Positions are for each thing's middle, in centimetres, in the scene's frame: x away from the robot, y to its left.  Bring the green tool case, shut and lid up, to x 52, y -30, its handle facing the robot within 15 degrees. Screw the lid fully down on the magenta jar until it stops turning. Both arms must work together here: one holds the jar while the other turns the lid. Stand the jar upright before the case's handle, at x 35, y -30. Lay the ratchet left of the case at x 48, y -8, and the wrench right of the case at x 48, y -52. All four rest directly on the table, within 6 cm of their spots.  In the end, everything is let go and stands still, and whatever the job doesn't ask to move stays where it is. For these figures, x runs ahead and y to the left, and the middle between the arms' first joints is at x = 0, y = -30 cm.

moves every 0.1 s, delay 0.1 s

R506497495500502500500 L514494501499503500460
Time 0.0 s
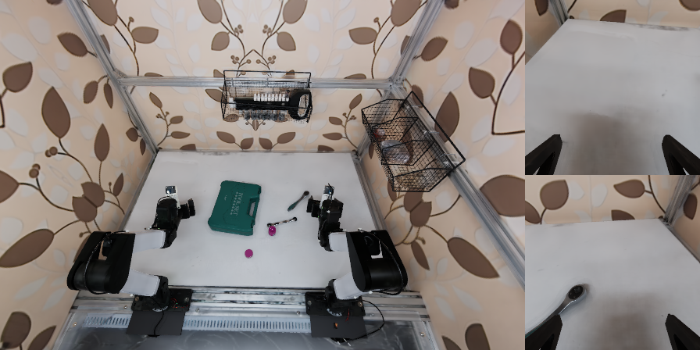C552 R566704376515539591599497485095 L409708374484549585599502517094

R511493489500504500500 L528488502498506500460
R513491486500504500500 L533483503498507500466
R516487485501506500500 L536478505499507501485
R518488484500506500500 L535481504498506501492
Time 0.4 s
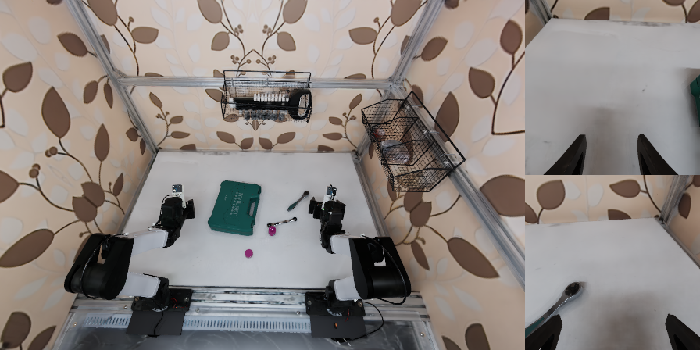C552 R568702373517539591598497483095 L417706374491551585600503509045

R519490481499507500500 L538485502496506501500
R516494484499506500500 L526488501497503501500
R513496486499505500500 L526489502497503501500
R512499487498505500500 L529490502497504501500
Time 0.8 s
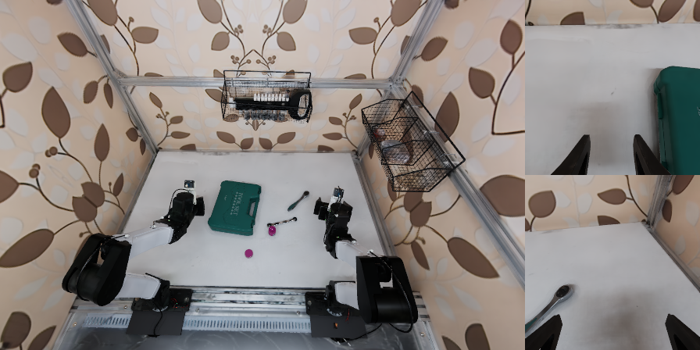C552 R573698369522537590597497478095 L430702375499554584600503499041

R513497486499506500500 L539488503498506501500
R510495490500505500500 L529491503498504501500
R507498493500504500500 L528497503497504501500
R505500496 L530499503497504502500
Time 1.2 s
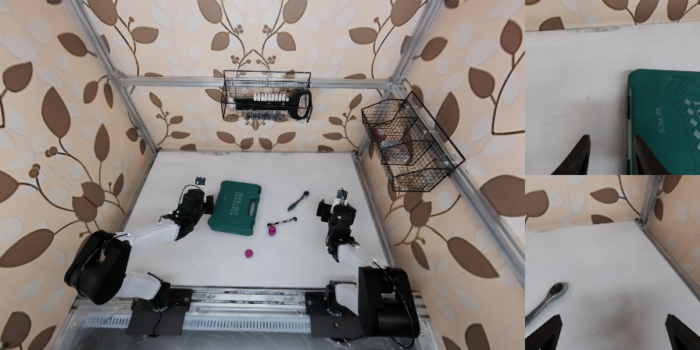C552 R576697366525538589597497475095 L441699375506556583600503491041

R505500497 L540498504497507502500
R504499498 L531497503498505501500
R504498498 L529496504499504501500
R503498498 L532498504498505501500
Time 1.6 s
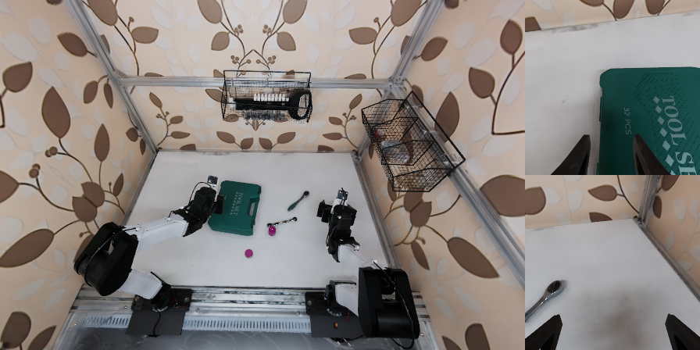C552 R576697366526539588596496474095 L452699376512558580598504483041

R502498499 L542498505498507501500
L532497504499505500500
L531497503499505500500
L534498503499506500500
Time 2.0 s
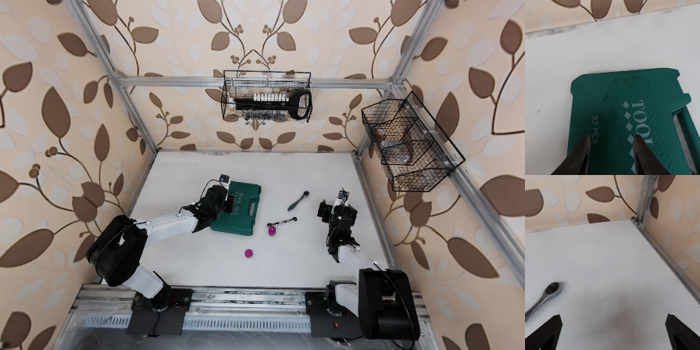C552 R577697365527539588596497472095 L463699377517560578597504475041

L544498504498508500500
L535498503499506500500
L534499503499507500500
L536500502498507500500
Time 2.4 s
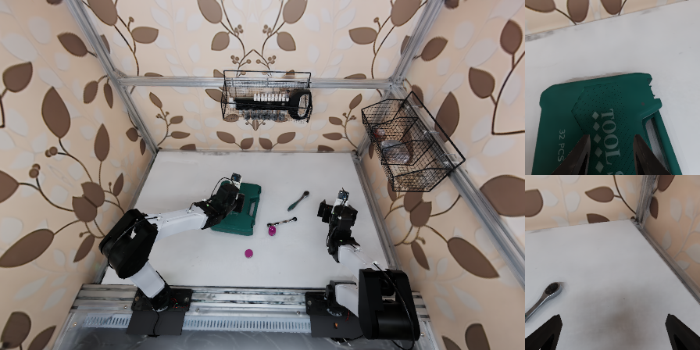C552 R577697365527539588596497472095 L475699378523561576595504468041

L545500503498509500500
L536499502498508500500
L536499501499508500500
L537500501499508501500
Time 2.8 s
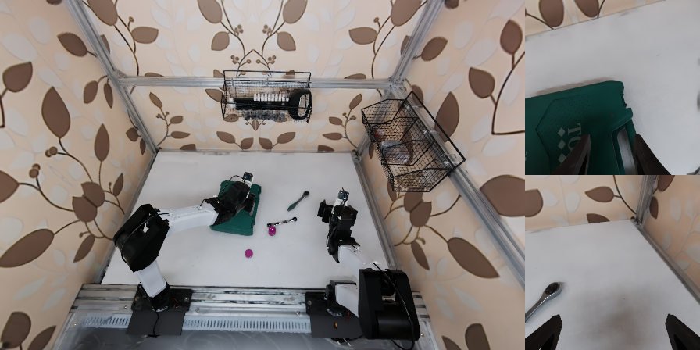C552 R577697365527539588596497472095 L486699378530562573592503460041

L547501502499510501500
L537501500499509501500
L535503500499509501500
L536505501499509501500
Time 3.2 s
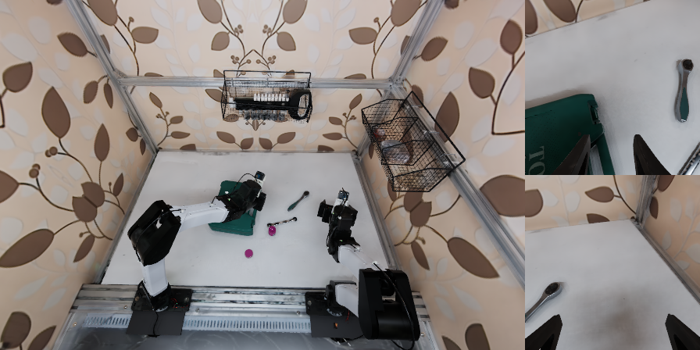C552 R577697365527539588596497472095 L498699379536562570588502453041

L546506502499511501500
L537506500499509501500
L535508499499509502500
L536510499500510501500
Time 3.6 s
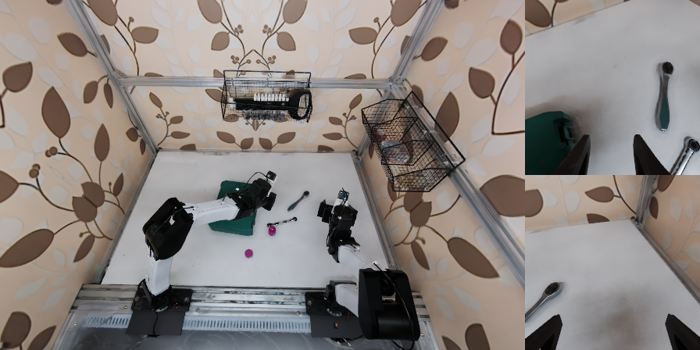C552 R577697365527539588596497472095 L510701380542563566584501446041

L545512501500511501500
L535511499500510501500
L533512499500509501500
L529511499500509501500
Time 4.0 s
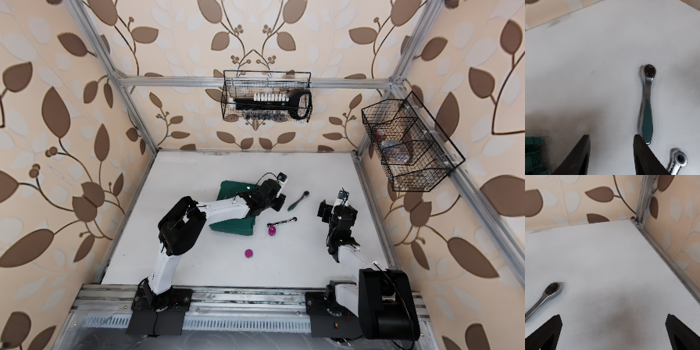C552 R577697365527539588596497472095 L520704380547563561579500439041

L531511501501508500500
L529512498500508501500
L524511497500507501500
L520508498501506500500
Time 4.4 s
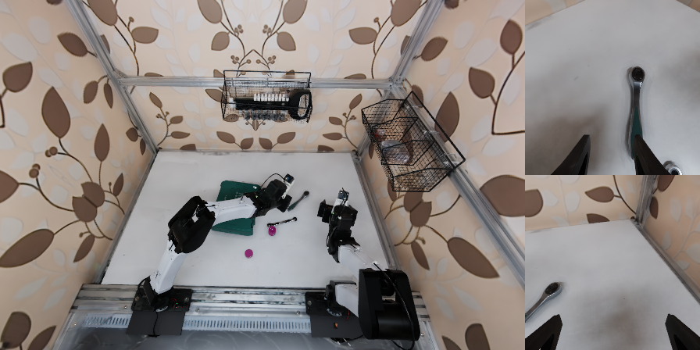C552 R577697365527539588596497472095 L528708381551563558575500434041

L517506499501505500500
L515506499501505500500
L516505500501504500500
L515505499501504500500
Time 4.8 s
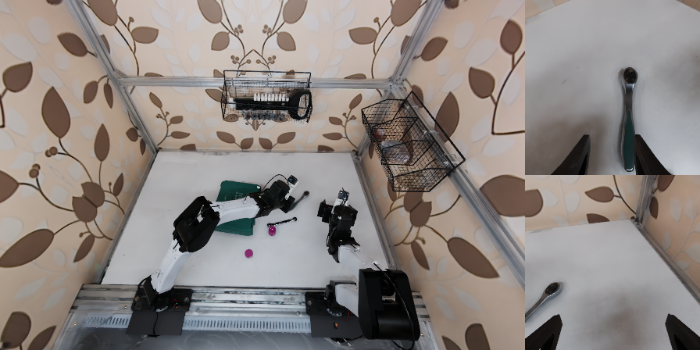C552 R577697365527539588596497472095 L531710381553563556573500432041

L516505499501504500500
L514506498501504500500
L511505498501504501500
L508504498501503501500
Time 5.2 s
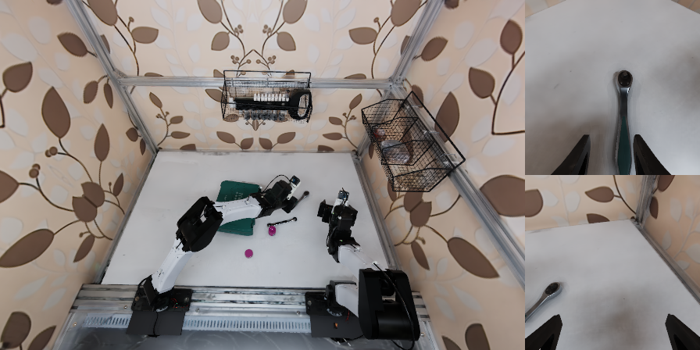C552 R577697365527539588596497472095 L534711381555563555572499430041

L507501499
L507501499
L507501498
L507502498
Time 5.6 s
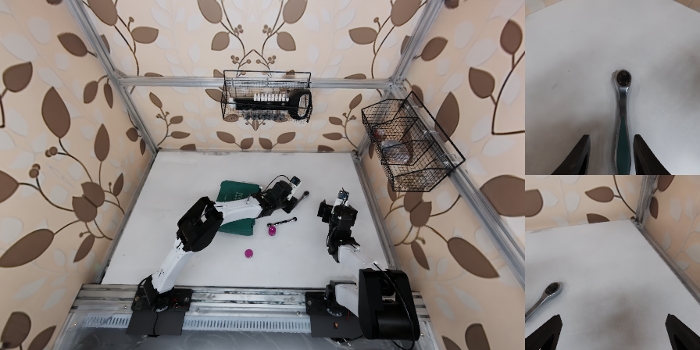C552 R577697365527539588596497472095 L534711381555563555571500430041

L505502498
L503502499
hold
hold
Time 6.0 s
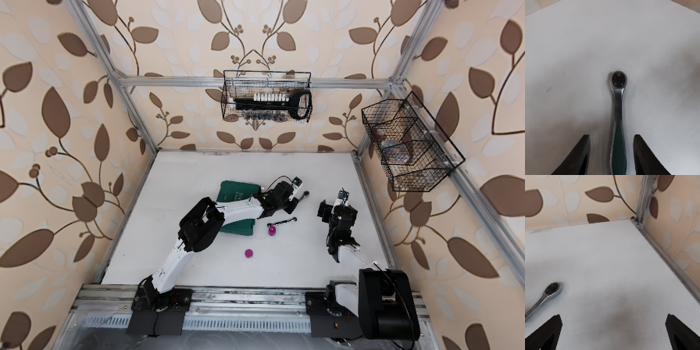C552 R577697365527539588596497472095 L536711381556563555570500428041

hold
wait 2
L507509504
L514517508500501500500
L514518507
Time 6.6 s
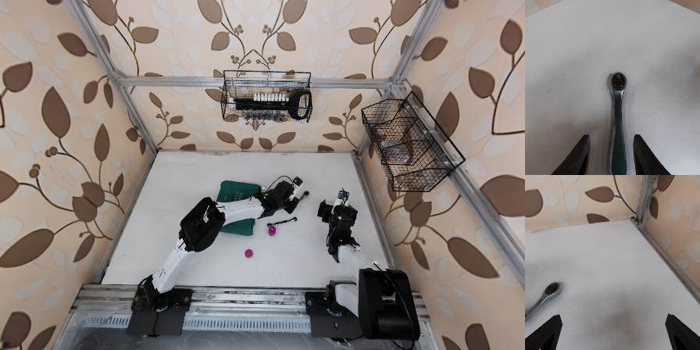C552 R577697365527539588596497472095 L537712382556562555570500428041

L512520505499502500500
L511515505
L513509506501502499500
L509506504
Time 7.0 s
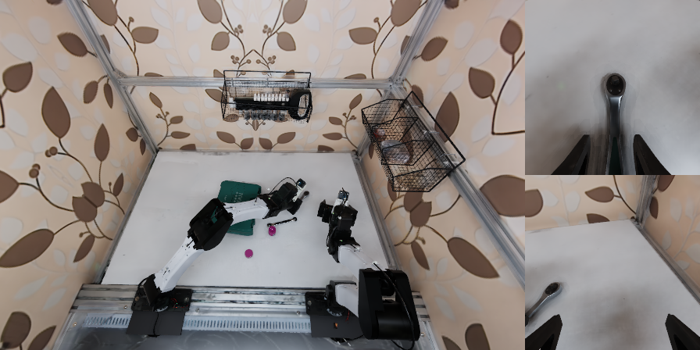C552 R577697365527539588596497472095 L541719384556563554569500427041

L506506503
L505506503
L506506504
L505507504
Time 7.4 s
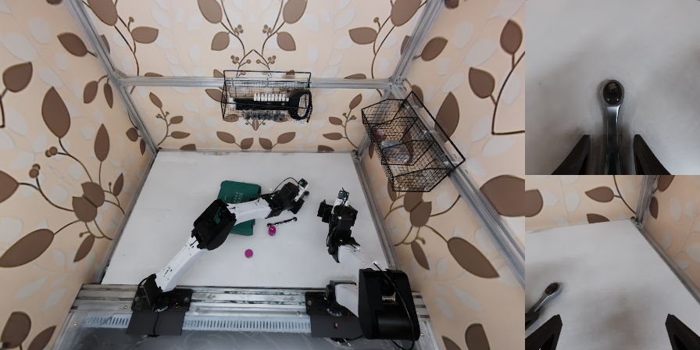C552 R577697365527539588596497472095 L544720386557562554568501427041

L503506503
L503506503
L503506503
L503506503
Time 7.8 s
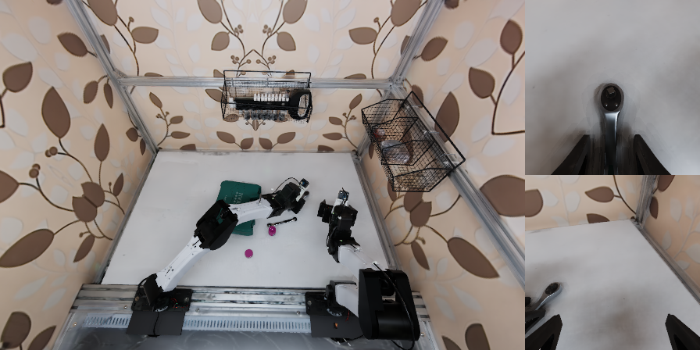C552 R577697365527539588596497472095 L546722387557562554568501427041

L501505502
L499504501
L499502500
L499502500
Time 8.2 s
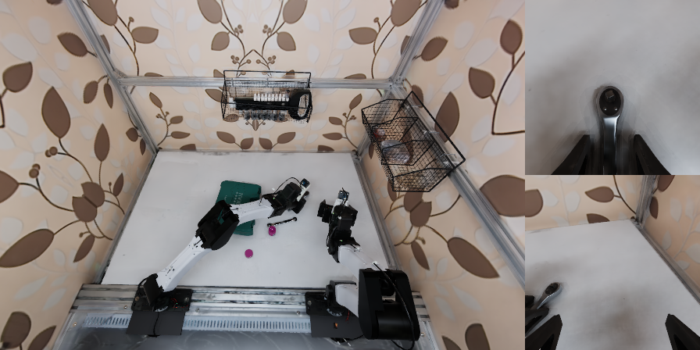C552 R577697365527539588596497472095 L546723387557562554568501427041

L499502501
L499502500
L499502500
L499502500
L499502500
L499502500
L499502500
L499502500
L499502500
L500502500499500500460
L500502500499500500460
L499502499499500501484
L500502499499500501489
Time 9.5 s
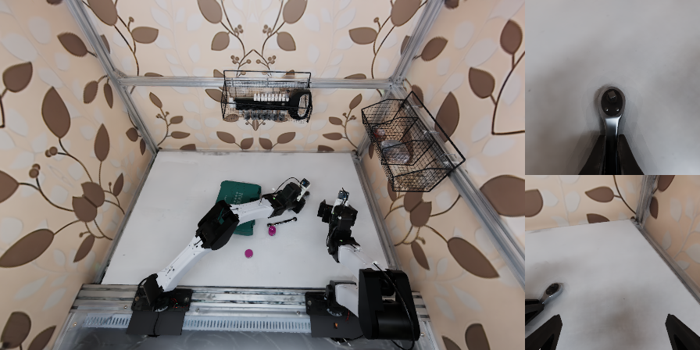C552 R577697365527539588596497472095 L546722387558562553568500427013

L499502499499500501489
L499502500499500501489
R490503498495502507460 L499489499
R481505497491504513460 L499476499
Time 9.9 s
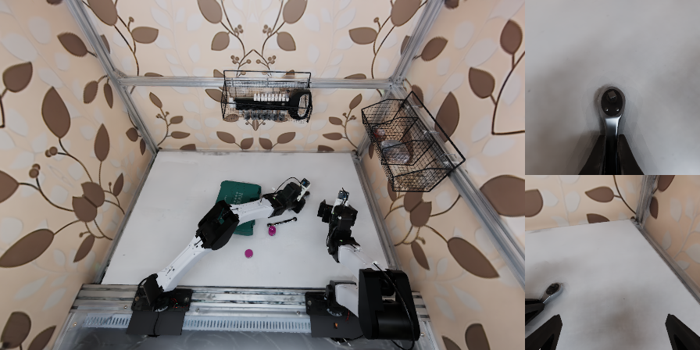C552 R577697365527539588596497472085 L547722387557562553568500426013

R477506496489506516462 L496462500499498500490
R479510492487508517482 L493449501500496499490
R484517488485510516491 L491436502501494498490
R485519486484512515500 L483427504502492497490
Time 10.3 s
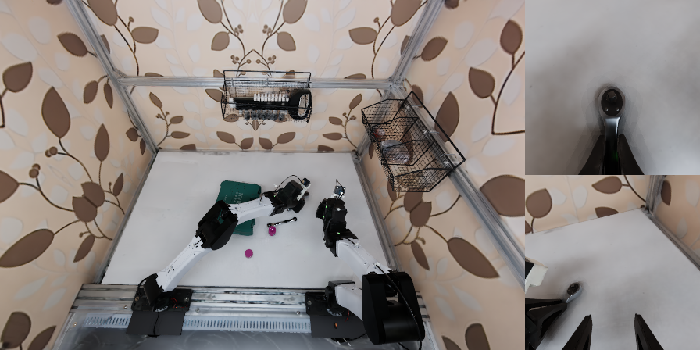C552 R569695367522548585595509471039 L545722386554567551568501427013

R491517487487510510500 L488429507504493495490
R492518488487510510500 L484422511507493492490
R491518487486510510500 L477421514507492492490
R492514490489508508500 L479433514507492493490
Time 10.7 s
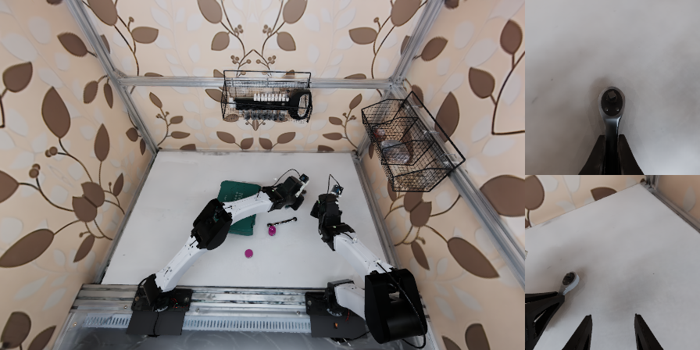C552 R564698365520559578591517463039 L541714385550571550570501429013

R490512490489509508500 L472439515507491493490
R490514488488510509500 L466447514507491493490
R485514489486511510500 L459451513506491493490
R491512489489509507500 L472447516508493491490
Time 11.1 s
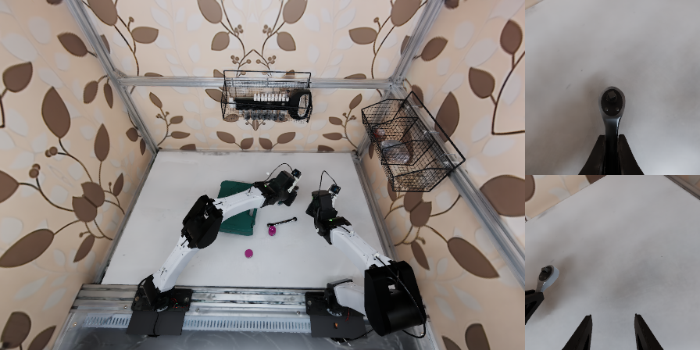C552 R559699365518567572587523457039 L530709386545573551574501433013

R491512488489510507500 L474444518511493490490
R491513486487511508500 L473445517512493489490
R486513488486511509500 L464450515511492490490
R490511489489509506500 L475450516511493490490
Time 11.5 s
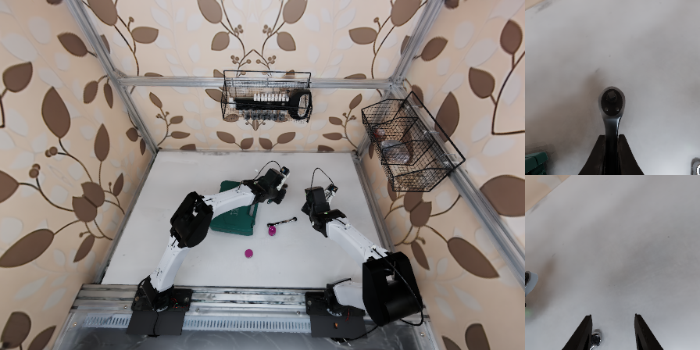C552 R554700365516574565581527448039 L518708388541574553578501437013

R489513486488509507500 L474449519512493490490
R488514485486510507500 L472449518512493490490
R484513487485511509500 L464452516511493491490
R488512487487509506500 L474452516511494491490
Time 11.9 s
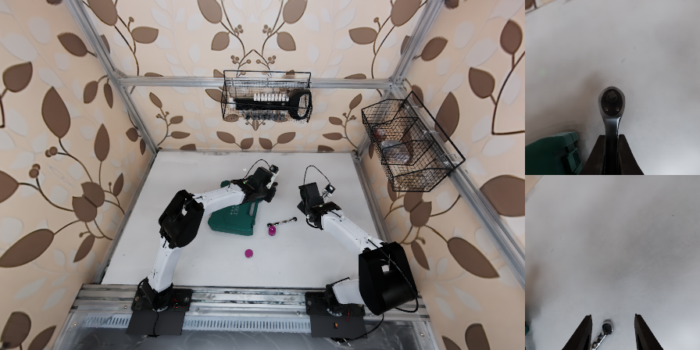C552 R550702364514581557574529440039 L507707390538574556582501443013

R489513484487510506500 L473452517512495491490
R488513483485510506500 L472454515512495491490
R484513484484511507500 L465457513511495492490
R489511485487509505500 L475456514512496492490
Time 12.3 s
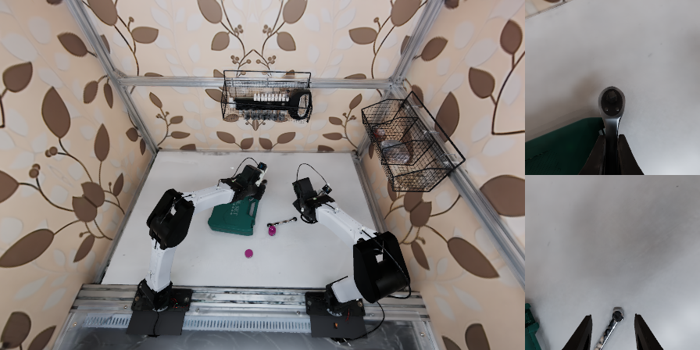C552 R545703364512587549566530431039 L496706392535574558585501448013

R489512483486510505500 L473455516513496492490
R489513482485511505500 L472456515513496493490
R484512484483511505500 L465458514512495493490
R489511483486509503500 L474457514512496493490
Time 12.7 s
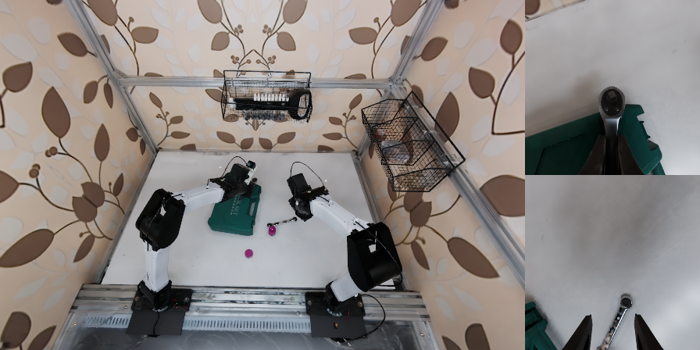C552 R540704363508591540558529424039 L484706394532573560588500453013

R490511481485510503500 L472457515513496494490
R490512480484511503500 L471459515513496494490
R486512482482512504500 L464461514512495494490
R490511482485509502500 L473461513512496494490
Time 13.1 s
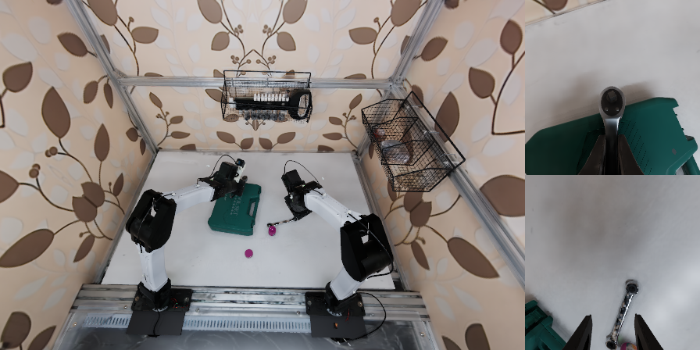C552 R535705363505595531549525416039 L473705396529573562591500458013

R490511480484510502500 L472460514513496495490
R490511478483510502500 L470460514513497495490
R486511480482512502500 L464461513513496495490
R491511480484509500500 L472461513513497495490
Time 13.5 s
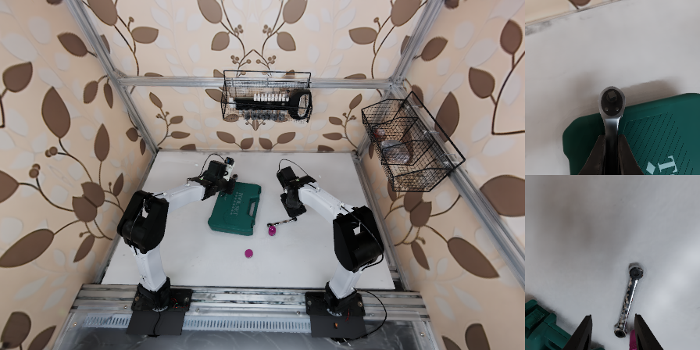C552 R529707363501598522540520410039 L462704398526573563593500463013

R491511479483510500500 L471464514513496496490
R491510478482511500500 L471467514513497496490
R487511478480512501500 L465470513513496496490
R492510478483509499500 L473469512513497497490
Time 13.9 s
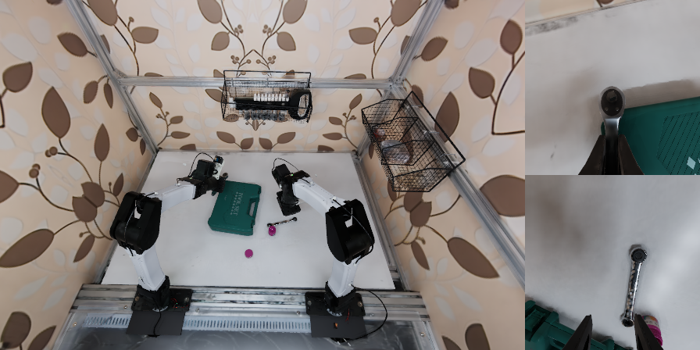C552 R524708363497599513530513406039 L451705400523573565595499468013

R499508477486506498500 L475474513514497497490
R504506478489503496500 L477480514515497497490
R506505480491502496500 L476486514514497497490
R506505483492501495500 L476495515514495498490
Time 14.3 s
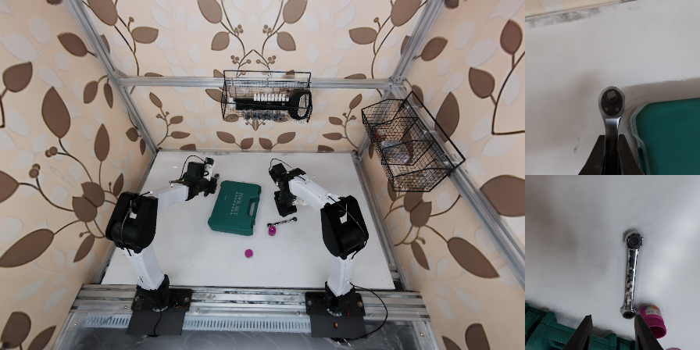C552 R521709361495600506525507403039 L441708401520572566596499473013

R506505483492501495500 L482501516514495498490
R505505485493501496500 L491503514513497498490
R504504489495500497500 L494505513512497499490
R503502494497500498500 L497499514513497499490
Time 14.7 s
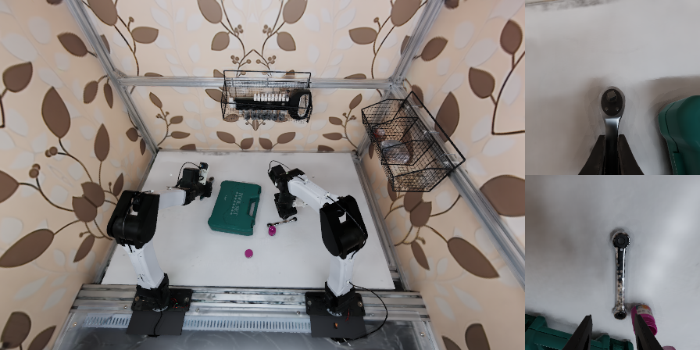C552 R522710358497600501524502403039 L435716401517571568597499477013

R503501497 L497494516513496499490
R502501499 L497492515512496499490
L498490514512496499490
L498492511510497499490
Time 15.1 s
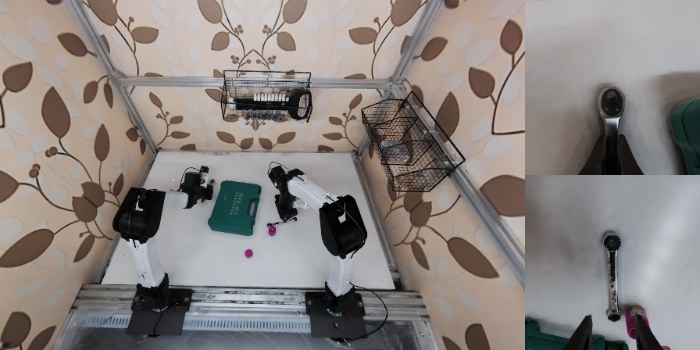C552 R523710357499600499524499403039 L435721402517569571597499478013

L497494508509497499490
L497495506507497499490
L497497504506497499490
L497500503505497499490
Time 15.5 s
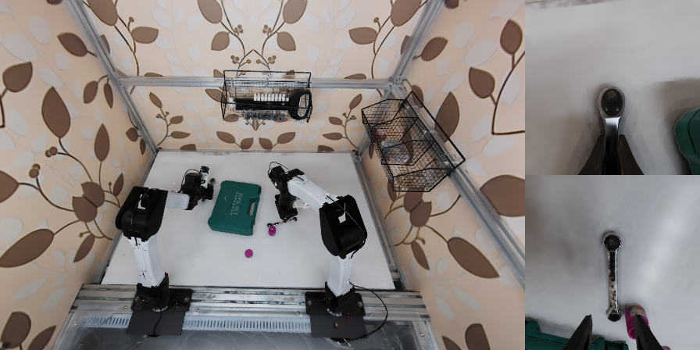C552 R523710357499600499524499403039 L435722404517565574598500478013

L496501501504497499490
L496501500503497500490
L496500498502497500490
L496500498501497500490
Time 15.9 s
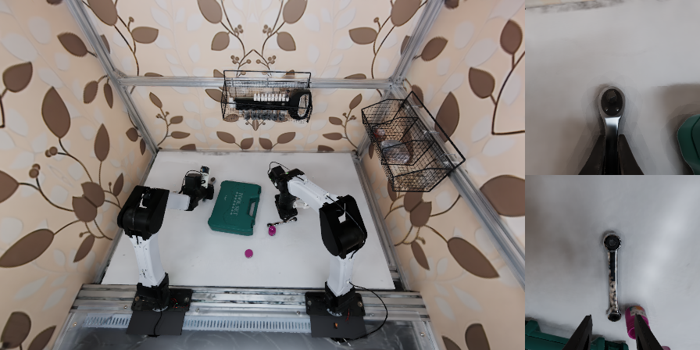C552 R523710357499600499524499403039 L435722405517563576598500478013

L496500497501497500490
L496500498
L496500498
L496500498
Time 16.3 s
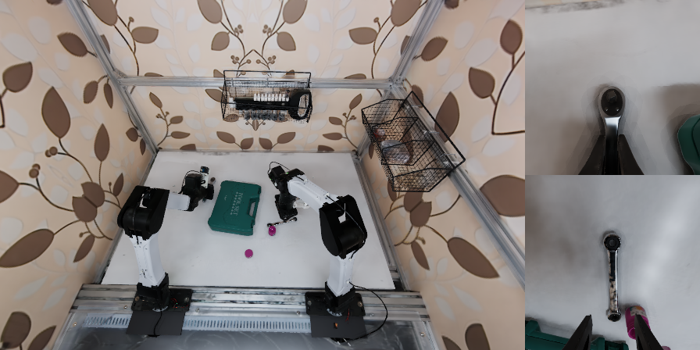C552 R523710357499600499524499403039 L435722405517563576598499479013

L497500498
L497499498
L498500498
L499500498
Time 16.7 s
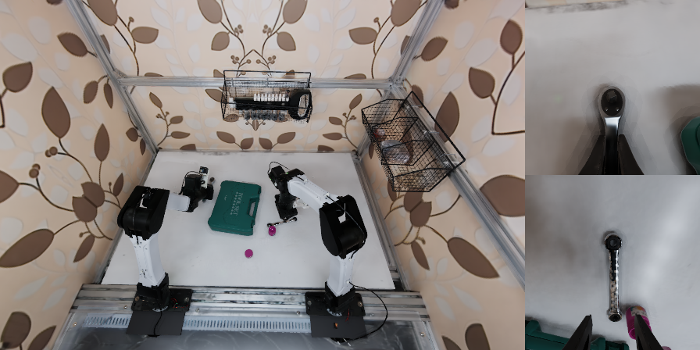C552 R523710357499600499524500403039 L434722405515562577598499481013

hold
hold
hold
hold
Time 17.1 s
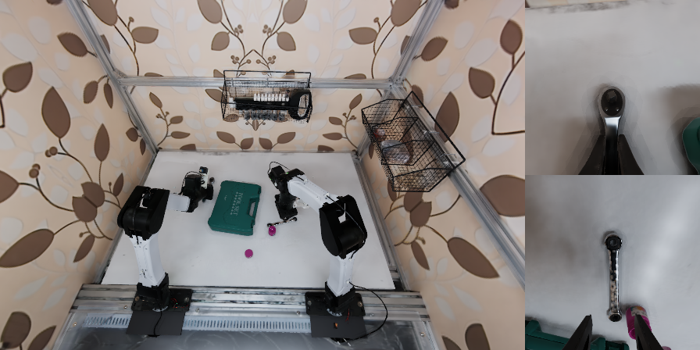C552 R523710357499600499524500403039 L434723405515562577598500482013

hold
hold
L500500499499501500523
L500500499499501500523
L501499500500501500518
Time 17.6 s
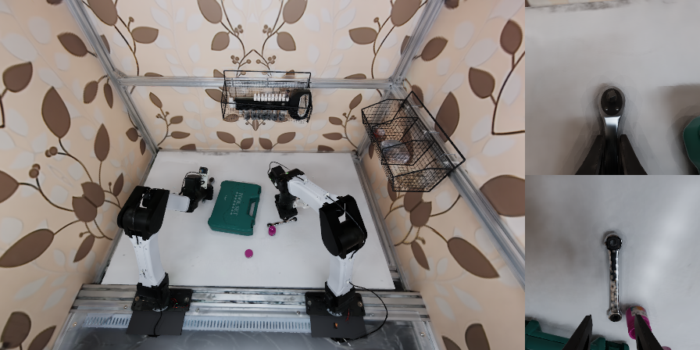C552 R523710357499600499524500403039 L434723405515562577598500482025

hold
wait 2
R500511500
R501520500
R501521499
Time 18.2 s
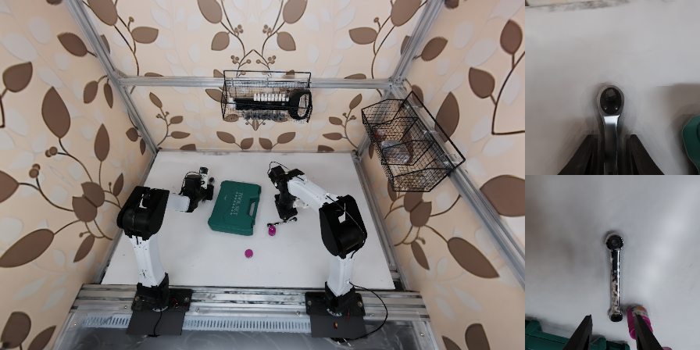C552 R522711358498600500524500403039 L434723405515562577598500481034

R501522499
R499519502501499500500
R500518502
R500513501
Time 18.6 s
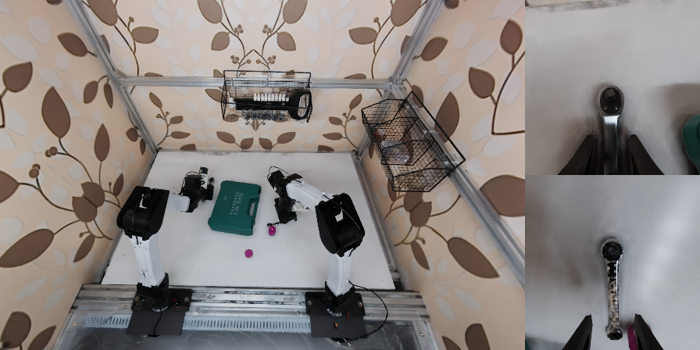C552 R523717357499600499524499403039 L434723405515562577598500481034

R500511500
R500509500
R501511499
R502512498
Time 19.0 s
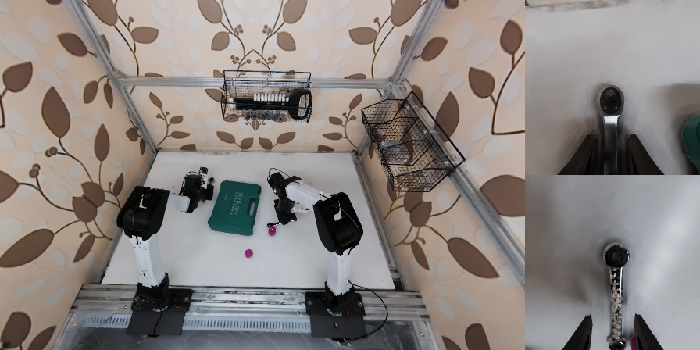C552 R522720358499600500524500403039 L434723405515562577598500481034

R501512498
R501512498
R501509499
R501506498
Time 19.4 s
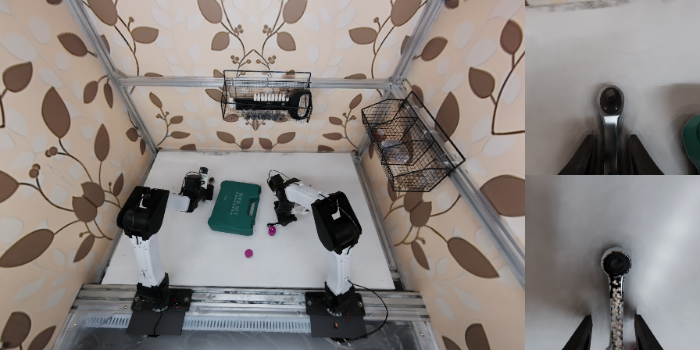C552 R522723358499600500525500403039 L434723405515562577598500481034

R501503498
R501503498
R502503497
R502503497
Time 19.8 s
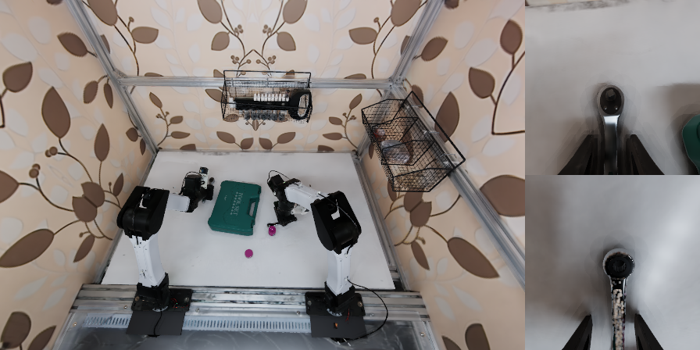C552 R522724358498600500525501403039 L434723405515562577598500481034

R502502497
R501502497
R501502498
R501502498
R502502498
R501502498
R501502498
R501502498
R502502498499499500462
R502501498499499500462
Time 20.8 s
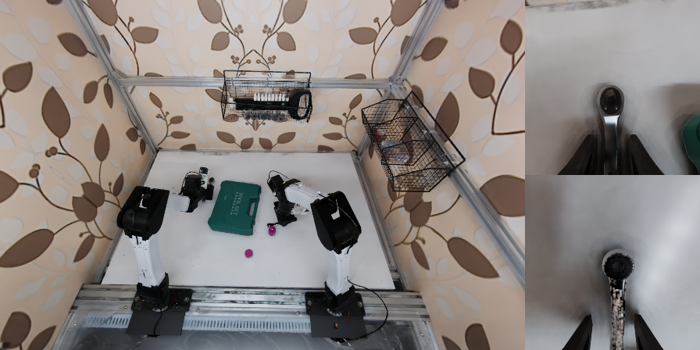C552 R522724358499600500525500403028 L434723405515562577598500481034

R501500499500500500484
R501500499499500500491
R501500499499500500491
R500500498499500500491
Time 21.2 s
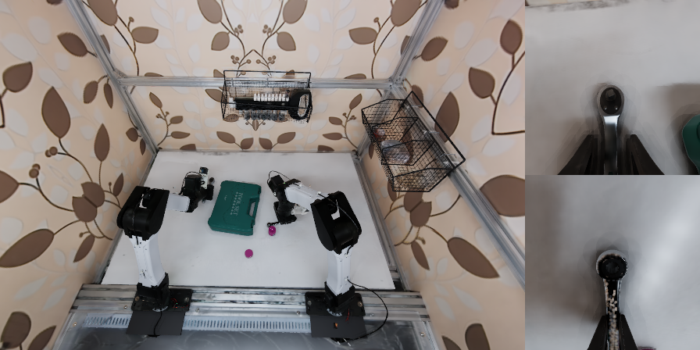C552 R522724358499600500526500403011 L434723405515562577598500481034

R501488499 L500484500
R501476499499499500491 L500469500499500500500
R506463510499491500491 L506450496496500501500
R509451526501484501491 L513433496494499501500
R512455539503480502491 L523441489493499501500
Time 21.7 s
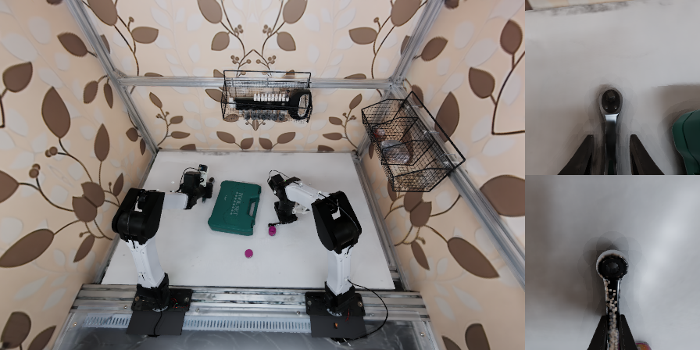C552 R524720358500600497530497405011 L434715404514565575598500481034

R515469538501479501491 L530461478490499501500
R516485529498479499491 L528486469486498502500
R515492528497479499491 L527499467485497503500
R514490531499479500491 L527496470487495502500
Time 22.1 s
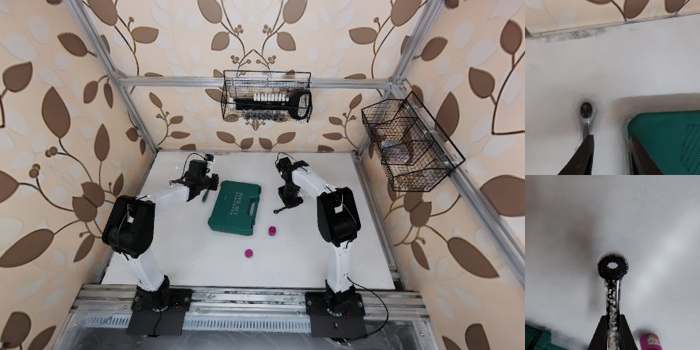C552 R529713371499600499546500411011 L445701400516569570598500478034

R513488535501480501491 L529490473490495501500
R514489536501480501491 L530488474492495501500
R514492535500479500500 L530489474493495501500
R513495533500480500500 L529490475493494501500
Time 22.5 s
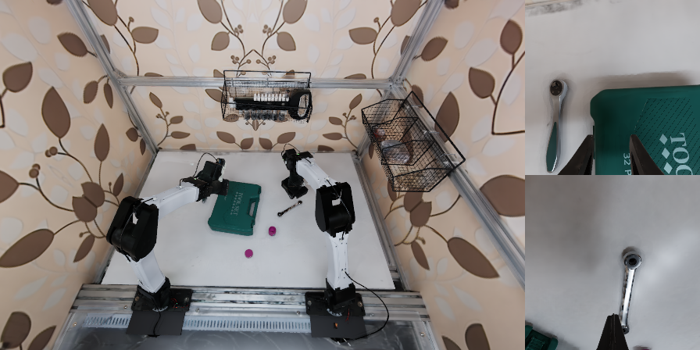C552 R534712382499600499562500421000 L457702391514578561597500478034

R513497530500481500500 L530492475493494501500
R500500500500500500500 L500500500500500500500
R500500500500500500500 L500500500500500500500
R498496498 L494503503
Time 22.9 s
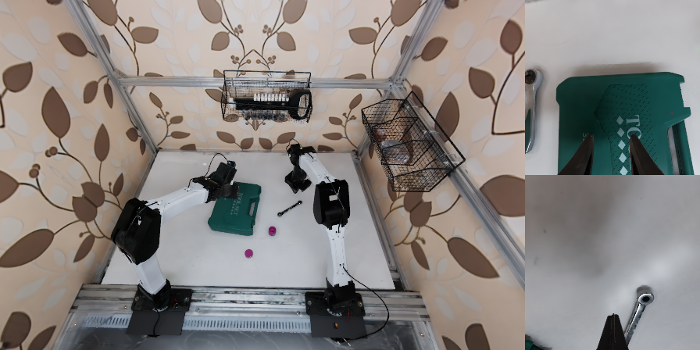C552 R539716388500600496571497429000 L465700385514581558597499477034

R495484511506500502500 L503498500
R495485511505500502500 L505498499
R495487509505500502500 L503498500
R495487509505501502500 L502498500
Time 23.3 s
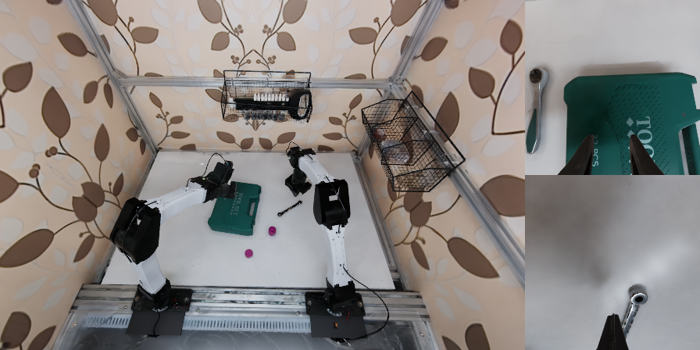C552 R539717387501600495570496429000 L464700386514581558598499478034

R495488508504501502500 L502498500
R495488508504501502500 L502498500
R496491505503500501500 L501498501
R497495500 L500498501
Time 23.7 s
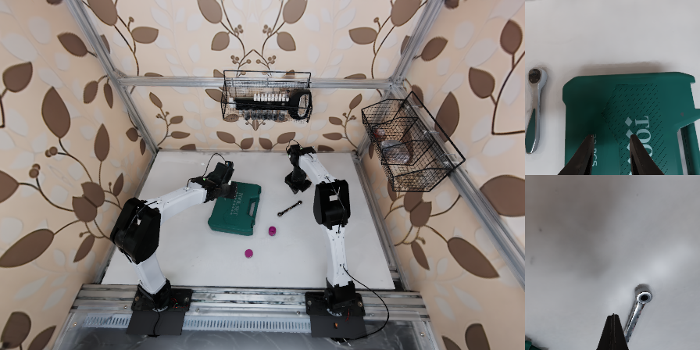C552 R539715390500600498570499429000 L464700386514581557597499478034

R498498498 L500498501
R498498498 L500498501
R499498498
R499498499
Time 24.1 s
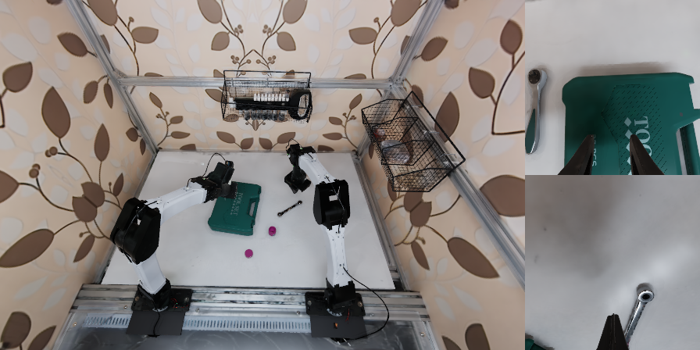C552 R538714390500600499570499429000 L465700386514580558597499478034

R500498499
R500498499
R500498500
R500498500
R495495489500504501538
R491492479501508501538
R487490473501510501524
R486488478503510501500
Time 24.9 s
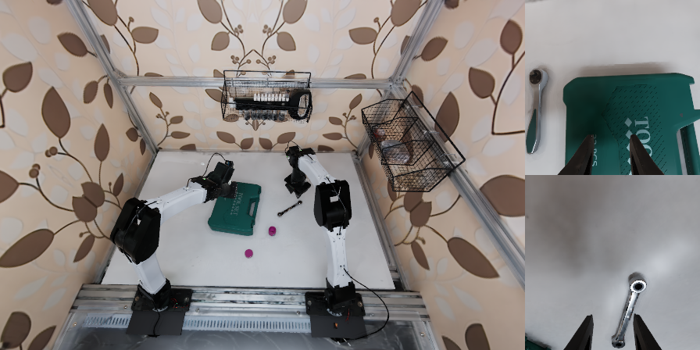C552 R537713384500600496568497427037 L464700386514580558598499478034

R488491485503510501500
R493497488502509501500
R496500493501507501500
R497501494501506501500
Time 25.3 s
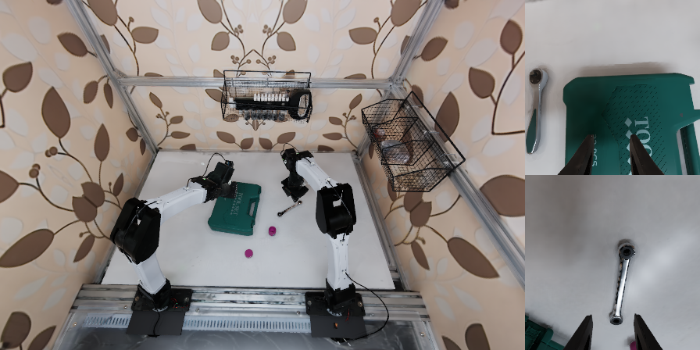C552 R533710378499600498562499421038 L464700386514580558598499478034

R496500495501505501500
R496499493501505501500
R495498494501504501500
R496498493501504500500
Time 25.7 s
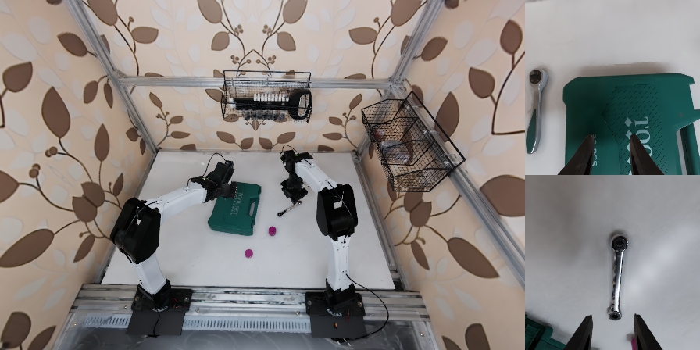C552 R532709376499600498558499419038 L464700386514580558598499478034

R496499494501504500500
R498501495501503500500
R499501498
hold
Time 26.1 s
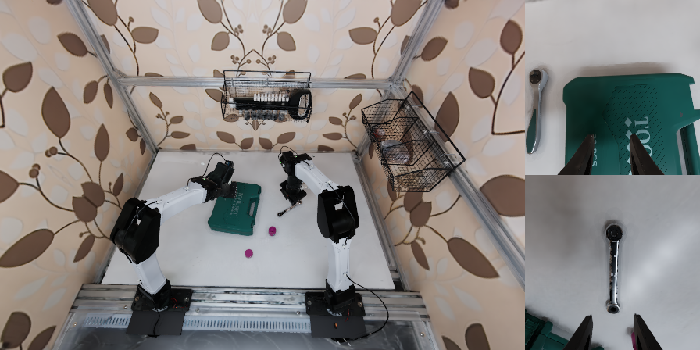C552 R531708374499600498556499417038 L464700386514580558598499478034

R501502502
R500502501
R501502501
hold
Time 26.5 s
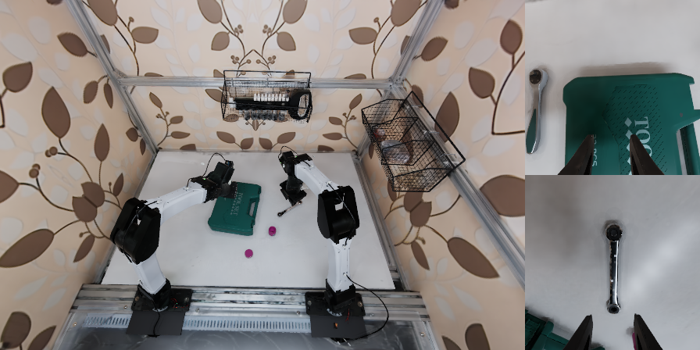C552 R531708374498600499555500416038 L464700386514580558598499478034

hold
hold
hold
hold
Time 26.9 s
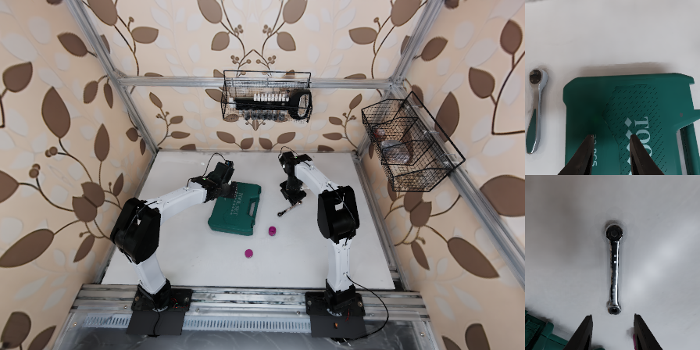C552 R531709374498600499555500416038 L464700386514580558598499478034

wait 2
R501512500
R501523501500501500500
R501522501
R500522504
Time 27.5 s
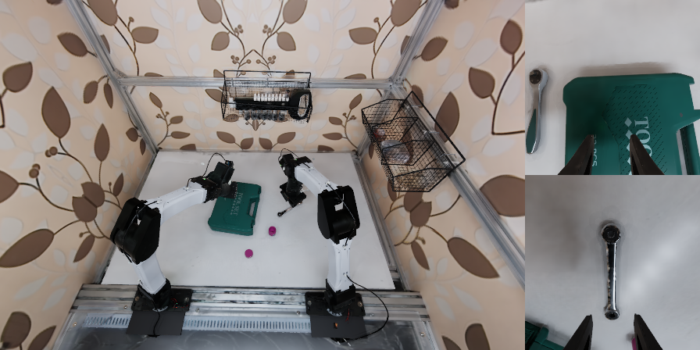C552 R531712373499600499555500416038 L464700386514580558598499478034

R500521507
R500523505500502500500
R501520504
R501521503
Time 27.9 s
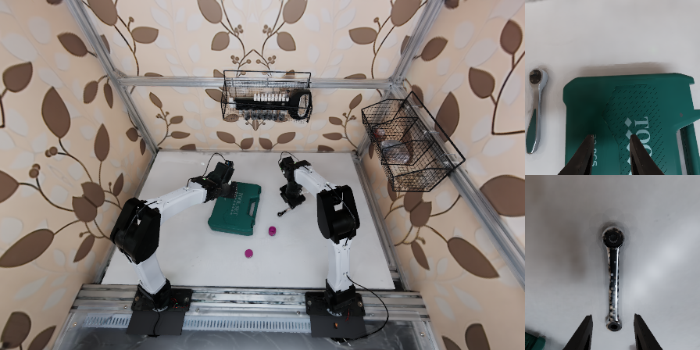C552 R531715374498600501554502416038 L464700386514580558598499478034

R501522501
R501524500497501499500
R502525500497501498500
R502523500496500498500
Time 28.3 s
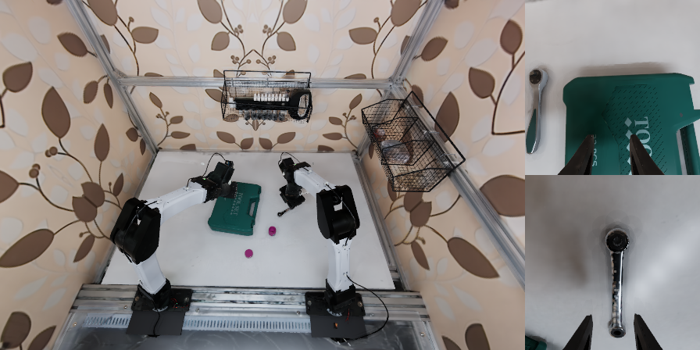C552 R530717374497600503554504416038 L464700386514580558598499478034

R502522499496500498500
R503523499497500498500
R503521499497500498500
R503520498497500498500
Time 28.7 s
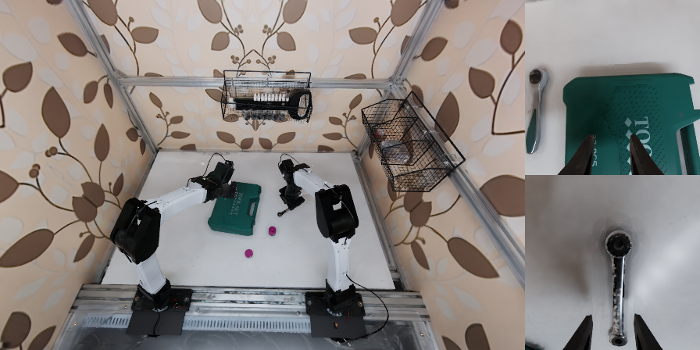C552 R530720374497600502554503416038 L464700386514580558598499478034

R503517500497500498500
R503516499496500498500
R503516498496500498500
R503515498496500498500
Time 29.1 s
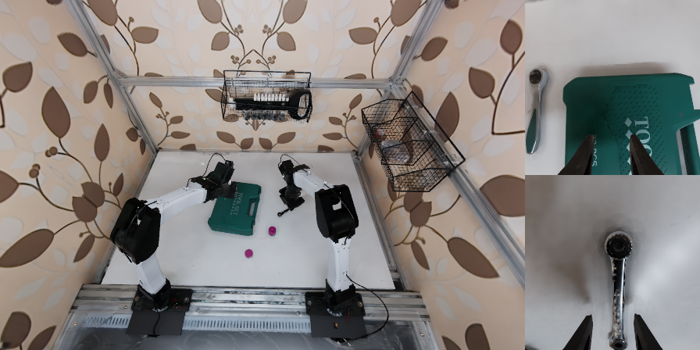C552 R530721374497600502554504416038 L464700386514580558598499478034

R502512499497500499500
R502506500
hold
hold
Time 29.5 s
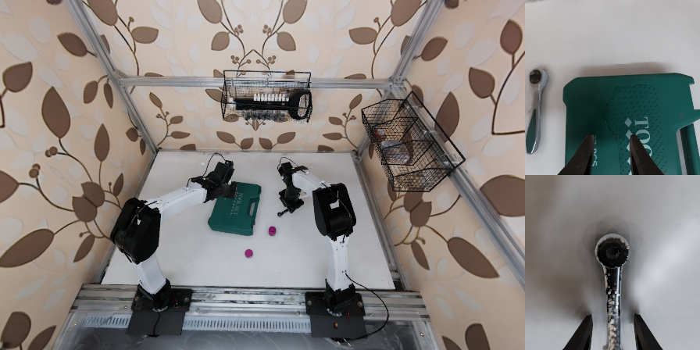C552 R531724374498600499554500416038 L464700386514580558598499478034

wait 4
R500501501500500500462
R500501501500500500462
R499501501500500500484
R500501500500500500491
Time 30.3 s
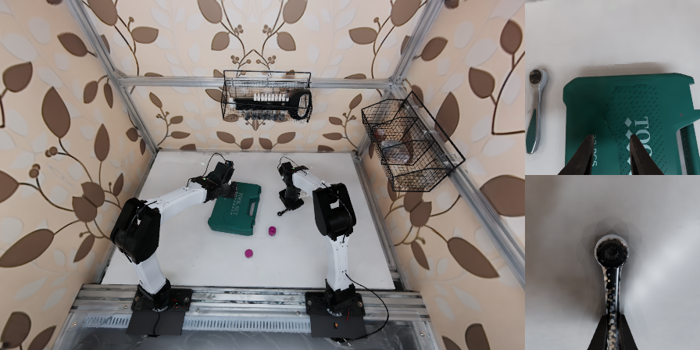C552 R531724374498600500554501416011 L464700386514580558598499478034

R500501500500500500491
R500501500500500500491
R500491499 L512499491497499501500
R500480499499499499491 L524498483495499501500
R500478500 L525499482494499501500
R502471504500494500491 L524507478492497502500
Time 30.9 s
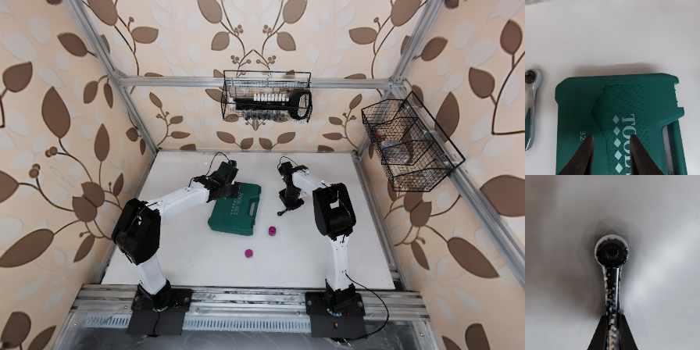C552 R531723374498600499554500416011 L470697384515580558597498477034

R505469505500489500491 L521515475489495504500
R506466506500485500491 L524517472488494506500
R506473503499488499491 L517515478490496505500
R508480507498487499491 L515518478490495505500
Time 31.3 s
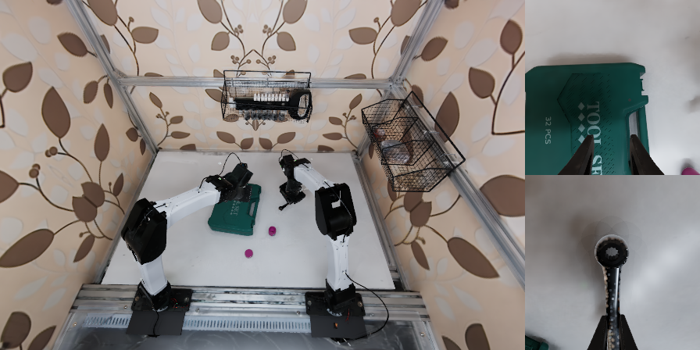C552 R531716378498600501560502420011 L481696377515584553597497477034

R511485511497485499491 L515523477489494506500
R513486517498483499491 L520527476489494506500
R517487524499479500491 L521533474489496506500
R518488528499476500491 L514538476489495506500
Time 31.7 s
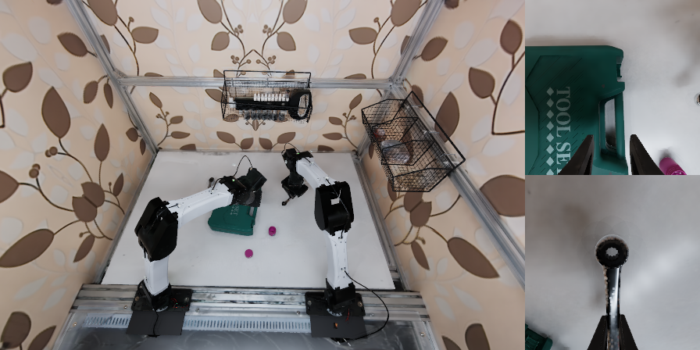C552 R534713384498600500570501429011 L490699371512588546598497480034

R512490519499481500491 L503531486492495505500
R512497517498480499491 L497521493494496504500
R512500514497479499491 L494512496496497503500
R508499514499482500491 L495508497497498503500
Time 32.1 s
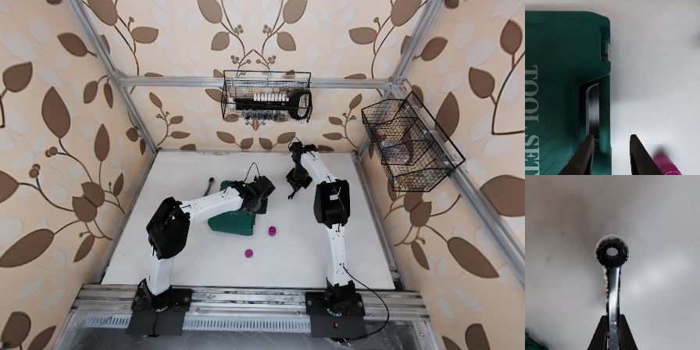C552 R540714394499600500581501442011 L494706367509591541599498483034

R507504509499483500491 L495509497497499503500
R506505503498484500491 L494509497497499503500
R504504506500485500491 L495510497498499503500
R502500504501489500491 L496508498498499502500
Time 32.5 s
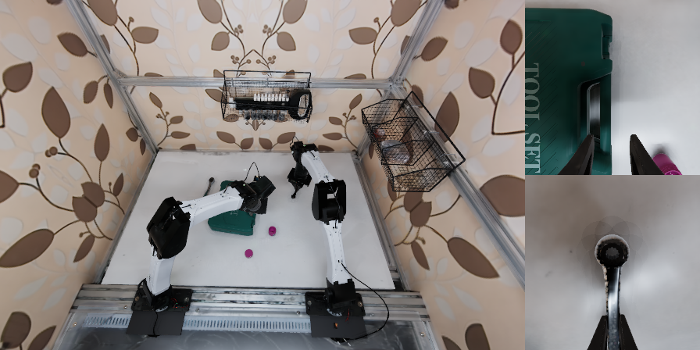C552 R542719398499600498590500456011 L493706367508591540599499484034

R500499502501493501491 L497505499
R499498503502495501491 L497503499
R499501502502496501491 L498502499
R499504500501497501491
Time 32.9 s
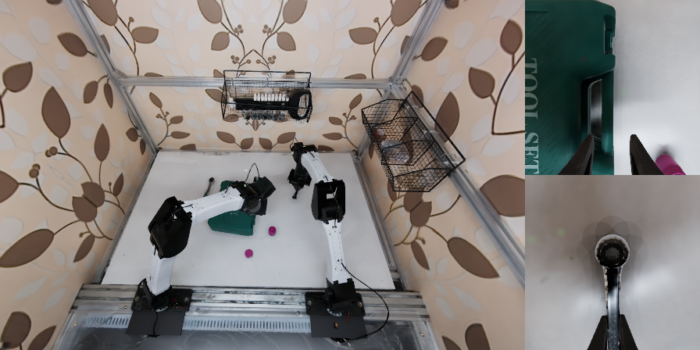C552 R543721399499600498593500462011 L493708366506592539599500485034

R499503499
R499500501
R499501501
R499502500
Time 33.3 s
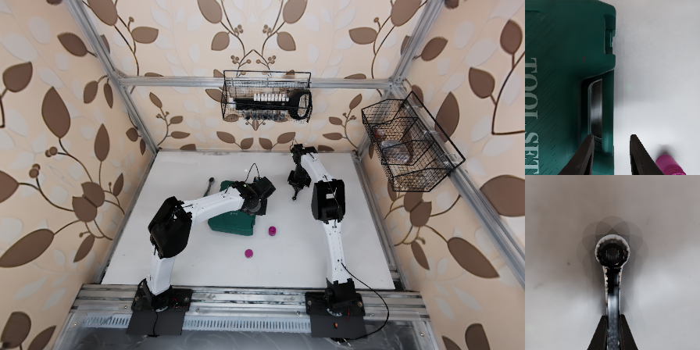C552 R543723399499600499593500464011 L492708366506592539599500485034

hold
R499497499
R499497499 L501498501
R499497498 L501498501
R499497498 L501498501
R499497498 L501498501
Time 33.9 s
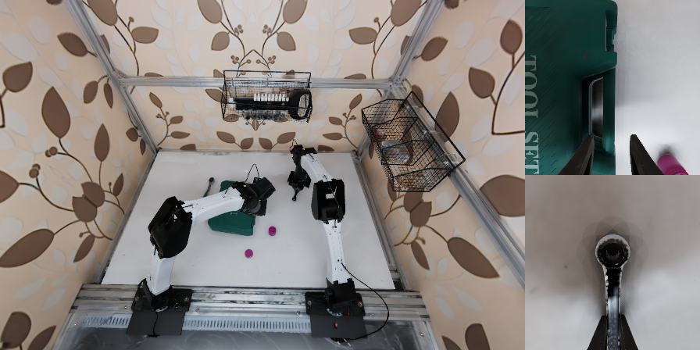C552 R543724399499600498593500464011 L492708366506592539599501485034

R500497498 L501498501
R500497499 L501498501
R499497499 L501498501
R500497500 L501498501
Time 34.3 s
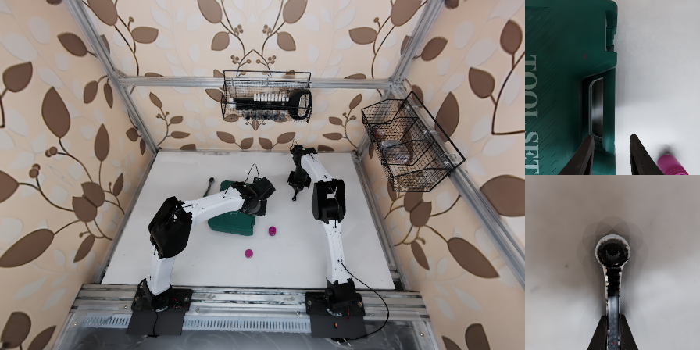C552 R543724399499600499593501464011 L492708366506592539599501485034

R500498500 L501498501
R500497500 L501498501
R500498500 L501498501
R500498500
R500498500 L501498501
R500498500500500500522
R500498500500500500522 L501498501
R500498500500500500517
R500498500
R499498501
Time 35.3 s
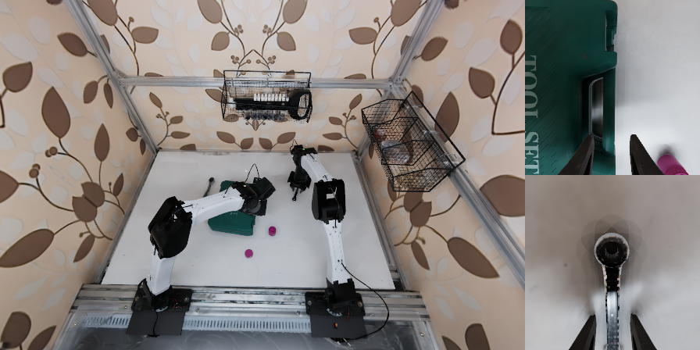C552 R543724398499600498593500464031 L492708366506592539599501485034

R499498501
R499498501 L500505505
R500498501 L499512509
R500498502 L499519511
R500498502 L498526512500499501500
R500498502 L498531510
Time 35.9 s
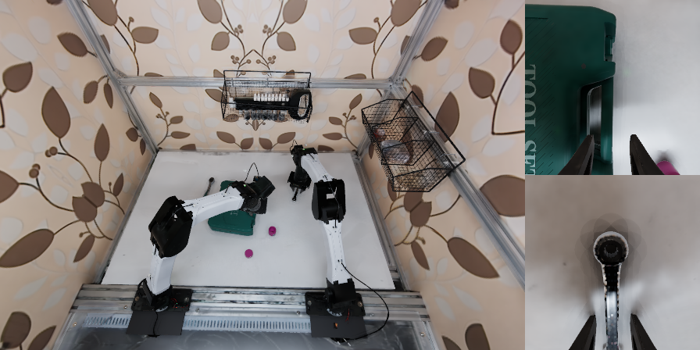C552 R543724398499600498593500464031 L493709368507591541599498486034

R500498502 L498532507498501503500
R499498502 L497527504498502503500
R499498502 L496525503498502503490
L496522502498502503490
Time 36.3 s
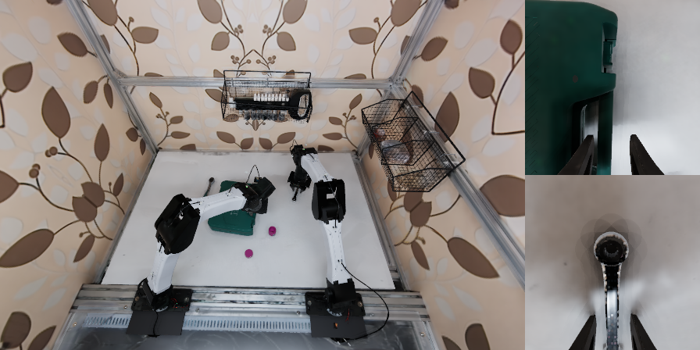C552 R543724398499600498593501464031 L494714371507591541599498487032

L495523501498501503495
L496524501498501503500
L496522499497502503500
L496523499497502503500
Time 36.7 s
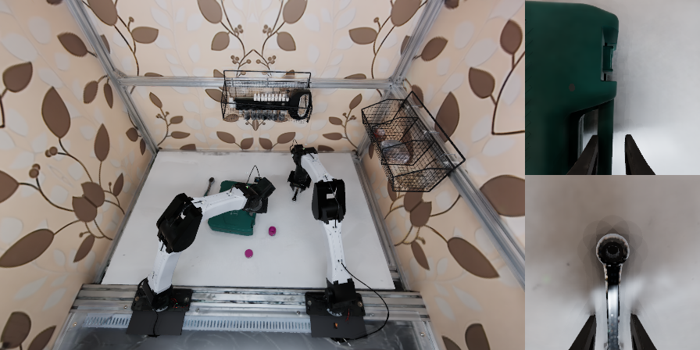C552 R543724399499600499593501464031 L494716373507591542599499487025

L496525500497502503500
L496522499497502502500
L495518498497502502500
L495516496497502502500
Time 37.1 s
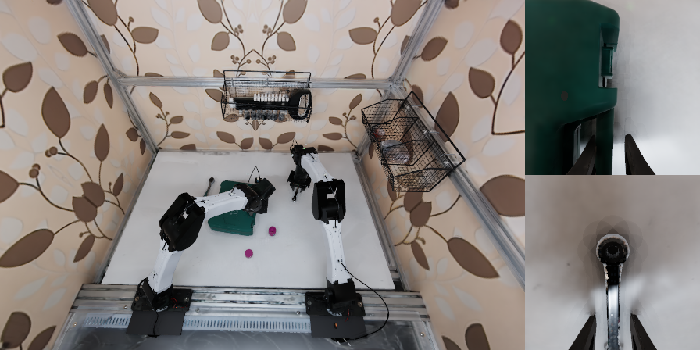C552 R543723399499600499593501464031 L494719374507590542599499487025

L495516495497502503500
L495516494496502503500
L495516494496502503500
L495514494497501503500
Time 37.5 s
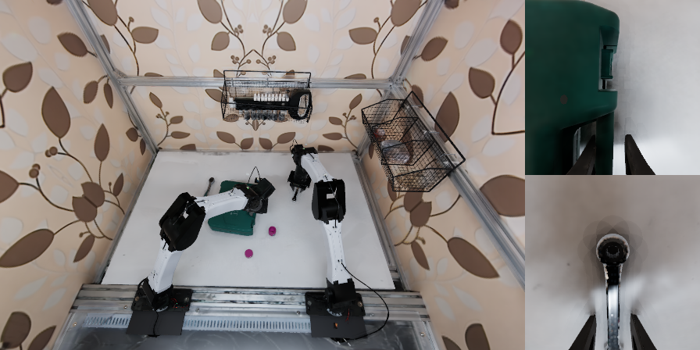C552 R543723399499600499593501464031 L494720374507590542599499486025

L496510496497501502500
L498504498
L498503498
L497502499
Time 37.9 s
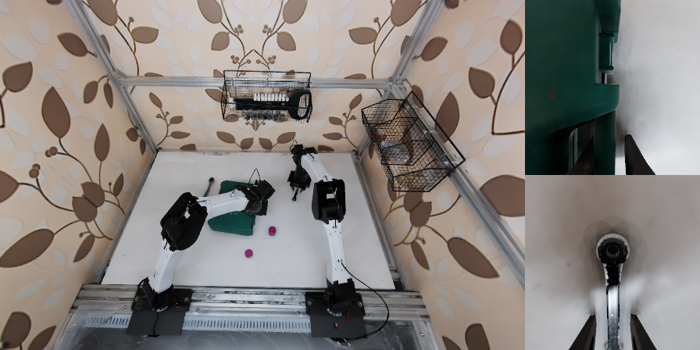C552 R543723399499600499593501464031 L494722373506591540599500485025

L497502499
L497502499
L497501499
L497501499
L497501499
L497501499
L498501500
L498501500
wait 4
L499500500500499500476
L499501500500499500476
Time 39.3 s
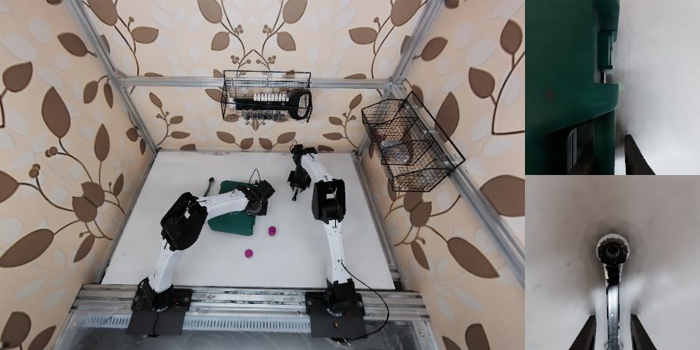C552 R543723399499600499593501464031 L493723373506592539599500485019

L502499500501500499488
L502499501501500499488
L502499500501500499487
R500487500 L502486500
R500473499 L502472500
R501461497501500500500 L502465498500506500490
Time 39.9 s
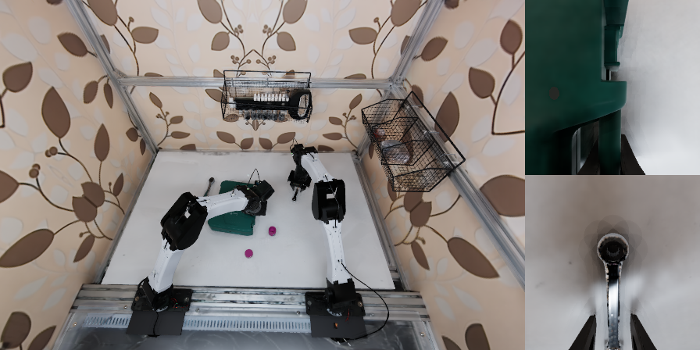C552 R543721399499600500593501464031 L492723373505592539599501485014

R502459490500500500500 L503458495499513500490
R503463485 L503455494499516500490
R504455477500500500500 L506446495501522499490
R505446472 L508436496502528498490
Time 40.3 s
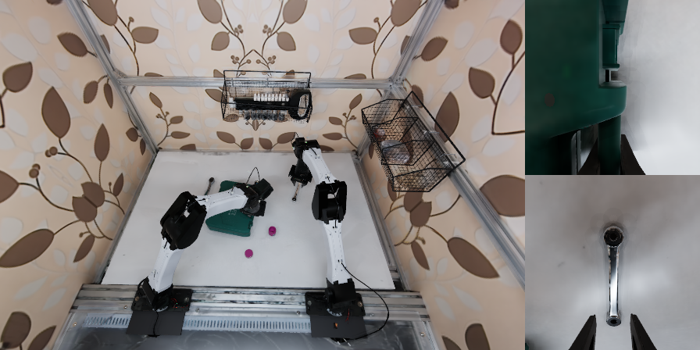C552 R543712399499600500593501464031 L491723371504595532598503479014

R506451466500500500500 L512429500503532497490
R504466477 L515430504506527495490
R503487486 L519432508510520492490
R503497482495500499500 L520429513512521491490
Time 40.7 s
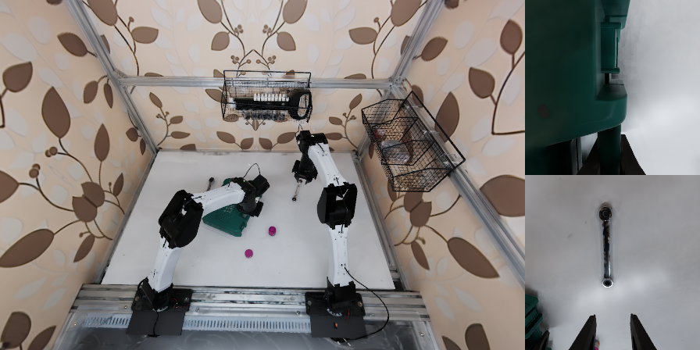C552 R544697392498600503593503464031 L487721367505598519592503460014

R503500484495500499500 L520430515513517491490
R502498487496500499500 L521431516515514490490
R501494493 L520431522516518490490
R501493495 L517433523517515491490
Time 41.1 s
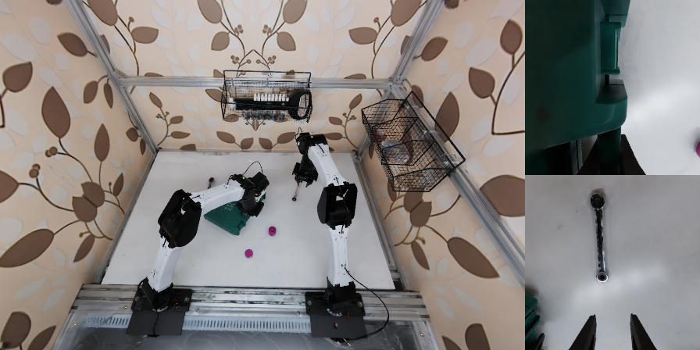C552 R545698389499600498593500464031 L489718365508599513586499449014

R501493496 L518434523517512491490
R501493497 L518433528518516491490
R501493497 L516435528518513492490
R501495497 L516435535519518491490
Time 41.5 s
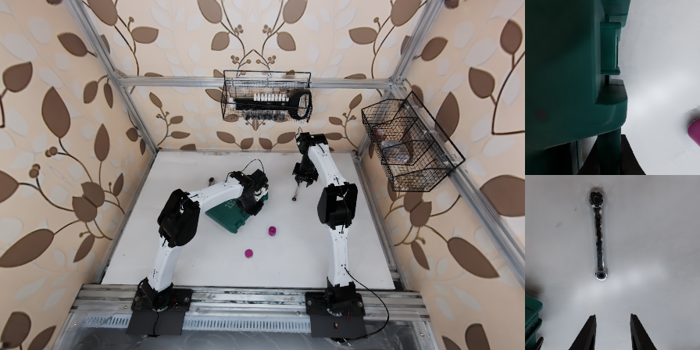C552 R545697388499600498593500464031 L490715365513599507579494439014

R501498498 L515440535520514492490
R500502499 L515441538520519492490
R500504499 L516442540520523491490
R500504500 L517441538520520490490
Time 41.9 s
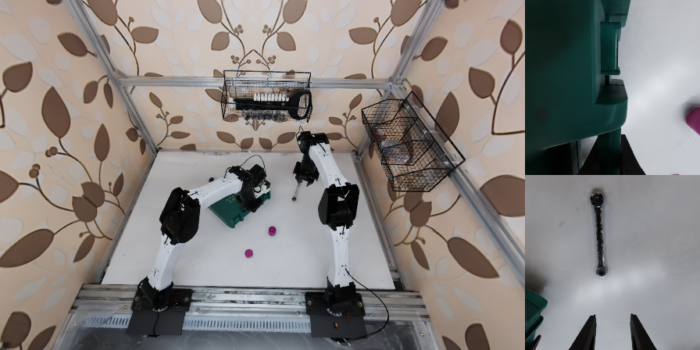C552 R545696388499600499593501464031 L490714367515599503570491430014

R501503500 L518442539520523488490
R500502501 L518444539520526488490
L518446541520530487490
L518451543520532485490
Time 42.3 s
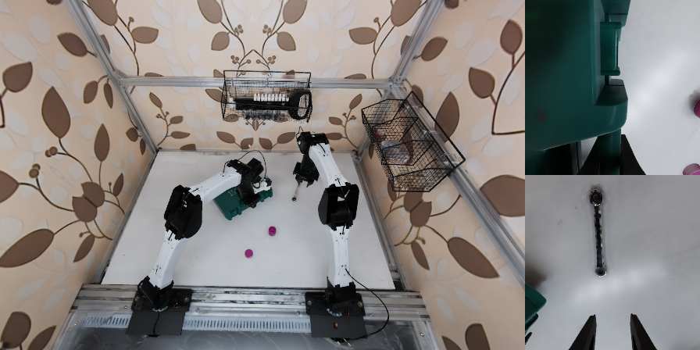C552 R545696388499600499593501464031 L489713373519598498556487418014

R501502501 L518456542520533484490
R501502501 L517462537520534484490
L517468532519535483490
L519474527519535480490
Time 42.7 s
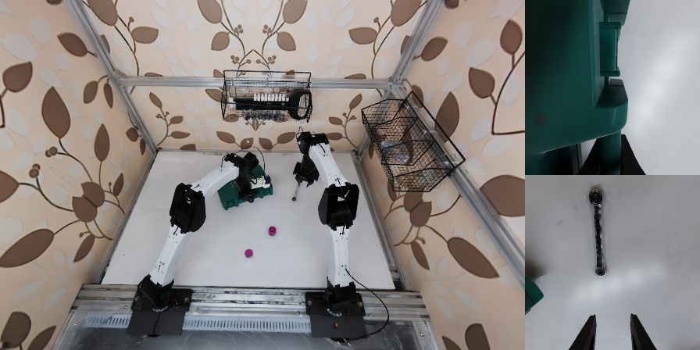C552 R545696388499600499593501464031 L486715380522597494534487407014

L522479523518536478490
L527484518516529478490
L534489515515523478490
L538491513513517479490
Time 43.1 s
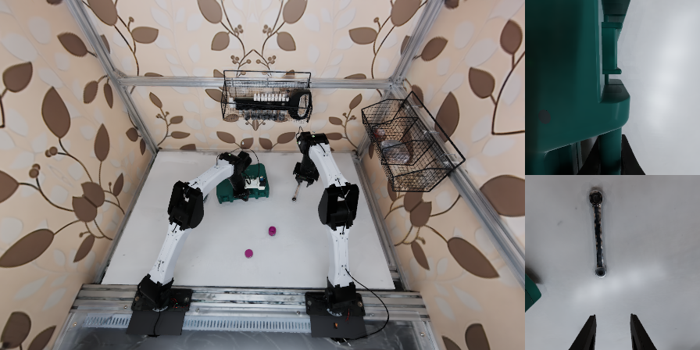C552 R545696388499600499593501464031 L480719384523597494513490401014

L539491509511514480490
L539489505508512481490
L538492502506511481490
L538495502505511482490
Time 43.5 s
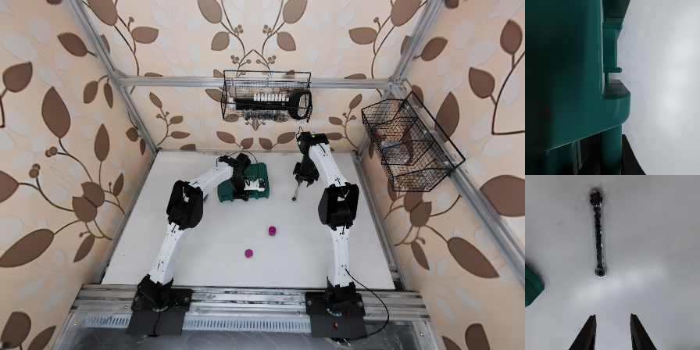C552 R545696388499600499593501464031 L480722387525597498509495401014

L537498502505511482490
L537497502505511482514
L538497502505511482511
L537497502505511483509
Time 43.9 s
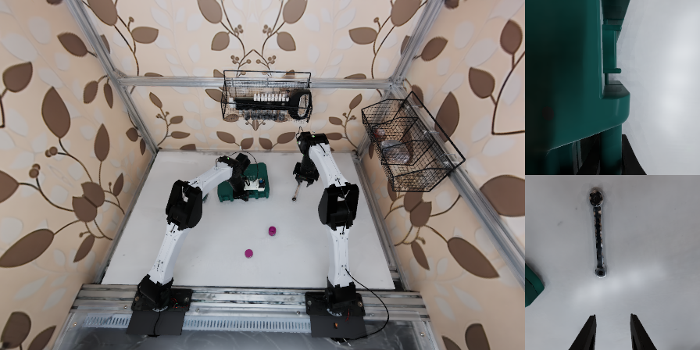C552 R545696388499600499593501464031 L481723386527596498508495400020

L534496504506510485500
L534496504506510485500
L534496504506509485500
L532490504506509485500
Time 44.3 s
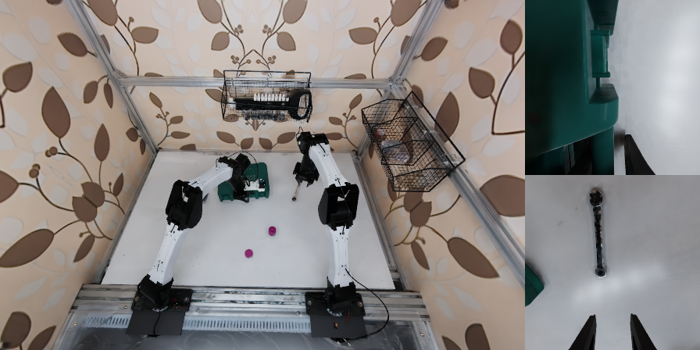C552 R545696388499600499593501464031 L481723386528596497507495400025

L530484504505509485500
L527473504505509485500
L525464504505509485500
L524461504505509485500
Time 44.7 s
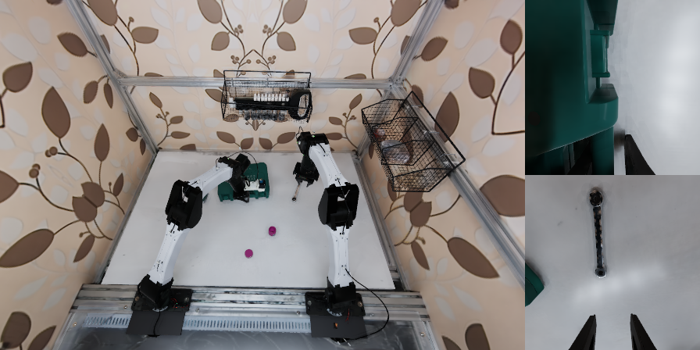C552 R545696388499600499593501464031 L481723386528596497507495400025

L524455503505509485500
L520456502505507488500
L514460500504505491500
L511462500504504492500
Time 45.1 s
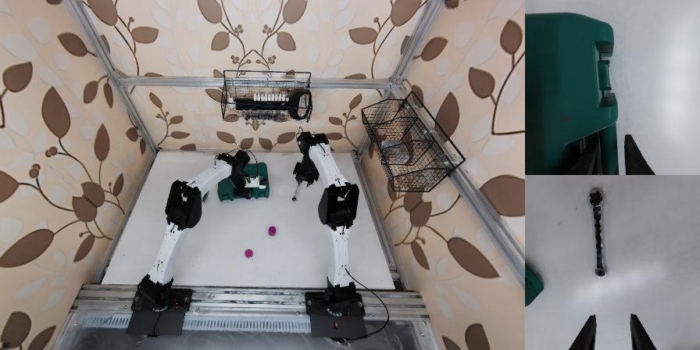C552 R545696388499600499593501464031 L484717387534594497501497400025

L511463500504503492500
L511463500504503492500
L512461501504503491500
L512460502505503491500
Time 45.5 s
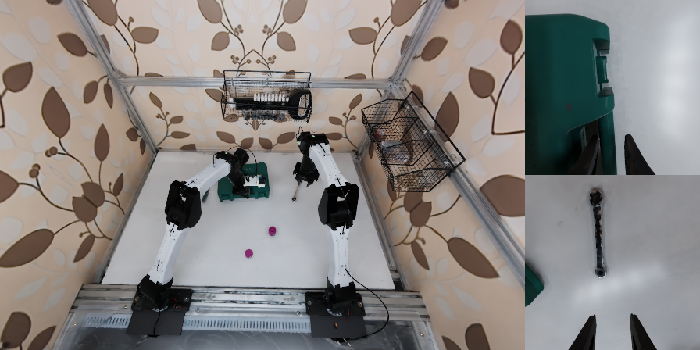C552 R545696388499600499593501464031 L483715387533594496501495400025

L513462502505503491500
L513467500504502492500
L514469500505502492500
L514471501505502491500
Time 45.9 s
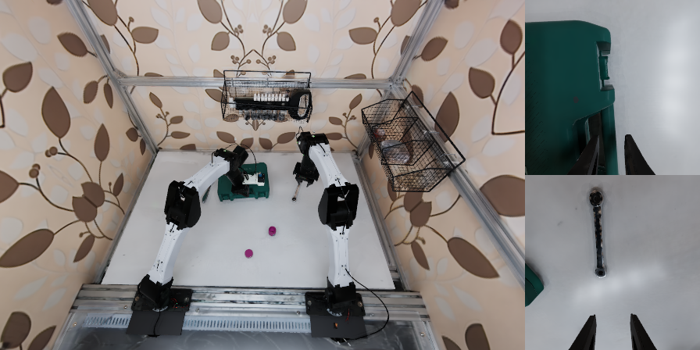C552 R545696388499600499593501464031 L482712387534594496500495400025

L514471501505502491500
L514471501505502491500
L513473501505502493500
L510479500504502495500
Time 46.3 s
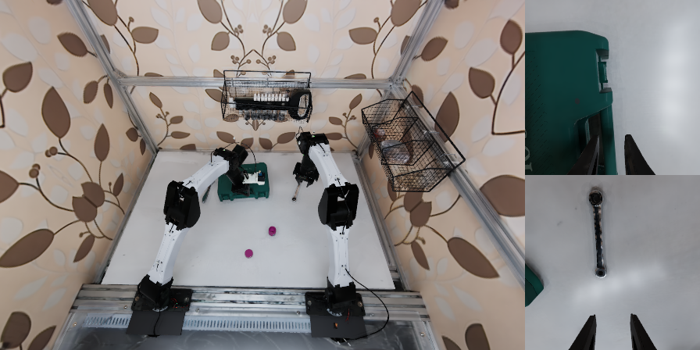C552 R545696388499600499593500464031 L483709387537593496500496400025

L506488502503501497500
L505497502
L503500502
L503501501
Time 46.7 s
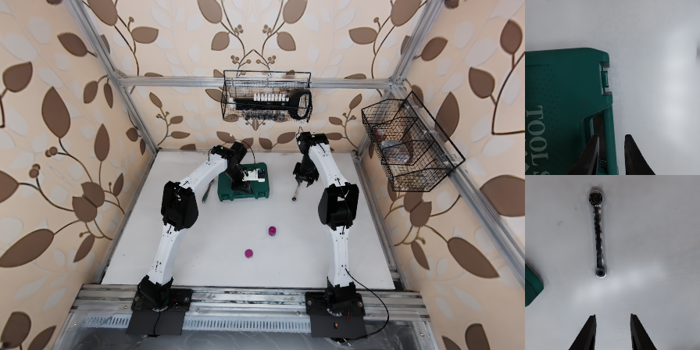C552 R545696388499600499593500464031 L485705387540592498499498400025

L502501501
L501502501
hold
L499502501
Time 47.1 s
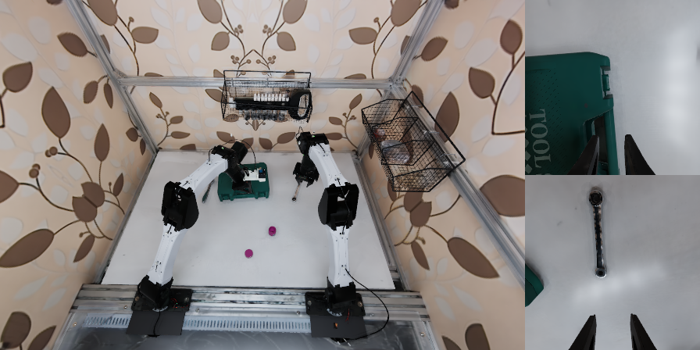C552 R545696388499600499593500464031 L485705387541591499499499400025

L499503500
L499503500
L499503500
L499503500
L490505499499498501508
L482506499499496501508
L477507498499494501505
L479500501501494500500
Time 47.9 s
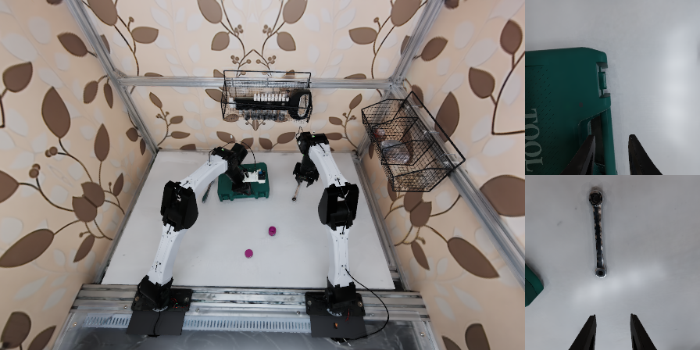C552 R545696388499600499593500464031 L484707386540592497500497400032

L482494505503494499500
L486493505503495499500
L487496503502495500500
L486499502500495500500
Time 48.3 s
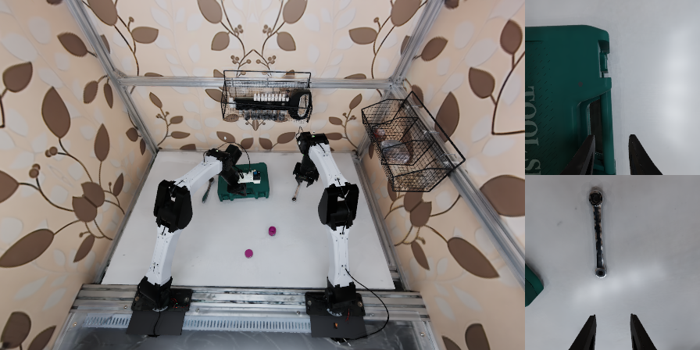C552 R545696388499600499593500464031 L479707386540591500503499400032

L485499501500495500500
L485499501500495500500
L487497500500495500500
L491495501501496500500
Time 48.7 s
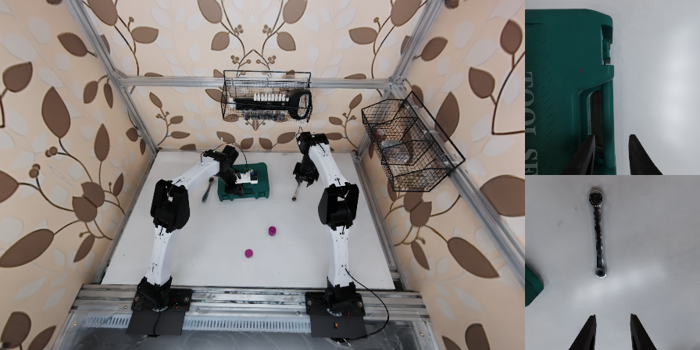C552 R545696388499600499593500464031 L476709386540592500505498400032

L493495501501497500500
L494496500500497500500
L494497500500497501500
L493497499500497501500
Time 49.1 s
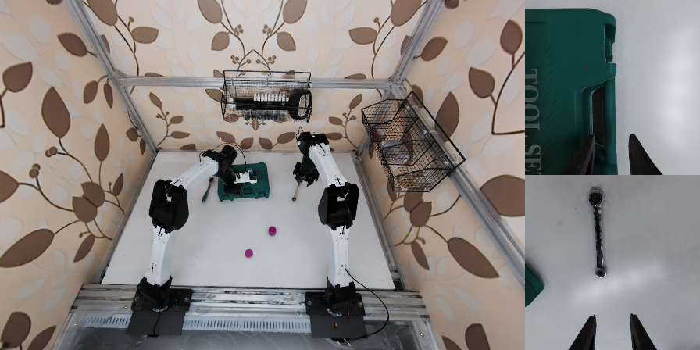C552 R545696388499600499593500464031 L476708387541591502506499400032

L493497499500497501500
L494497500
L496498501
hold
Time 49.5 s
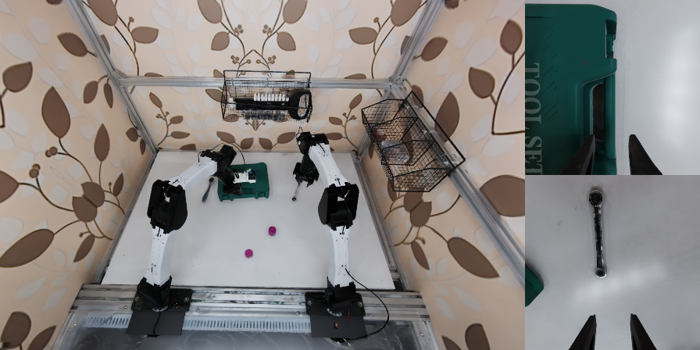C552 R545696388499600499593500464031 L475707386540591503508499400032

hold
hold
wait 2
L503507501
L506514502
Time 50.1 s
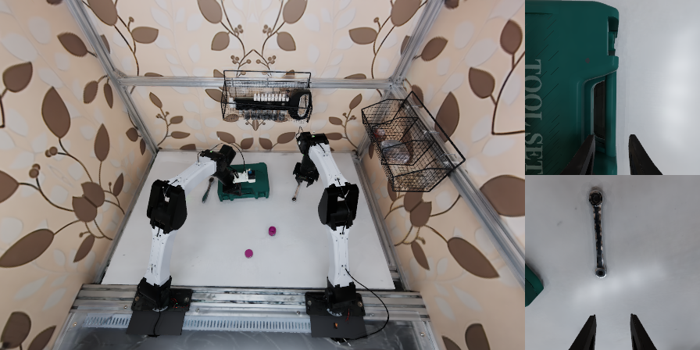C552 R545696388499600499593500464031 L474708387540592503509499400032

L508520502
L510525502
L511529502
L513532501
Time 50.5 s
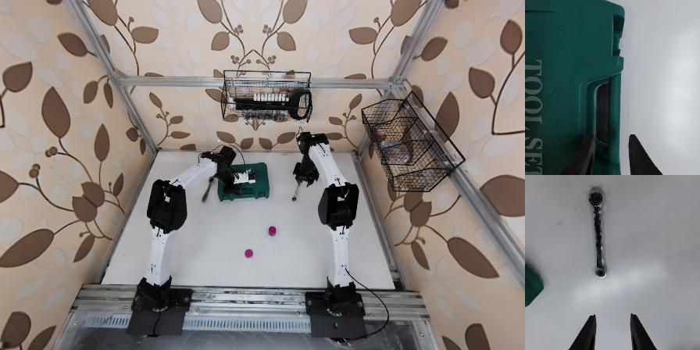C552 R545696388499600499593500464031 L475709388541591505510501400032

L512532499497500501500
L509533498496500501492
L508532498496500501492
L507530498496500501495
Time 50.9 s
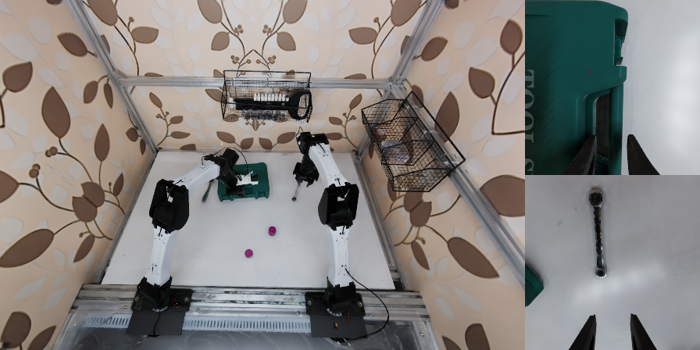C552 R545696388499600499593500464031 L477713388541591506510502401027

L507530498496501502500
L507528496496501502500
L507530496496501502500
L508533496496501502500
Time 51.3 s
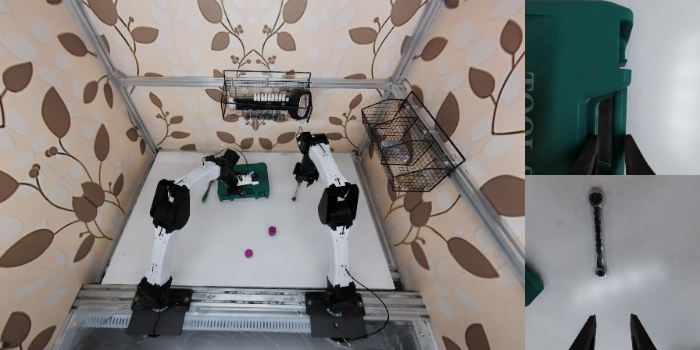C552 R545696388499600499593500464031 L478714389542590507511503401025

L507534495495501502500
L505534493494502503500
L503534492494502503500
L503534492494502504500
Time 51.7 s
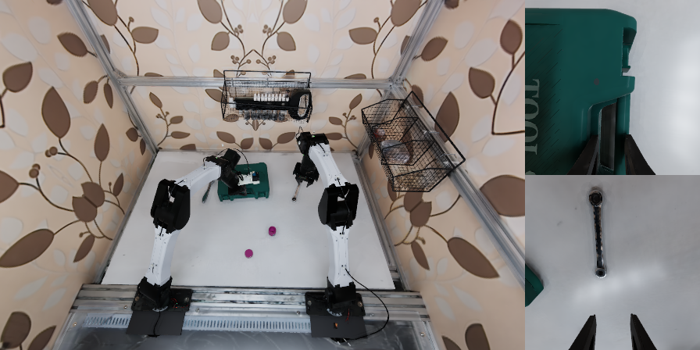C552 R545696388499600499593500464031 L480714390543590508511504401025

L503534492494502504500
L503534492494502504500
L503534492494502503500
L503533492494502503500
L502534492494502504500
L502534492494501504500
L501533492494501504500
L501533492494501504500
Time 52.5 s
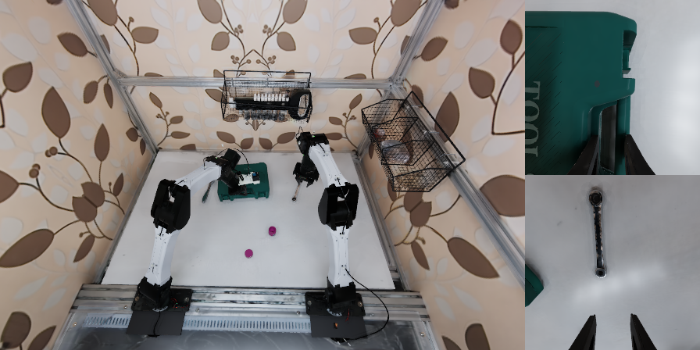C552 R545696388499600499593500464031 L480714390544590508511504401025

L501533492494501504500
L501533492494501504500
L501533492494501504500
L501533492494501504500
L500500500500500500500
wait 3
L497498496498501501500
L493494493497501502500
L490494491496501503508
L489495490495501503508
L487495490495501504505
L489494492497501503500
L493492497
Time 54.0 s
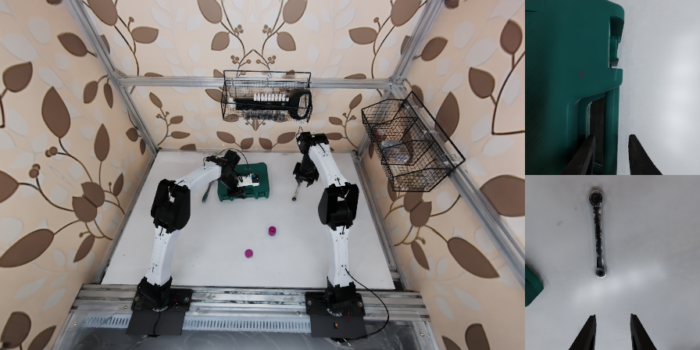C552 R545696388499600499593500464031 L478715387541591503510499401032

L495491499
L496491500
L496490501
L496490501
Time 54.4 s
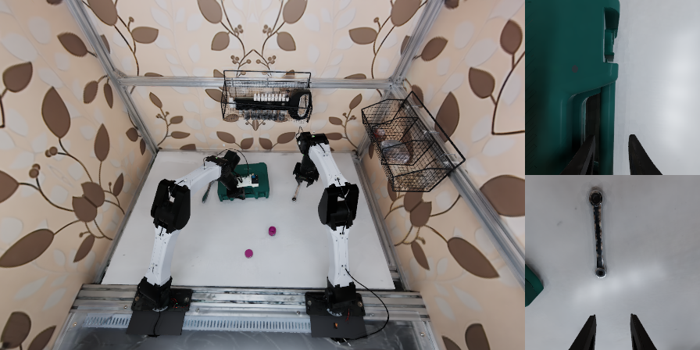C552 R545696388499600499593500464031 L477715386540592502510498401032

L497490501
L498490503
L500490503
L501490503
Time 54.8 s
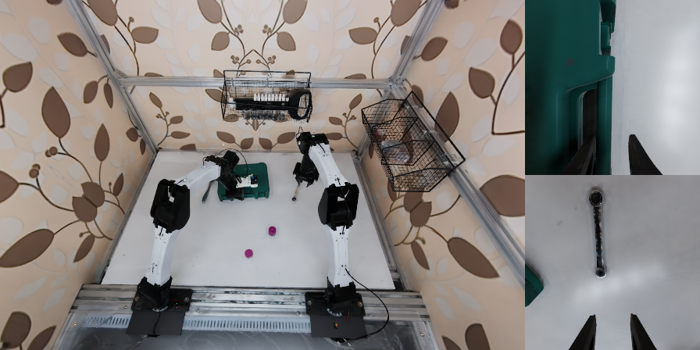C552 R545696388499600499593500464031 L476715385539592501510497400032

L501492502
L501493502
L501496501
L501498501
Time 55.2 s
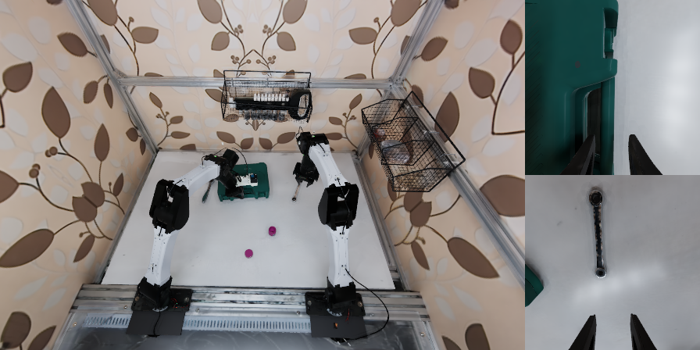C552 R545696388499600499593500464031 L476713386540592503509499400032

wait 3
L502505500
L504510501
L506514501
L508518501
L508523501
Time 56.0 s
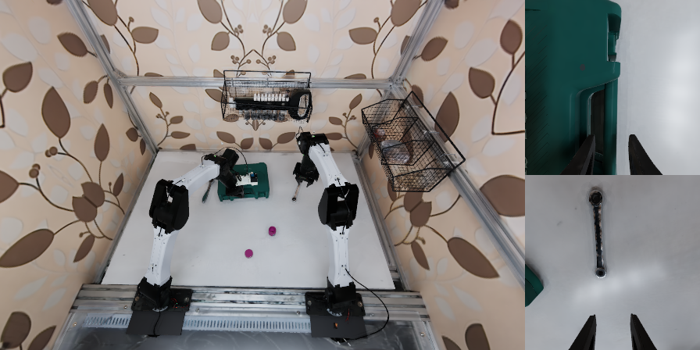C552 R545696388499600499593500464031 L477712387540591504509500400032

L507527500
L507529497496500501500
L506532495495500502493
L506534494495500502493
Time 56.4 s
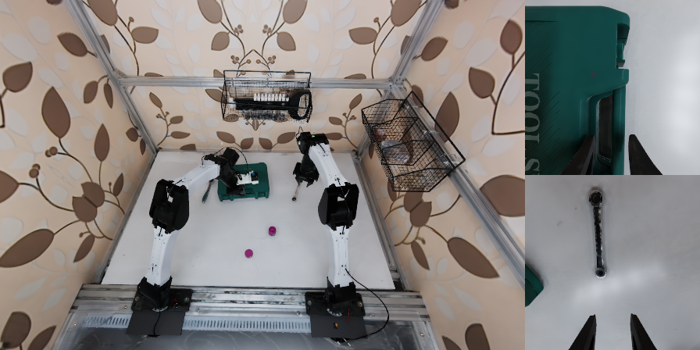C552 R545696388499600499593500464031 L478712389542591507509503400031

L507534495495500502495
L506532495495499502500
L505533494495499502500
L506535494495499502500
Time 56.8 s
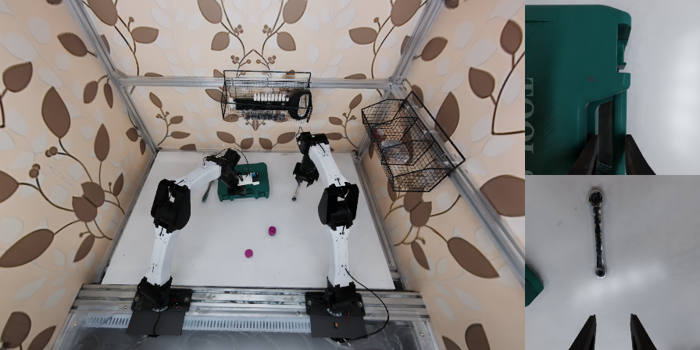C552 R545696388499600499593500464031 L479714389542591507509503400025

L505535493494500502500
L503535492494500503500
L502535491493500503500
L502535491493500503500
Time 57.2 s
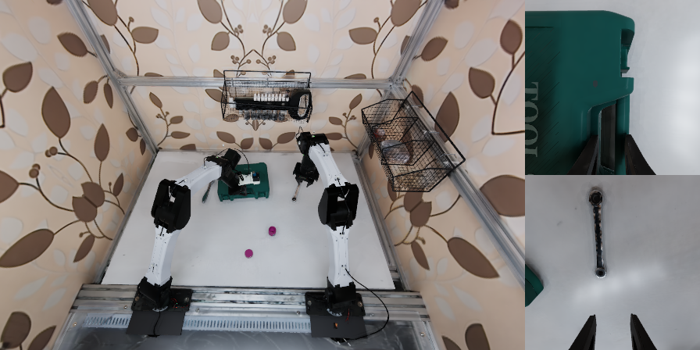C552 R545696388499600499593500464031 L480714390543590508509504401025

L502535491493500503500
L502535491493500503500
L501535491493500504500
L500534491494500504500
L499533491494500505500
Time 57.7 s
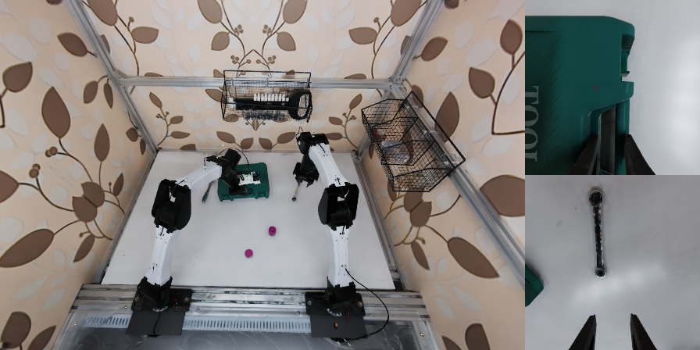C552 R545696388499600499593500464031 L481714390545589508510504401025

L498534491494500506500
L497534491495500506500
L497533491495501506500
L496533491495501506500
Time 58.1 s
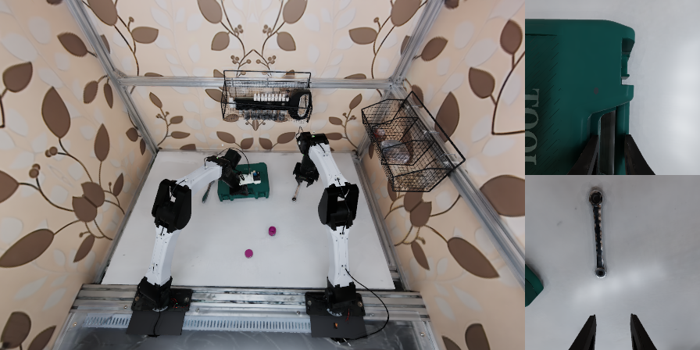C552 R545696388499600499593500464031 L481714390546589507510503401025

L496533490494501506500
L496533491495501507500
L496533491495501507500
L500500500500500500500
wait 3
R491502490500498500524 L500487500
R483505480500495500524 L500472500
R482502479502495501512 L500468500
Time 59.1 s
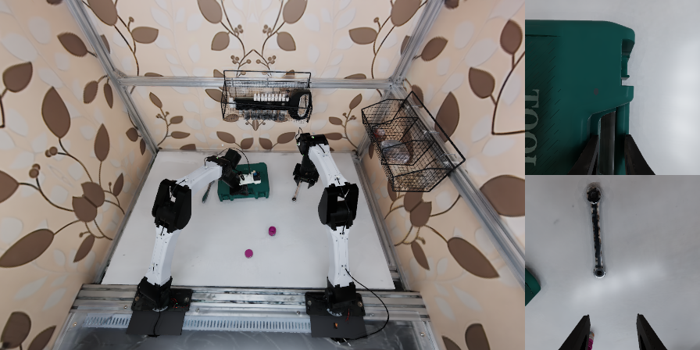C552 R545699386500600495594499465049 L482714390545589507510502401025

R475490482507494502500 L497455497
R473484484510494503500 L493449493
R471487479509493503500 L491442489
R477489487508495502500 L492447492
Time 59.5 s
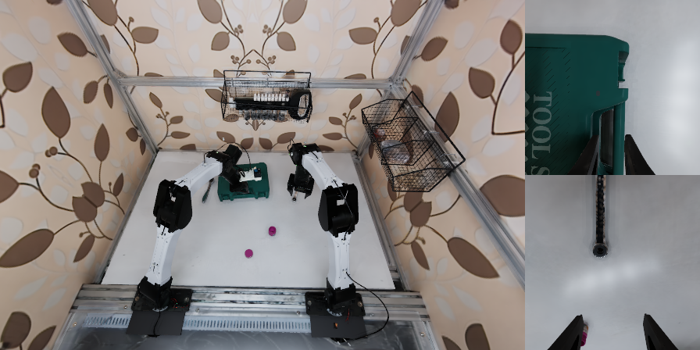C552 R538702376501600492596497472055 L482708389544589505510500400025

R476493486507495502500 L486454482503499499500
R475495483507495502500 L479460472504500498500
R474496475506494502500 L474464465505500498500
R470494473506493502500 L478467475507500497500
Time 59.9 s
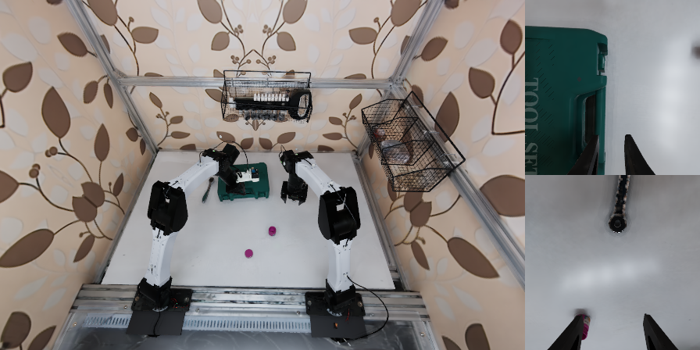C552 R531705368501600493598497479055 L478703381542591500510496401025

R469493475507493503500 L484473485509500496500
R470495476507494503500 L486480492509500496500
R472496476506495503500 L489482497508500497500
R474496479506495503500 L494477504508500497500
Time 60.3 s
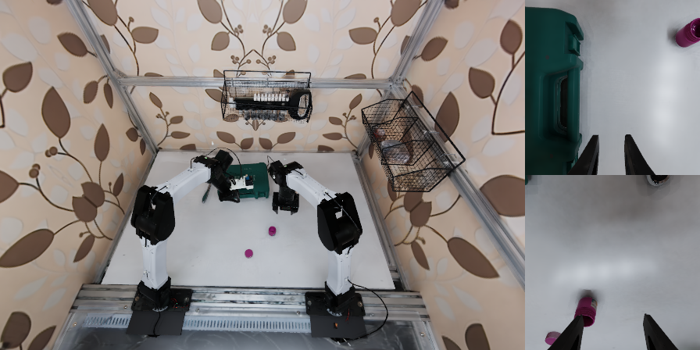C552 R522706357502600494599498489055 L473703373542591500510495401025

R477494483506496503500 L497473508509500496500
R480493487506497503500 L497472507509500497500
R486492492505499503500 L496473506508500497500
R488492494505499503500 L496473505507500497500
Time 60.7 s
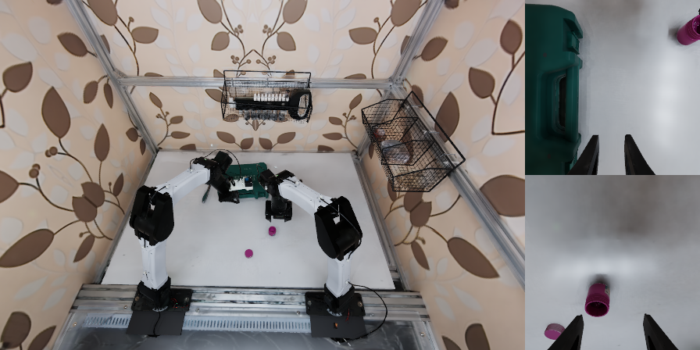C552 R516708350502600495600498495055 L473703373543590501510497401025

R490492494505499503500 L496476504506499497500
R490492493504499503500 L497484503504500498500
R490491494504499503500 L499493501
R490491495504499503500
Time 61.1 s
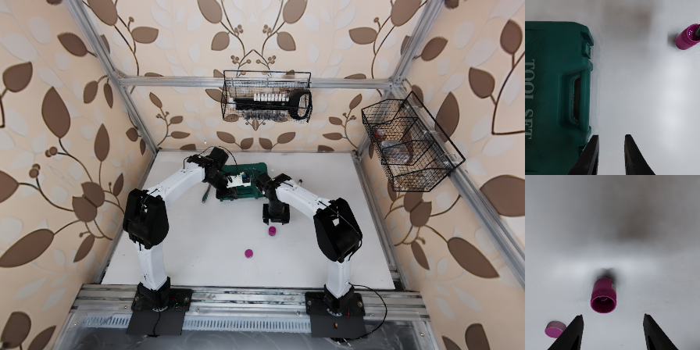C552 R513709348502600495600498497055 L472696374545589507510503401025

R491491494504499503500
R491491494504499503500
R492490496504500503500
R494490499504500503500
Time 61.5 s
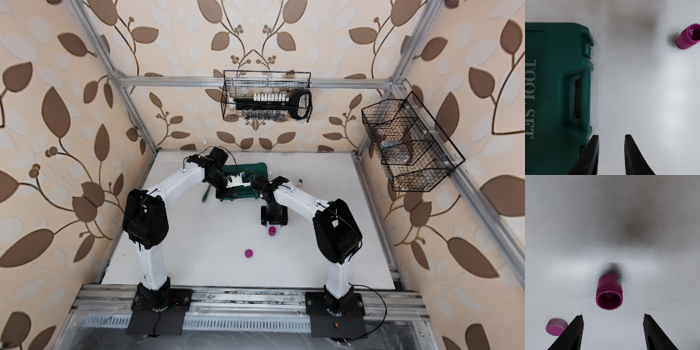C552 R511709346502600495600498498055 L472696374545589507510503401025

R496490500504500503500
R496490500504500502500
R496490500504500502500
R496490500504500502500
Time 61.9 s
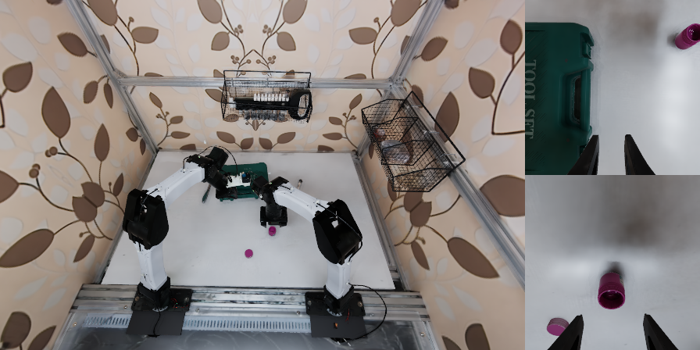C552 R511709345501600496600499498055 L472696374545589507510503401025

R498491501503500502500
R499494501
hold
hold
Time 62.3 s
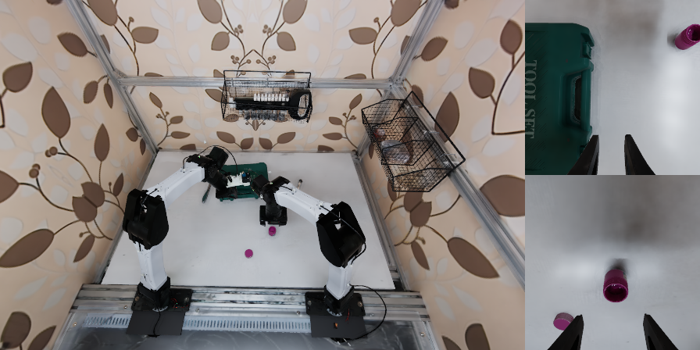C552 R510707346499600499600501499055 L472696374545589507510503401025

hold
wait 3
R501512500
R501520500
R501526499
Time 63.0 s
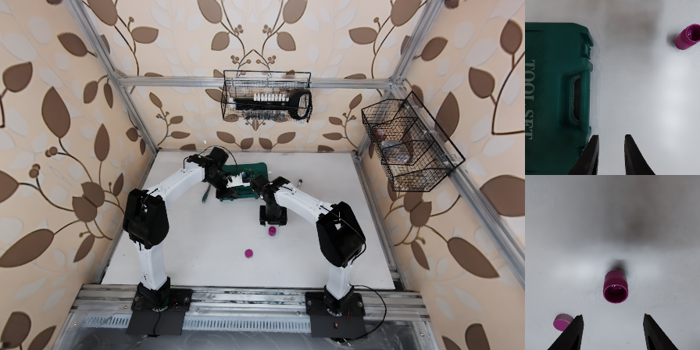C552 R510708345499600499600501498055 L472696374545589507510503400025

R500520501
R498518503
R498518503
R500520501
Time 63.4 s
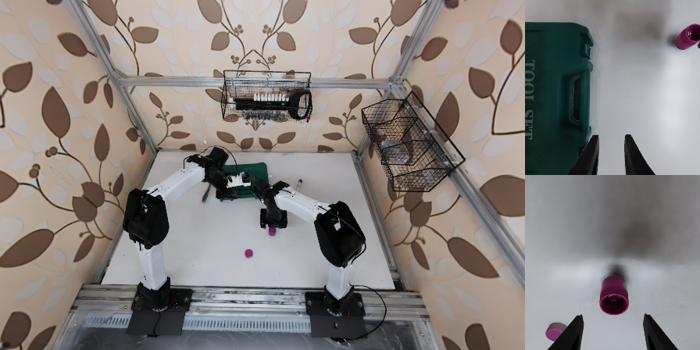C552 R510712345499600500600501498055 L472696374545589507510503400025

R501521500
R501519500
R500518501
R500517501
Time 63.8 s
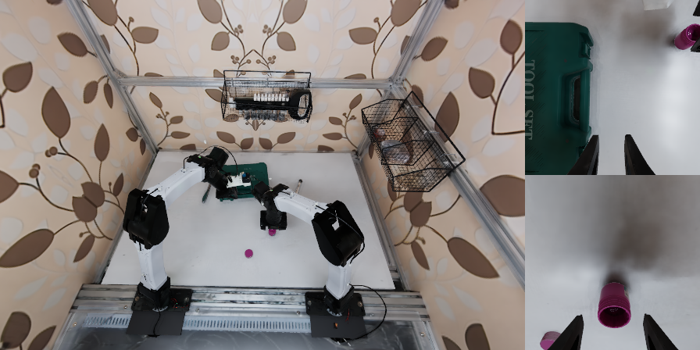C552 R510715345499600500600501498055 L472696374545589507510503400025

R501518500
R501515499
R502512499
R501510499
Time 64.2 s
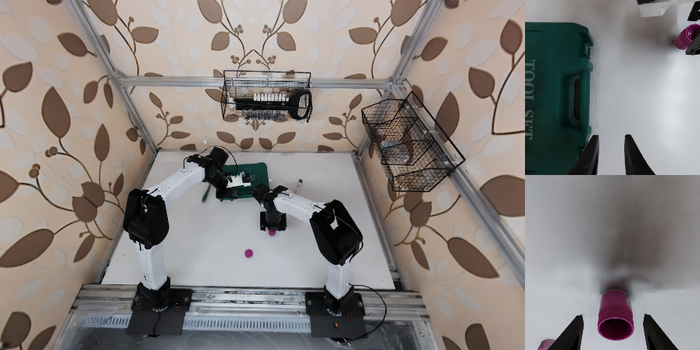C552 R510718345498600500600502498055 L472696374545589507510503400025

R502509499
R502509499
R502509498
R502508499
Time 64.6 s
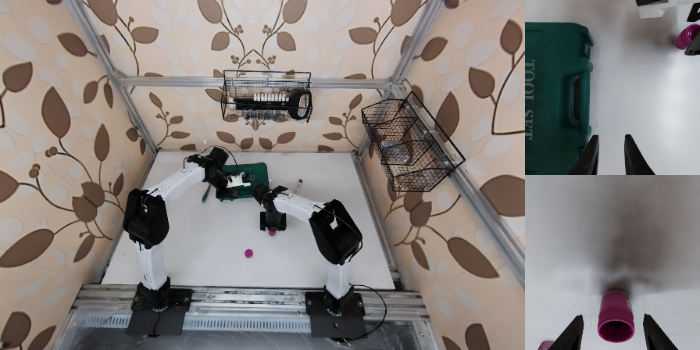C552 R510719345499600500600501498055 L472696374545589507510503400025

R502505499
R501502500
hold
hold
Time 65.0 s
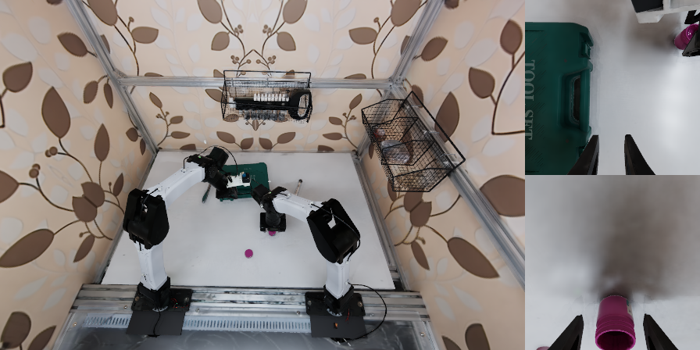C552 R510720345499600499600501498055 L472696374545589507510503400025

hold
R501500500500500500494
R500500500500500500494
R500500500500500500488
R500500500500500500488
R500500500500500500488
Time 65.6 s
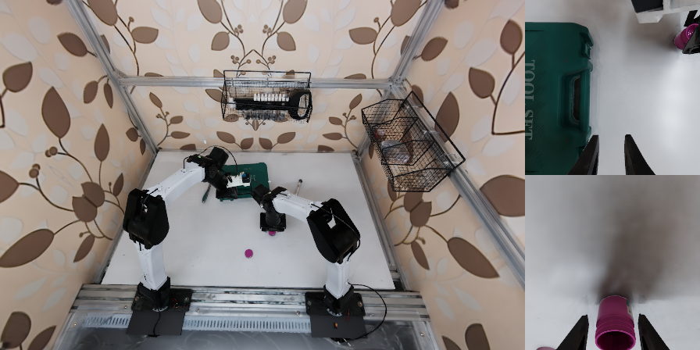C552 R510720345499600499600501498043 L472696374545589507510503400025

R500500500500500500488
R500500500500500500488
R500500500500500500488
R500500500500500500488
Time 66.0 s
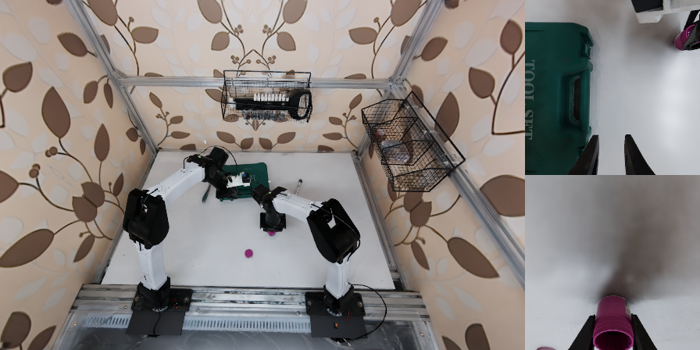C552 R510720345499600499600501498032 L472696374545589507510503400025

R500500500500500500494
R500500500500500500494
R500486500500501501494 L507498501503496493532
R500472500501501503504 L513496502505493487532
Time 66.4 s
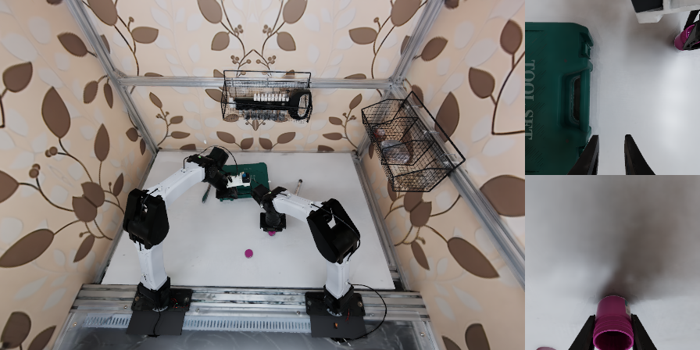C552 R510720345499600499600501498032 L472697374546589507510503401032

R500458503501503508500 L516493501506492483517
R498444508503504514500 L518482504508492481500
R497436511505505518500 L520474508510493479500
R496449507504503515500 L516475508509495484500
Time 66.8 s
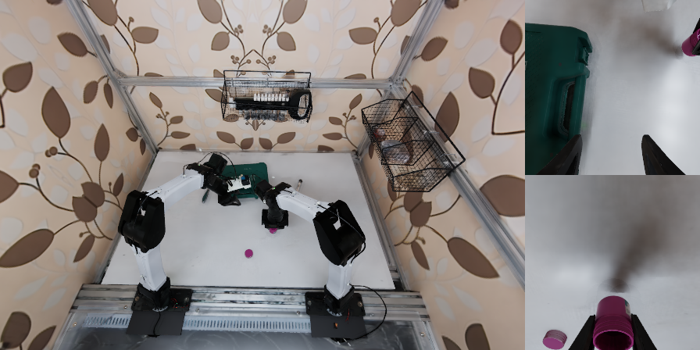C552 R512712346495600499600505495032 L475700373555583510517501401056

R495453507503502515500 L516478506508495484500
R497455509501502516500 L515479505508495483500
R497448514502502519500 L516480502507496482500
R497453512503502517500 L514479504507497485500
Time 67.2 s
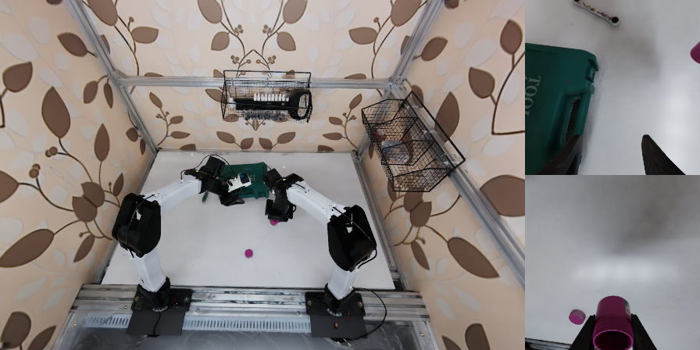C552 R513702350483599501598517489032 L478698373565574516523501403056

R496451513504501517500 L515476505508498484500
R496450513503501518500 L515475504508498483500
R496446518504501520500 L516476501507498481500
R497455514504501517500 L513476502507498484500
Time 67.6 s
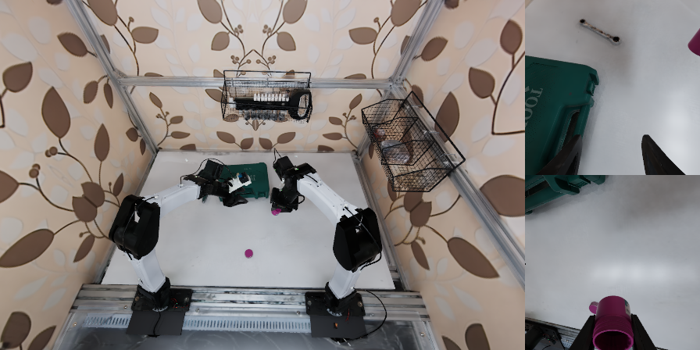C552 R514691356470595504594530484032 L482697374573565519525500403056

R496457513503500517500 L515474502508499482500
R496456513502500518500 L518470501508500478500
R494461511502499515500 L514472500508501482500
R494474506502498511500 L515470500508502480500
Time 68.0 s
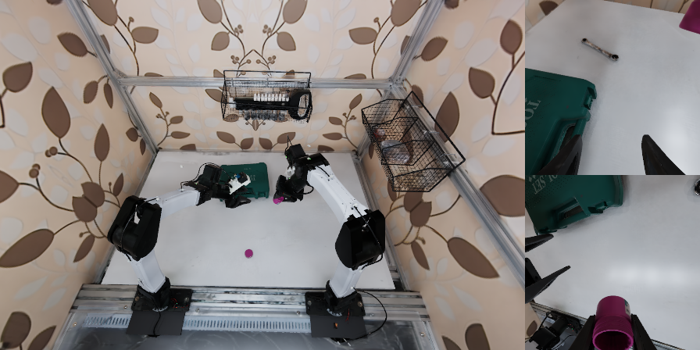C552 R516680362458590509588543481032 L485696373582554521527497404056

R493489498500497506500 L517468500508503479500
R491493496499496505500 L517470496507504477500
R492492498500497504500 L517472495506506476500
R492492498501497504500 L516475494506507477500
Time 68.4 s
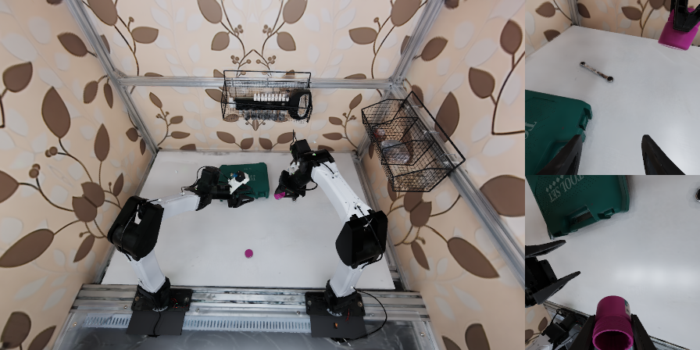C552 R516677363454588509586547480032 L489691373590538521525495403056

R493491500502497504500 L515478494505508478500
R495492500502498503500 L513479492505510479500
R496493501502499502500 L512477490505511479500
R498496500 L511478489506513481500
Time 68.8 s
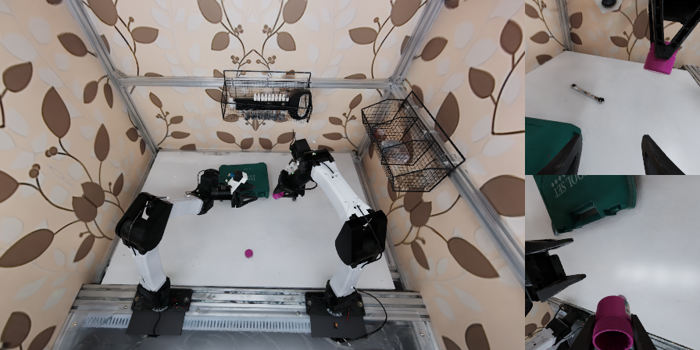C552 R515676363451587508585549482032 L493687372597519514516491402056

R499498500 L510479487506513482500
L513478486506516483500
L516477485507517484500
L514476488508513487500
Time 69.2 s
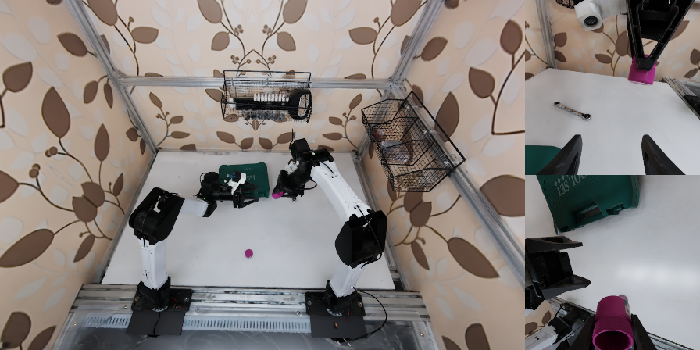C552 R514676363451587508585550482032 L496686370600503501502489401056

L513477487508510490500
L512480488507508492500
L512484491506506494500
L512489493504505495500
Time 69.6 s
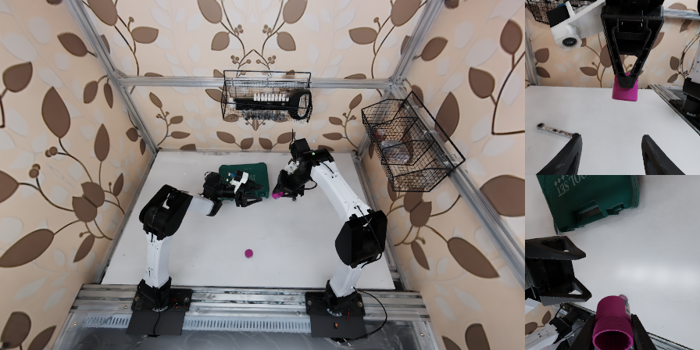C552 R514676363451587508585550482032 L500682367599495489489494401056

L510491494503504496500
L510492495503504496500
L510492495503503496500
L509493495503502496500
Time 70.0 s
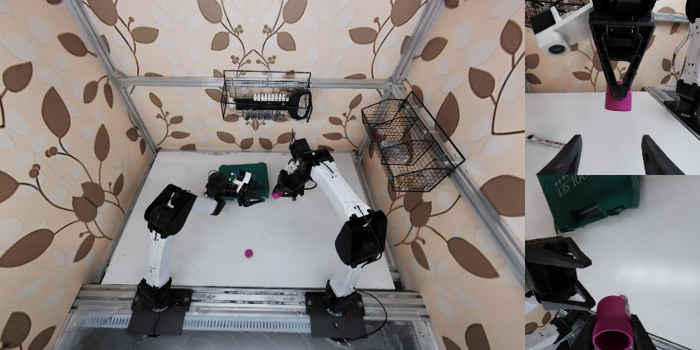C552 R514675363451587508585550483032 L503680366598493483483496402056

L506494496503501497500
L504495498503500497500
L503495499502499498500
L503496500502499498500
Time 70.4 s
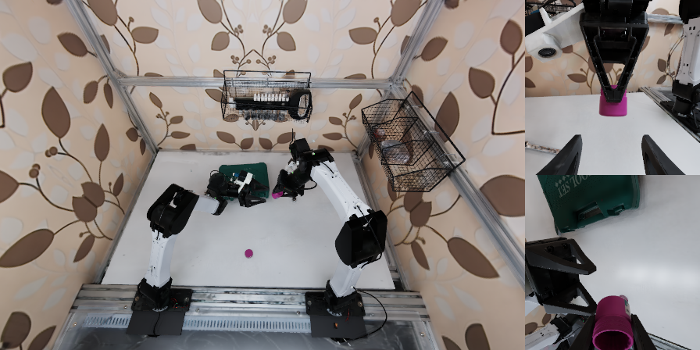C552 R514675363451587508585550483032 L504680365598492480480497402056

L503496500
L502496500
L502497501
L501499502
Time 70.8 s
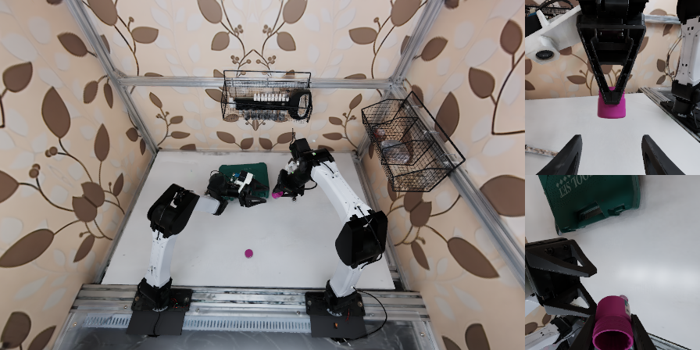C552 R514675363451586508585550483032 L504679364598491480480499402056

L501499502
hold
hold
hold
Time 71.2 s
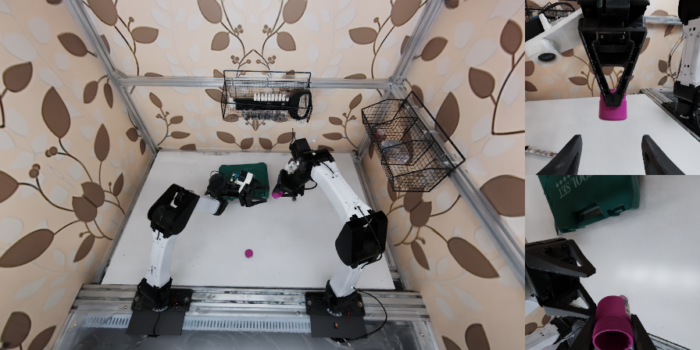C552 R514675363451587509585550483032 L505679364598490481481499402056

hold
L508499498
L514497497
L517496496
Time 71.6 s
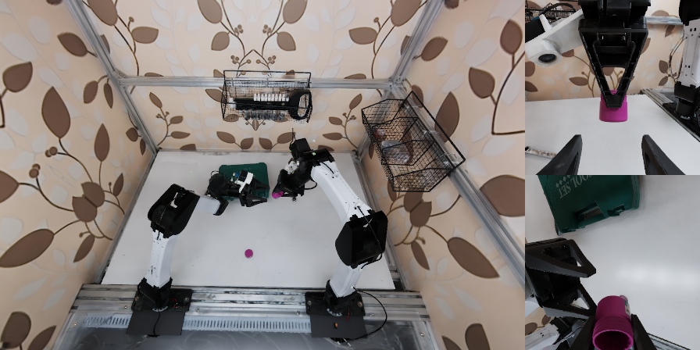C552 R514675363451587509585550483032 L506678364598490481481499402056

L516498497
L513499500
L510500501
L509500501
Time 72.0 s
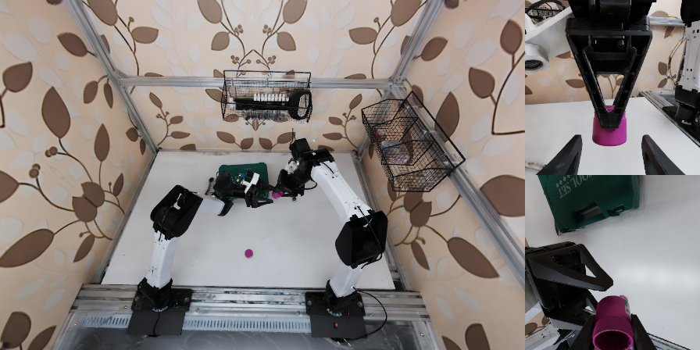C552 R514675363451587509585550483032 L511677363597490480480499402056

L506501501
L506501501500499501492
L507501500500499501492
L508501500500499501495
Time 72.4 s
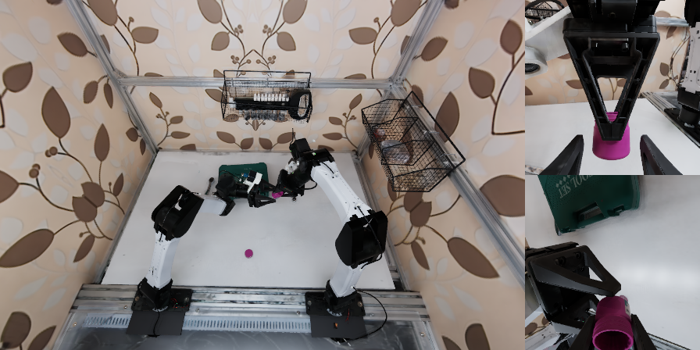C552 R514675363451587509585550483032 L513676362598490481481499402051

L506502500
L503502501
L500502501
L499502501
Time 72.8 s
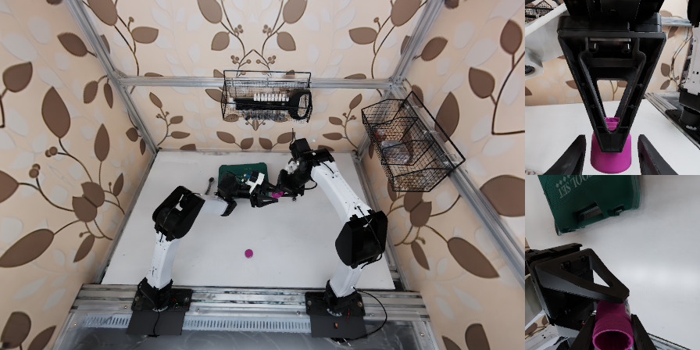C552 R514675363451587509585550483032 L515676362598490481481498402049

L499502501
hold
hold
hold
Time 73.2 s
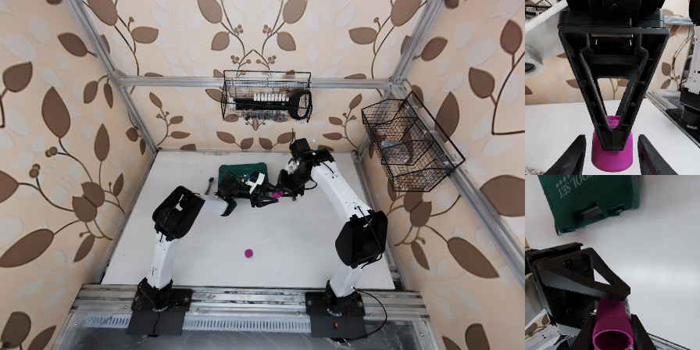C552 R514675363451587509585550483032 L515677362598490482481498402049

hold
hold
hold
L500499499500500499460
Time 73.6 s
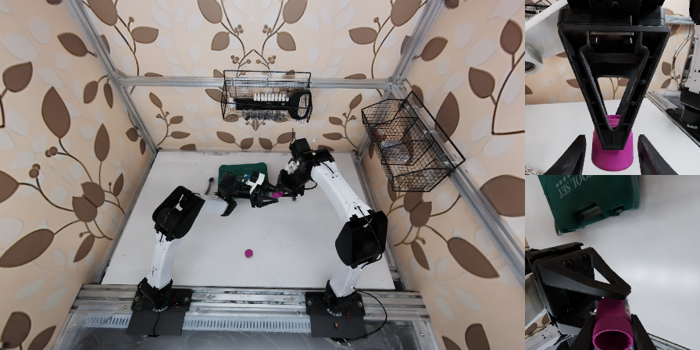C552 R514675363451587509585550483032 L515677362598491482482498402049

L500499499500500499460
L500499500500500499469
L499500500500500499469
L499499500500500499469
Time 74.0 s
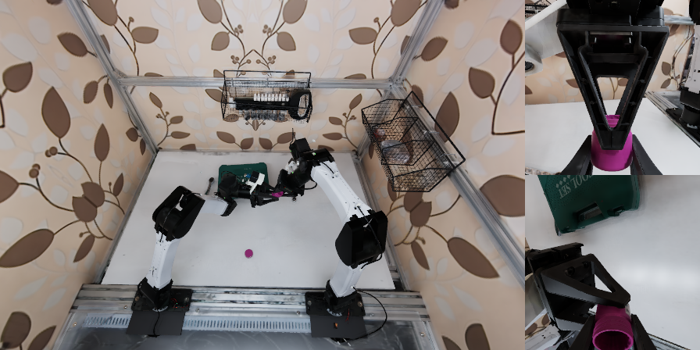C552 R514675363451587509585550483032 L515677362598491482481498402032

R500500499500500500521
R500500500500500500521
R500500500500500500514
L500502500
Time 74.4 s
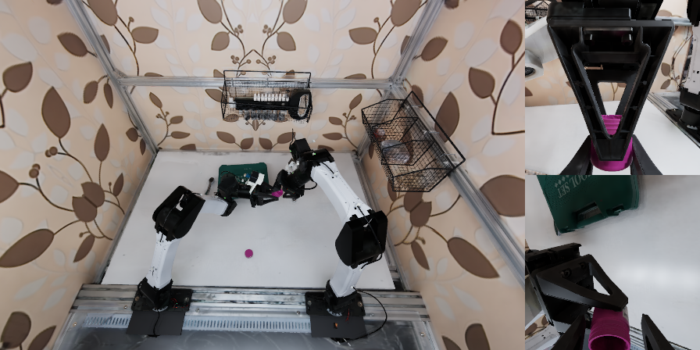C552 R514675363451587508585550483051 L515676362598490481481499402032

L500503500
L501503500
R508486498501499500500 L501503500
R515473497501498499500 L500503501
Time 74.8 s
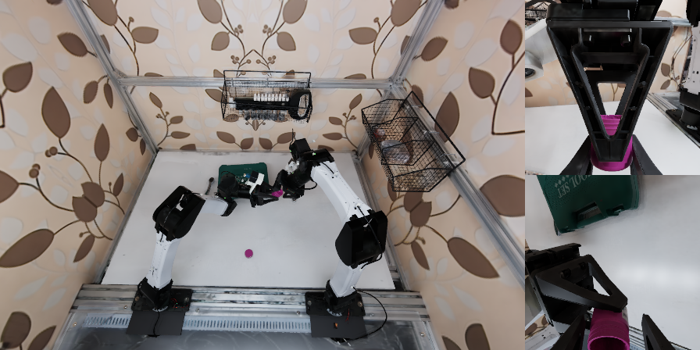C552 R514675363451587508585550482052 L515676362598489481481499402032

R514473497 L500502501
R520480487504492496500
R526495472503487493500
R525500472503487492500
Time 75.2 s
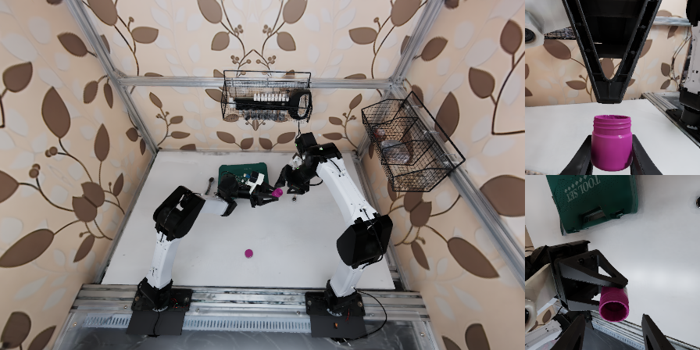C552 R518668362452587510586549486052 L515677362598489481481499402032

R524506468504485491500
R524514468505483490500
R521518471504484490500
R515520471505483490500 L491500511500497500490
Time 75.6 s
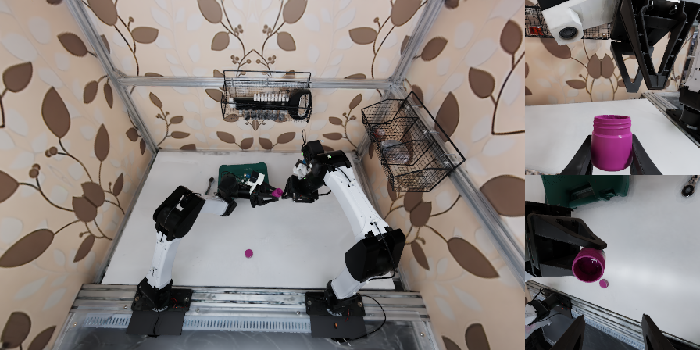C552 R525670351457590507590543500052 L515677362598490481481498402032

R510522471506482490500 L481500522500494500490
R507521475506484491500 L480499524501493500490
R497519480506484492500 L474499529501492500490
R490519486507484492500 L474499528501492500490
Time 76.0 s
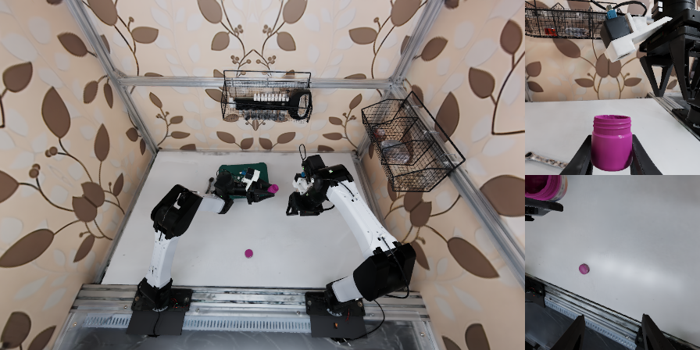C552 R528676340464593504592535515052 L510677368599490487487498401032

R485522485506484492500 L471499530501491500490
R489516491505488494500 L478499522501493500490
R484516494505488493500 L479498520501494500490
R478518494506486492500 L479498519502494500490
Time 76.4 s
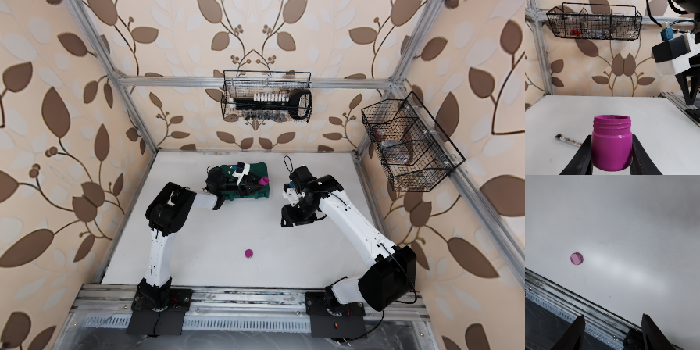C552 R523682334470595503591528530052 L502677377599490497497497400032

R477519492504486492500 L482498516502495500490
R475522493503486491500 L487497511502497500490
R472524496503487490500 L494497505
R474523496502488491500 L499497501
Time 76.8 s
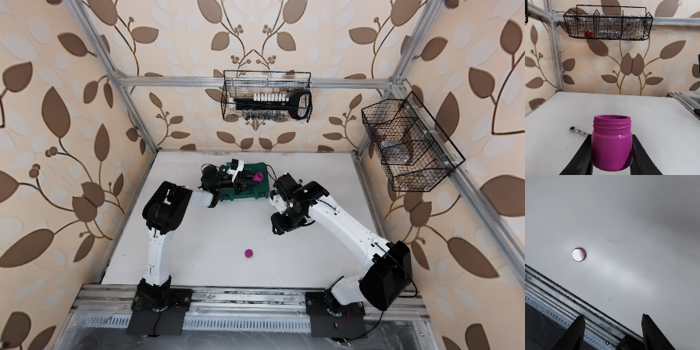C552 R515686330475597503586521547052 L496678382600491502502496400032

R472524495502487491500 L500496500
R471524496503487491500 L500496500
R473521496502488492500 L500496500
R470521497502487492500 L501496499
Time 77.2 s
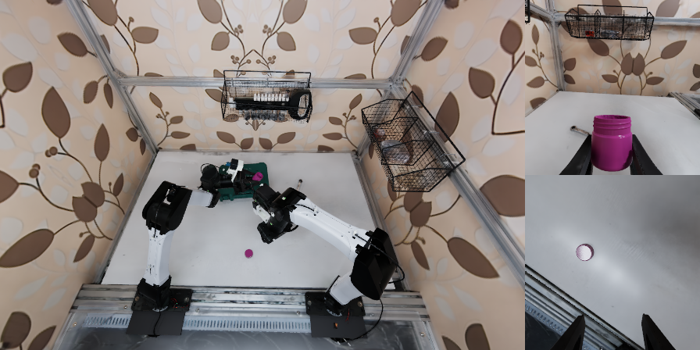C552 R505693326483599500579514560052 L496678382600491503502496400032

R468519499503486492500 L501496499
R471517499503486493500 L500497499
R473521498503486493500 L500498500
R479521499502487493500
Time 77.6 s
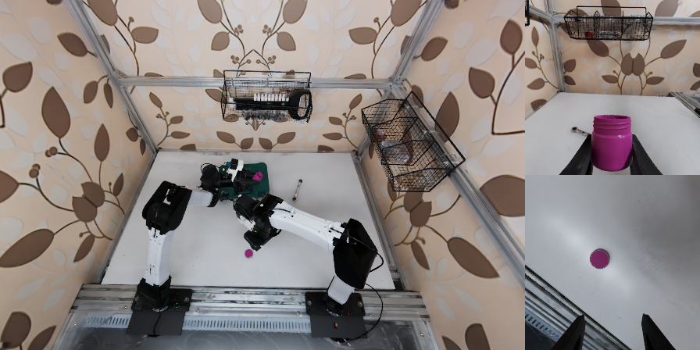C552 R496699323490599499570508571052 L496677382600491502502498400032

R479520500502487493500
R481518500501488494500
R486516501501490495500
R491515501501491496500
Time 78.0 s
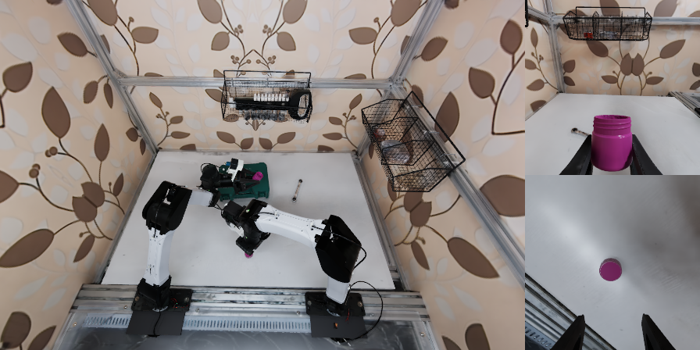C552 R489704322495600499562504578052 L496677382600490502502498400032

R494514502501492496500
R494514502501493496500
R495515501500493495500
R495514501500493495500
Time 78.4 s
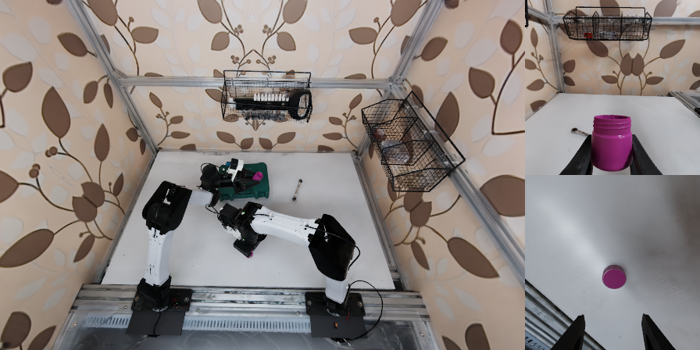C552 R488707322497600499557503582052 L496677382600490502502498400032

R495513501500494496500
R496511502501495497500
R497508502501496497500
R498507502500497497500
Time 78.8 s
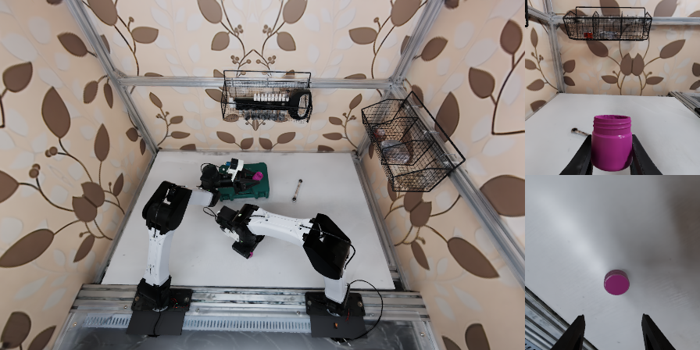C552 R487710321498600499554502584052 L496677382600490502502498400032

R500507502500497496500
R499507501500497497500
R499506502500498497500
R500505501500498497500
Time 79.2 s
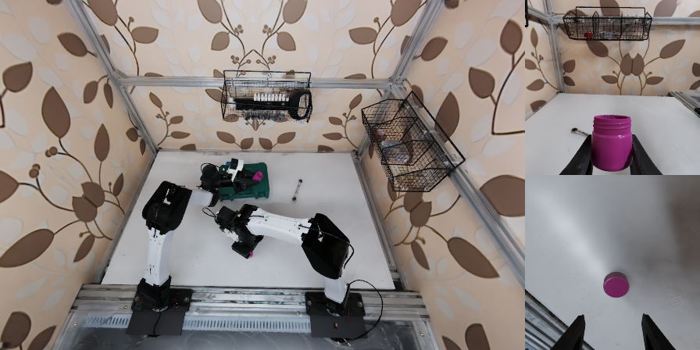C552 R486710322499600499553501585052 L496677382600490502502498400032

R500503501
hold
hold
hold
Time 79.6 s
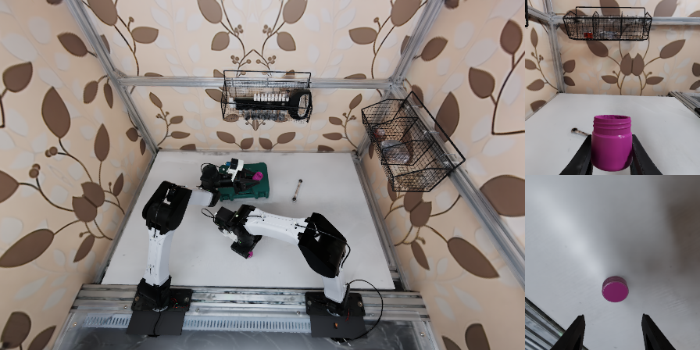C552 R486711322500600500552500586052 L496677382600490502502498400032

hold
hold
hold
hold
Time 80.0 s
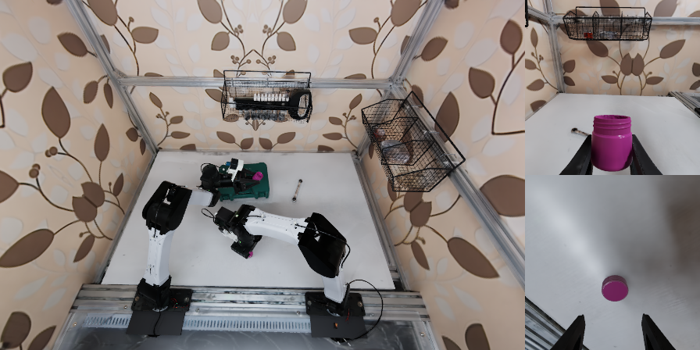C552 R486711322501600499552500586052 L496677382600490502502498400032

hold
R500509500
R501517501
R501523501
R503520500
R502518501
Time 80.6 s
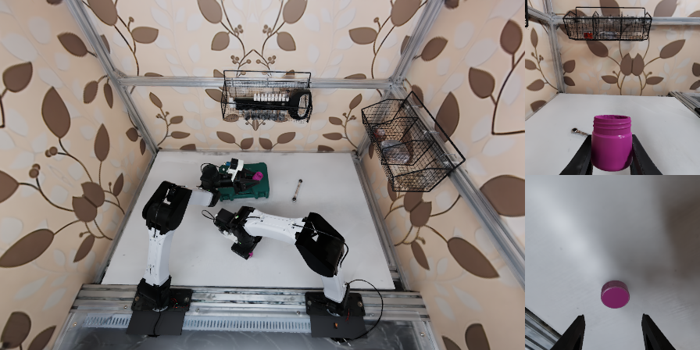C552 R486715322501600499552500586052 L496677382600490502502499400032

R501516502
R502516501
R503517501
R503514501
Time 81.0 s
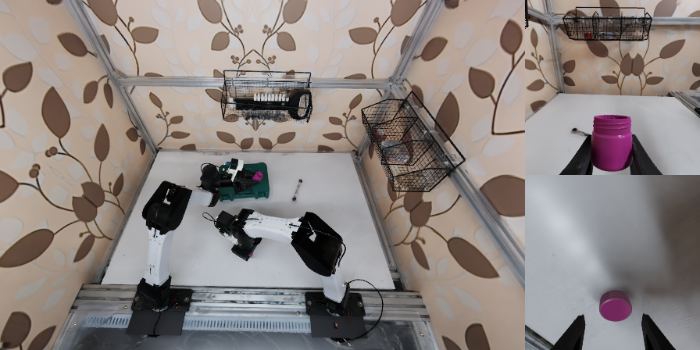C552 R486719322501600499551500586052 L496677382600490502502499400032

R503513501
R503513501
R504514501
R504512500
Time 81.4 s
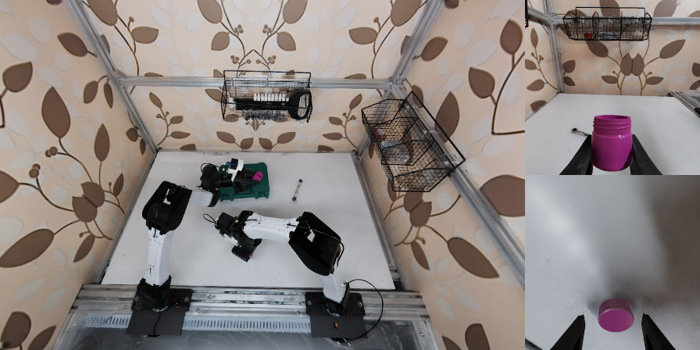C552 R485721322500600500551500586052 L496677382600490502502499400032

R505509500
R504506500
R505505500
R505505500
R505505500
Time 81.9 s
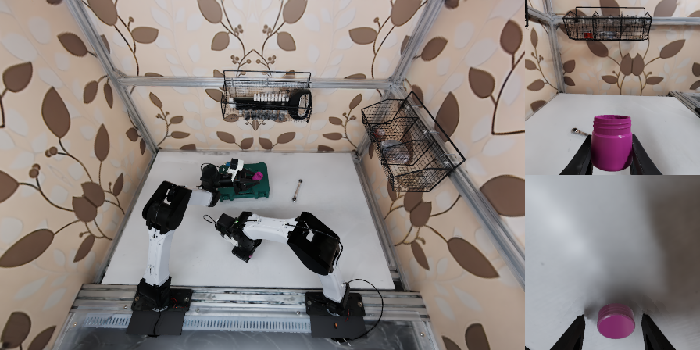C552 R485723322500600500551500586052 L496677382600490502502499400032

R504504501
R502502501
hold
hold
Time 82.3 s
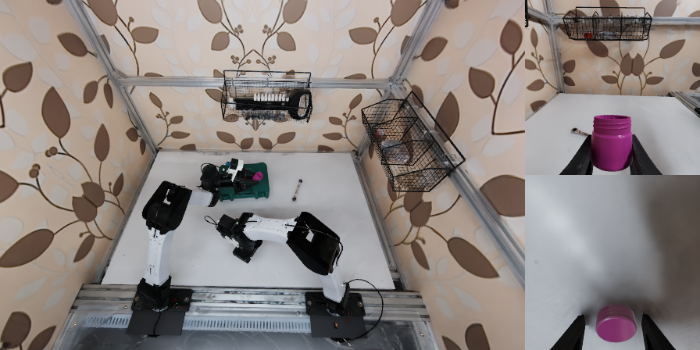C552 R486724322501600499551500586052 L496677382600490502502499400032

hold
hold
hold
R501500500500500500495
R501500500500500500495
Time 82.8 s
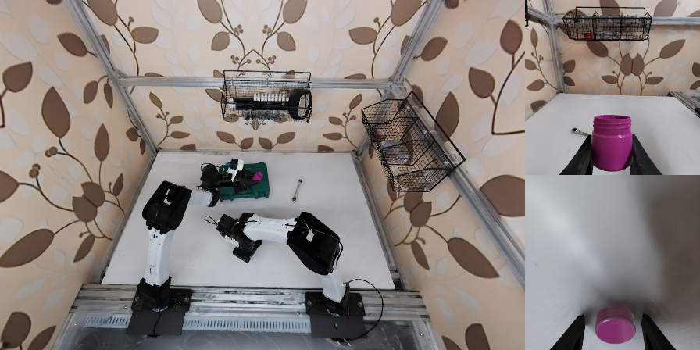C552 R486724322501600499551500586051 L496677382600490502502499400032

R500500500500500500493
R500499500500500501493
R499499500500500501493
R499499500500500501493
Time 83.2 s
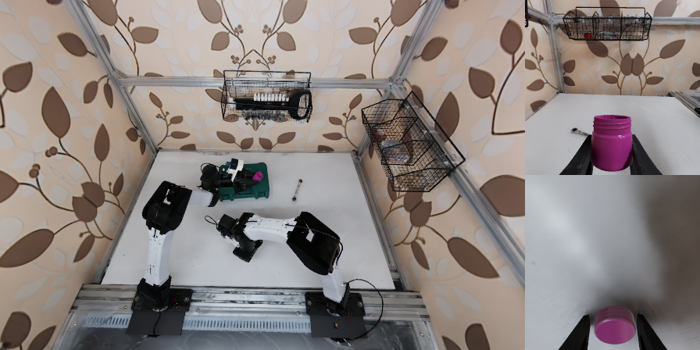C552 R486724322501600499551500586042 L496677382600490502502499400032

R500499500500500500493
R500499500500500500493
R500499500500500500493
R500499500500500500493
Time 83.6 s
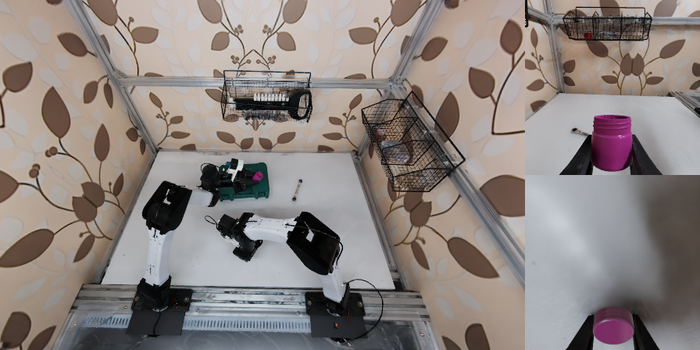C552 R486724322501600499551500586034 L496677382600490502502499400032

R500499500500500500495
R500499500500500500495
R500486500500499501506
R500473500500498501500
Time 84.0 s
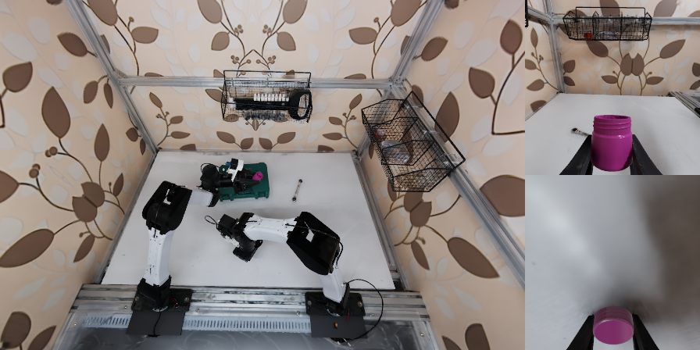C552 R486724322501600499551500586034 L496677382600490502502499400032

R503459502501492504500
R504447506502486507500
R504449507502485508500
R509453510502483508500
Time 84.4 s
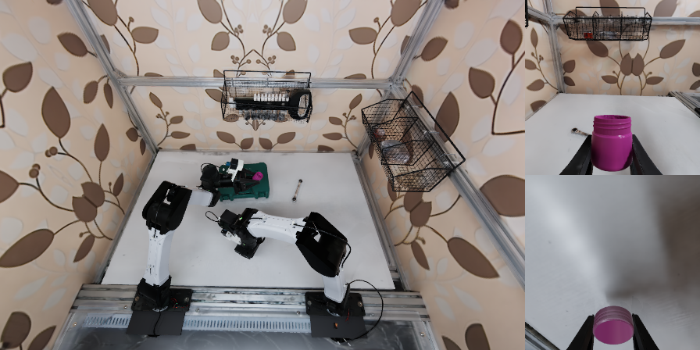C552 R488715323499600500545500589034 L496677382600490502502499400032

R515459511502480507500
R516465510502481506500
R519466512502480508500
R521467514503479508500
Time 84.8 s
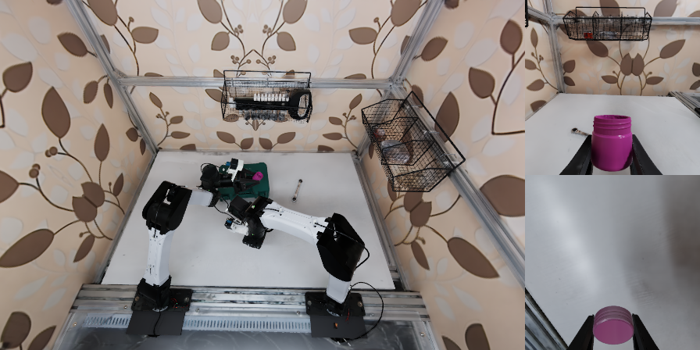C552 R494704328492600503531500595034 L496677382600490502502499400032

R519471512502480508500
R522474513503479507500
R524475513503477507500
R521478511503479507500
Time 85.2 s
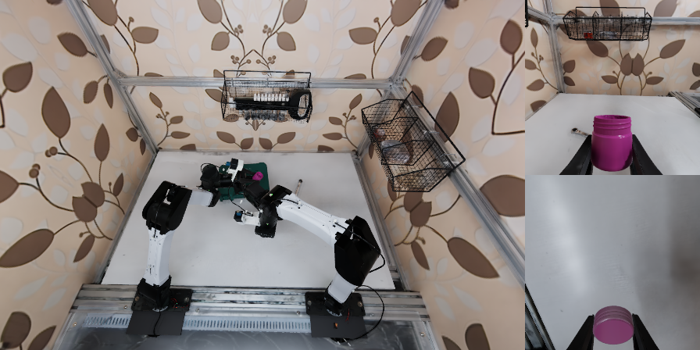C552 R502696335486599504515498599034 L496677382600490502502499400032

R522477513504478508500
R523476514505477509500
R519477512504478508500
R520475513505478509500 L510500490500502500490
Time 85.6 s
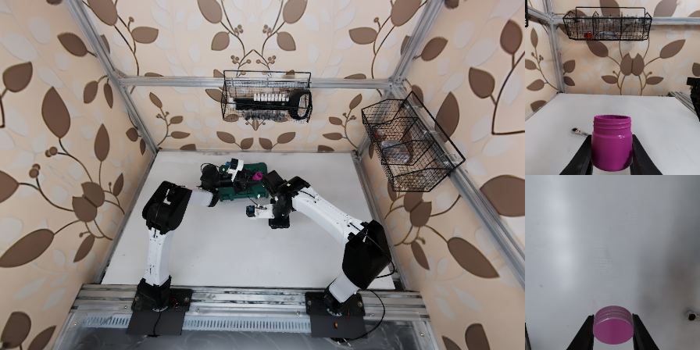C552 R512692341480598505499495600034 L496677382600490502502499400032

R519472515507476509500 L520500481500505500490
R516472513507478510500 L524500478500507500490
R516471513507479509500 L528500471500509500490
R515472512507479509500 L528500470500509500490
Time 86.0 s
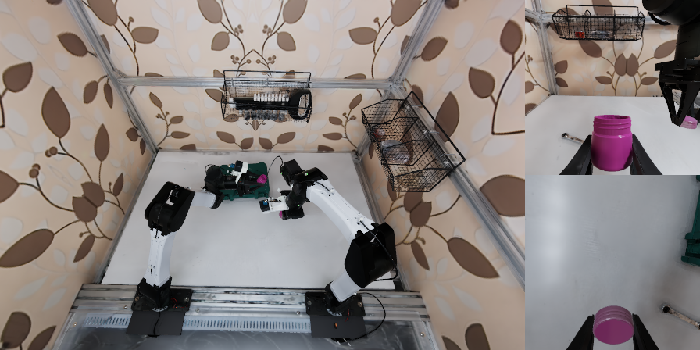C552 R521687348474596507483489598034 L502677378599490497497498400032

R515471513507479509500 L529500467500510500490
R508479507505483508500 L521500475500507500490
R509478510505482508500 L518500476500507500490
R511478513505480508500 L517501477500506500490
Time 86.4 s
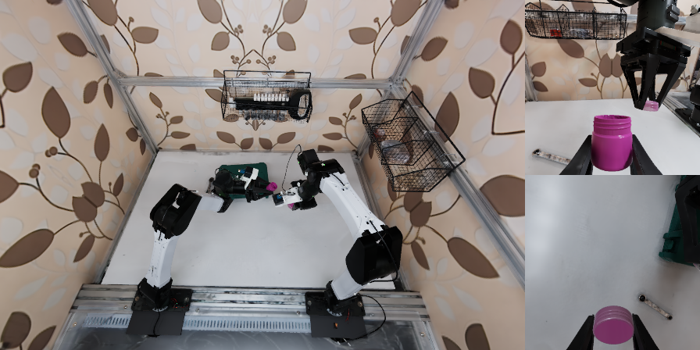C552 R528680353468594510469479593034 L511677368599490487487499401032

R510476515505481508500 L516501478500506500490
R498475513506481508500 L511501483500504500490
R483477506505481507500 L505501490
R474478503505481507500 L500501496
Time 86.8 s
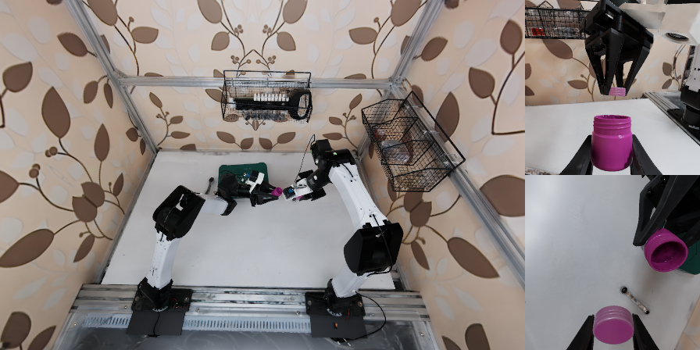C552 R533673360462592512457471585034 L515677363598490482482499402032

R477483500503486507500 L499501498
R478489498501489506500 L499502498
R479493498500491505500 L499501498
R479494499501492505500 L499501498
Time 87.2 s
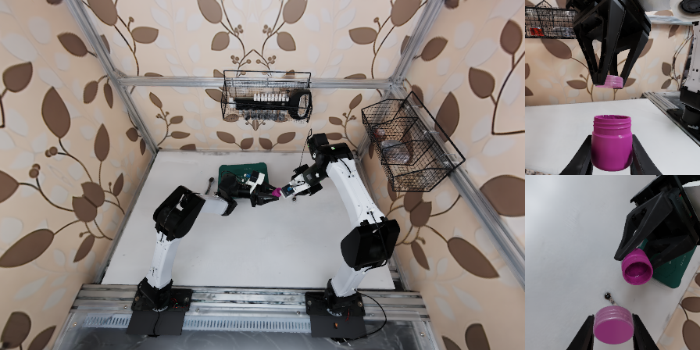C552 R528668362458590512447465577034 L515677363598490482481499402032

R480494499501493505500
R482494500501494505500 L500498500
R482494501502495505500 L500497500
R482494502502495505500 L500497500
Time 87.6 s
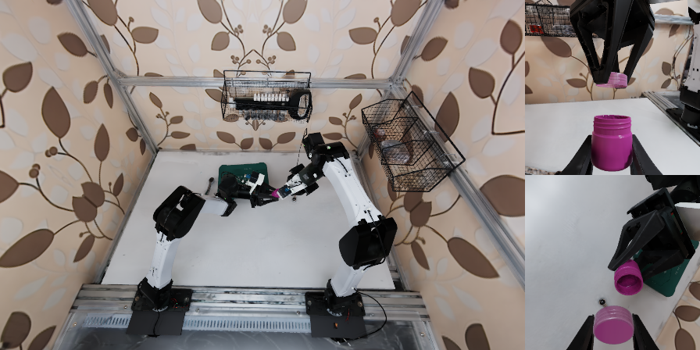C552 R524668361456589511443463574034 L515678362598490482482498402032

R482494502501495505500 L500497500
R485495501501496504500 L500497500
R488495501500497504500 L500497500
R490496500500498504500 L500497500
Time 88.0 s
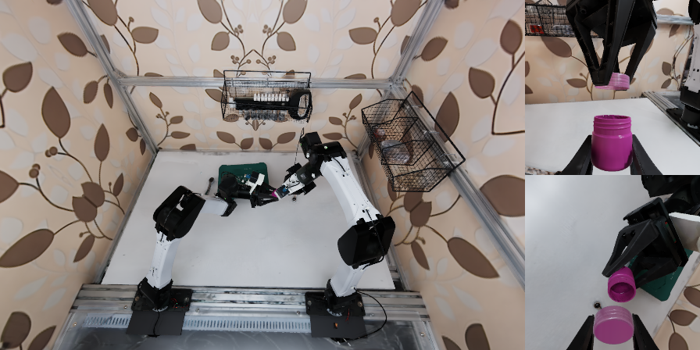C552 R522667362455588511442461571034 L515678362598490482482498402032

R491496500500498504500 L500498500
R491496500500498503500 L500498500
R491496500500498503500 L500498500
R492496500500498503500 L500498500
R495498500 L500498500
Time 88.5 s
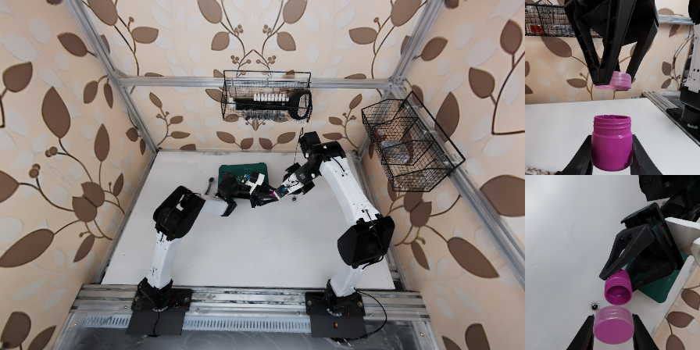C552 R520667362453588510441460570034 L515678362598490482482498402032

R497499500 L500498500
L500498500
L500498500
L500498500
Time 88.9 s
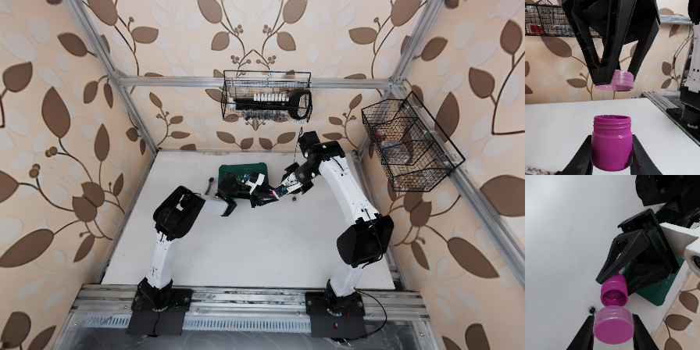C552 R519666362451587510441459570034 L515678362598490482482498402032

L500498499
L500498500
R499503501 L500498500
R497506501 L500498500
R496508501 L500498500
R496511501
R498511500
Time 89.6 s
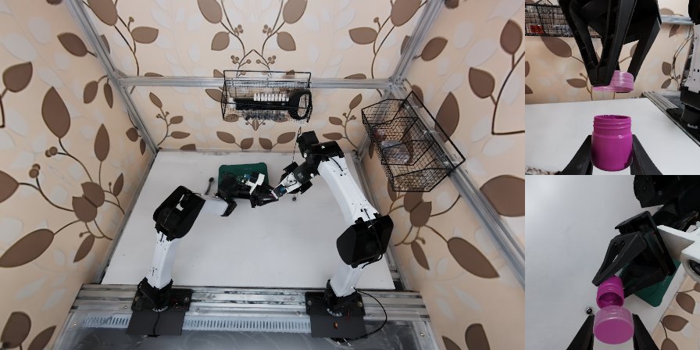C552 R518667362451586510441458569034 L515678362598490482482498402032

R499511501
R499512501
R499511500498502499500
R500509500498502499500
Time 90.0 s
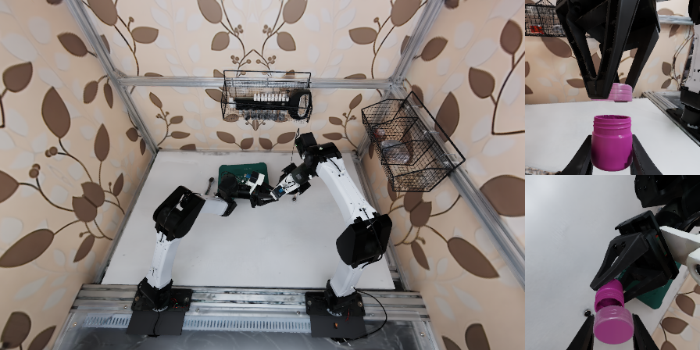C552 R517669363451586510440458568034 L515677362598490482482498402032

R501506500498503499500
R502506499498503499500
R502507499497503499500
R502507499497503499500
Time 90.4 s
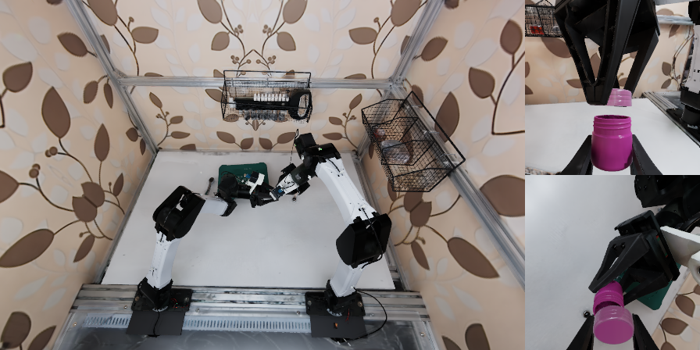C552 R516669363450586510440457568034 L515677362598490482482498402032

R502505499498502499500
R502504499
R502502500
hold
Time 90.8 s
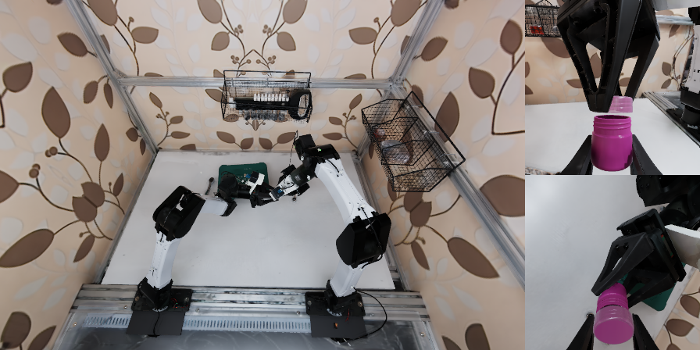C552 R517670362451587509441459570034 L515677362598490482482498402032

hold
hold
R500502501
R498505501
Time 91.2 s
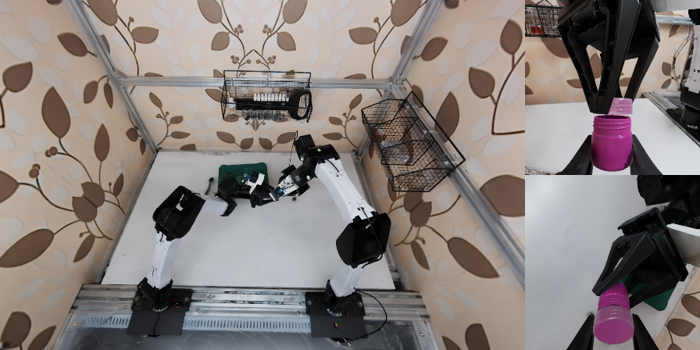C552 R517671363451587509441459570034 L515677362598490482482498402032

R497506501
R495506500
R495507500
R497506501
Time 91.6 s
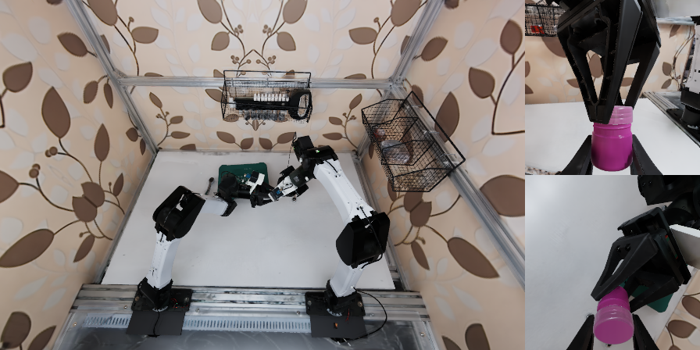C552 R516672363451587509441459570034 L515677363598490482482498402032

R498504500
R498503499 L500498499
R498503499 L500498498
R498503499 L500498498
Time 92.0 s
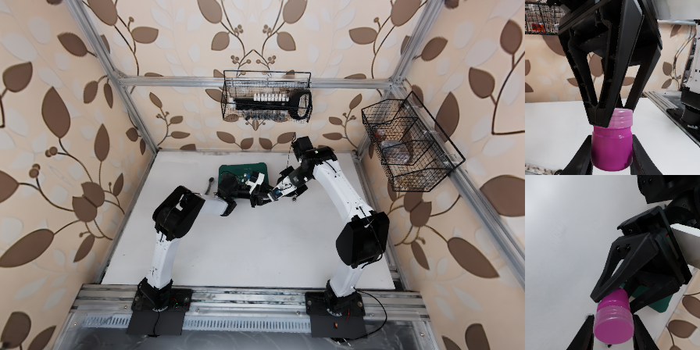C552 R516673363451587510442459570034 L515678363598491483482497402032

R498503499 L500498498
R499503499 L500498498
R499503498 L501498498
R499503499 L501498498
R499503499 L501498498
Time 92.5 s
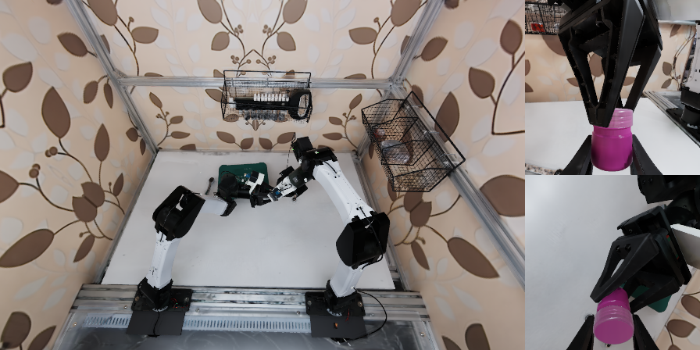C552 R515673363451587511442459570034 L515678363598491482482497402032

R499503499 L501498499
R499502499 L501498499
R499502499 L501497499
R499502499 L501497499
R499502499 L500497499
R499502499 L500498499
R499502499 L500498499
L501498499
L501498499
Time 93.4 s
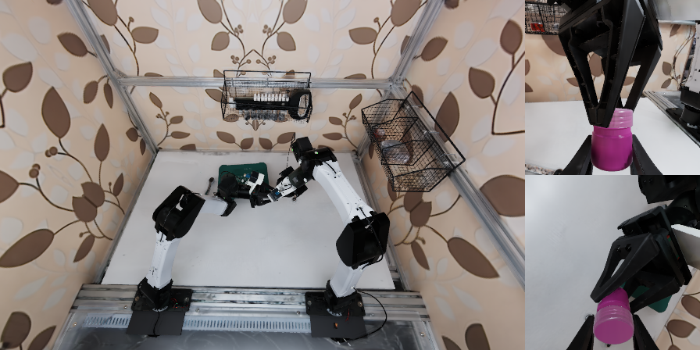C552 R515673363451587511441459570034 L515678363598491482482497402032

R500502500488520502500 L501498499
R500502500476540504500 L501498500
R500502500467556506500
R500502500462564507500
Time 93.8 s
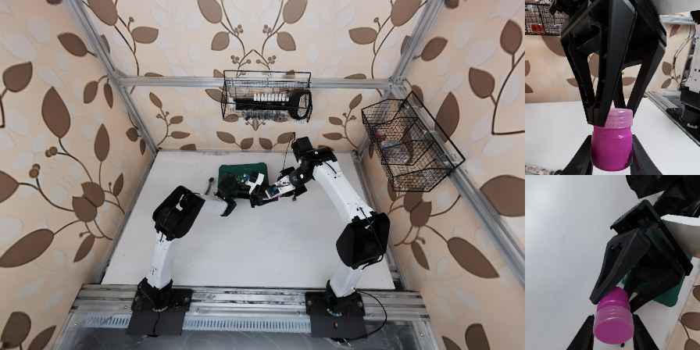C552 R515673363451587511458466584034 L515678363598491482482498402032

R500502500471549505500
R500503500481531503500
R500503501490516502500
R501503501494508501500
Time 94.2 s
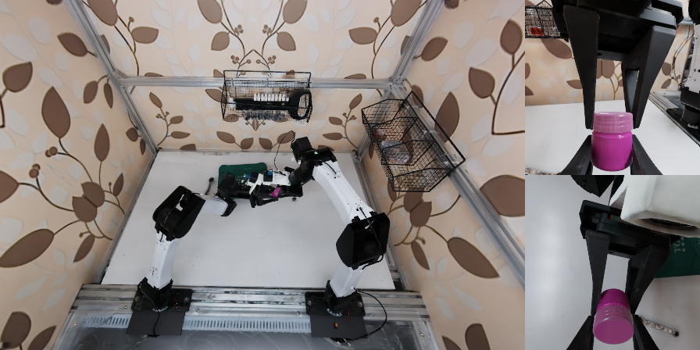C552 R515673363451587510500489599034 L515677362598490482482499402032

R501502501497504500500 L500501501
R501502502498502500500 L500501502
R501502502 L500502502
R501502501 L500502501
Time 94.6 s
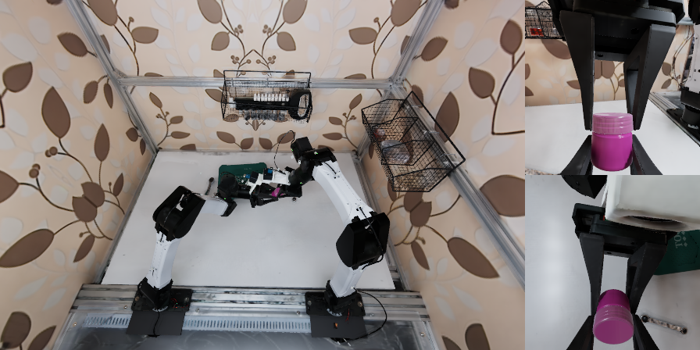C552 R515673363451587510505492600034 L515677362598490482482500402032

R501502501 L500502501
R501502501 L500501502
R501502501 L500501501
hold
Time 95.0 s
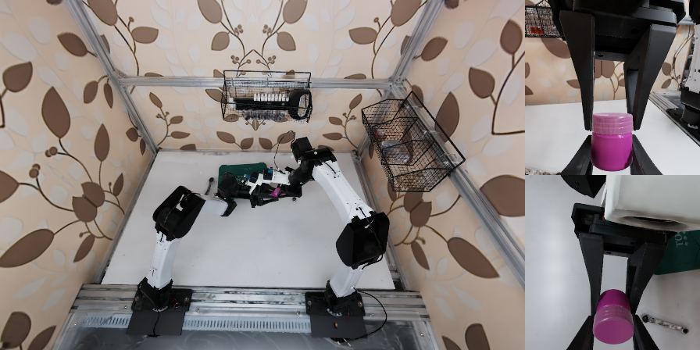C552 R515673363451587509506493600034 L515677362598490482482499402032

hold
hold
R500500501489519502500
R500500501479538504500
R500499501470554506500
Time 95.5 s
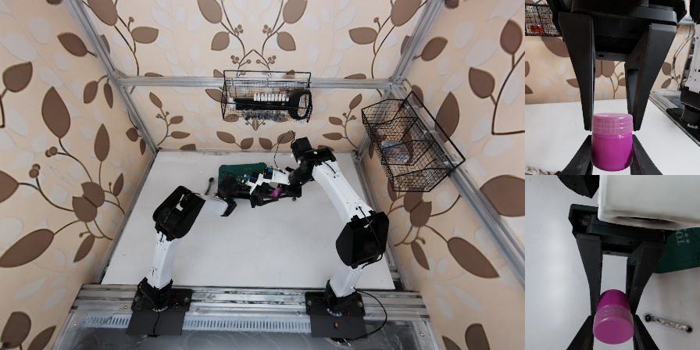C552 R515674363451587509513497599034 L515678362598491482482498402032

R500499500465562507500
R500498500463566507500 L499498501
R500498500461568507500 L499498501
R500498500461569508500 L499498501
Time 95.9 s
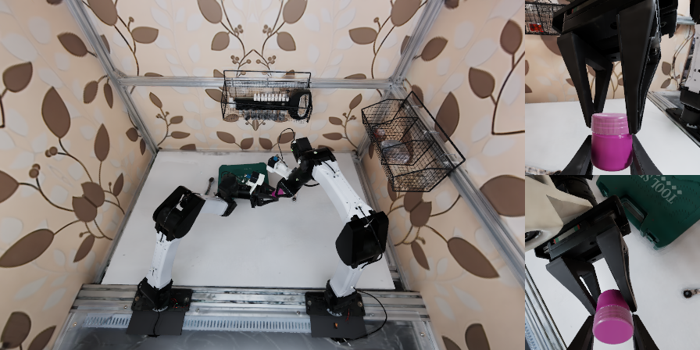C552 R515674363451587508562528573034 L515678362598491482481497402032

R500498500461570508500 L499498501
R500498501461571507500
R500499501460571507500
R500499501471552505500
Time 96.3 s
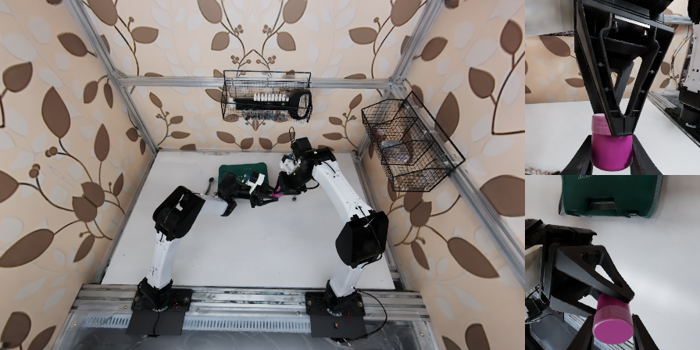C552 R515674362450586508587549507034 L515678362598491481481498402032

R501499501482534503500
R501498501489522502500 L500499502503498499490
R501498501492516501500 L500499502503498499490
R500498501494513501500 L500499502503498499490
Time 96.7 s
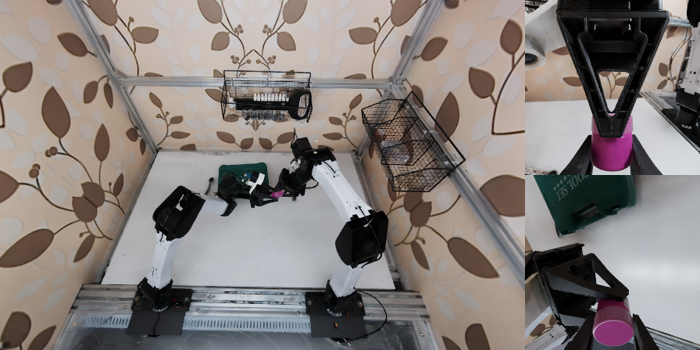C552 R515674363450586508583550476034 L515678362598491480480495402032

R500498501495511501500 L500499503503498499490
R501498501496509501500 L500499502503498499490
R500498500498506500500 L500499502
R500498500499504500500 L500499502
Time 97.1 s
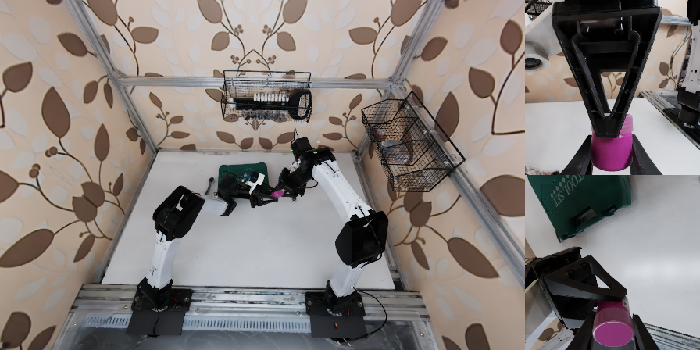C552 R515674363451587508581549468034 L515678362598491481480497402032

hold
hold
R500498498
R500498498501497500500
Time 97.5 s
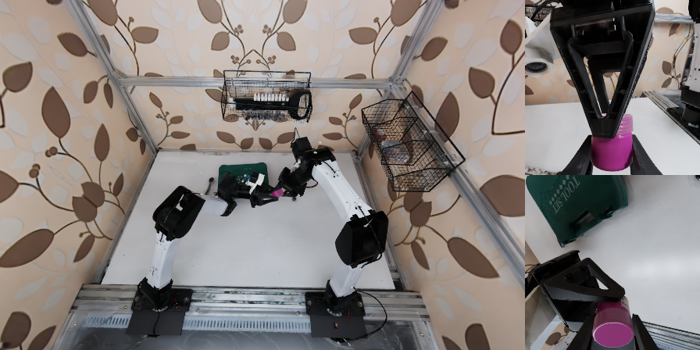C552 R515674363451587509579549462034 L515677363598491482482499402032

R500498498502497500500
R500498497502496500500 L500500499498501500529
R500498497502496500500 L500500499498501500529
R500498497502496500500 L500501499498501501525
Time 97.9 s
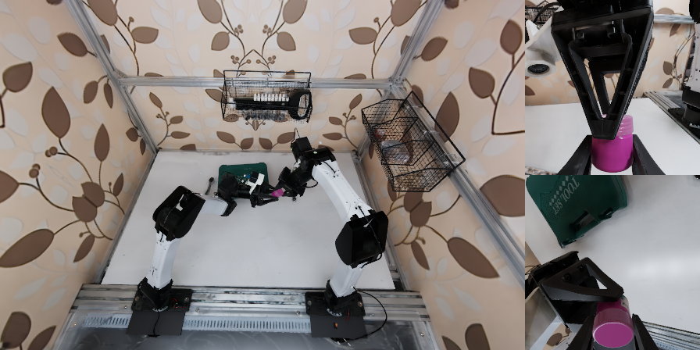C552 R515674363451587509578548461034 L515675363598489483484503401047

R499496500503496500500 L499514496493504505500
R499495501504496501500 L500524495490505508500
R499495502504497501500 L500526496489505508500
R499495502503498501500 L486527500490503507500
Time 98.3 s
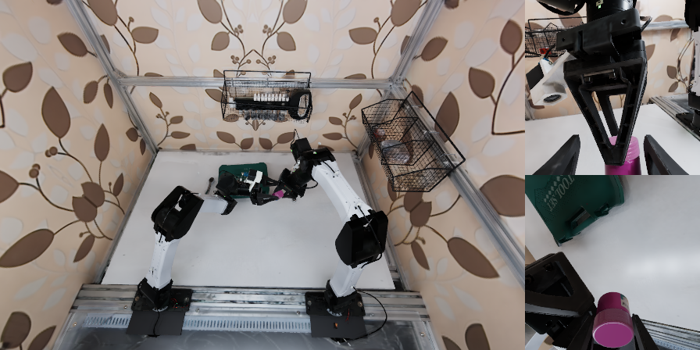C552 R515675362452587507579547462034 L515671363598486484485508401060

R499495502503499501500 L471527505491501506500
R499496502 L473523506493500505500
R499496502 L468512514497496502500
R499496502 L468504516499494501500
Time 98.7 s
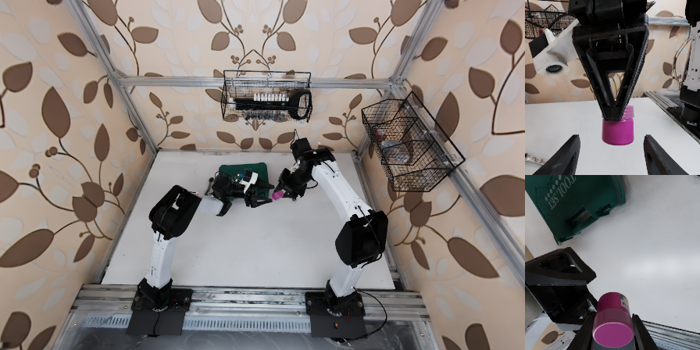C552 R515675362451587508580548464034 L509677365598490485484499401060

R499496501 L464502518500492500500
R493502502500500498500 L461497522500491500500
R486508503500500496500 L459492523502491499500
R481512504499500493500 L461491522502491499500
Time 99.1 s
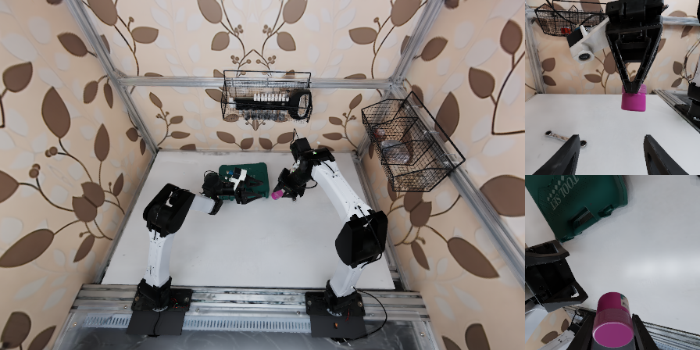C552 R514675362451587508580548465034 L498679372599490494493497400060

R476522509498502490500 L462493522501491500500
R474529513497503487500 L462494522501491500500
R472533514497504485500 L462494522500491500500
R473534514497505484500 L462495523500491500500
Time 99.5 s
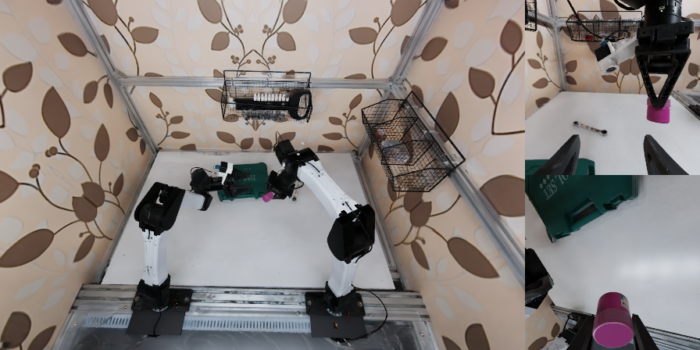C552 R505680363458591505585541468034 L486677380599490505504499400060

R475535513498505483500 L462495523500491500500
R477536512498506483500 L463494523500491500500
R482538510497506482500 L462493524501491501500
R485540508496506482500 L462491526501491501500
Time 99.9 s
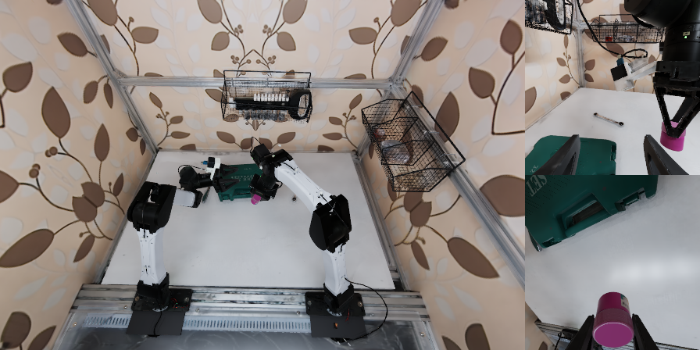C552 R493689366470595504590530469034 L473677388598490516515498401060

R489539507496506482500 L464491526501491501500
R494542505496505482500 L466492524501491500500
R497542503496505482500 L470494521500492501500
R503536501497505484500 L478496516500494501500
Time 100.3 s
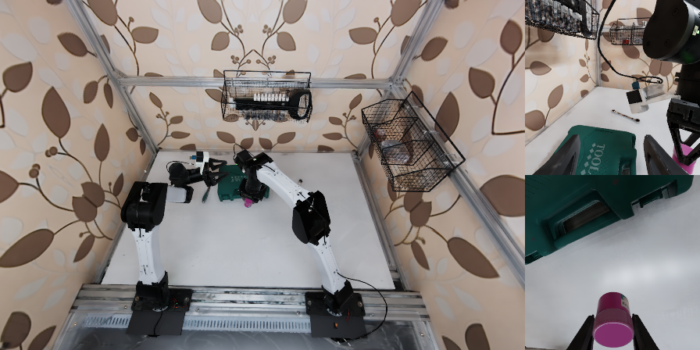C552 R485700369482598502593518468034 L462674396596490525525499403060

R506532500497504486500 L487498511499496501500
R509528499498504487500 L494499506
R508526501498504488500 L497499504
R508522500498503489500 L497498504
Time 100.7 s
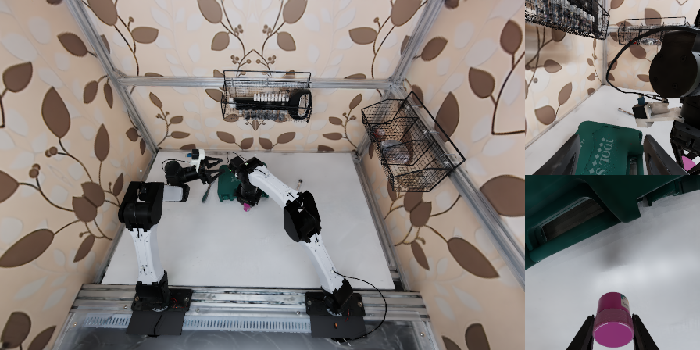C552 R484708369491600500594509467034 L458674398595490529528497404060

R508521500498503491500 L497497504
R509519498498503492500 L497497504
R509519499499503493500 L498497503
R509522498499503494500 L498497502
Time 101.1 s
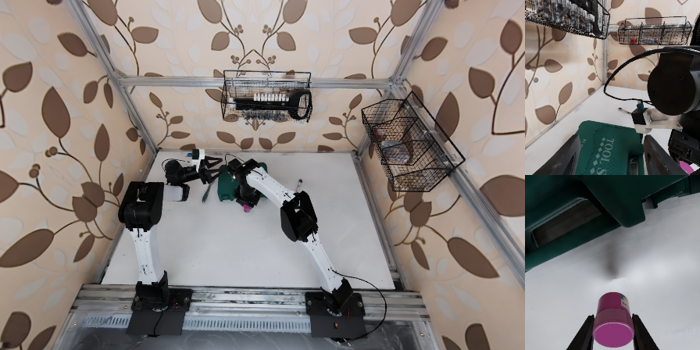C552 R484711369494600500594506467034 L458674399595491529529497404060

R509522497498503493500 L498498502
R508519498499503494500 L498497501
R507516500499503495500 L499497501
R508517499499503495500
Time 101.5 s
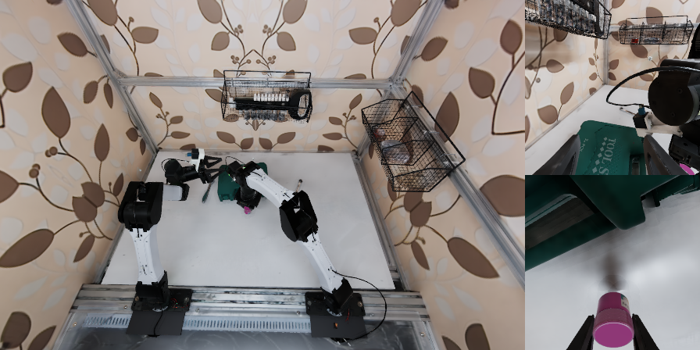C552 R484714369495600500594505466034 L458674399595491529529498404060

R508515498499503494500
R509513498498503494500
R508511498499503494500
R508511498499503495500
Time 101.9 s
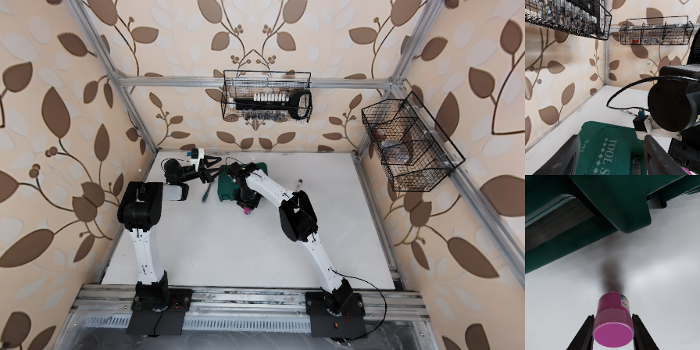C552 R484715369494600500594505466034 L457674399595491530530498405060

R508511498499503495500
R508510498498502495500
R506508498498501496500
R504506498498501497500
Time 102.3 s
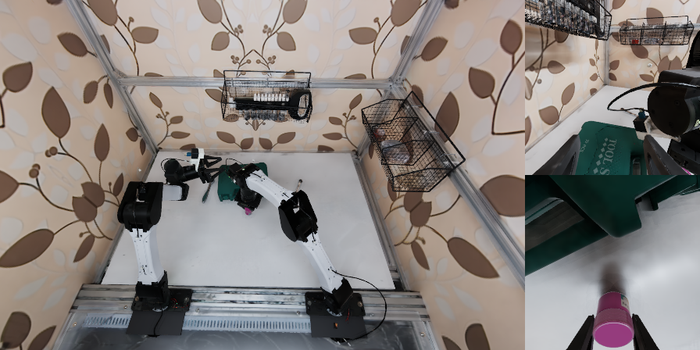C552 R485717369497600500593503465034 L457674399595491530530498405060

R502502499
R501498500
R500498500
R499498501
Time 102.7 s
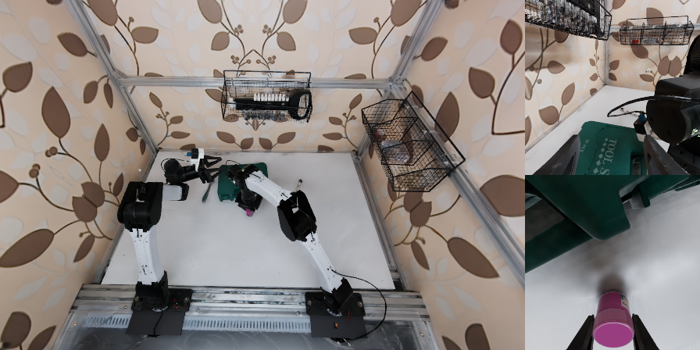C552 R486719368500600498593500464034 L457674399595491530530498405060

R499498501
hold
hold
hold
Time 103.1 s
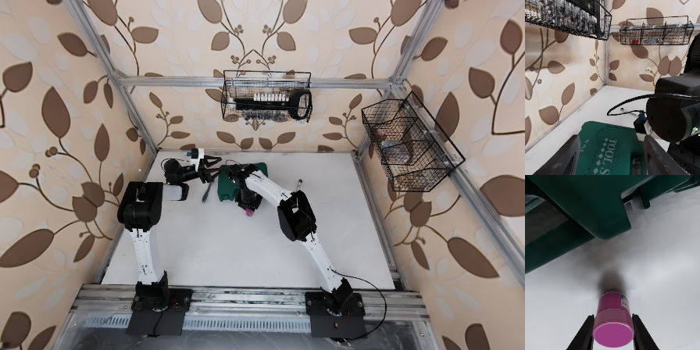C552 R486718369499600498593500464034 L457674399595491530530498405060

R500500500500500500519
R500500500500500500519
R500500500500500500511
hold
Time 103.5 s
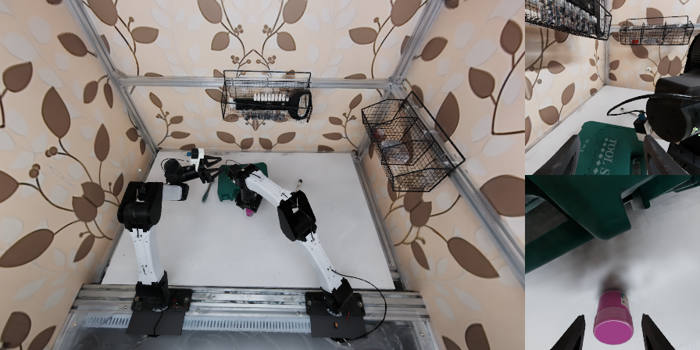C552 R486718369499600498593500464052 L457674399595491530530498405060

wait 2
R500485500
R500469500
R508452498502503502500
R518444493502507502500
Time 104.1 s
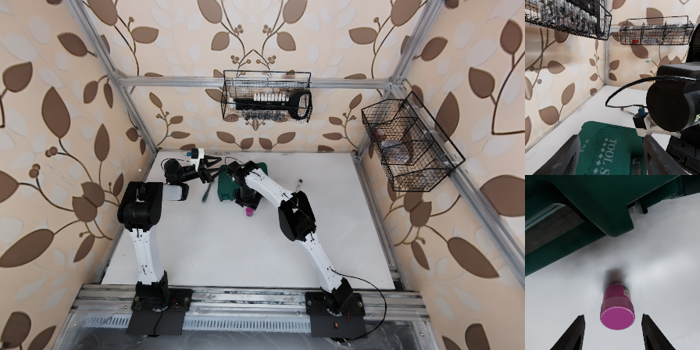C552 R485713370498600500593502464052 L457674399595491530530498405060

R533453487499509499500
R541454487499509499500
R545461488498510499500
R548473488499509499500
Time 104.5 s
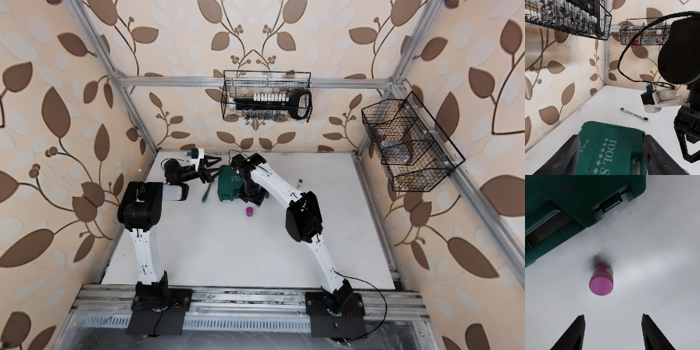C552 R492701367499600499591501458052 L457674399595491530530498405060

R547481487500509500500
R545485487501508501500
R540485492504508503500
R535486495505507503500
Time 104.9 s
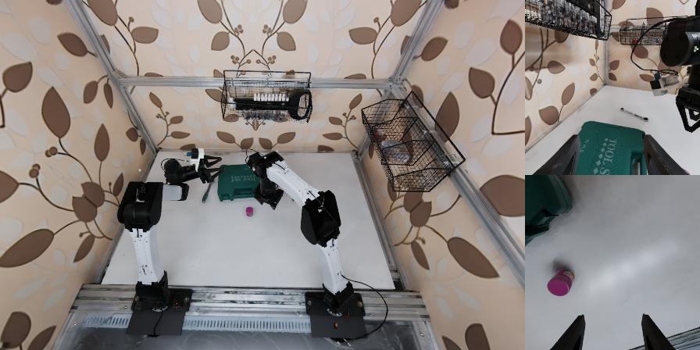C552 R508697362502600495586496449052 L457674399595491530530498405060

R530488496505505503500
R524490497504504503500
R517492499504502503500
R514492498504501502500
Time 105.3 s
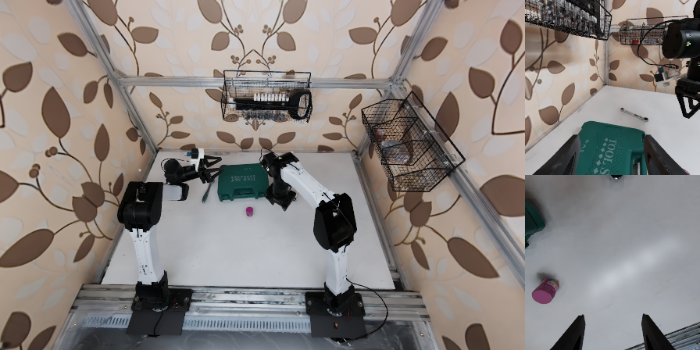C552 R518696360501600496582497443052 L457674399595491530530498405060

R513492498504501502500
R513491497504501502500
R513490498504500502500
R512491498504500502500
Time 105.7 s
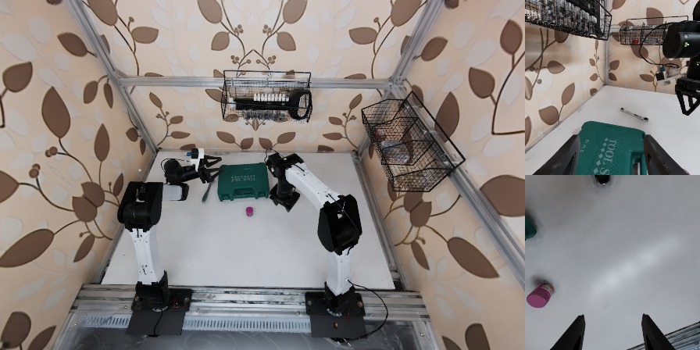C552 R521696359501600496580497441052 L457674399595491530530498405060

R511492498503500502500
R511492498503500502500
R510492498503500502500
R507492498503499502500
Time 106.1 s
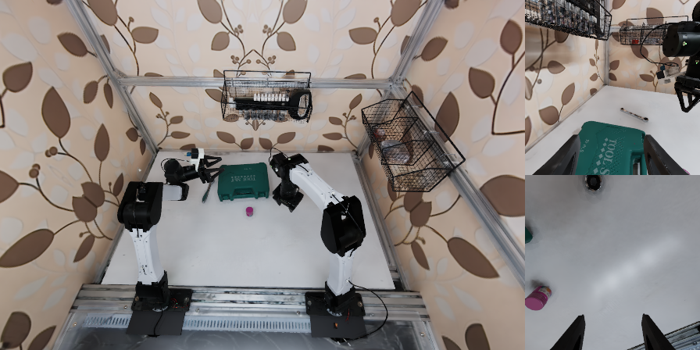C552 R524696359500600496579497439052 L457674399595491530530498405060

R504492498503499502500
R502492499503498502500
R502493499503498502500
R502493499503498502500
R502493499503499502500
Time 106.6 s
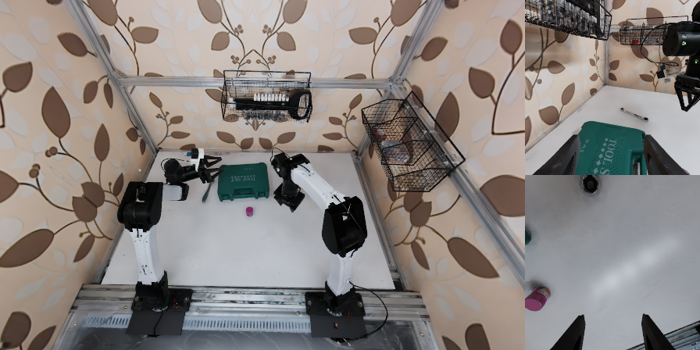C552 R525695359500600497579498439052 L457674399595491530530498405060

R502493499503499502500
R501495500
hold
hold
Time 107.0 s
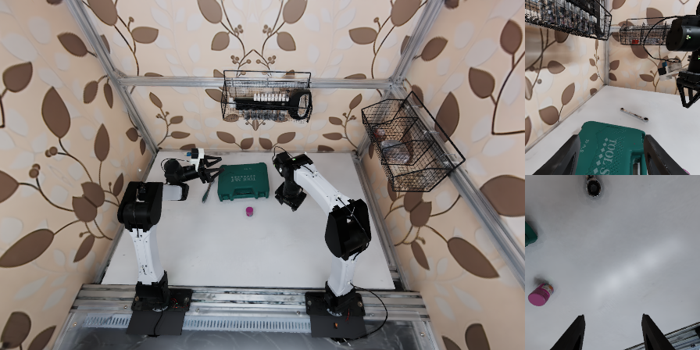C552 R526693359499600500580501440052 L457674399595491530530498405060

R500502499
R500502499
hold
hold
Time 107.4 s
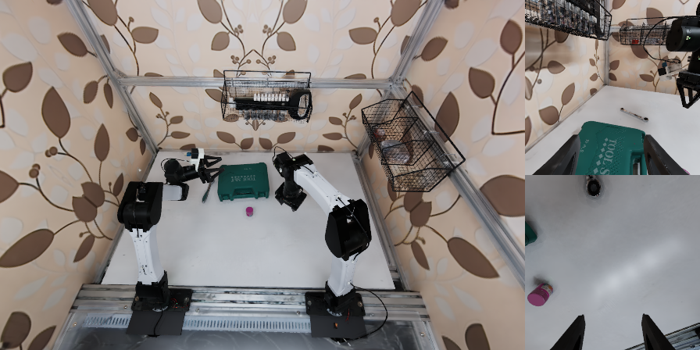C552 R526694359499600500580501440052 L457674399595491530530498405060

hold
hold
hold
hold
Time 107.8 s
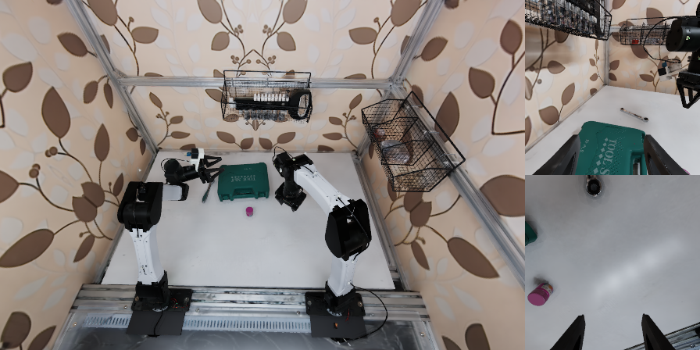C552 R526694359498600500580501440052 L457674399595491530530498405060

hold
hold
hold
hold
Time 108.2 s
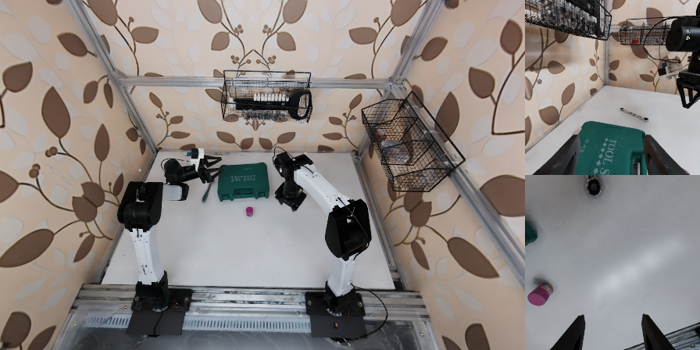C552 R526694359498600500580501440052 L457674399595491530530498405060

hold
hold
hold
hold
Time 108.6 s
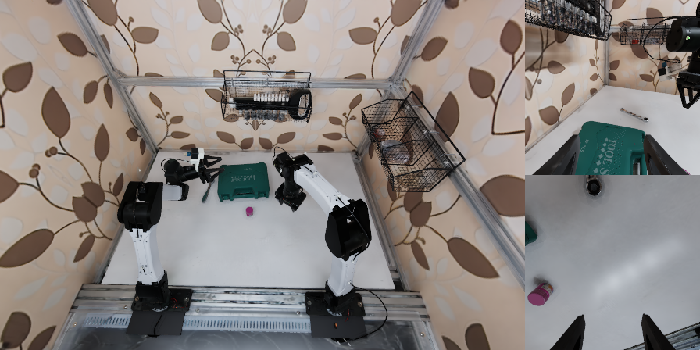C552 R526694359498600500580501440052 L457674399595491530530498405060

done
